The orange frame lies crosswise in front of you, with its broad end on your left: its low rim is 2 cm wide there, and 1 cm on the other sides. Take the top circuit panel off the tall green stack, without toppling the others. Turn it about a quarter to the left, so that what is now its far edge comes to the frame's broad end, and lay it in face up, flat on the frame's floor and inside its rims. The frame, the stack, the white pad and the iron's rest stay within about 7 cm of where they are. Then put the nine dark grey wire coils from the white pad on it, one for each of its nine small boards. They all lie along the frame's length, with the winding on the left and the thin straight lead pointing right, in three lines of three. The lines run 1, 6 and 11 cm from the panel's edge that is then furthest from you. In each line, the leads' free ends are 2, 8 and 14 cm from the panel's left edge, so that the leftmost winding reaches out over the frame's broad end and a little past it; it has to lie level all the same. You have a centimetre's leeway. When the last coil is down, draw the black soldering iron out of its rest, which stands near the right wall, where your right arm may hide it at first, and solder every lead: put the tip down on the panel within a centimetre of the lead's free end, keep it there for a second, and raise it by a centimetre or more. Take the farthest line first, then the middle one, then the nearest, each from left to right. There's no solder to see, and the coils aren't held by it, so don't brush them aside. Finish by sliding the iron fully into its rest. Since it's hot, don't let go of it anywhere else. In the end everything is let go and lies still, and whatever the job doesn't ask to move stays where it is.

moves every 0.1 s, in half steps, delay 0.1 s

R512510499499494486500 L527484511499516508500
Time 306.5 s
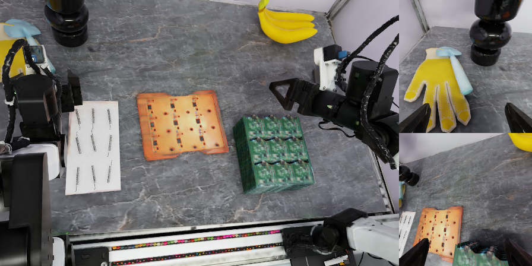C563 R585634341454561565588540525091 L456661344478541589597500524091

R522522498501486470500 L554466521499532516500
R539536494499472448489 L595438533501556528495
R553540491500462434489 L630408544507574537495
R559532488499452428487 L649410540510586543494
R562528480497444425492 L656432529512590545500
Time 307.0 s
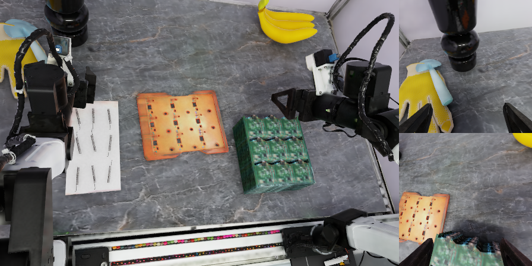C563 R592642339464574557591516537078 L472652349500538593599514495085

R561518472493436427489 L659466513512590547495
R562510464489432429493 L660486503516590548500
R562502456482426434489 L661492493524590546495
R563500450478424438492 L660496487530590545500
R562502442473420443489 L659486479538590540495
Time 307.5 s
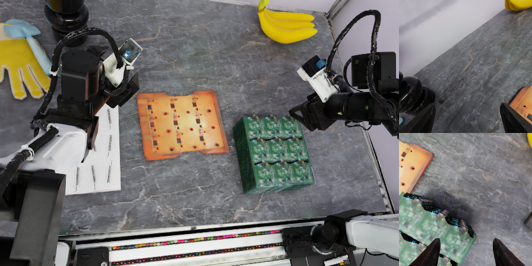C563 R603643335479589540571486569060 L500651349539538584575540447077

R559506433469416447493 L657474475547592537500
R557504427464414454489 L654466466555590531495
R555502425462412460492 L651468456560590528500
R554514421459410468489 L646472441562590524494
R550528416456408474492 L641472435564588520500
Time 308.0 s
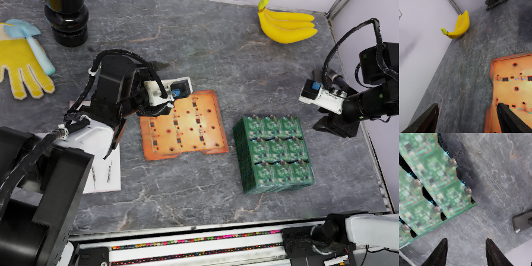C563 R613644326490598516526487596043 L528651342573532560529566431069

R539534425460422480493 L632470424567586514495
R528534436465436487500 L628472418567586510500
R517524451474458494500 L619476409570586505495
R510514463480474496500 L612478402570584501500
R505506472486486499500 L602480395571584495495
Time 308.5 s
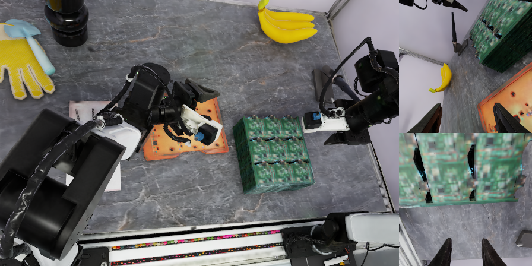C563 R618649319496600500490500600037 L551650328594522525491589455062

R502504474486492499500 L595482388571582491500
R502504476486496501500 L573488406559568488500
R502504474486498501500 L551496424547554488500
R502502478488500501500 L528496454531534491500
R501500486494500501500 L514494475519522492500
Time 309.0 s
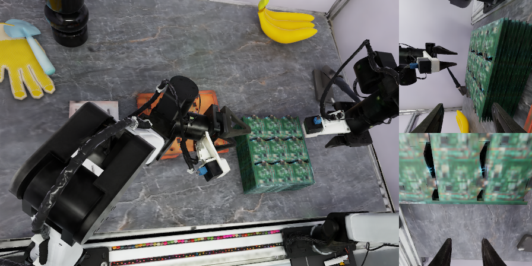C563 R619650317497600496487504599037 L565649312599516494484598490059

R499500492 L509492487513514493500
L509494493507510495500
L509496495504508498500
L509496495502506498500
L507498495
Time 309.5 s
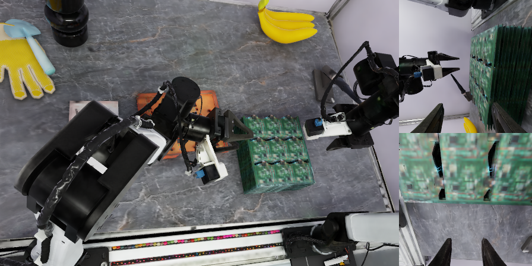C563 R619650316497600494487505599037 L565648312599513491486599497059

L503504494
L502504496
hold
hold
hold
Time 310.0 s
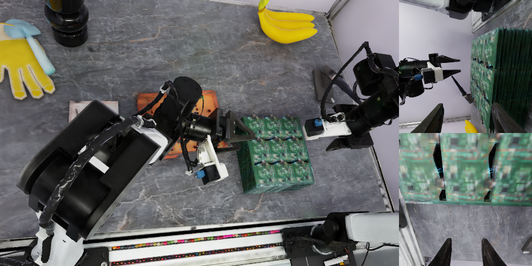C563 R619650316496600494487506599037 L566648311598513489486599496059

R488522499500502498470 L504510500
R474544496500502498470 L506520499
R472552497500502498479 L510528497
R473544508 L510530497500500500500
R482522516508504499500 L510528499
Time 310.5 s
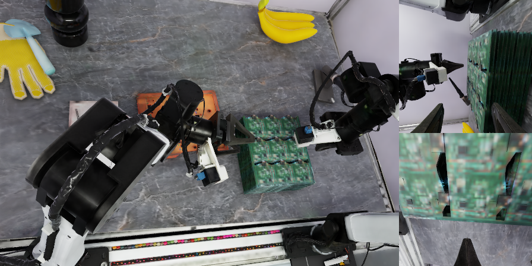C563 R616657313497600491487509599000 L567652310598514487485599495059

R490512517506504499500 L510528501
R495504514 L508518503
R495504510 L504506504
R495502508 L501498508
R497502506 L499496508
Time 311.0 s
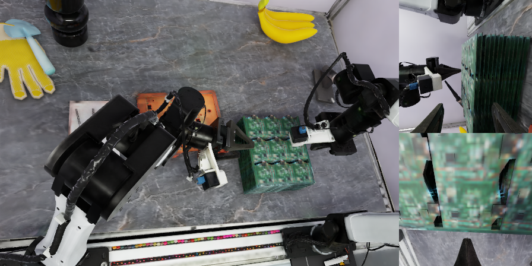C563 R615658314497600493488507599000 L569656309598514486486599496059

R497502506 L499498508
R500500504 L499500508
L499500506
L498500504
hold
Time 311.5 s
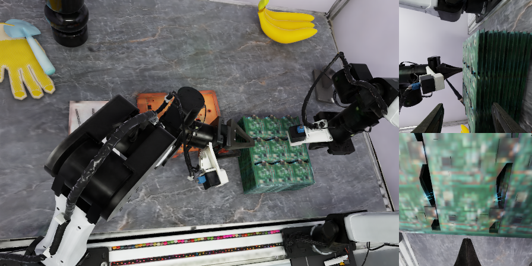C563 R614659315497600493489507599000 L569655310598513488486599497059

hold
hold
hold
hold
hold
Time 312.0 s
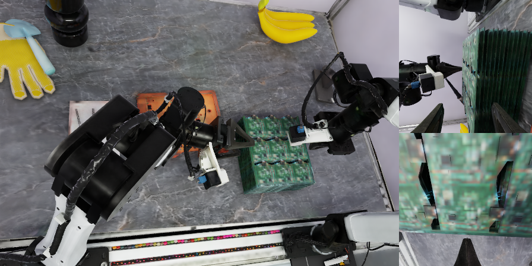C563 R614659315498600493489507599000 L569656310598514488486599496059

hold
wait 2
R486498501
R472498499
R460500498502500500500
R456500498
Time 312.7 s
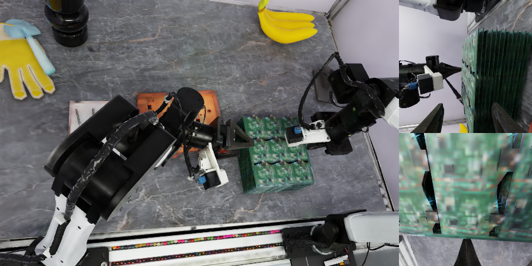C563 R611659314498600493486507599000 L569656310598514488485599496059

R458500498504506500500
R462500498506506503500
R476500502504508502500
R490500503504506502500
R496500504502506502500
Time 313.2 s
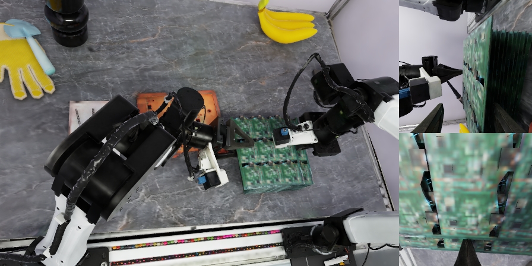C563 R605659314499600495487505599000 L569656310598514488485599496059

R498500502
hold
L500498500500502500472
L500498500500502500472
R498498500 L500498500500502500463
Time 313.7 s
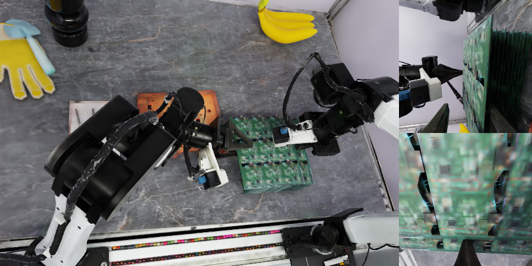C563 R605659314498600495488504599000 L569656310598514488485599495032

L502498498500502500477
R510474501 L502496498500502498478
R520450502 L502496500500502498490
R542430504 L500496500
R560420504
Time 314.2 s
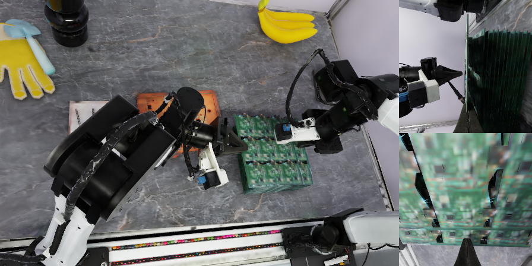C563 R606654316497600497490502599000 L569655310598513488486599497001

R575422495496496500500 L496464500496496502500
R577426489492492499500 L492426501498490502499
R552450483492488499500 L481422506498468502499
R526474480492488499500 L473432513500446502499
R506494478490488499500 L462470521497428506499
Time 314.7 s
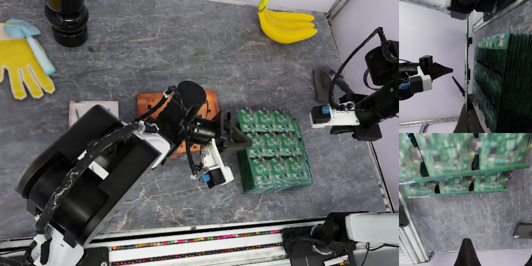C563 R619642318497600499493501600000 L566644309599513497487599495001

R501498484492492499500 L459492526493418507499
R501496488494494499500 L456494538497412506499
R501496490496494500500 L449486547502406504499
R501498494 L443484551502402502499
R502498498 L437486552502400500499
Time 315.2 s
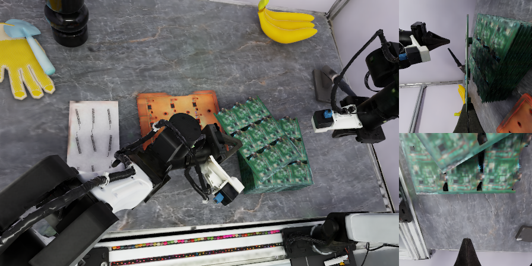C563 R619641316497600496489504599000 L559645308589522539483597483001

R502498500 L429490552502400500499
L421494553500398500499
L415496550500398500499
L411496546502396498499
L414508542500396496499
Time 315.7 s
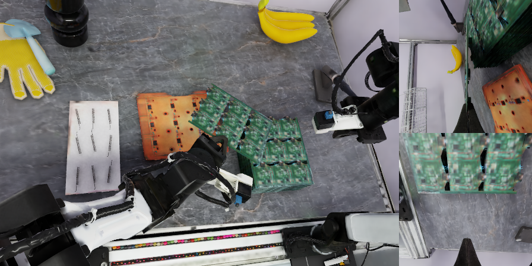C563 R619641316497600495488504599000 L549648311558529576487595473001

L418518538500396496499
L434532536501410494499
L445540527503422494499
L456540518505442492499
L469532513507458493499
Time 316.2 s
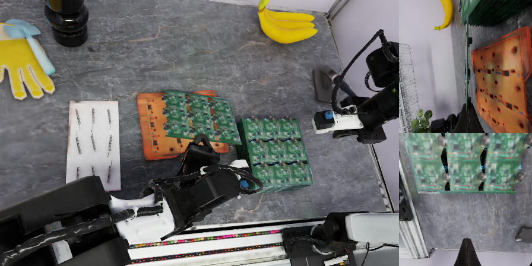C563 R619641316497600495488504599000 L540659314517535592497594465001

L479508512509472491499
L489490511511480489499
L495478510511484489499
L497478510511486491499
L497480510511488493499
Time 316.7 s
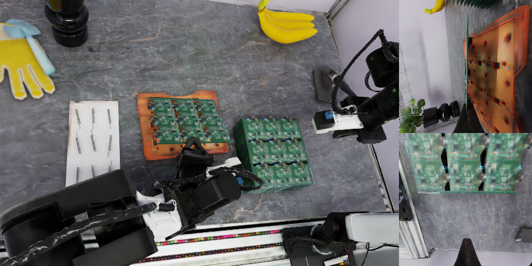C563 R619641316497600495488504599000 L538662314511535593502593464001

L497480508511488495499
L497482508511490495499
L499486506508492497499
L500490504506496497499
L500494502
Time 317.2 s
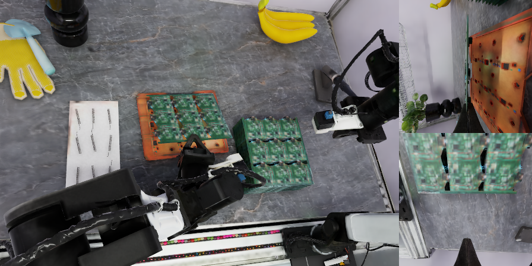C563 R619641316497600495488504599000 L538660315507531595505595469001

hold
hold
L498504498
L498506498
L498506498
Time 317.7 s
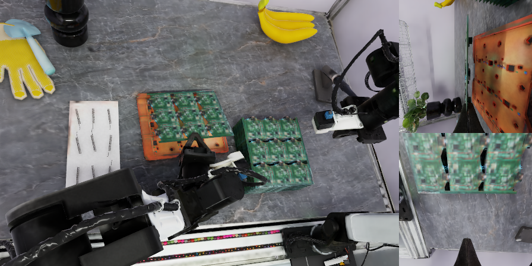C563 R619641316497600495488504599000 L538659316507529595507595470001

L498506498
L498506498
L498506498
L498506498
L498506498
L500504498
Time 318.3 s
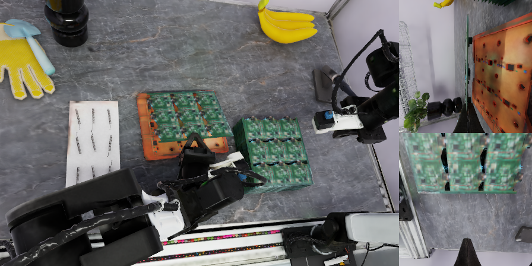C563 R619641316497600496488504599000 L537659316507530595505595470001

hold
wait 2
L504512502500502502499
L507522507500502504499
L505530507
L503528506
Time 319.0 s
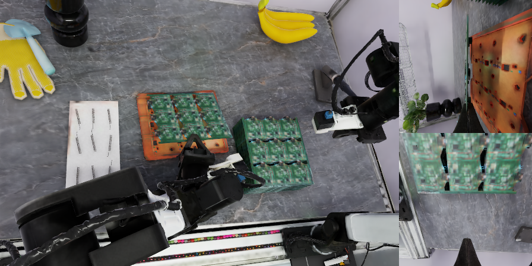C563 R619641316497600496488504599000 L538663316507531595502595469001

L501518506
L499512506
L499506506
L498506504
L498504504
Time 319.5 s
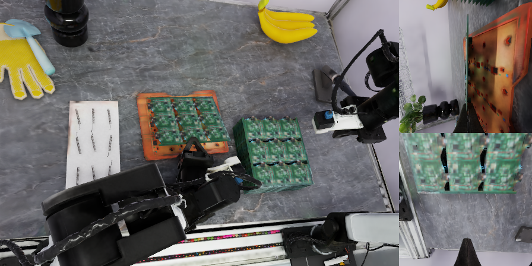C563 R619641316497600496488504599000 L539666316508530595503595470001

L496504504
L496502504
L496502504
L496502504
L498502504
hold
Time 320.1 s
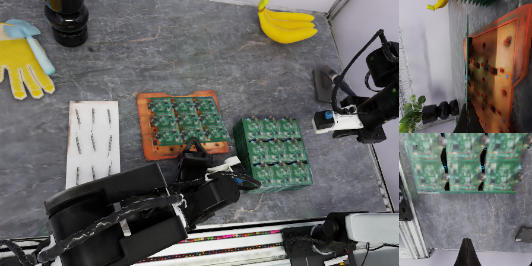C563 R619641316497600496488504599000 L539666316508530595503595470001

L498502504
L495502506
L496502504
L496502504
L496502502
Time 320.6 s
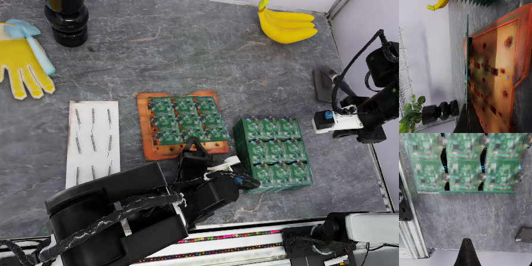C563 R619641316497600496488504599000 L539666316508530595504595470001

L496502502
L496502502
L496502502
hold
hold
hold
hold
L498502500500498502499
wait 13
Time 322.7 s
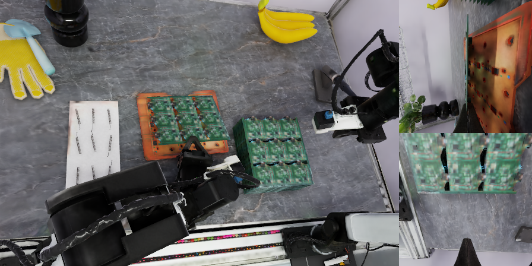C563 R619641316497600496488504599000 L538666317508530595504595470001

L502502500
L508502501
L508502501
L506502501
L504502498498502500514
L504502498498502500507
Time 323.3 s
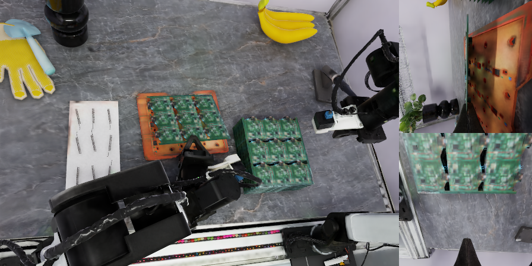C563 R619641316497600496488504599000 L538666317506530595503595470003

L506500499498502500505
L510492499501504494500
L508490505495502487500
L501490508489502485500
L503496506477502484509
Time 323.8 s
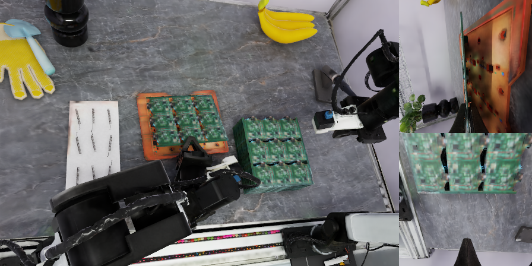C563 R619641316497600496488504599000 L537669317504533594500594467007

L506496503470502481509
L510500499462504480510
L509510495455504484506
L507522493453504486506
L505526490453504488500
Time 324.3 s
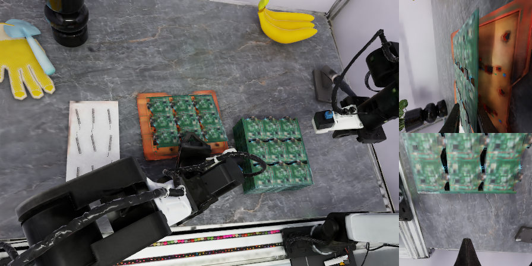C563 R619641316497600496488504599000 L537669318506551586508586449022

L505522486461504488500
L505512486469504489500
L505502488481504490500
L507492493489504491500
L508486497495504489500
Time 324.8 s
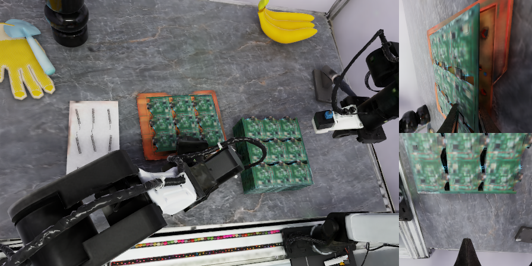C563 R619641316497600496488504599000 L537674316507565576509575435023

L510482501497502490500
L510480501499502490500
L510482501499502492500
L508486501501502494500
L506492503
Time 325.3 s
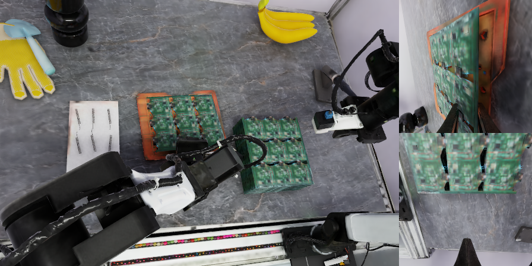C563 R619641316497600496488504599000 L538673316510566574511574433023

L504496502
L504498502
L502498502
L502498502
L502498502
L502498502
L502498502
L502498502
L502498502
L502498502
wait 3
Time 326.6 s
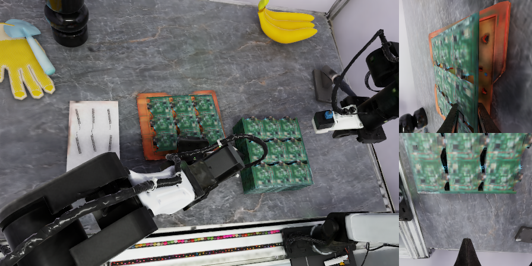C563 R619641316497600496488504599000 L538672316511566575512574433024

hold
hold
L496504502490500499500
L494508501480500496500
L494510499476502496505
L493514491474502498505
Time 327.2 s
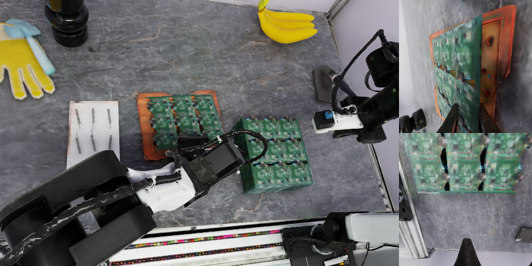C563 R619641316497600496488504599000 L538672318512568572514570430026

L494518481478502500500
L494516475484502500500
L494510473488500503500
L495506471490500503500
L495494467488500503500
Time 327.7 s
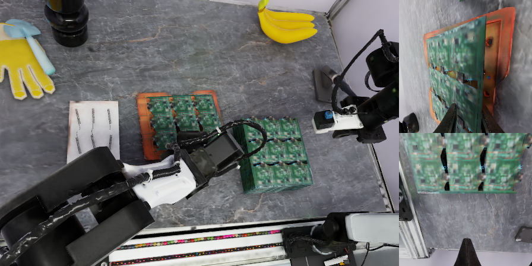C563 R619641316497600496488504599000 L538672317513573568515566426028

L496482461486502503500
L492454453464498497500
L485434446446494493500
L464448456441466486500
L433482460441440488500
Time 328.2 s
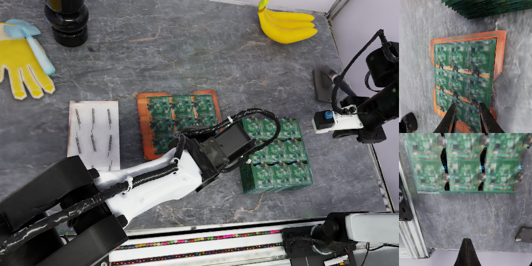C563 R619641316497600496488504599000 L542657315519578560525555420028

L405532459436422494500
L395550458436412496500
L399546466438406494500
L404540471441404490500
L408534471443404489500
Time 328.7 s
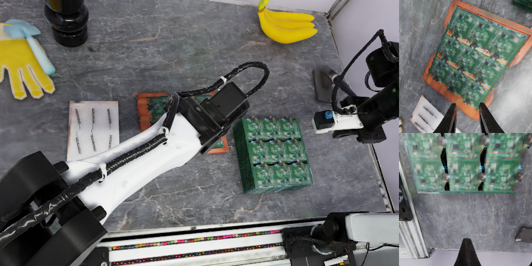C563 R619641316497600496488504599000 L528655317504591542570528435028

L412530470443404489500
L417528466443404489495
L419528464441404486495
L421526462441404486500
L423524461441404486500
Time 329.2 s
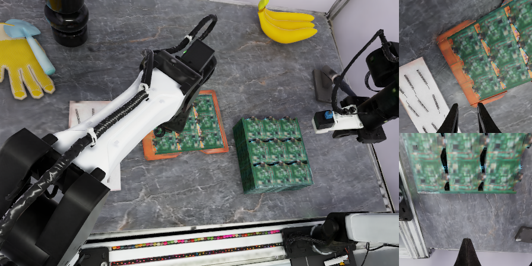C563 R619641316497600496488504599000 L514655321498598521599505485024

L450524455451434491500
L475524447460462496500
L491524445468484501500
L497522447472494503500
L496522453474498504500
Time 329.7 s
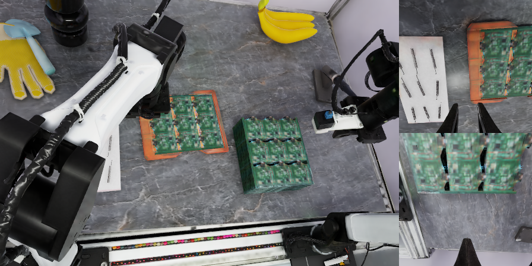C563 R619641316497600496488504599000 L508654322501599510599497514024

L494522457476500504500
L496518461480500504500
L495512471485502505500
L496506480490502503500
L497506486494502503500
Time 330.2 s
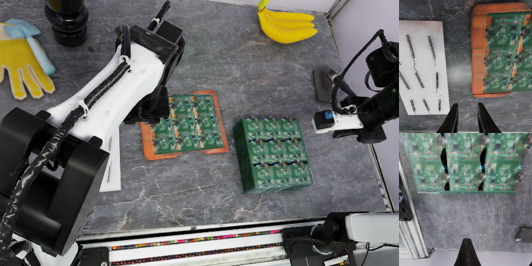C563 R619641316497600496488504599000 L508656317500600501599500514024

L497504494
hold
hold
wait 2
L470516503510494499500
L441532507520490500500
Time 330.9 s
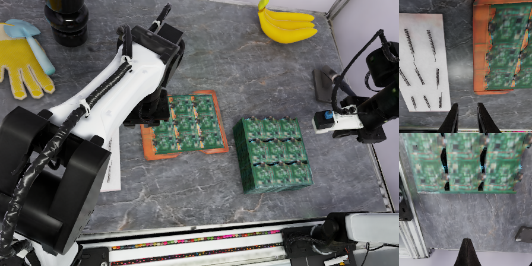C563 R619641316497600496488504599000 L508658316499600499599501514024

L399550503536482499500
L372546514554476499500
L391530524558480501500
L420516537556486503500
L461512547538496504500
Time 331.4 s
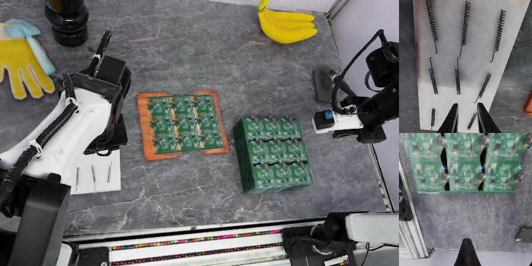C563 R619641316497600496488504599000 L486671308497599511596500530024

L482516541520500504500
L491508535514500503500
L491504527510500503500
L492496521510500503500
L492496519508500503500
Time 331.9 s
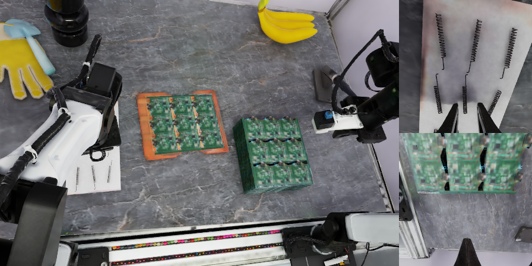C563 R619641316497600496488504599000 L485674311496599517596499529024

L490496517508500503500
L491496515508500503500
L493502511504500502500
L494512503498500502500
L496514498
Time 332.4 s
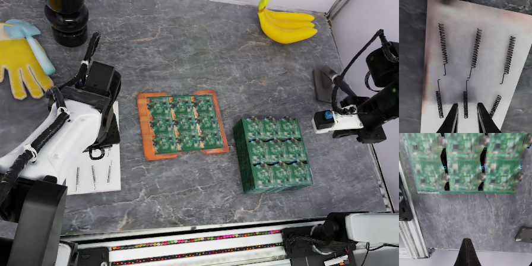C563 R619641316497600496488504599000 L484675312495598518596499529024

L496516496494500501500
L498508498
L498506498
hold
hold
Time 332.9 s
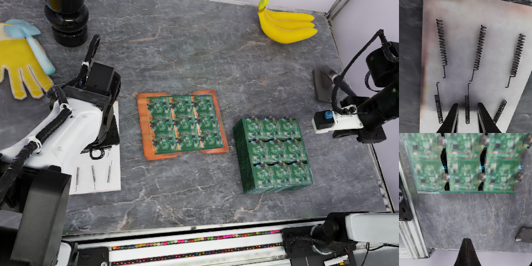C563 R619641316497600496488504599000 L484676312495599516596501529024

hold
L500500500500500500475
L500500500500500500475
L500500500500500500491
hold
hold
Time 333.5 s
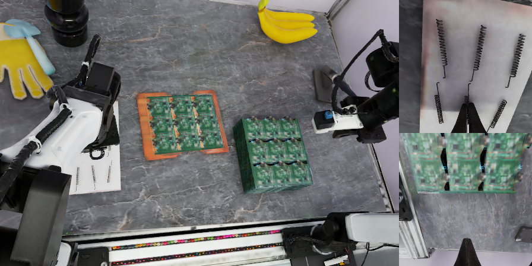C563 R619641316497600496488504599000 L484676312495599516596501529004

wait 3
L501468510512500497496
L502436520527500494496
L526422545526522496496
L548420567520546500496
L584448592502580504496
L613474605489606509496
L635494599483624510496
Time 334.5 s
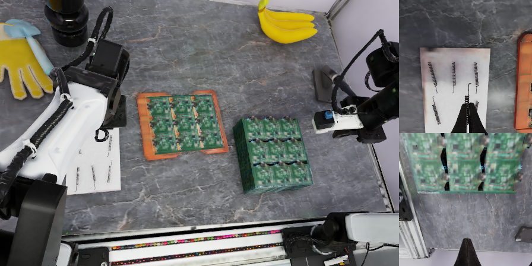C563 R619641316497600496488504599000 L492665327499596527600501501004

L645500584485632509496
L650494568489634505496
L653490559494636503496
L659496543498636502496
L662506529498638500496
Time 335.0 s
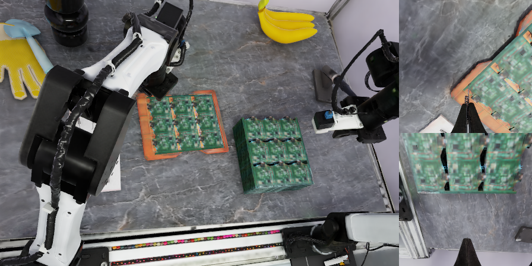C563 R619641316497600496488504599000 L519666348511598519570506429004

L630522502494616499496
L599532489492592499496
L553536473486558501496
L529532473486534499496
L518518480488518497496
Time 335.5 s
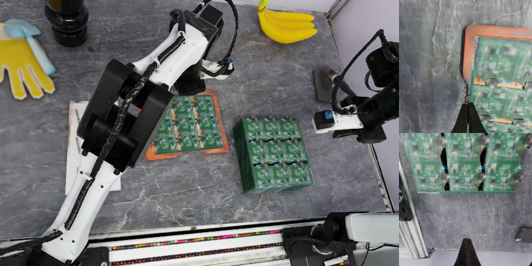C563 R619641316497600496488504599000 L534673350515598509524505403004

L518506484492510495496
L517500486493506493496
L519500488493506493496
L519500486493504493496
L519500488493504493496
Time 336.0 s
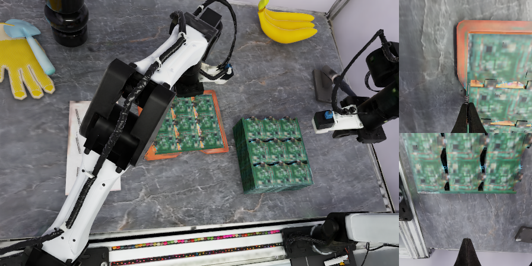C563 R619641316497600496488504599000 L535673350516598508521504402004

L515508487492502495496
L511514489494502497496
L507518491
L505516492496502500496
L503514492
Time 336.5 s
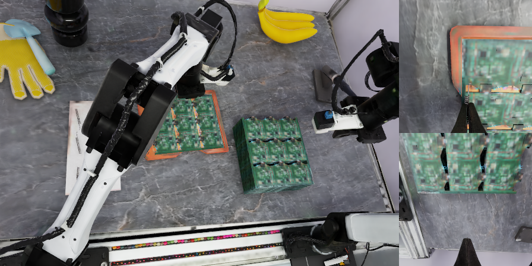C563 R619641316497600496488504599000 L536674349517598505521501402004

L503514492
L503510492
L503508494
L503508494
L503508494
L501508494
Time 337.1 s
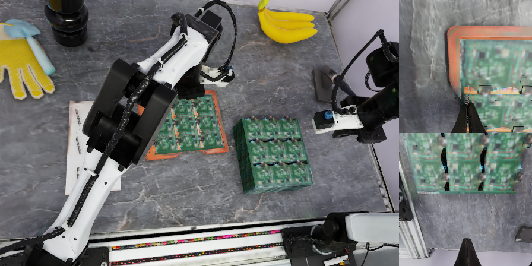C563 R619641316497600496488504599000 L536675348518598504520500402004

L501506494
L498504498
hold
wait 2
L500500500500500500514
L500500500500500500510
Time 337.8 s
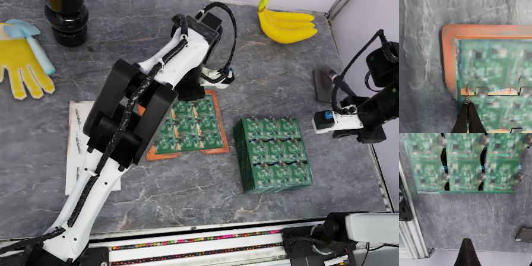C563 R619641316497600496488504599000 L536676348517598503520499402006

L503456506508500497507
L505412513517500492500
L471402509517476492509
L435390508519454490509
L380406491513418493505
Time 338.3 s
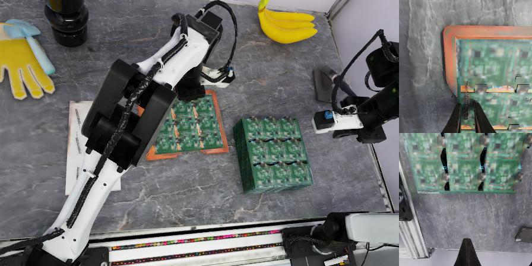C563 R619641316497600496488504599000 L534672345518598504524500403022

L337432487508390497500
L318460473508372499500
L319474459508364501500
L333476440514362497500
L343470435522362496500
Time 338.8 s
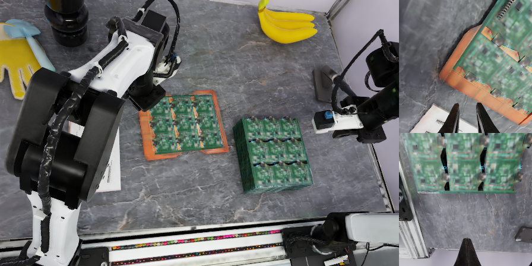C563 R619641316497600496488504599000 L502669331510599509582497443022

L352476424528360497500
L359482418533360495500
L392498436528382499500
L418508454522406500500
L451512489512440503500
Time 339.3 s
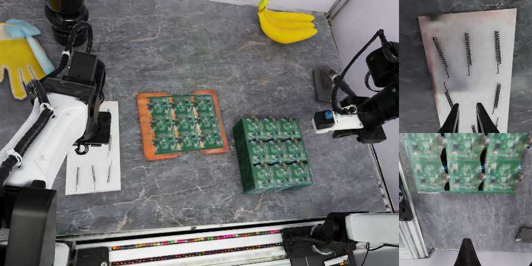C563 R619641316497600496488504599000 L480671310500598519599497514022

L469514505506464505500
L476502516507478507500
L480498516507484507500
L481492512507488507500
L481492512507490507500
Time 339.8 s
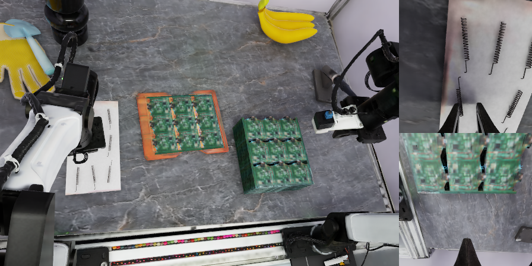C563 R619641316497600496488504599000 L478675309499598518597497526022

L481492510505490509500
L481492510505490509500
L484500504501492506500
L488508501498494504500
L492512499496498504500
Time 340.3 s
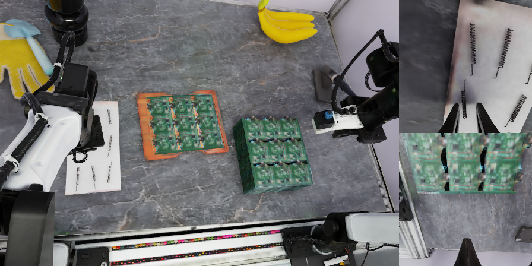C563 R619641316497600496488504599000 L477675310496598518596499529022

L496512498
L498506500
hold
hold
hold
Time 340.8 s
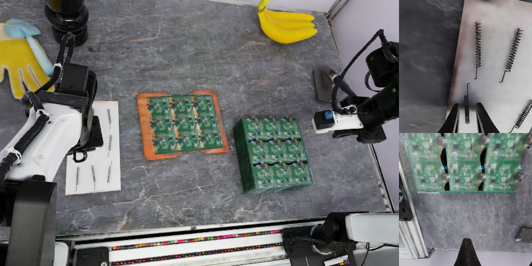C563 R619641316497600496488504599000 L476676310495598517596500530022

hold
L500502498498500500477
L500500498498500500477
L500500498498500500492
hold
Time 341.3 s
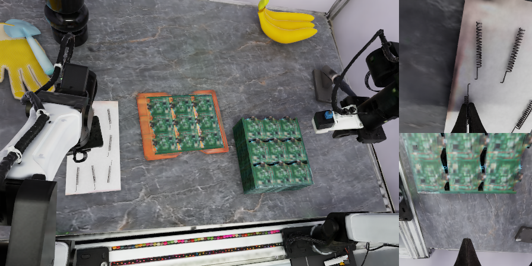C563 R619641316497600496488504599000 L476676310494598516595501530004

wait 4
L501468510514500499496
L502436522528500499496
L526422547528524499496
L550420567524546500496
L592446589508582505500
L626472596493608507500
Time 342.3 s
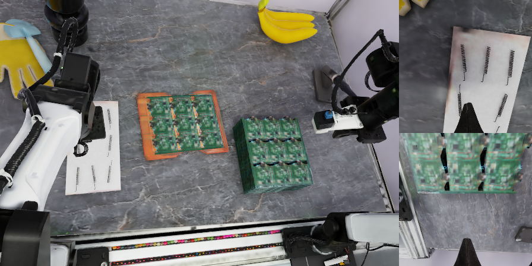C563 R619641316497600496488504599000 L481666318497596528599499515000

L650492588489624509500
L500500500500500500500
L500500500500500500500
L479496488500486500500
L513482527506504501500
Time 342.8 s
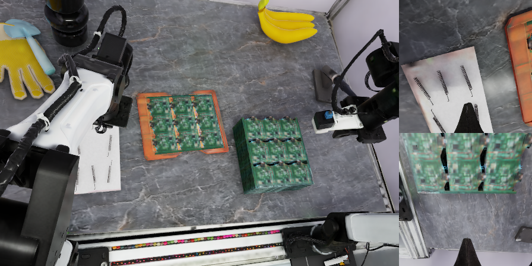C563 R619641316497600496488504599000 L489667324500598521599503488000

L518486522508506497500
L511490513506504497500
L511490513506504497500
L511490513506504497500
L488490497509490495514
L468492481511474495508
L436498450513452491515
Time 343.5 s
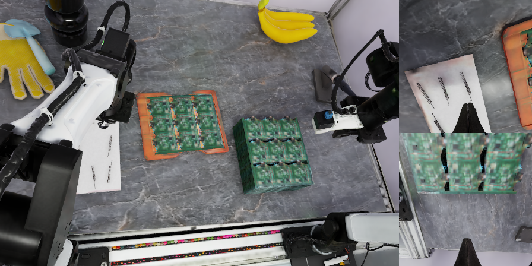C563 R619641316497600496488504599000 L490667325501597523599502489009

L415502426515434489508
L424502435515436489512
L444502453515448493506
L470520477504466496500
L482540482490480499500
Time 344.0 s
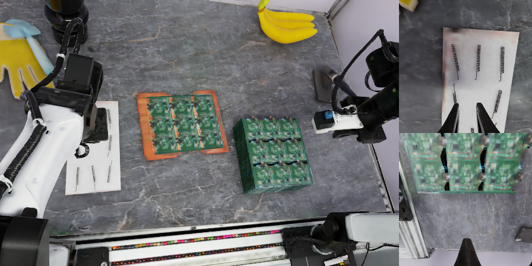C563 R619641316497600496488504599000 L479668313497596528598497521022

L489536489490488501500
L491528491492492501500
L491512493498494502500
L491510493498494502500
L491510491498494502500
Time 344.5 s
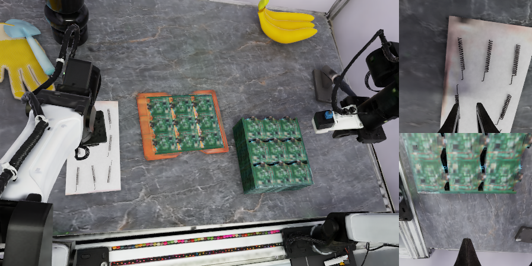C563 R619641316497600496488504599000 L478671313497597524597497524022

L491510491498494502500
L491518489494496503500
L493522489492498503500
L495520491492498501500
L497516492492498501500
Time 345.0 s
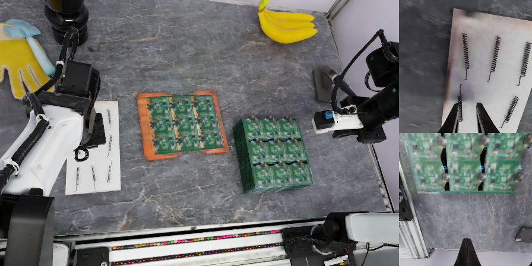C563 R619641316497600496488504599000 L478674312495598521597499526022

L497510494
L498506496
L498502496
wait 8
L495504489496500500500
L490506483492498499500
L492510483492498499500
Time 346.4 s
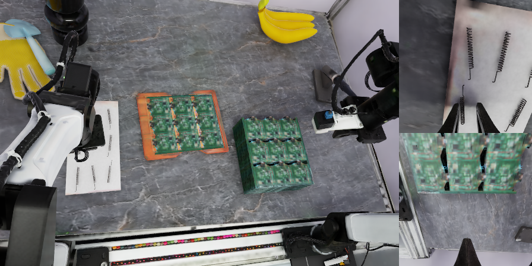C563 R619641316497600496488504599000 L476675310495598518596500528022

L497510488494502499500
L503508492
L502504496
hold
hold
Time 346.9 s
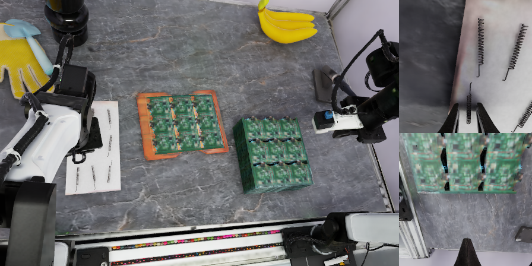C563 R619641316497600496488504599000 L476676309494599516596501529022

hold
hold
hold
hold
hold
L502502500500500498477
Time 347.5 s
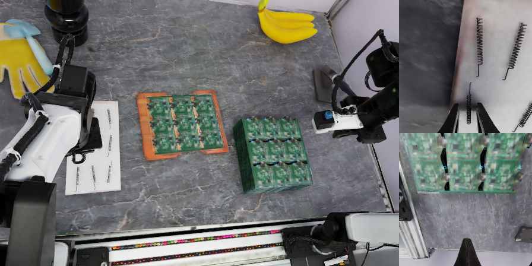C563 R619641316497600496488504599000 L476677309494599516596501527022

L502500500500500498477
L502500500500498500492
hold
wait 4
L501468512514500499497
L502438522528500499497
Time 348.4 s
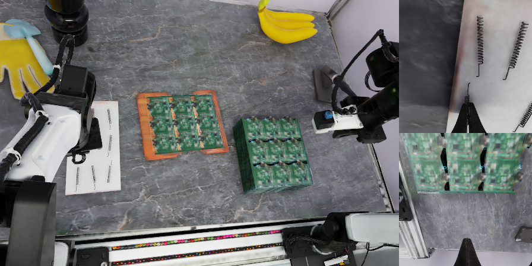C563 R619641316497600496488504599000 L476677309494599516596501528003

L526422547528522499497
L550420565524546500497
L590448587506580505497
L619470600495606508497
L646488594491622511497
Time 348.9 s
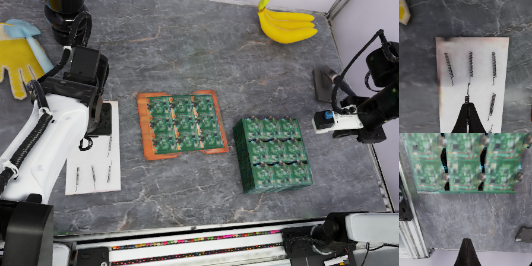C563 R619641316497600496488504599000 L486666322501597526600500499003

L655492581491628509497
L667488564497632508497
L674486554501632506497
L680494533504634504497
L683502519504634502497
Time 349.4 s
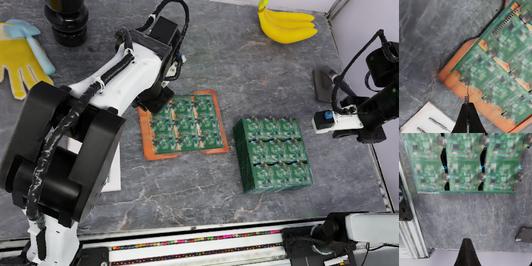C563 R619641316497600496488504599000 L519666337513598517569503427003

L647516500500612502497
L611526490498588502497
L554530485494556503497
L523528488492532503497
L507516495496516502497
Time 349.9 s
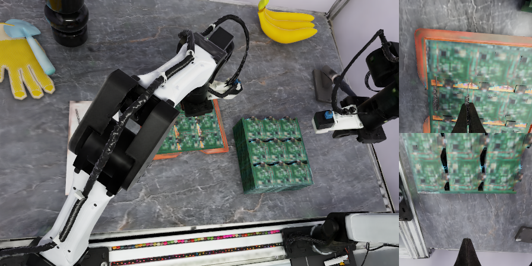C563 R619641316497600496488504599000 L539672336517598507524502403003

L506504499498510498497
L508496503500508496497
L508496503500506496497
L508496503500506496497
L508496503500506496497
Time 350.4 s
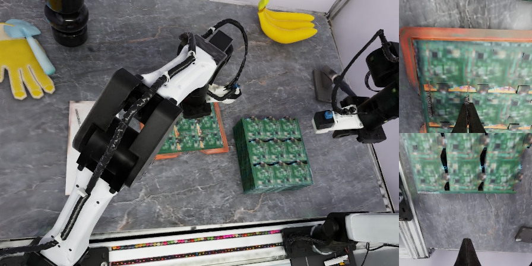C563 R619641316497600496488504599000 L539673336517598505521502402003

L506504501498504498497
L504512500
L502516500496500502497
L500516498
L500512500
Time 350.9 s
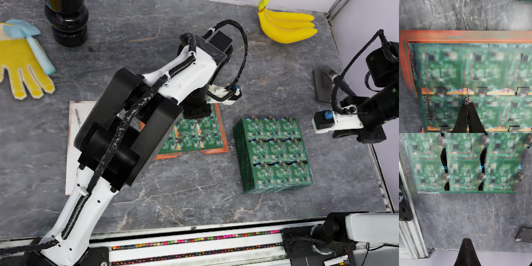C563 R619641316497600496488504599000 L539675336517599504520500402003

L500504500
hold
hold
L502500500500500500514
L502500500500500500511
L505458507509500493508
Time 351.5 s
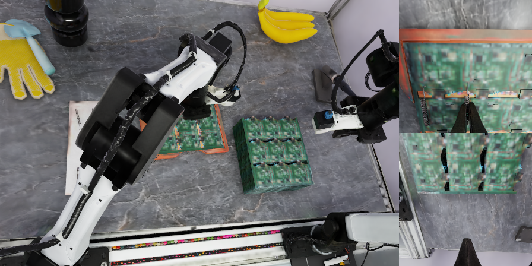C563 R619641316497600496488504599000 L539676336517599503520500402014

L509416513517500488500
L484404497517482488508
L461396482517462490508
L420422450511434493505
L390460431504412498500
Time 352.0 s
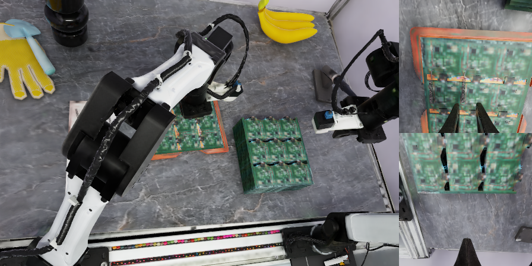C563 R619641316497600496488504599000 L536665331520598509531503405021

L371490416502396500500
L371498418504388498500
L379494418515386493500
L383490423523384488500
L387496423530382481500
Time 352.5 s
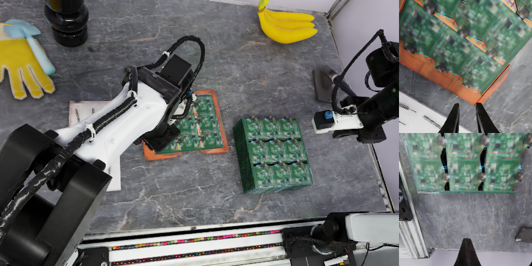C563 R619641316497600496488504599000 L512666308511598515580500440021

L390504425534382477500
L413518446528400481500
L435528466521420486500
L461532492508446497500
L474534500500466504500
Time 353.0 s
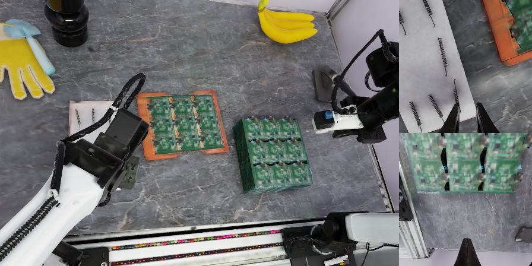C563 R619641316497600496488504599000 L497671293507595529599495489021

L483520508502480504500
L485512511506486505500
L485504511508490505500
L485504509508490505500
L483504506508492505500
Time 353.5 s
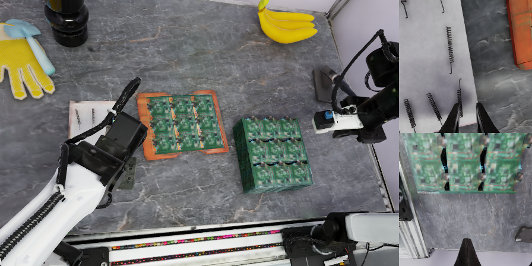C563 R619641316497600496488504599000 L497673294506596527600496495021

L483504506508492505500
L486510503501494506500
L490514499497496506500
L494514497495498506500
L494516495493498505500
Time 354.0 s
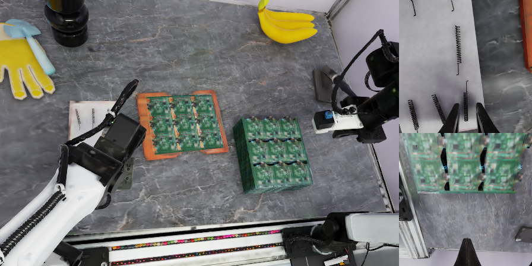C563 R619641316497600496488504599000 L495675294502596527600499498021

L496510496
L498506496
hold
hold
hold
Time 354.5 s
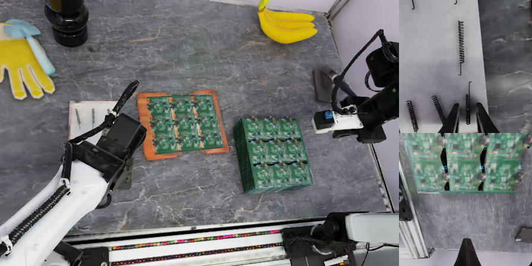C563 R619641316497600496488504599000 L494676294500597526600500499021

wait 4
L498502498500500500478
L498500500500500500478
L500500500500500500492
hold
hold
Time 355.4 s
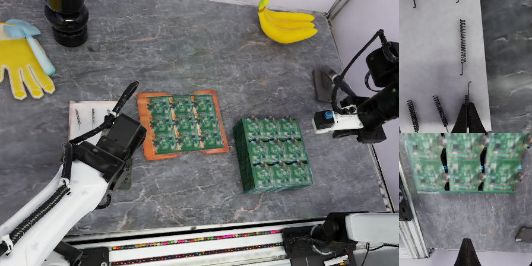C563 R619641316497600496488504599000 L494677293500597525600501499004

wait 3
L505470511515502493496
L510442521530502485496
L536428542525524488496
L559430554514548497496
L600456574495584510496
L631474585487612515496
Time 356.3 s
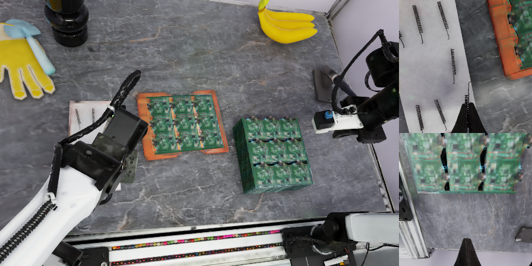C563 R619641316497600496488504599000 L500667302507594535599499484004

L652486589489630513496
L661484587495638508496
L667488580504640500496
L672494570508642497496
L641512543504620496496
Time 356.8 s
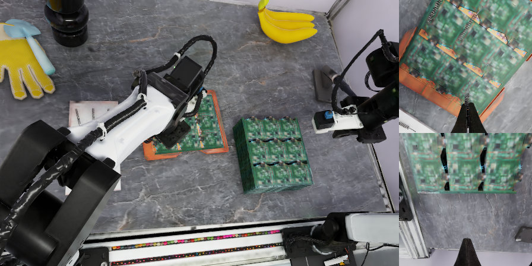C563 R619641316497600496488504599000 L529667321520596519559504419004

L608522522502598496496
L558528497496564500496
L529528489492540501496
L517514488492522499496
L515504491494514495496
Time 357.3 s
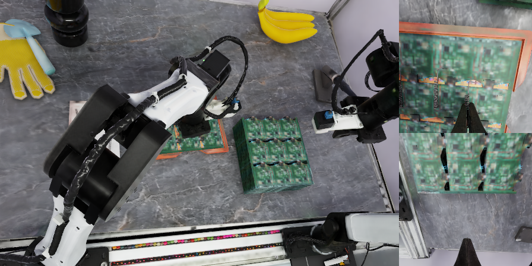C563 R619641316497600496488504599000 L539674325524597509525503403004

L517496494497510494496
L516494496497510494496
L516494496497508494496
L516496496497508494496
L513504495494506497496
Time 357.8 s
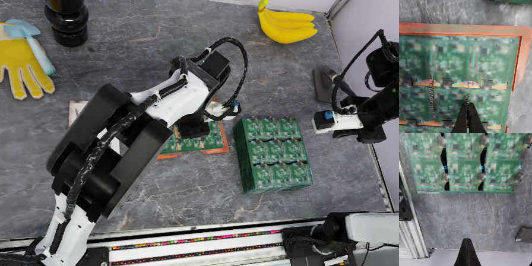C563 R619641316497600496488504599000 L540673325525596508522503402004

L509514495494504499496
L503518492494502501496
L501516492494502501496
L501510494
L501506494
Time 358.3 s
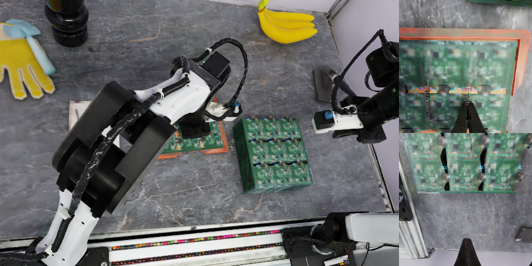C563 R619641316497600496488504599000 L541675324525597505520500402004

L500504496
L500502496
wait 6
L502500500500500500514
L500500500500500502510
L505458507511500495507
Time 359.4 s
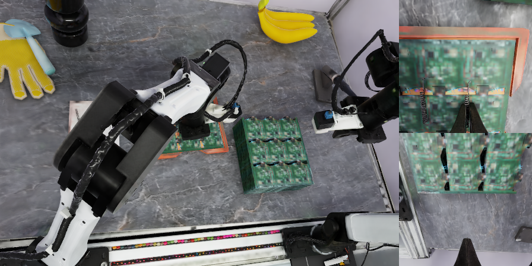C563 R619641316497600496488504599000 L541676323525597504520499402014

L507420513519498488500
L473408508527510492515
L442402503534522497515
L387434481533540513508
L346474467529550529500
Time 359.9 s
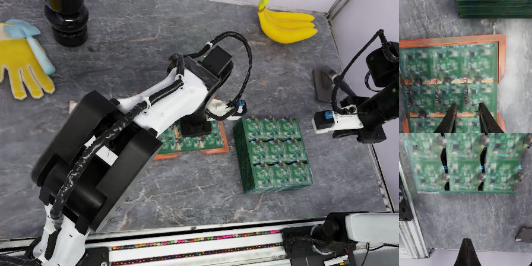C563 R619641316497600496488504599000 L537664322530595513510510401028

L326502453526560541500
L327508442526566543500
L340502433526572543500
L346498429526574543500
L355504422522576544500
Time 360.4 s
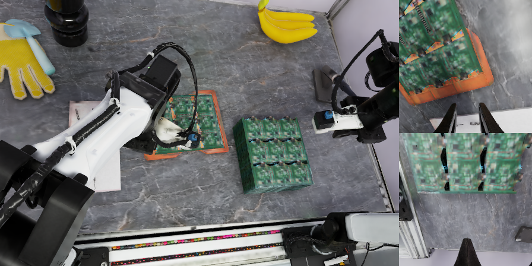C563 R619641316497600496488504599000 L505665310515598516470520407028

L357514416518576546500
L385530425506566541500
L410540435497554536500
L444542457487536527500
L463540470484520521500
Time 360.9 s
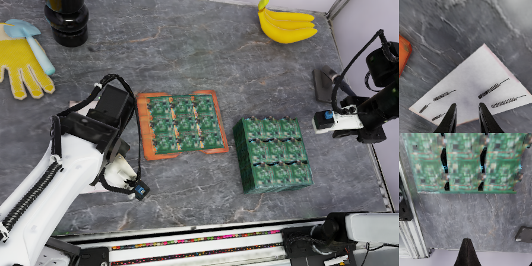C563 R619641316497600496488504599000 L486670297501599516435513425028

L477526486491508513500
L481518488493502509500
L483508492499500506500
L483506492499498506500
L483508492499498506500
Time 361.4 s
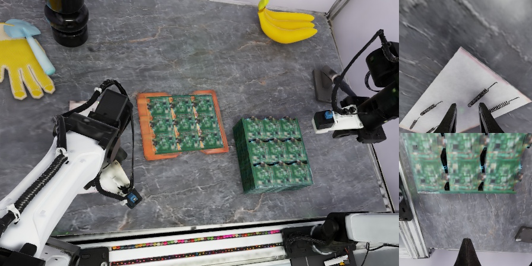C563 R619641316497600496488504599000 L485673296499599511430507429028

L483508492499496506500
L485514489495498506500
L489518489491498505500
L493516491491500505500
L495516491492500503500
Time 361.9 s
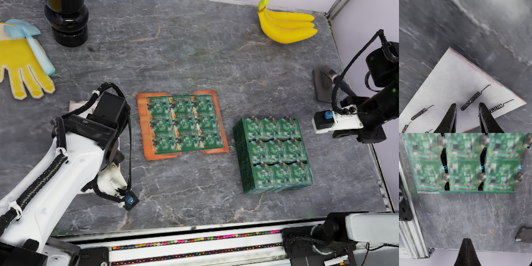C563 R619641316497600496488504599000 L483675294496600508431503428028

L496508496
L498506496
L498504498
L498504496
L498502496
L498502496
L498502496
L498502496
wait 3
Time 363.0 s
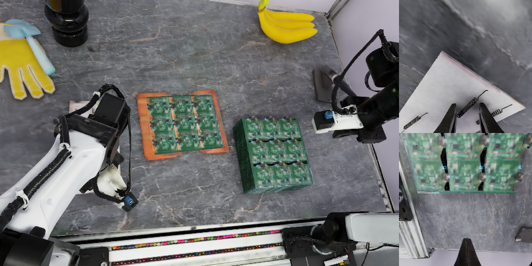C563 R619641316497600496488504599000 L483676294495600506431501428028

L500500500498498502471
L500500500498498502471
L500500500500500500489
hold
hold
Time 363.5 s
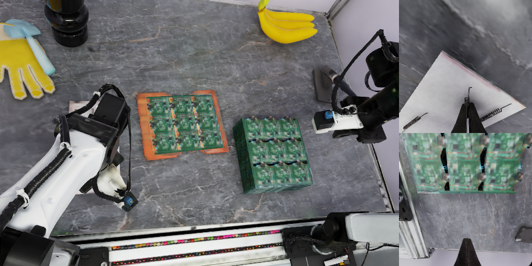C563 R619641316497600496488504599000 L483676294495600506431501428004

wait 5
L505472513516498496496
L508444525531498491496
L526430545531484487496
L545428558521466486496
L577452578499442488496
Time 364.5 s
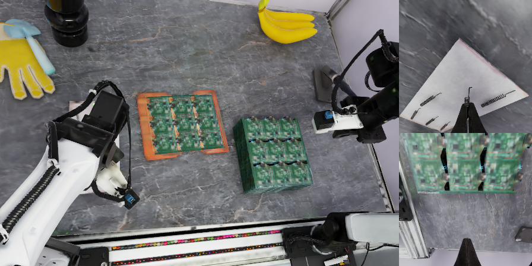C563 R619641316497600496488504599000 L485669298498598517435512425004

L604470592487424489496
L622486592487410489496
L629490584489400489496
L636490571495396489496
L645494564497394490496
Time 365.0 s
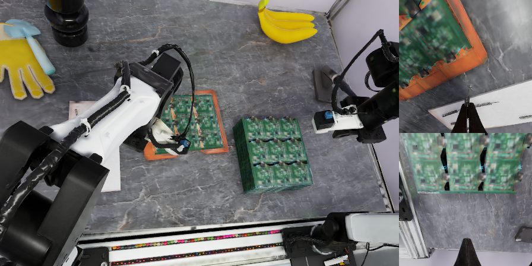C563 R619641316497600496488504599000 L509667317497600509476507403004

L619510539495408493496
L591522519492424497496
L545528496490448503496
L519526490490468503496
L511514491494482501496
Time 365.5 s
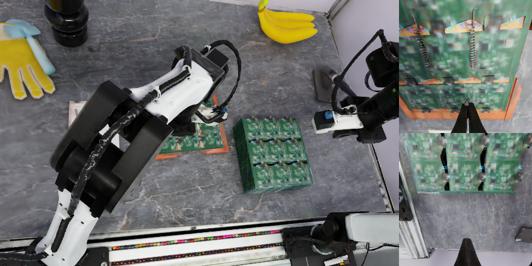C563 R619641316497600496488504599000 L524672322493600502516504401004

L512502497496490498496
L514498499498494498496
L516498501
L516496501
L516496501
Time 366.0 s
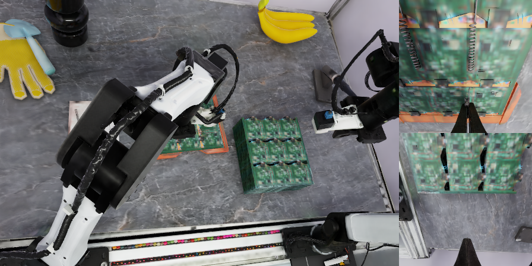C563 R619641316497600496488504599000 L524673321491600500520502402004

L514504499
L508514497496500500496
L504518496
L502518498
L502508500
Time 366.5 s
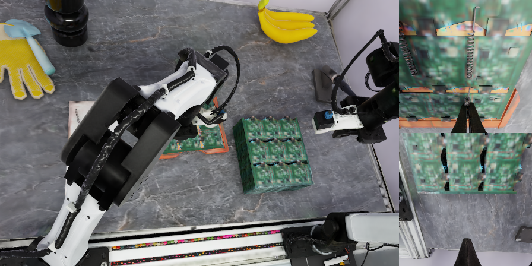C563 R619641316497600496488504599000 L525675321491600498520500402004

L504504502
L504502502
L504502502
L502502502
L502502502
L502502502
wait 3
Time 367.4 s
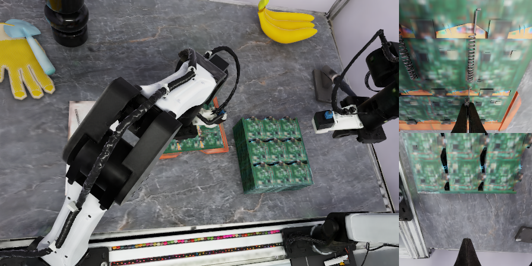C563 R619641316497600496488504599000 L526675321492600499520500402004

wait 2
L498502496
L498502496498500502514
L498500498498500502510
L504462504509500495507
L509424511517500488500
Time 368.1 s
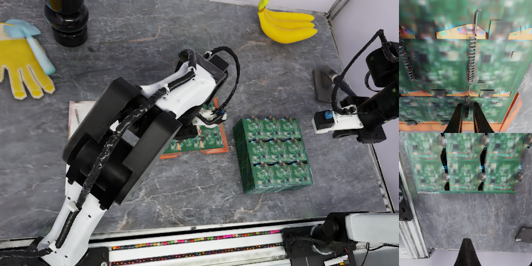C563 R619641316497600496488504599000 L526675321492600499520500402013

L485412513519478486509
L461406512518454484509
L421436503507418487505
L390472494493392491500
L377496480484374497500
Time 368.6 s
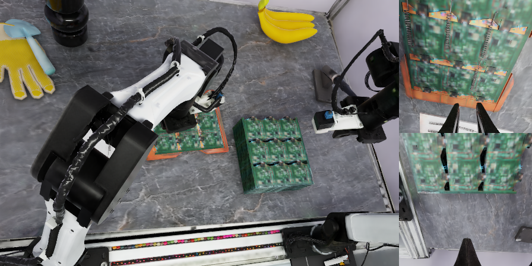C563 R619641316497600496488504599000 L518665322499600504548504413022

L384498473482368496500
L395496462484366499500
L401496459484366500500
L422508458481388506500
L443520463479410508500
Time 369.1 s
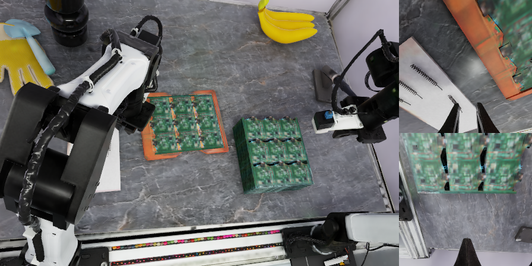C563 R619641316497600496488504599000 L497669316500599488597497475022

L471524471481444508500
L484528476481468506500
L491522485485484505500
L491512487490490503500
L491502491494494503500
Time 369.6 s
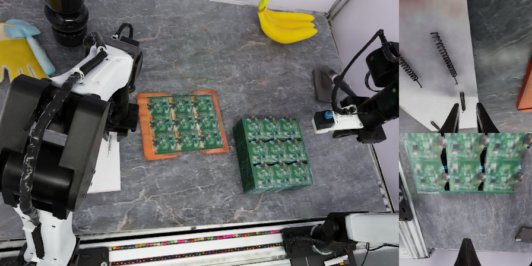C563 R619641316497600496488504599000 L494674313501598480600499497022

L491498493496496504500
L491498493496496504500
L491500493496496504500
L489508491494496503500
L491516491492498503500
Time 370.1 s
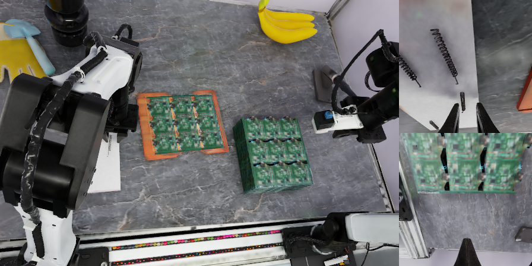C563 R619641316497600496488504599000 L494674313501598479600499499022

L493518491492500503500
L495516489492500503500
L497508494
L496502496
L496500496
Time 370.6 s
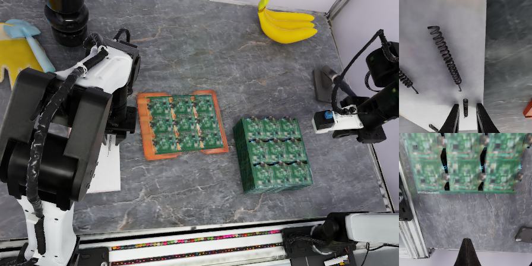C563 R619641316497600496488504599000 L494676312500597475600500499022

L496502496
L496502496
L496502498
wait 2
L496500498498500502477
L494500497500500500477
L496500500500500500492
L496500502
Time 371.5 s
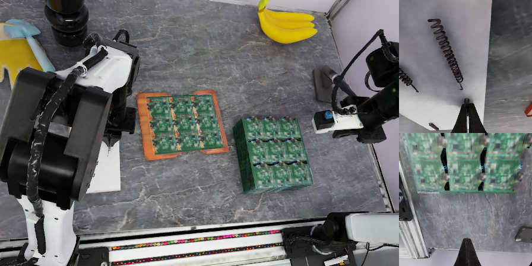C563 R619641316497600496488504599000 L493676311500596474600500500004

L499468510514502497500
L502436520529502495500
L522422540531472495496
L545412560531442493496
L575436577515398495496
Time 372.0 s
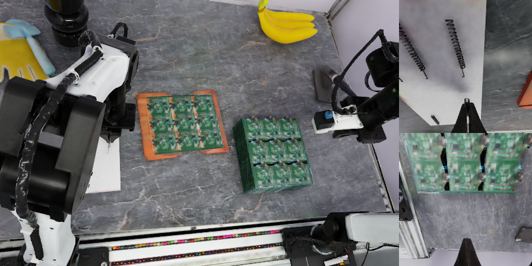C563 R619641316497600496488504599000 L494669315502598482600500510004

L599460584499366494496
L617480575481346492496
L623492564469334491496
L624492554458330496496
L626490552452328497496
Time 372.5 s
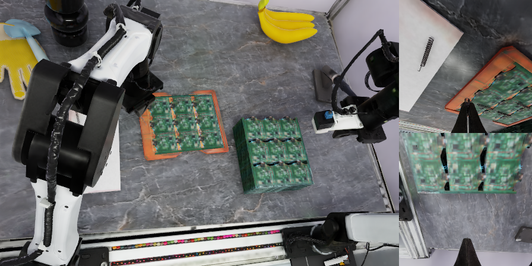C563 R619641316497600496488504599000 L512666332517597484557504582004

L605502536454356502496
L583516516453384504496
L551522497463424505496
L531520493474456504496
L519506492486478501496
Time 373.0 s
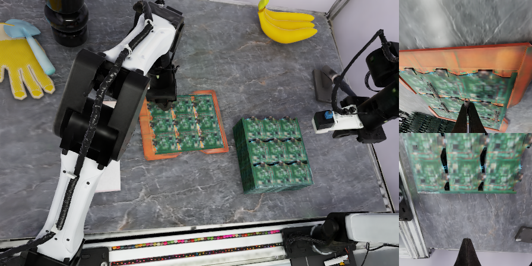C563 R619641316497600496488504599000 L524672338527593475494528596004

L518496498494490497496
L518490500498496496496
L516488500
L516490500
L516490500
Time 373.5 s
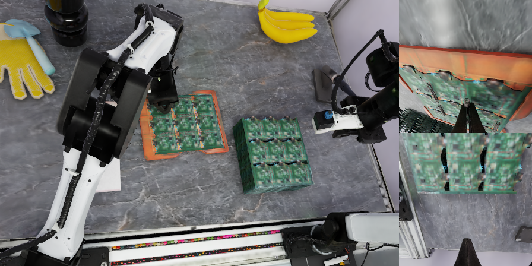C563 R619641316497600496488504599000 L525673337527593474489530595004

L514498497498500498496
L512506497
L510510497496500500496
L506512497
L504508496
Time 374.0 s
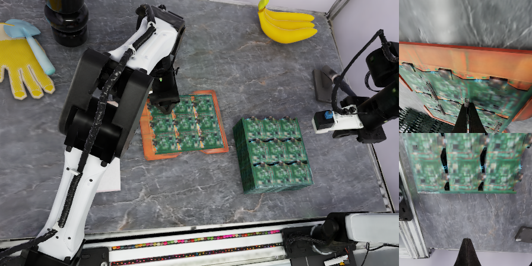C563 R619641316497600496488504599000 L526675337528592472489532594004

L506502499
L506498499
L506498499
L504498498
L504498498
L504498498
L504500498
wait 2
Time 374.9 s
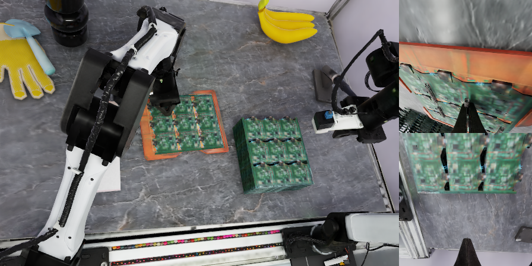C563 R619641316497600496488504599000 L526675337528592472489533594004

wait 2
L500500502500500500514
L500498502500500500510
L501458508511500495507
L505420515521500492500
L482408516533524489509
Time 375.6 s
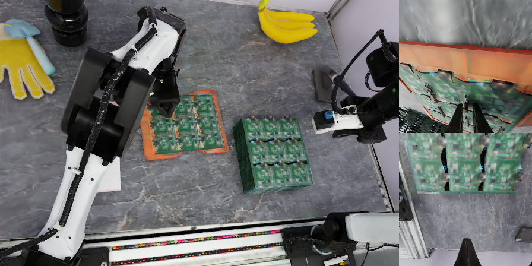C563 R619641316497600496488504599000 L526674337528592472489532594013

L458404518545548488509
L421436511549586493505
L389476506550612501500
L369502502546632506500
L366510497543646508500
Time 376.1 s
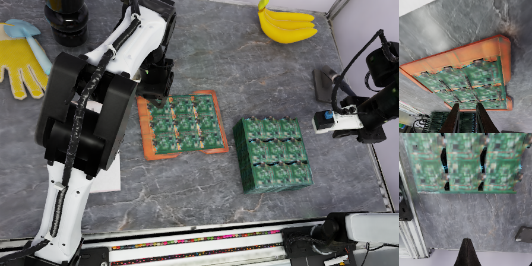C563 R619641316497600496488504599000 L516665336526595482533509594022

L370506494540654506500
L371506486534660505500
L393512488524636504500
L414520492514612503500
L446524499508576503500
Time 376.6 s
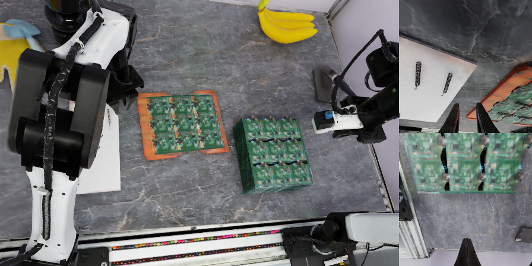C563 R619641316497600496488504599000 L495670330511597478591499542022

L466526501502548502500
L478522504502526504500
L481518506500516504500
L481514506501510506500
L483510506502506504500
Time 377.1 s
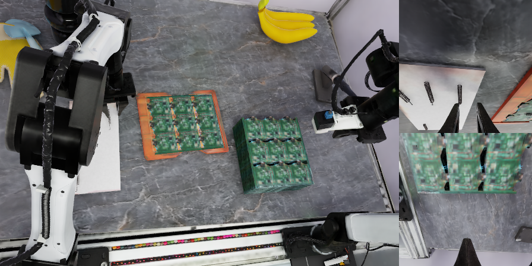C563 R619641316497600496488504599000 L493672329508597477597498525022

L483508506502506504500
L483508506502504504500
L485516505499504506500
L490520501496502504500
L494520497
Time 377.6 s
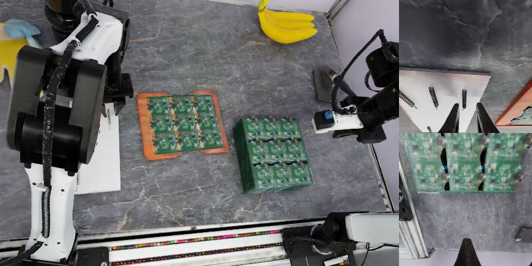C563 R619641316497600496488504599000 L491674329506597476597500523022

L496514498496500502500
L498506500
hold
hold
hold
L498500500500500500477
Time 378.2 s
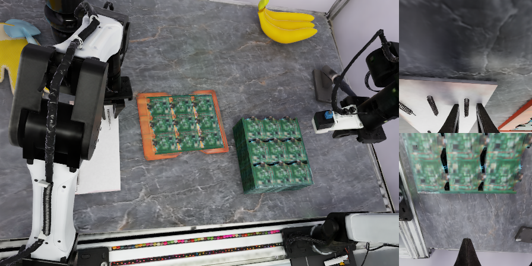C563 R619641316497600496488504599000 L491676329505597475597500522022

L498500500500500500477
L498500500500500500492
L500500500
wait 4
L501466510512500499496
L502430518524500496496
L523416532526474496496
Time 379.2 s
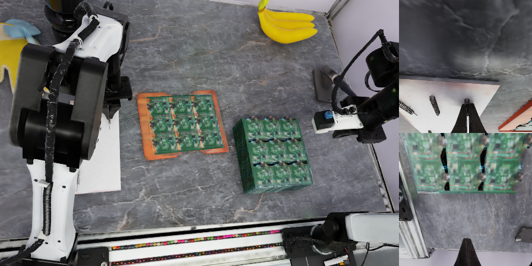C563 R619641316497600496488504599000 L491676329505597475597500522004

L542404546528448497496
L575426559515408495496
L599448562501378494496
L620468551485360491496
L625492540471348487496
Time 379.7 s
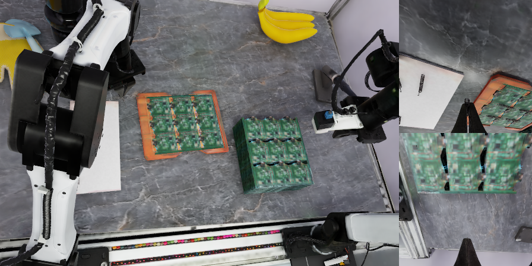C563 R619641316497600496488504599000 L502664343513599492576495565004

L624504526459344488496
L625504522453342490496
L605508512455366492496
L584516500456392496496
L549522489464428499496
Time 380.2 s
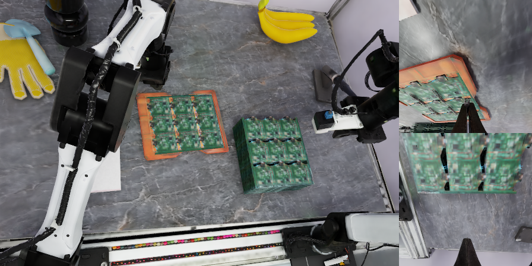C563 R619641316497600496488504599000 L521669350526596487504512599004

L527522487472456499496
L517510486482476498496
L515498487490486497496
L515490489492492497496
L515490489494494495496
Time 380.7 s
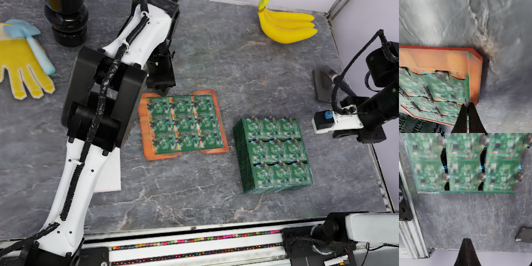C563 R619641316497600496488504599000 L522673350527595483487521597004

L513490489494496495496
L513492489494498495496
L511500489494498497496
L509508489492500499496
L507512491492500499496
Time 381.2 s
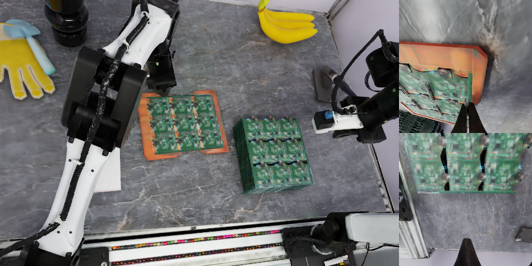C563 R619641316497600496488504599000 L523673350528594482485523596004

L507514491492500499496
L507508493
L507500495
L507498495
L507498495
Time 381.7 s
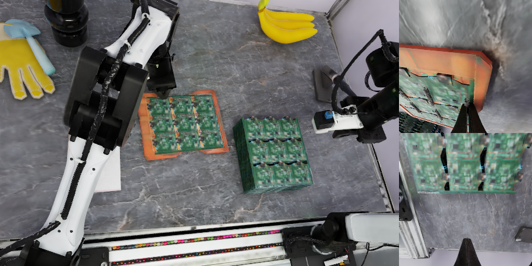C563 R619641316497600496488504599000 L523675349528594479485525596004

L507498495
L504498496
L504498496
hold
hold
hold
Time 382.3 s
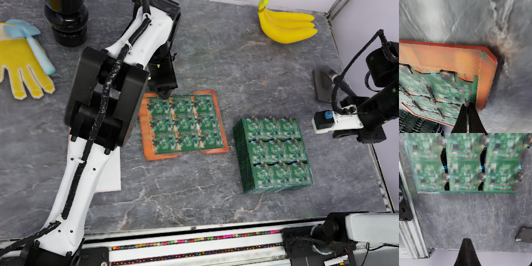C563 R619641316497600496488504599000 L524674348528593479485526595004

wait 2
L500500500500500502514
L500500500500500502510
L501458506512500497507
L503416514523500494500
L468408515537522495509
L434400516551546497509
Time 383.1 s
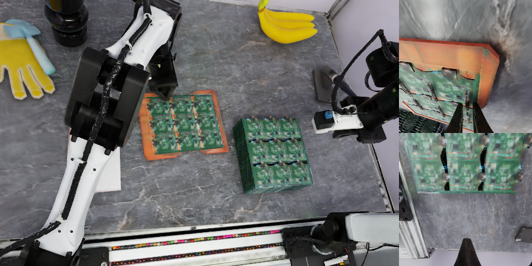C563 R619641316497600496488504599000 L524671348529594481487524596017

L379430507560580506505
L337464505567606514500
L314494491566626524500
L313502482565638530500
L326504470559648536500
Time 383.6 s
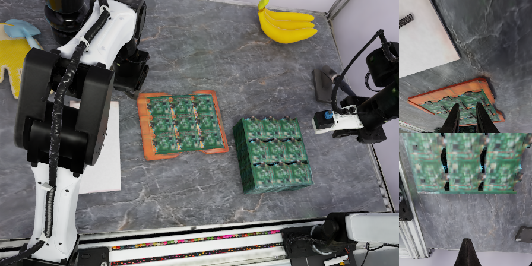C563 R619641316497600496488504599000 L498667340520598492540500592022

L333502460555654539500
L364510467543632536500
L392520476529608533500
L434522500520574524500
L461522512513546515500
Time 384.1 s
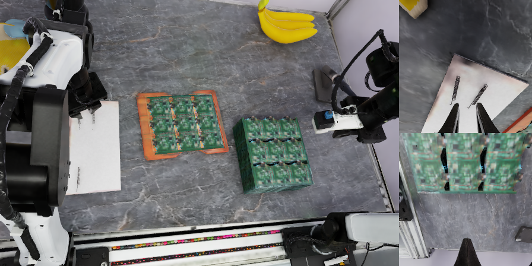C563 R619641316497600496488504599000 L476673326504600498590497544022

L476508522513526511500
L478504520511514509500
L481504514509508507500
L481504512507506507500
L481504510507504507500
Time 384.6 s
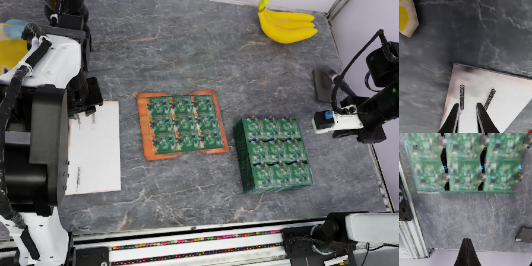C563 R619641316497600496488504599000 L475673327502600500594498535022

L481504510507504507500
L485512507503502506500
L490516503500502504500
L496516500496500502500
L498516498
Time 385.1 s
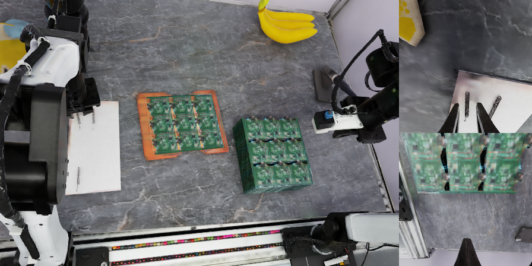C563 R619641316497600496488504599000 L473676328500600501594500534022

L498508498
hold
hold
hold
L498500500500500500477
L498500500500500500477
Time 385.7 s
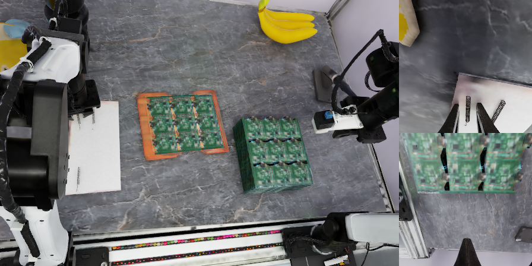C563 R619641316497600496488504599000 L473677327500600500594500534007

L500500500500500500492
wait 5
L501466510512500501496
L500430518524500500496
L519416532528476497496
L538408546531452493496
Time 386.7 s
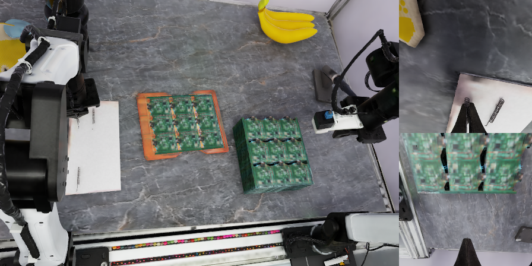C563 R619641316497600496488504599000 L473672329499600505594499535004

L571432555519416486496
L599456560508390479496
L617474555498370474496
L620492545491358471496
L622502530485352470496
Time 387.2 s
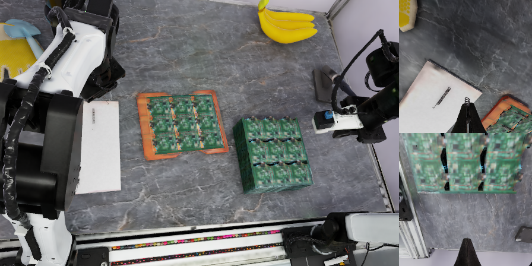C563 R619641316497600496488504599000 L490665342502599513559488580004

L625504522483348472496
L603512512482370478496
L580522502479392486496
L543528490481428492496
L519530486482456496496
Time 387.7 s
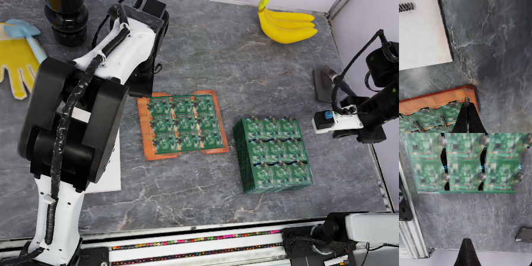C563 R619641316497600496488504599000 L507670347505600506493494600004

L509516487488476497496
L509504491492486497496
L509498491494492497496
L509498491494494497496
L509498491494496497496
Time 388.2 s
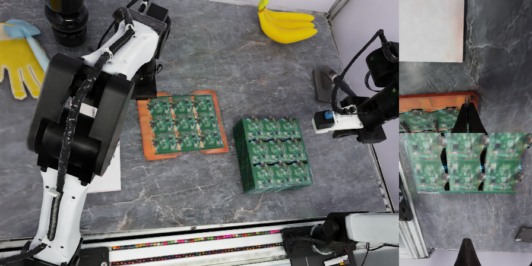C563 R619641316497600496488504599000 L507672346505600504484497599004

L509498491494496497496
L507506491492498499496
L507512493492500499496
L505514494494500501496
L503514494
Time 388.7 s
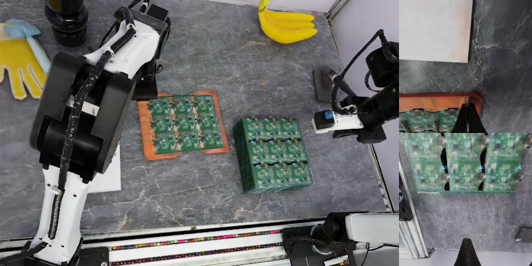C563 R619641316497600496488504599000 L508674345505600500482501598004

L504506496
L504500496
L502500498
L502500498
hold
L506500501
L512502501
L510502501
L506502503
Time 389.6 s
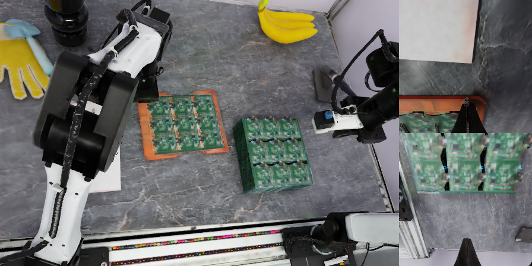C563 R619641316497600496488504599000 L509675345505600499482502598004

hold
L500498504
L500498504
L500498504
hold
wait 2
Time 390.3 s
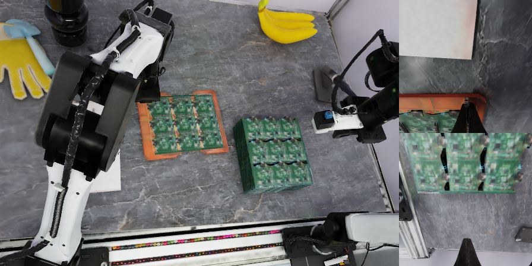C563 R619641316497600496488504599000 L509675345505600499482502598004

L500500500498500500514
L500500500498500500510
L501460506510500497507
L503420510521500494500
L483408506522528496509
L464402503522556498509
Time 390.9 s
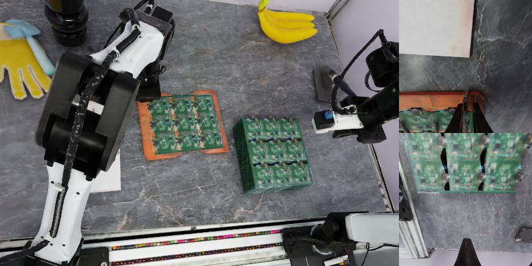C563 R619641316497600496488504599000 L510671346506600502484499599017

L435434486512598505505
L408470471501628510500
L397496458493650511500
L401502446487664509500
L411502441486672499500
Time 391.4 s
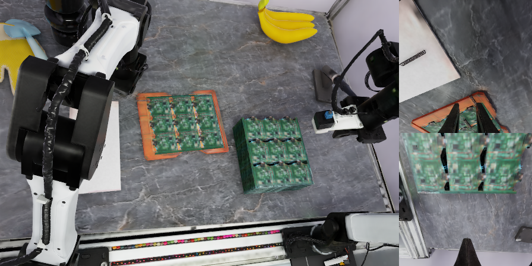C563 R619641316497600496488504599000 L495666341503600498548500588022

L415506438483678490500
L429518441479652486500
L443528444477628484500
L468534457479588486500
L487542467481554490500
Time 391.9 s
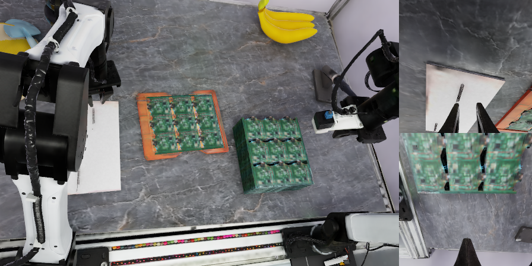C563 R619641316497600496488504599000 L482669332503599484596502527022

L496532478486530495500
L496518484492518495500
L497508488496510498500
L497506490496506498500
L497506490496504498500
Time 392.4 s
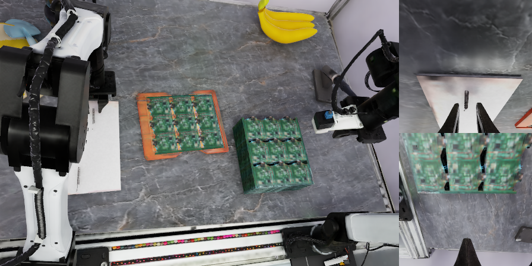C563 R619641316497600496488504599000 L482673330503598479599501516022

L497506490496504498500
L497514488494504499500
L497518490492502499500
L497518494494500499500
L496516496
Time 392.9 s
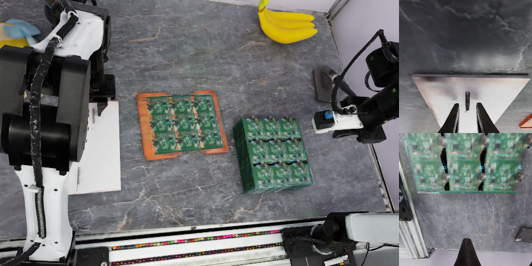C563 R619641316497600496488504599000 L482675328503597475599501514022

L496508498
L498504500
L498502504
L498502504
L497502506
L497502506
L497502506
L500502504
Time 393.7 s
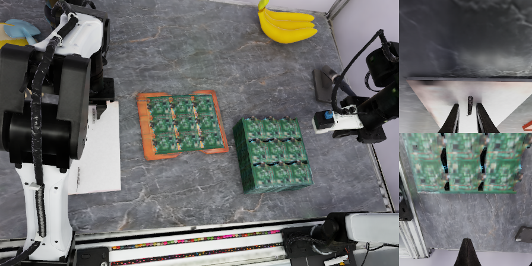C563 R619641316497600496488504599000 L481676327503597474599501514022

hold
hold
hold
L504500502500500500477
L508500503500500500477
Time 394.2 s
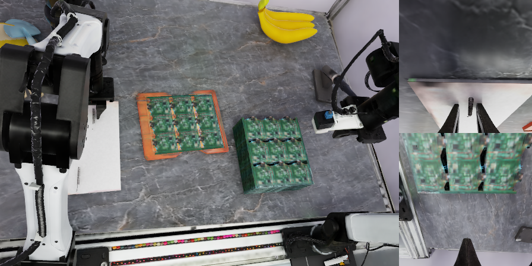C563 R619641316497600496488504599000 L481676328503597475599500514007

L506500503500500502492
L506500503
L503464510512500501500
L504430520524500500500
L522416526532470501496
L541406530538442500496
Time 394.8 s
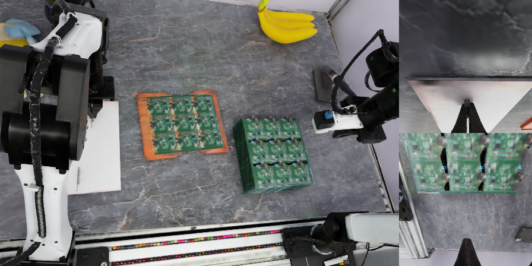C563 R619641316497600496488504599000 L482672329504598480599500516004

L572430527530400497496
L594460523519370490496
L609480520508348483496
L611484518500336476496
L611482516495332471496
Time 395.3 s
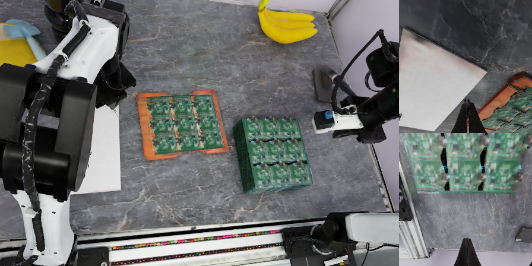C563 R619641316497600496488504599000 L497668333512599495566496575004

L611480514489328469496
L595492511485354472496
L580504507480380476496
L552510505483418484496
L528514503487450491496
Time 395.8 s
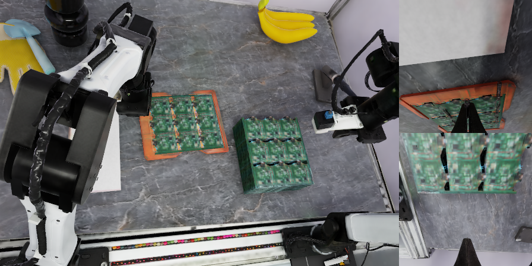C563 R619641316497600496488504599000 L511670334525597500492502600004

L516512501490474495496
L512510497492486497496
L510506497494492497496
L510500497496496498496
L510500497
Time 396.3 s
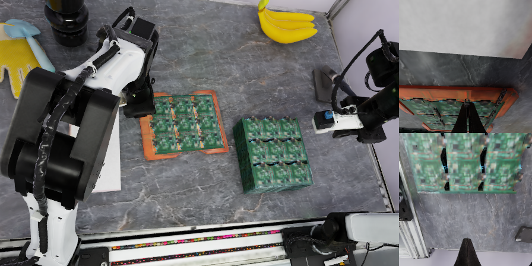C563 R619641316497600496488504599000 L511672335525597500482505598004

L510500497
L509506495496498498496
L507514495494500499496
L505514494
L502514496
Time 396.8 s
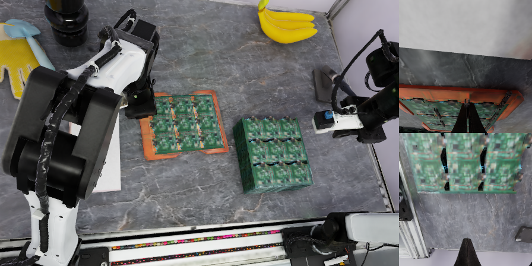C563 R619641316497600496488504599000 L512674334526597497481508598004

L502506498
hold
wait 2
L502502496
hold
hold
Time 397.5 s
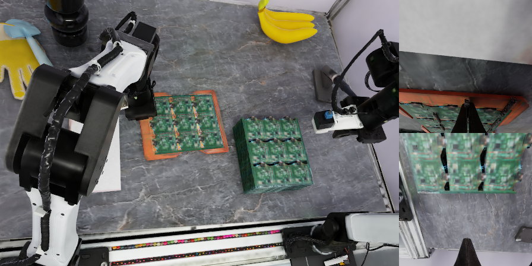C563 R619641316497600496488504599000 L512675334526597497481508598004

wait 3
L498498500498500500514
L498498500498500500510
L501460508510500497507
L503424514521500494500
L478412498532528499509
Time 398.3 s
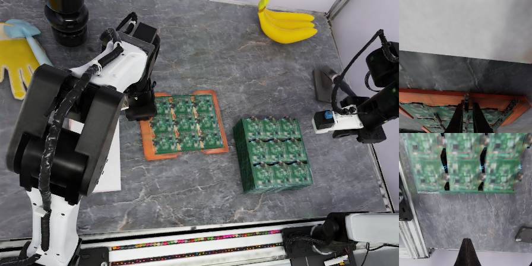C563 R619641316497600496488504599000 L513674334526596497481508598013

L452404481540556506509
L413436442538598520505
L381474417533628533500
L367500393524652540500
L368504385522668542500
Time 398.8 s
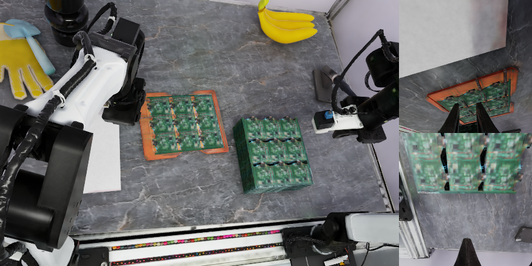C563 R619641316497600496488504599000 L500664321521598503532490594022

L379504380515678534500
L381508372509688531500
L400520384496666522500
L417532396484644517500
L444534428479600510500
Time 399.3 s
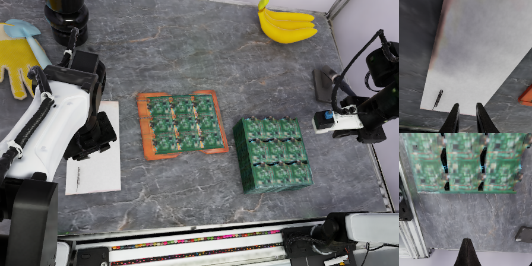C563 R619641316497600496488504599000 L483669298507599491594496533022

L466528461479562506500
L479516486488534503500
L482508494494518503500
L484498499500510504500
L486496499500506504500
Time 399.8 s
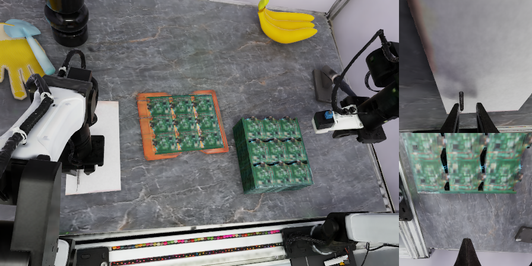C563 R619641316497600496488504599000 L480673292504598481600498509022

L486498499500504504500
L486498499500504504500
L488506495496504504500
L493512489490502503500
L497514490488500503500
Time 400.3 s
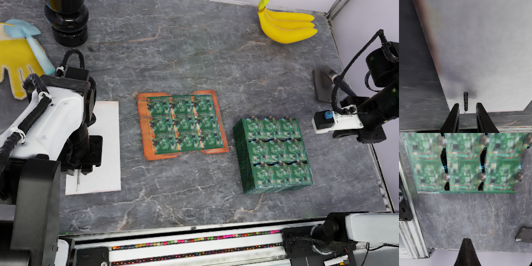C563 R619641316497600496488504599000 L479674292502598479600500506022

L499514490490500501500
L499506494
hold
hold
hold
L500500498498500502477
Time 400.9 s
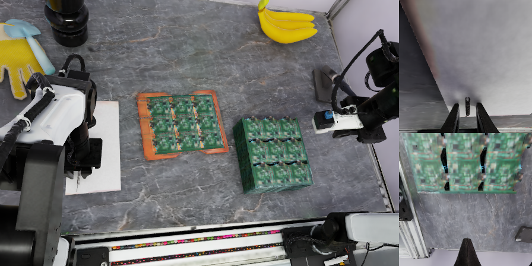C563 R619641316497600496488504599000 L479676291501597475600500506022

L500500498498500502477
L500500498498500500492
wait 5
L501472512516500500496
L502446526534500499496
L519428550542470498496
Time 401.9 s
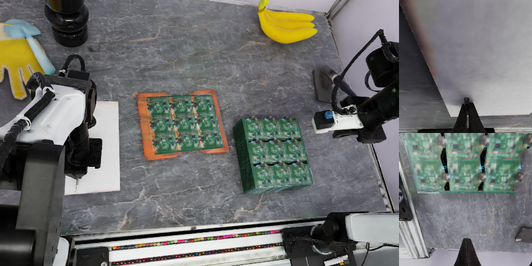C563 R619641316497600496488504599000 L478674291501597478600500506004

L540424570543440496496
L570448587521396490496
L597470596504364482496
L618484595488342479496
L628490592478330476496
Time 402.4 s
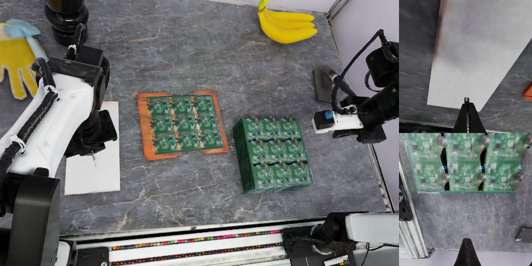C563 R619641316497600496488504599000 L489666306509599491582498557004

L636492589472324479496
L644492588464320481496
L626506568461344486496
L608518552459368490496
L571524531469408493496
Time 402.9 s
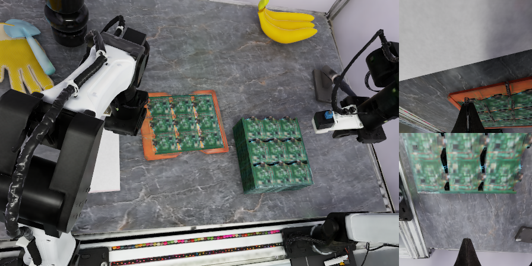C563 R619641316497600496488504599000 L510668320524596485508513599004

L539524514478444496496
L521510510490468495496
L519500510496484496496
L517496512501490494496
L517494512503494494496
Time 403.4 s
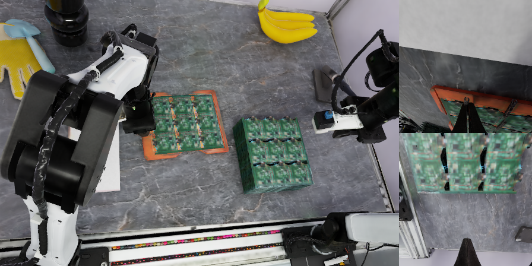C563 R619641316497600496488504599000 L512673320526594480485524596004

L517494512503496494496
L517494512503496494496
L513502507
L510512503498498498496
L504516498
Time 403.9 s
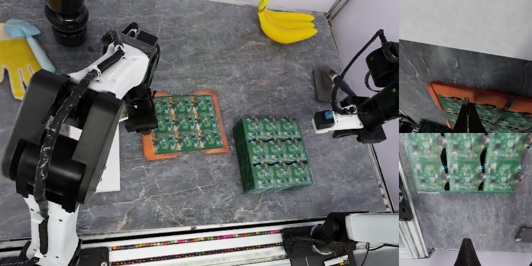C563 R619641316497600496488504599000 L514672322528594482484524596004

L503518494494500499496
L502510496
L502504496
L500502496
hold
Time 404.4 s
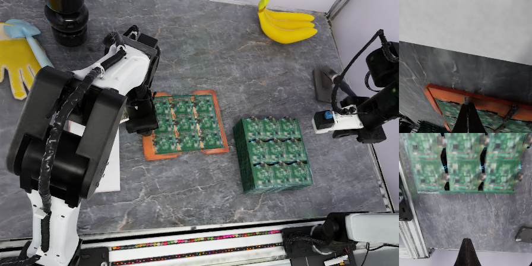C563 R619641316497600496488504599000 L514674321529594479483526595004

hold
hold
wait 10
R510492521504526504514 L500498500500502500514
R522482542507550511509 L500498500500500500510
R532474561510572517515 L503464508512500497507
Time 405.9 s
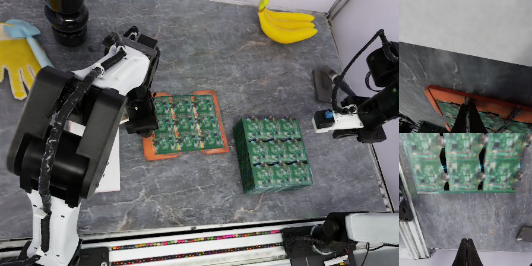C563 R621641318496600496496503600011 L514675321529593479484526595014

R531470571514580519507 L504428516525500494500
R527472571516582522514 L474408518547524494516
R525472573516584522509 L442398515564548498516
R527470577516586524514 L393420502577582515509
R529470581516588524510 L356446498585606534500
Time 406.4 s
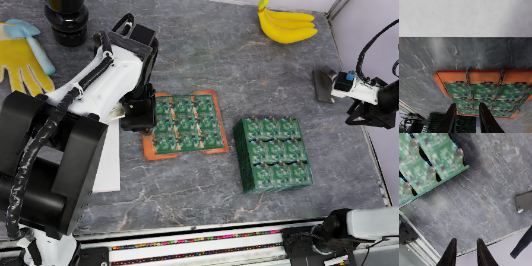C563 R629636330487599508546499589030 L510660320531595497502502600029

R529470581518588524514 L336462489585624554500
R529472579518588524509 L335462484586634570500
R531476577520590524513 L341462481578638586500
R533480577520590524509 L344464475569636599500
R544490585524590518505 L371482484548614593500
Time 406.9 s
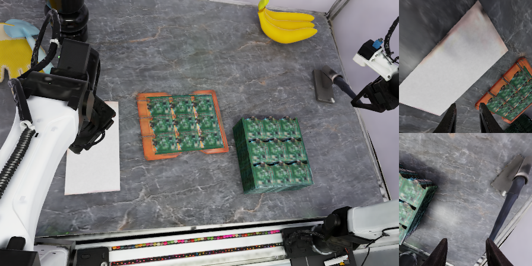C563 R636632341486596523585500552051 L481656309508596528572475565029

R553498593529590513500 L396496492529590581500
R559512596531588507500 L433498510517560558500
R562528590530588503500 L458492520513534537500
R553552579522564502500 L473480526514516521500
R541562574518542500500 L479478526515506515500
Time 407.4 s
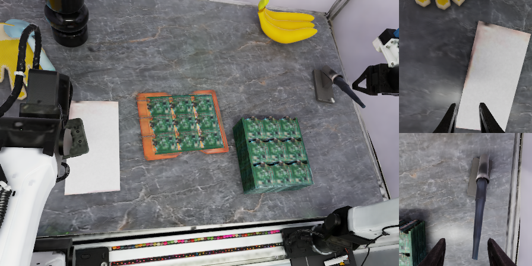C563 R644637352497593537600502505052 L471659304493593535595495530029

R528542561516522498500 L482478524515502511500
R520518544515512495500 L482478524515498509500
R515494536515508495500 L486480521513498507500
R513490527513506495500 L489484515510498505500
R512492523510504497500 L493490509506498503500
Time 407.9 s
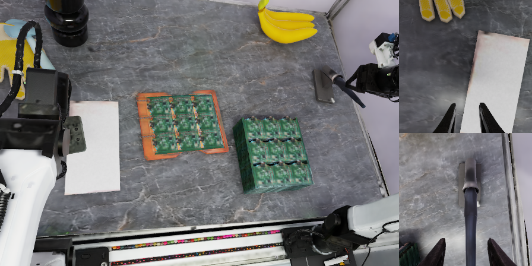C563 R646643357499592540600502497052 L469657307490591540596499528029

R510492521510504497500 L497494506
R508494517508502497500 L500496504
R505498511 L502496502
R503500506
hold
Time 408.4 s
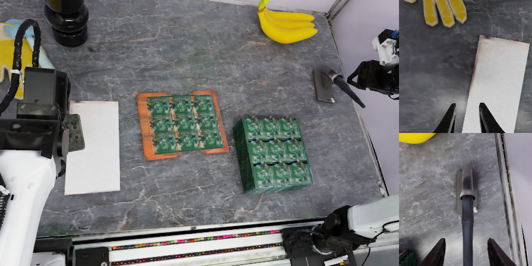C563 R647642360502590544600500496052 L468657307489591541596499529029

R500504498
R498504496
R498504496
R498504498
hold
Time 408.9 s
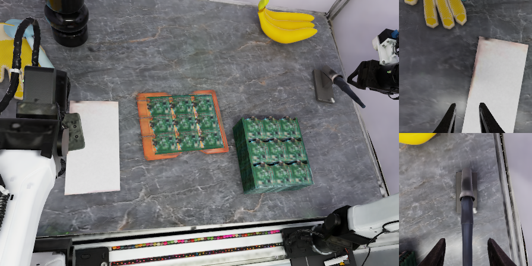C563 R647642360502590544600500496052 L468656308489590541596499529029

hold
R503528514498502500500
R503554530498504500500
R506574541498504500493
R506578545500504500493
R502554540506500499487
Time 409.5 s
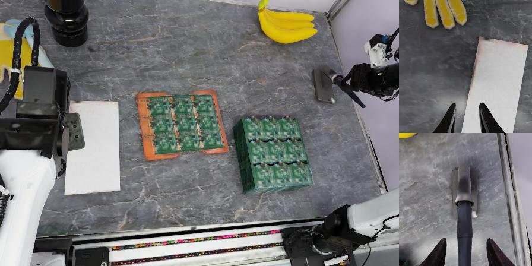C563 R649654363502592540600501493045 L468656308489590541596499529029

R500532538508500499491
R499510528508500499495
R498500522508500499500
R495496514
R495496510
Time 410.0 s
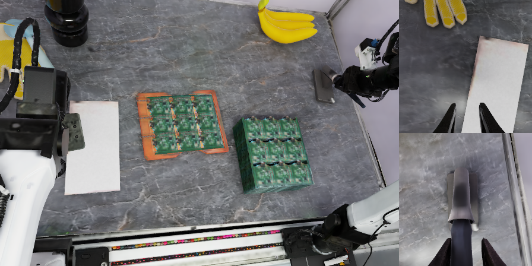C563 R650658367503591542600501493037 L468656307489591541596499529029

R493496505
R495496506
R496496504
R498498504
hold
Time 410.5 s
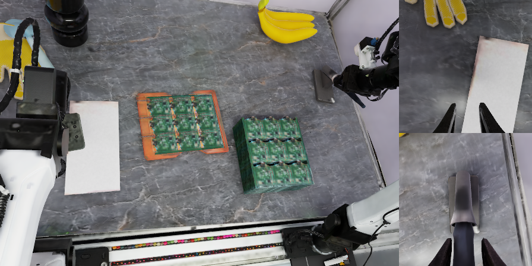C563 R649658368503590543600500493037 L468656307489591541596499529029

hold
hold
hold
R500498500500500500464
R500498500500500500464
R502496498500500498481
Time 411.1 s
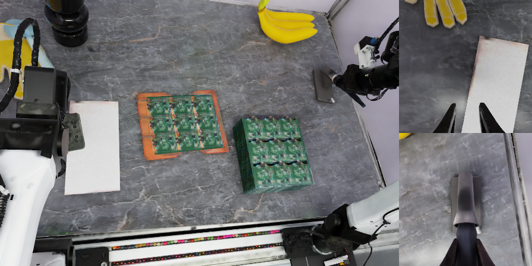C563 R648658368501590543600501494020 L468656307489591541596499529029

R504492498500500498481
R504492496500500498481
R504492498
R503482486
R502472474
R500460454
R500450436
R497444423
R497442421
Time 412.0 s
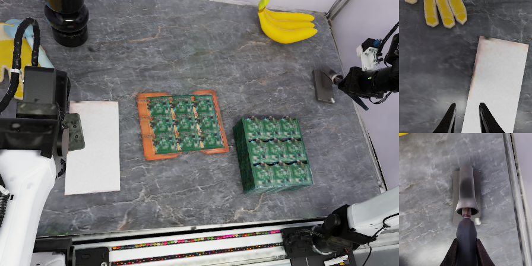C563 R647654361502590543600501493020 L468656307489591541596499529029

R497444421
R497448421
R495452421
R489456421
R442464430496488502490
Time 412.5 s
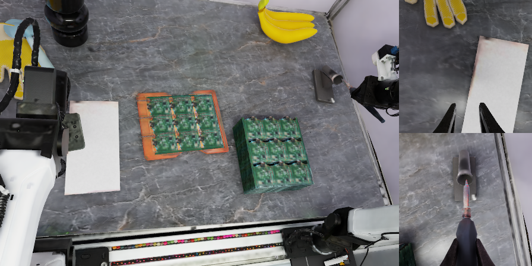C563 R647644348504589545600499493020 L468656307489591541596499529029

R397468442496478504490
R358474454494470503490
R345478461494468503490
R351482464494472501490
R357480466494476499490
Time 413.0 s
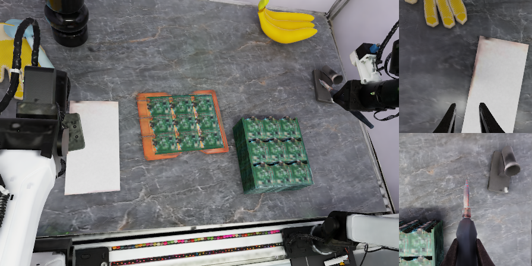C563 R619639341493590542599500516020 L468656307489591541596499529029

R360478471496478500490
R360472477500480500490
R361478485500480500490
R359488487500480500490
R360498489498480500490
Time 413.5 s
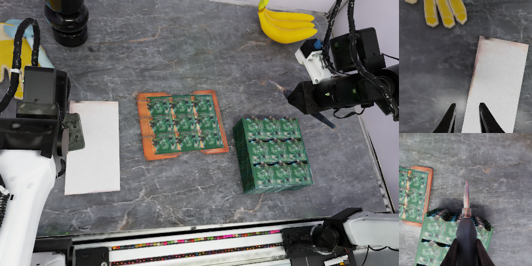C563 R586638335484592537592501539020 L468656307489591541596499529029

R360502491500480500490
R358506495502478500490
R354508496504478502490
R350508498504476504490
R347506500506476505490
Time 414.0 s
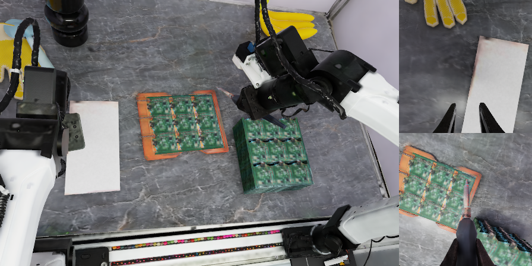C563 R556644331479593529582501557020 L468656307489591541596499529029

R349512500506474505490
R354520498504474504490
R401542503504482504490
R443558505504490504490
R481538506
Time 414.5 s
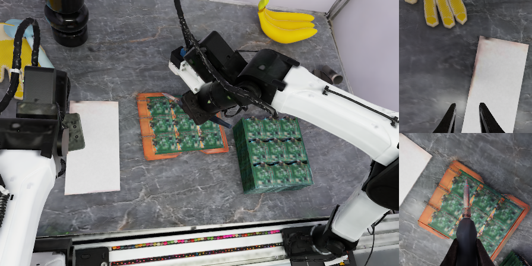C563 R531653329474593526573501569020 L468656307489591541596499529029

R491518509
R491500513
R493498511
R497500508
R499500508
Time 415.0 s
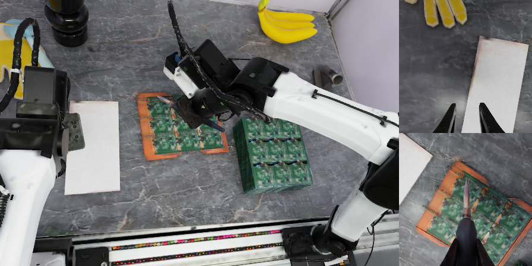C563 R530655329473592527573501569020 L468656307489591541596499529029

R499502506
hold
hold
hold
hold
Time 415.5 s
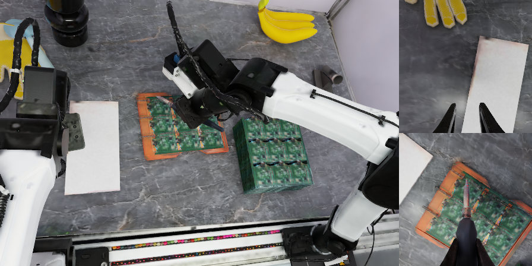C563 R530655330473592527572501570020 L468656307489591541596499529029

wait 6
R498512502498502498490
R498524504497502494490
R498534504495500491490
R500536502495500491490
R502528498495500493490
R502520498496500496490
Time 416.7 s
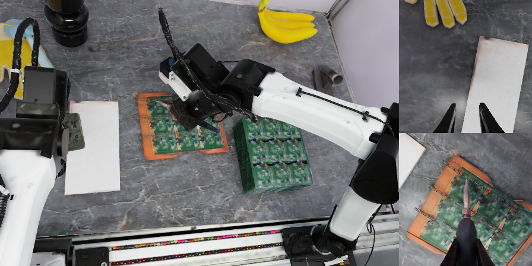C563 R530662330477594524572500569020 L468656307489591541596499529029

R502512498
R502508498
R502508498
R502508498
R502508498
R502508498
R502508498
R502508498
R502506498
R502506498
R502506498
R502506498
R502506498
R502506498
R502506498
R502506498
R502506498
R502506498
R502506498
R502506500
R502506498
R502506500
R502506500
R502506498
R502506498
R502506498
R502506500
R500466500503500506490
R498428502509500513490
R504412502512502517490
R508396503514502521490
R530396503514508521490
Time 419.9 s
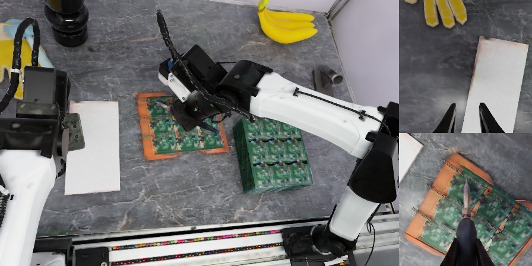C563 R530660330476594525572500569020 L468656307489591541596499529029

R552410505512514517490
R566442504507518511490
R568466506503520506490
R546486506502514504490
R522492504502510502490
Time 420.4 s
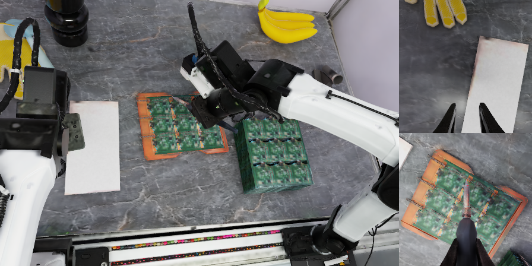C563 R542657331478594526578501563020 L468656307489591541596499529029

R504490504504506502490
R496496504504504502490
R498494504
R498492504
R500482504506502503490
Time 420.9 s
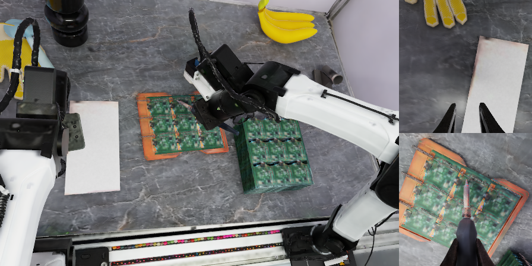C563 R542661331480595525579500562020 L468656307489591541596499529029

R500478502506502505490
R500478502506502505490
R500480502506502505490
R500480502504502502490
R502480502
R500480502
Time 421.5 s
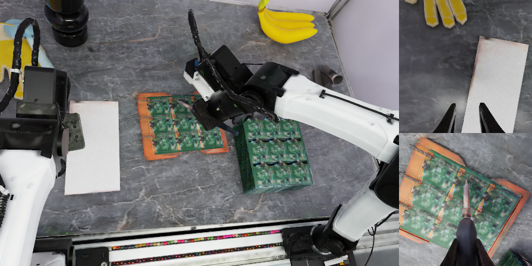C563 R542661331480595526579500561020 L468656307489591541596499529029

R500482502
R500492500500500502490
R500506500498500498490
R500518498
R500526498495500493490
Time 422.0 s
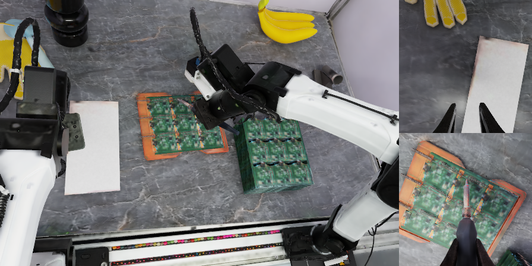C563 R542660331480594527579500561020 L468656307489591541596499529029

R502526498495500493490
R502526498495500493490
R502526498495500493490
R502526498495500493490
R502526498495500493490
R500522498496500496490
R500512500
R500506500
R500506500
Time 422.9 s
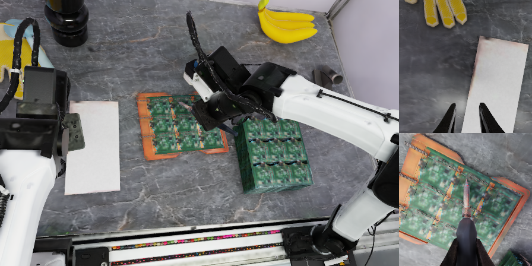C563 R543662331482595525579499561020 L468656307489590541596499529029

R498506500
R500506500
R500506500
R500506500
R500506500
R500506500
R500506500
R500506500
R498506500
R498506500
R500506500
R500506500
R500504500
R500506500
R500506500
R500506500
R500506500
R500506500
R500506500
R498468502505500507490
R496430502513500515490
R500412504514500519490
R504396504518502524490
R528404507516508522490
R549426509514512517490
R567464512507516509490
R573490515504518504490
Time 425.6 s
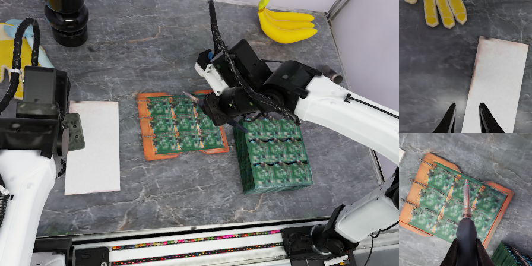C563 R548653332477592531582502557020 L468656307489590541596499529029

R547502510502512500490
R522506504500506500490
R502500502502502500490
R500510502500500500490
R500508500
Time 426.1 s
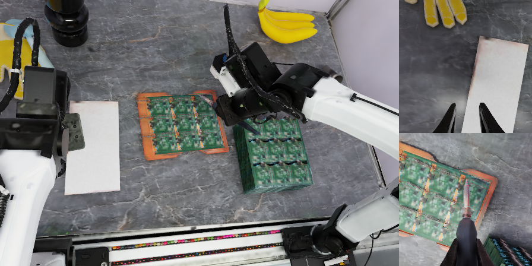C563 R554658334482594529585500552020 L468656307489590541596499529029

hold
R500488500
R500486500
R500486500
R500488498
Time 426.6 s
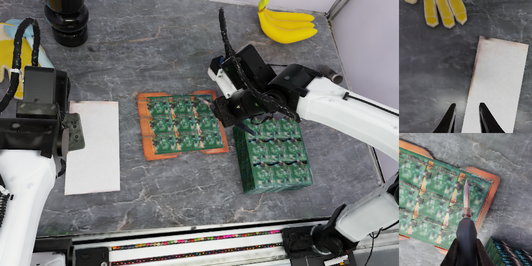C563 R554660334483594529585500552020 L468656307489590541596499529029

R500486498
R500486500
R500484500502500502490
R498488502
R500504500498500498490
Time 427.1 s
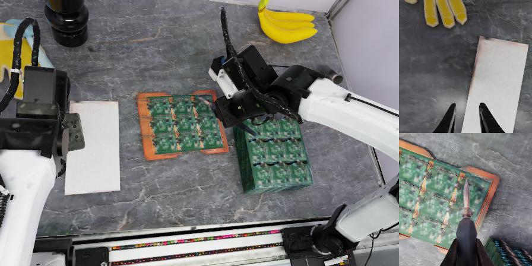C563 R555659333482594529585500552020 L468656307489590541596499529029

R500518500496500496490
R500524498495500493490
R502530498493500491490
R502530498493500491490
R502530498493500493490
R500526498495500493490
R500522498495500493490
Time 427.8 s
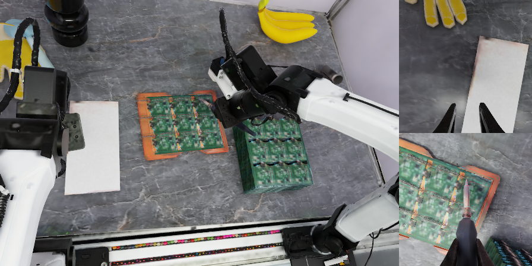C563 R555660333483594529585500552020 L468656307489590541596499529029

R502522498495500493490
R502522498495500493490
R500518498494500495490
R500510500
R500508500
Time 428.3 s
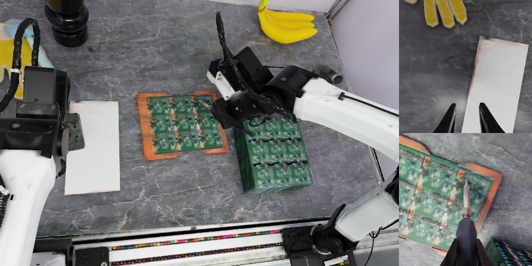C563 R555662333484595527585499552020 L468656307489590541596499529029

R500508500
R500508500
R500508500
R500508498
R500508498
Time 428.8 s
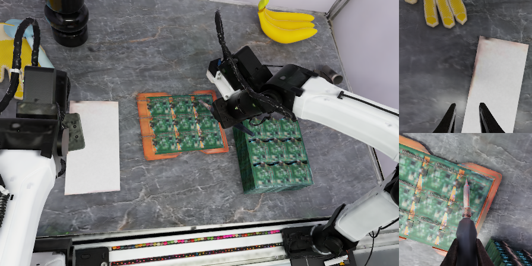C563 R555662333485595527585499552020 L468656307489590541596499529029

R500508498
R500508498
R500508498
R500508498
R500508498
R500508498
R500508498
R500508500
R500508498
R498470500507498507490
R496432502515498515490
R492416499518498520490
R486400495520498522490
R458414472516494520490
R432436451511490515490
R410458435505486511490
R404468433503488508490
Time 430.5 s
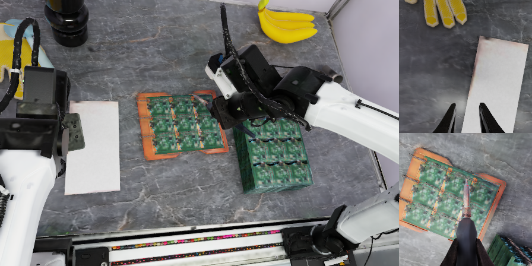C563 R545651327475592531582503558020 L468656307489590541596499529029

R407488437500490502490
R415504440498492498490
R447512463498498496490
R479516484499502494490
R502516500501506494490
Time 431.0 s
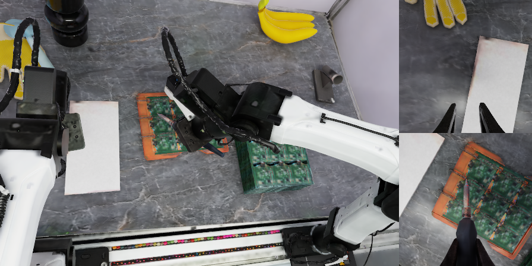C563 R530656315475593526576502564020 L468656307489590541596499529029

R505514509501506494490
R501502508
R501494506
R499484506
R499478508506502505490
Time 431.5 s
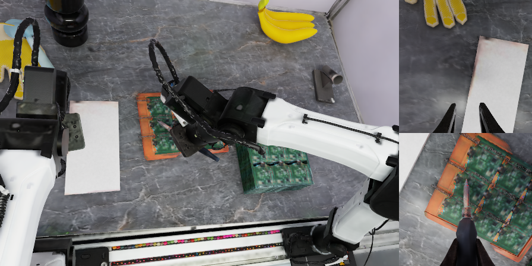C563 R531661315480595525578500563020 L468656307489590541596499529029

R499478508506502505490
R499478508504502504490
R497480506
R497480506
R500484504
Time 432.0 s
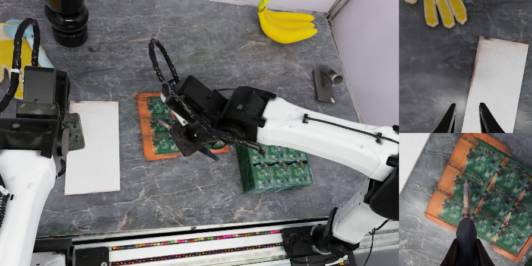C563 R530660316480594526578500563020 L468656307489590541596499529029

R502488502
R502500500500500500490
R502512500498500496490
R502520498
R502526498497500494490
R502528498497500494490
R502526498497500494490
R502526498497500494490
R502526498497500494490
R502526498497498494490
R502526498497498494490
R502524498497498494490
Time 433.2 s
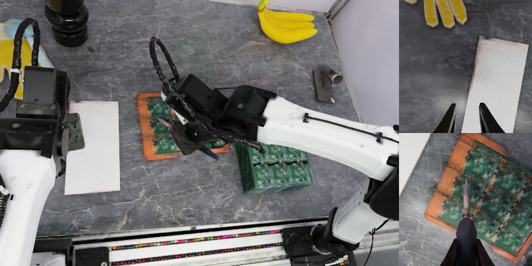C563 R530661316481595526578499562020 L468656307489590541596499529029

R502518498
R500508498
R500506498
R500506498
R500506498
R500506498
R500506498
R500506498
R500506498
R500506498
R500506498
R500506498
R500506498
R500506498
R500506498
R500506498
R500506498
R500506498
R500506498
R500506498
R500506498
R500506498
R498466500505500509490
R496428500508500519490
R502412502510502523490
R506396503513502527490
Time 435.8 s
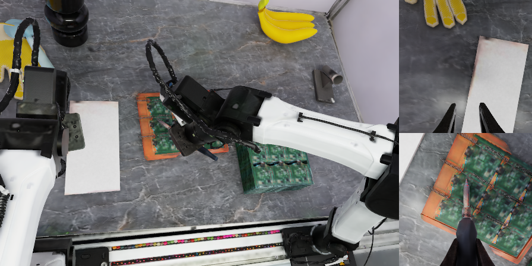C563 R530661316481595526578499563020 L468656307489590541596499529029

R530406505512508525490
R553432509510514519490
R569468513505518511490
R569490515503520506490
R543502510502516504490
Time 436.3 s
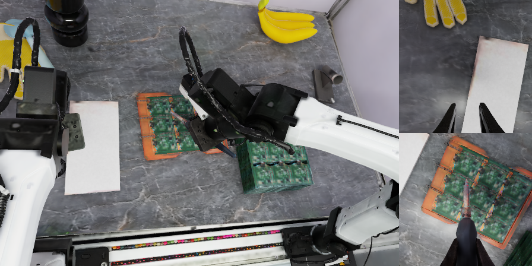C563 R540655318478593529581501558020 L468656307489590541596499529029

R519504508502510504490
R501502506504506504490
R498508504502506502490
R500510502
R502504502
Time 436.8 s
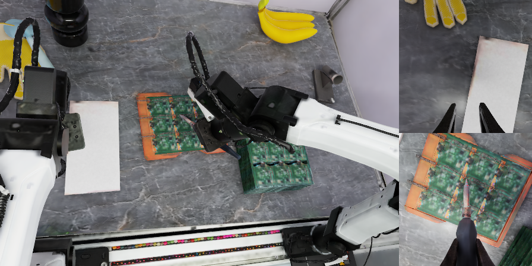C563 R543659318482594527583500556020 L468656307489590541596499529029

R502494502504504504490
R500486502504504504490
R502486502504504504490
R502488502504504504490
R502488502504504504490
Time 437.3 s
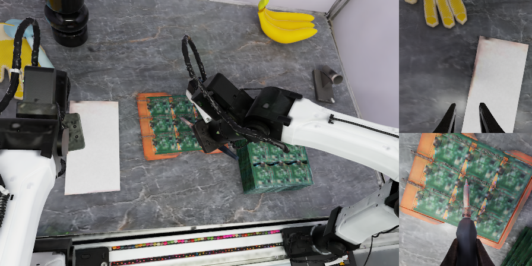C563 R543660318482595527583500555020 L468656307489590541596499529029

R502488502504504504490
R500486502
R500486502
R500498500502500500490
R500512500498500496490
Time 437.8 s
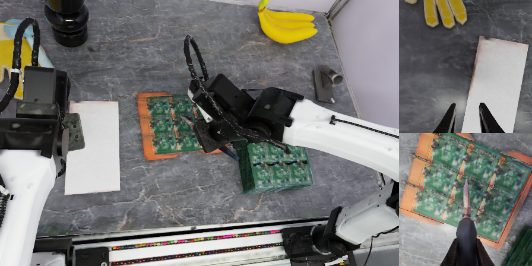C563 R543659318482594529584500554020 L468656307489590541596499529029

R502526498497500494490
R502532498495500491490
R502532496495498491490
R502532498495498491490
R502528498495498491490
R502528498495498491490
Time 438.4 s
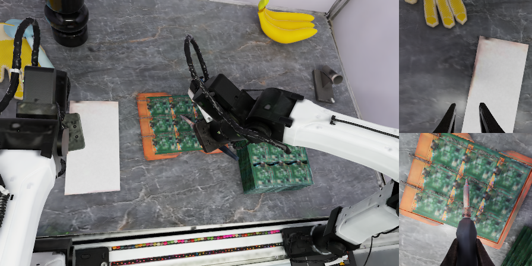C563 R543660319482594529584500554020 L468656307489590541596499529029

R500526496495498493490
R500524496495498493490
R500520496497498494490
R500510498
R500508498
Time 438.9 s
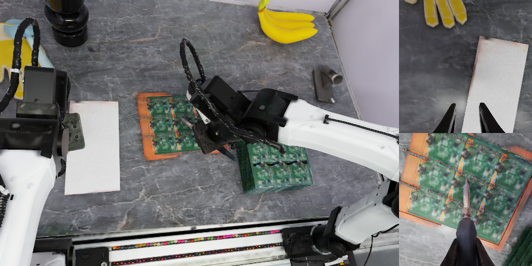C563 R543662318484595528584499554020 L468656307489590541596499529029

R500506500
R500506498
R500506498
R500508498
R502506500
R502506500
R502506500
R500506498
R500506498
R500506498
R502506500
R502506500
R500506498
R500506498
R500506498
R502508500
R498468500505500509490
R496430502510500519490
R502414502512500523490
R506400505515502528490
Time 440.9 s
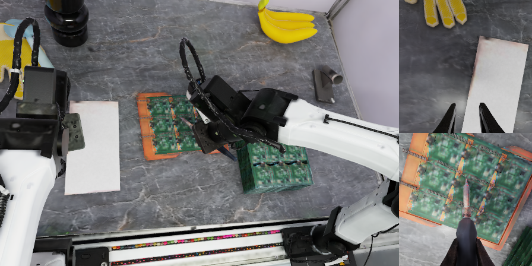C563 R543660319482594529584500554020 L468656307489590541596499529029

R532418505514506523490
R558448507509512515490
R575484511503516506490
R575498513502518502490
R547510508500512500490
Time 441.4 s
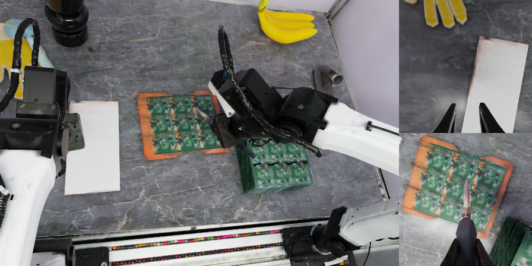C563 R553654320480592533588502548020 L468656307489590541596499529029

R522514504498506500490
R504514502498502500490
R500522502498502498490
R500518502
R500508502
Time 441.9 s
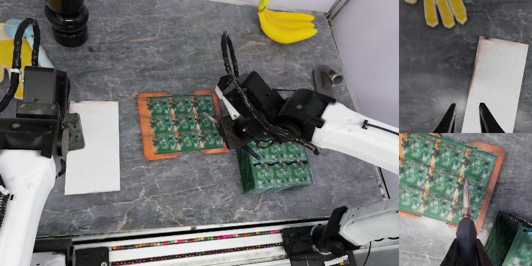C563 R556659320485594530589500546020 L468656307489590541596499529029

R500496502
R498492502
R500492502502502504490
R500492502
R500494500
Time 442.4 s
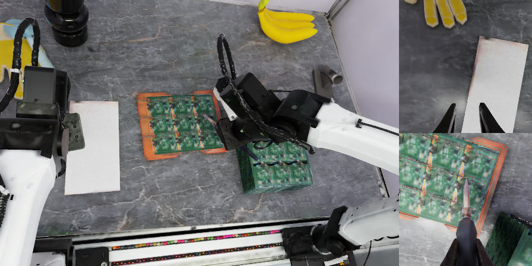C563 R556659320485594530589500546020 L468656307489590541596499529029

R500494500
R500494500
R500492502
R500502500500500500490
R502512500496500496490
R502522498495500493490
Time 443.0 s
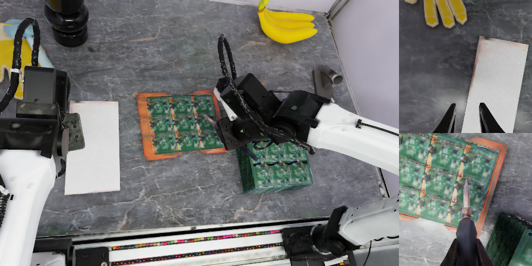C563 R556660321485594531589500545020 L468656307489590541596499529029

R502528496495500491490
R502528496495500491490
R502524496495500491490
R502518498497498494490
R502516498497498494490
R502516498497498494490
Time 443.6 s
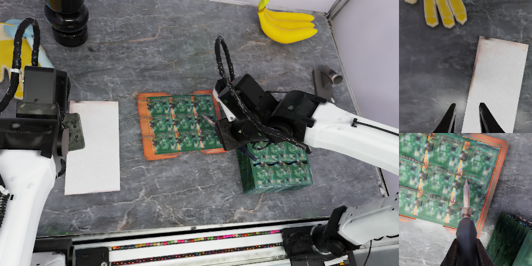C563 R556661320486594530590499545020 L468656307489590541596499529029

R502516498497498494490
R502514498
R500506498
R500506498
R502506498
R502506498
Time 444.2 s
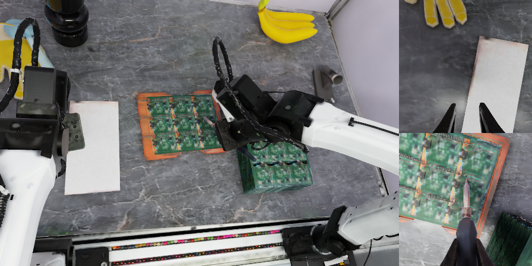C563 R557662320487595529590499545020 L468656307489590541596499529029

R502506498
R502506498
R502506498
R502506498
R502506498
R502506500
R502506500
R502506498
R502506498
R502506498
R502506498
R502506498
R502506498
R500470502505500509490
R498432504514500519490
R492416497516498524490
R487402493520496526490
R460422472514490521490
R436448454509484515490
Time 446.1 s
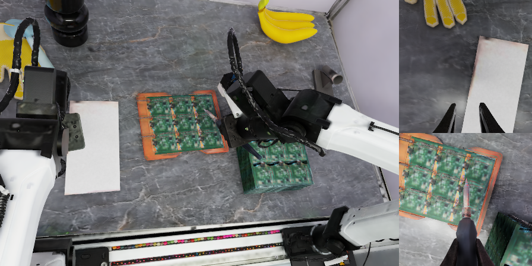C563 R555653320479592534589503546020 L468656307489590541596499529029

R411466437503478508490
R400476434501478506490
R403490439500482502490
R411500439498482500490
R443508463498490498490
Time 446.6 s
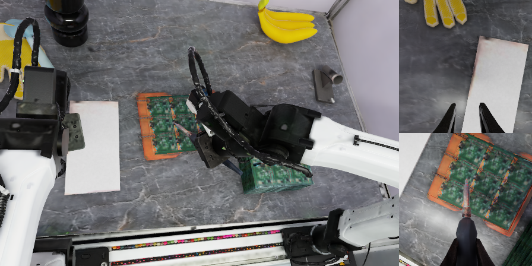C563 R536654306474592529579503562020 L468656307489590541596499529029

R473512483498498498490
R494514499498504496490
R496514502498504496490
R496504504
R496492504
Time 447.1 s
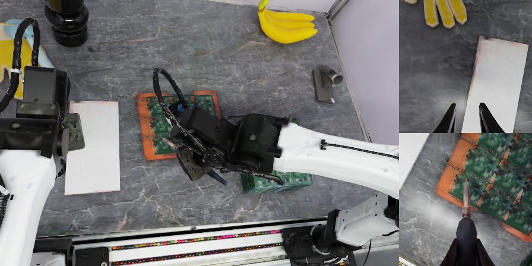C563 R534661303480595525577499564020 L468656307489590541596499529029

R494480503503504506490
R492476503503504508490
R493476505503504506490
R493476505503504506490
R493478505503502506490
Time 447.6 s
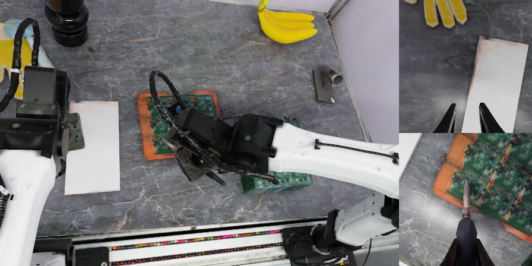C563 R534661304480595526578499563020 L468656307489590541596499529029

R496482504503502506490
R498488502
R498488502
R500500500500500500490
R500514500498500496490
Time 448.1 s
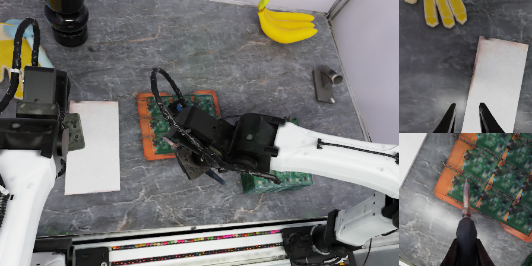C563 R533659304479594527578500562020 L468656307489590541596499529029

R500524498497500494490
R502532498497500492490
R502532498497498492490
R502530498497498492490
R502528498497498492490
R502528498497498494490
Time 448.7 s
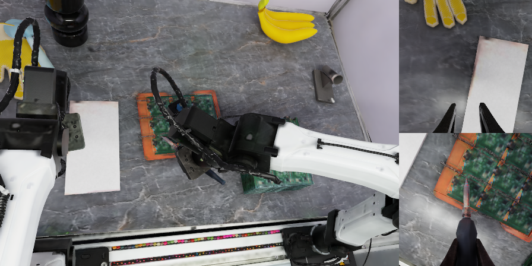C563 R533660304480594527579499562020 L468656307489590541596499529029

R500528498497498494490
R500528498497498492490
R500524498497498494490
R500514498
R500508498
R498508498
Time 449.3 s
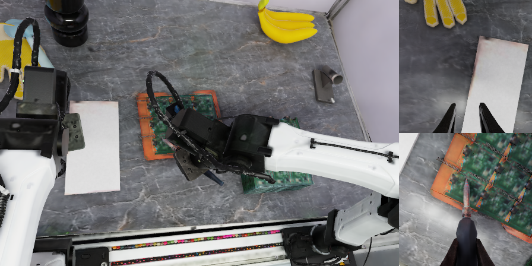C563 R533662304482595526578498562020 L468656307489590541596499529029

R500508498
R498508498
R498508498
R498508498
R500508498
R500508498
R498508498
R498508496
R498508496
R498508498
R500508498
R500508498
R500508498
R498470500503500510490
R494432499506500521490
R498414500508500525490
R504400502509502529490
R529414509510508525490
R553442513506512519490
R573480517503518508490
R577502519500520502490
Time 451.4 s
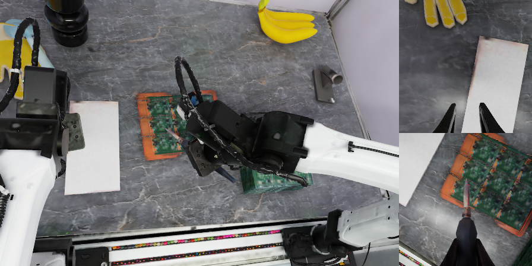C563 R538652305473592530580504559020 L468656307489590541596499529029

R551512513500514498490
R527516509498510496490
R510516503500506498490
R506524503499506494490
R508520503498506496490
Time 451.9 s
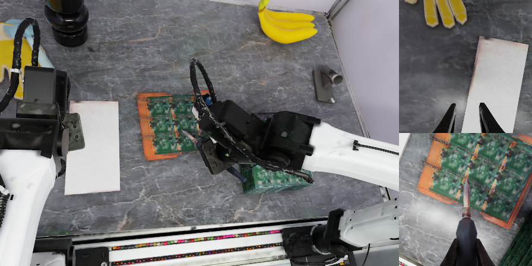C563 R544657307479593529583502556020 L468656307489590541596499529029

R510508501
R508494501
R508492503
R508492503
R508492503
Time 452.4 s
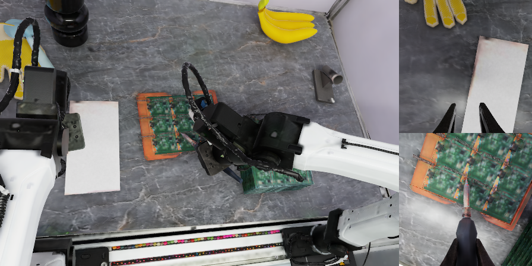C563 R544660307481594528583500555020 L468656307489590541596499529029

R508492501
R508490503
R506488503
R502488504
R500504502500500498490
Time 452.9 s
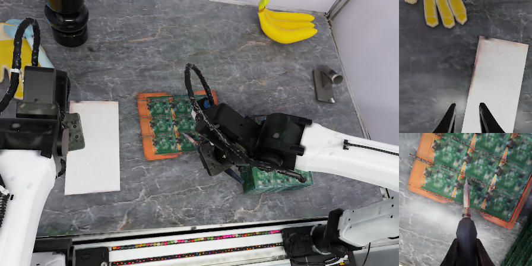C563 R545659307481594529584501554020 L468656307489590541596499529029

R502520500499500492490
R502530498497498490490
R502536498495498487490
R502534496495498489490
R502528498495498489490
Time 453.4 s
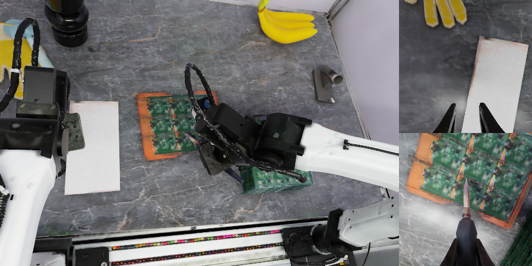C563 R545661307483594528584499554020 L468656307489590541596499529029

R500520498497498494490
R500520498497498494490
R500518498497498494490
R500518498497498494490
R500516498499498494490
R500508498
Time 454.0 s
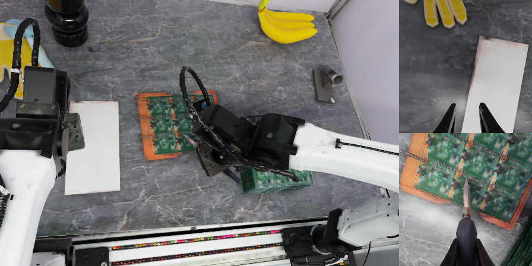C563 R546662307484595528584498554020 L468656307489590541596499529029

R500508498
R500508498
R500506498
R500506498
R500506498
R500508498
R500508498
R500508500
R500506500
R500506500
R500508498
R500508498
R500508498
R498470500503500508490
R496432502508500521490
R500416502512500525490
R504402502513502529490
R530426503510506523490
R554458505507512515490
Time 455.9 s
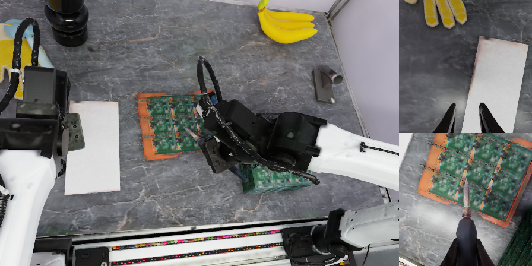C563 R545651307474591533584505553020 L468656307489590541596499529029

R574494507502516504490
R576510507500518500490
R550520505498512496490
R526526502497508494490
R508526499497504494490
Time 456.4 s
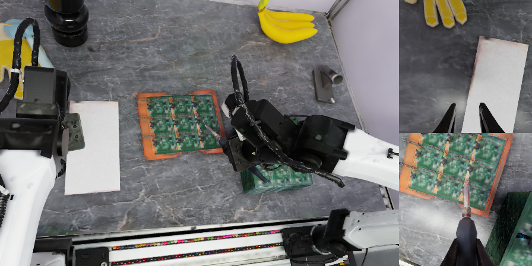C563 R557654308479592533589504546020 L468656307489590541596499529029

R504532498495502491490
R504524498497502494490
R504512498
hold
hold
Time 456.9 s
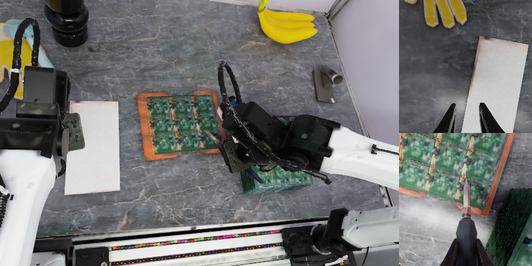C563 R558659308484594531589500546020 L468656307489590541596499529029

hold
hold
R502498500
R500496502
R498494502
R498494502
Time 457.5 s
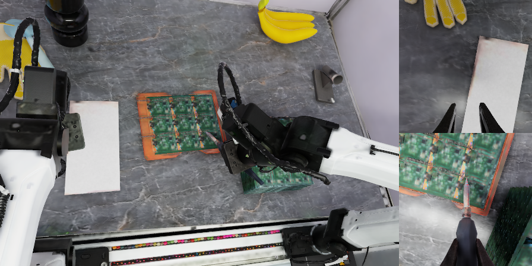C563 R558660308484594531589500545020 L468656307489590541596499529029

R500504500498500498490
R502516498497500494490
R504524498495500491490
R504530498493500487490
R504530498495500489490
R504522498495500491490
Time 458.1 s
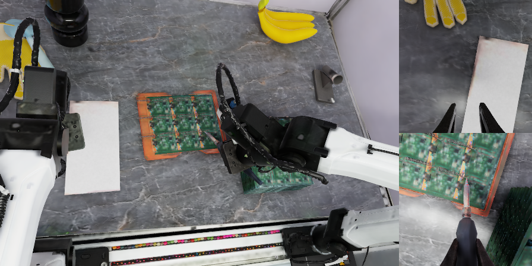C563 R558662308486594530589499545020 L468656307489590541596499529029

R502512498497500494490
R502512498497500494490
R502512498497500494490
R502512498
R502508498
R502508498
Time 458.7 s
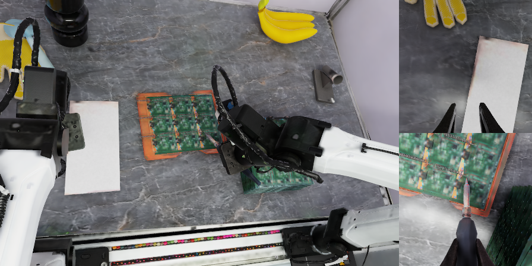C563 R558662308487595529589498545020 L468656307489590541596499529029

R502508498
R502508498
R502508498
R502508498
R502508498
R502508498
R502508498
R502508498
R502508498
R502508498
R502508498
R502508498
R502508498
R502508498
R500470500505500511490
R496432502512500523490
R500396502519500534490
R504370502524500544490
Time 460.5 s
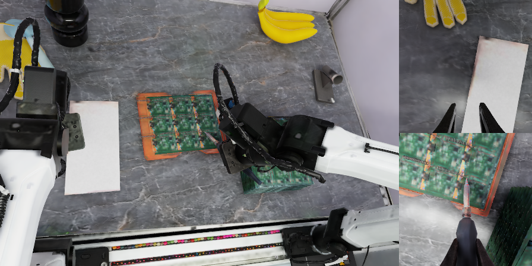C563 R558657308481593532589502545020 L468656307489590541596499529029

R543384514517506532490
R580412530509512515490
R616446543497516494490
R628458544491514485490
R631456542489512485490
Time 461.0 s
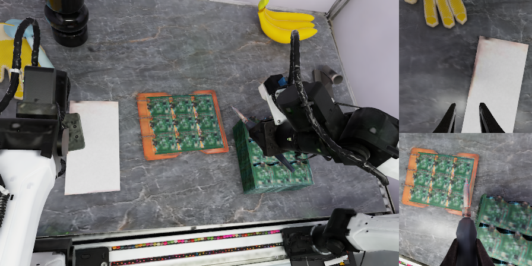C563 R574641317479589541594508532020 L468656307489590541596499529029

R631456538489510485490
R631462534489508485490
R632468532489506485490
R632482530493504489490
R628494532496504496490
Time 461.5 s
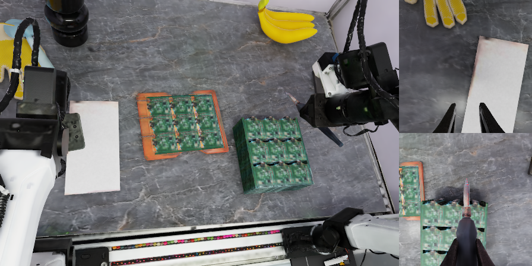C563 R604635328496593537599499513020 L468656307489590541596499529029

R626508532500504500490
R621514536506504503490
R617522541508502505490
R616528547512502505490
R605530558514500505490
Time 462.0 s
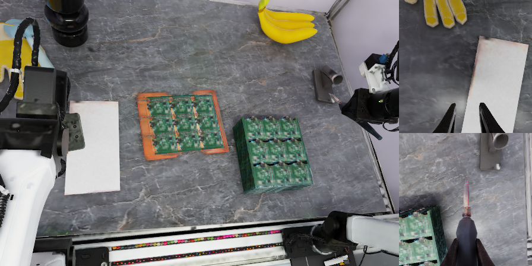C563 R635639334503594535600498495020 L468656307489590541596499529029

R592528565516500503490
R552526571516494503490
R519520576516490501490
R498500562516488501490
R492486545516488501490
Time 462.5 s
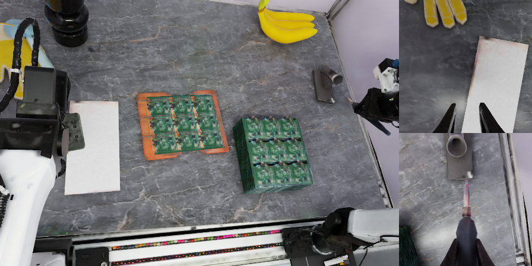C563 R649649342504594534600500490020 L468656307489590541596499529029

R489472533518490502490
R487472527516490501490
R488474523514492501490
R488474521514492501490
R488478519512492501490
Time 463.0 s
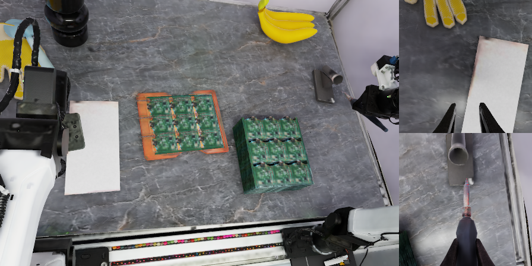C563 R648648345503593537600500492020 L468656307489590541596499529029

R491482513510494501490
R495486506506496501490
R498488502
R500492500
hold
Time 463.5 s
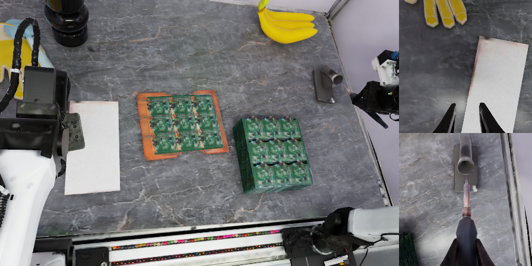C563 R647646347501591541600501495020 L468656307489590541596499529029

hold
R502502498
R502504498
R502502498
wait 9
R497506508
R496510518
R497512528498502500490
R497518534
R498516526
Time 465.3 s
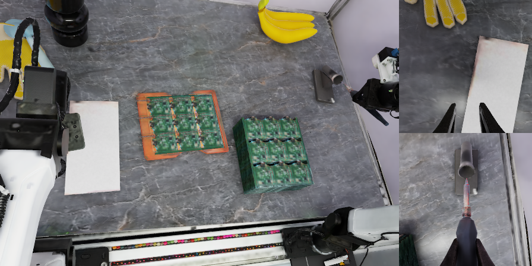C563 R647646349501592540600501496020 L468656307489590541596499529029

R500510516
R501506510
R501504510
R501504510
R501504508
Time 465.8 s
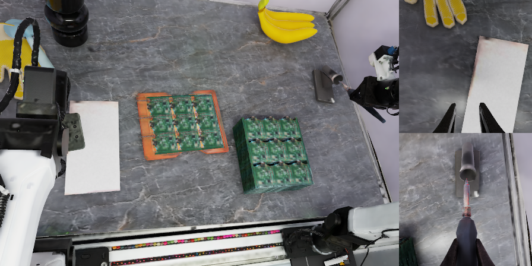C563 R647647350501592540600501496020 L468656307489590541596499529029

R501504508
R502506504
R502504502
hold
hold
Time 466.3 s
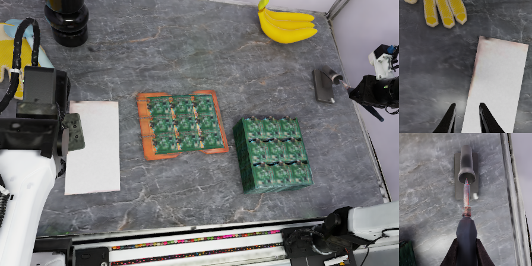C563 R647647351502591540600500495020 L468656307489590541596499529029

hold
R499508510
R500514520
R501522536
R502522544
R503520551
R503520553
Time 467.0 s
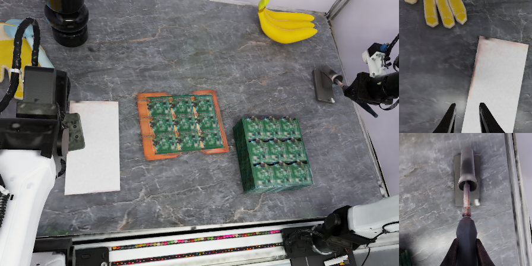C563 R647652357501592539600501495020 L468656307489590541596499529029

R503522553
R501526550
R504520545
R500518542
R500508526
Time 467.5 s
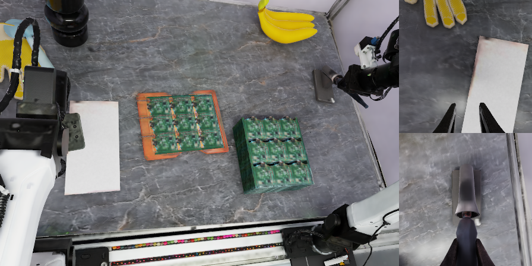C563 R648657366502592539600500495020 L468656307489590541596499529029

R501502514
R500496504
R500496504
R500496504
R500496504
R500496502
R500496504
R500496504
R500496502
R500496502
hold
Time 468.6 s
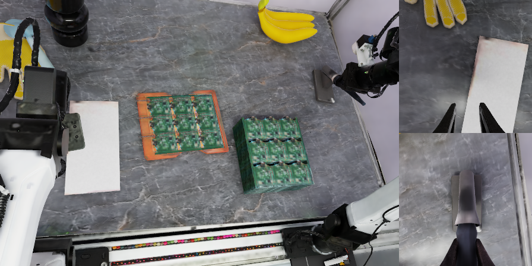C563 R648658368502592539600500495020 L468656307489590541596499529029

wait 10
R500498502500500500515
R500498502500500500515
R500498504500500500525
R499508494496500502513
R497478466496500502512
R497440445496500502506
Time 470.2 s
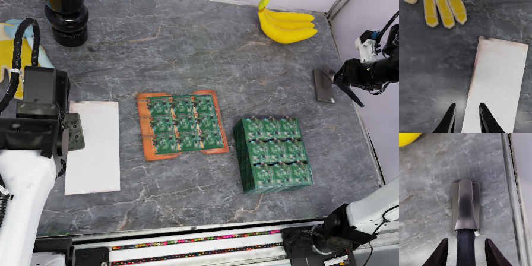C563 R648655370502590543600500495048 L468656307489590541596499529029

R497402427500498500508
R500378420502498500506
R502412438
R504462456494500501500
R499508468486498503500
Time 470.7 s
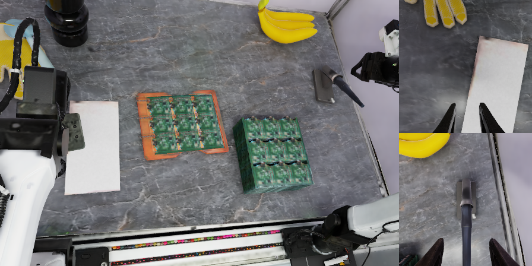C563 R647635362503587549600500495056 L468656307489590541596499529029

R500526474484498502500
R502522480488498501500
R503520484490500501500
R503518486492500501500
R503516490492500501500
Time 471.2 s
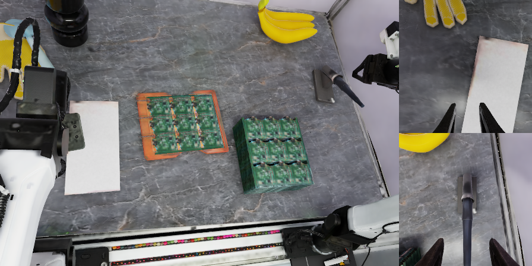C563 R647636360502589546600500496056 L468656307489590541596499529029

R503514494
R500510496
hold
hold
hold
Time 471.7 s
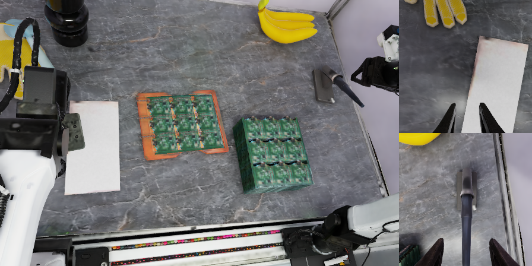C563 R647638359501590543600501496056 L468656307489590541596499529029

hold
hold
hold
hold
hold
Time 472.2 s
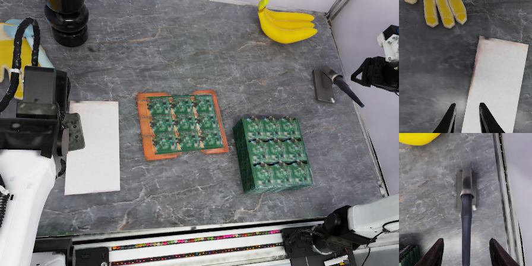C563 R647638359501590543600501496056 L468656307489590541596499529029

hold
hold
hold
hold
hold
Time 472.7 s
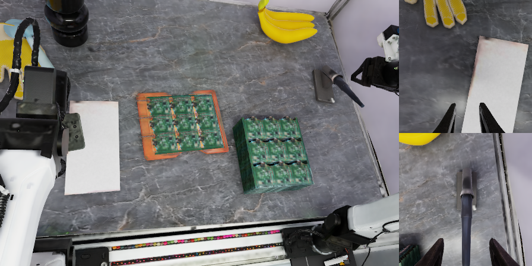C563 R647638359501590543600501496056 L468656307489590541596499529029

done
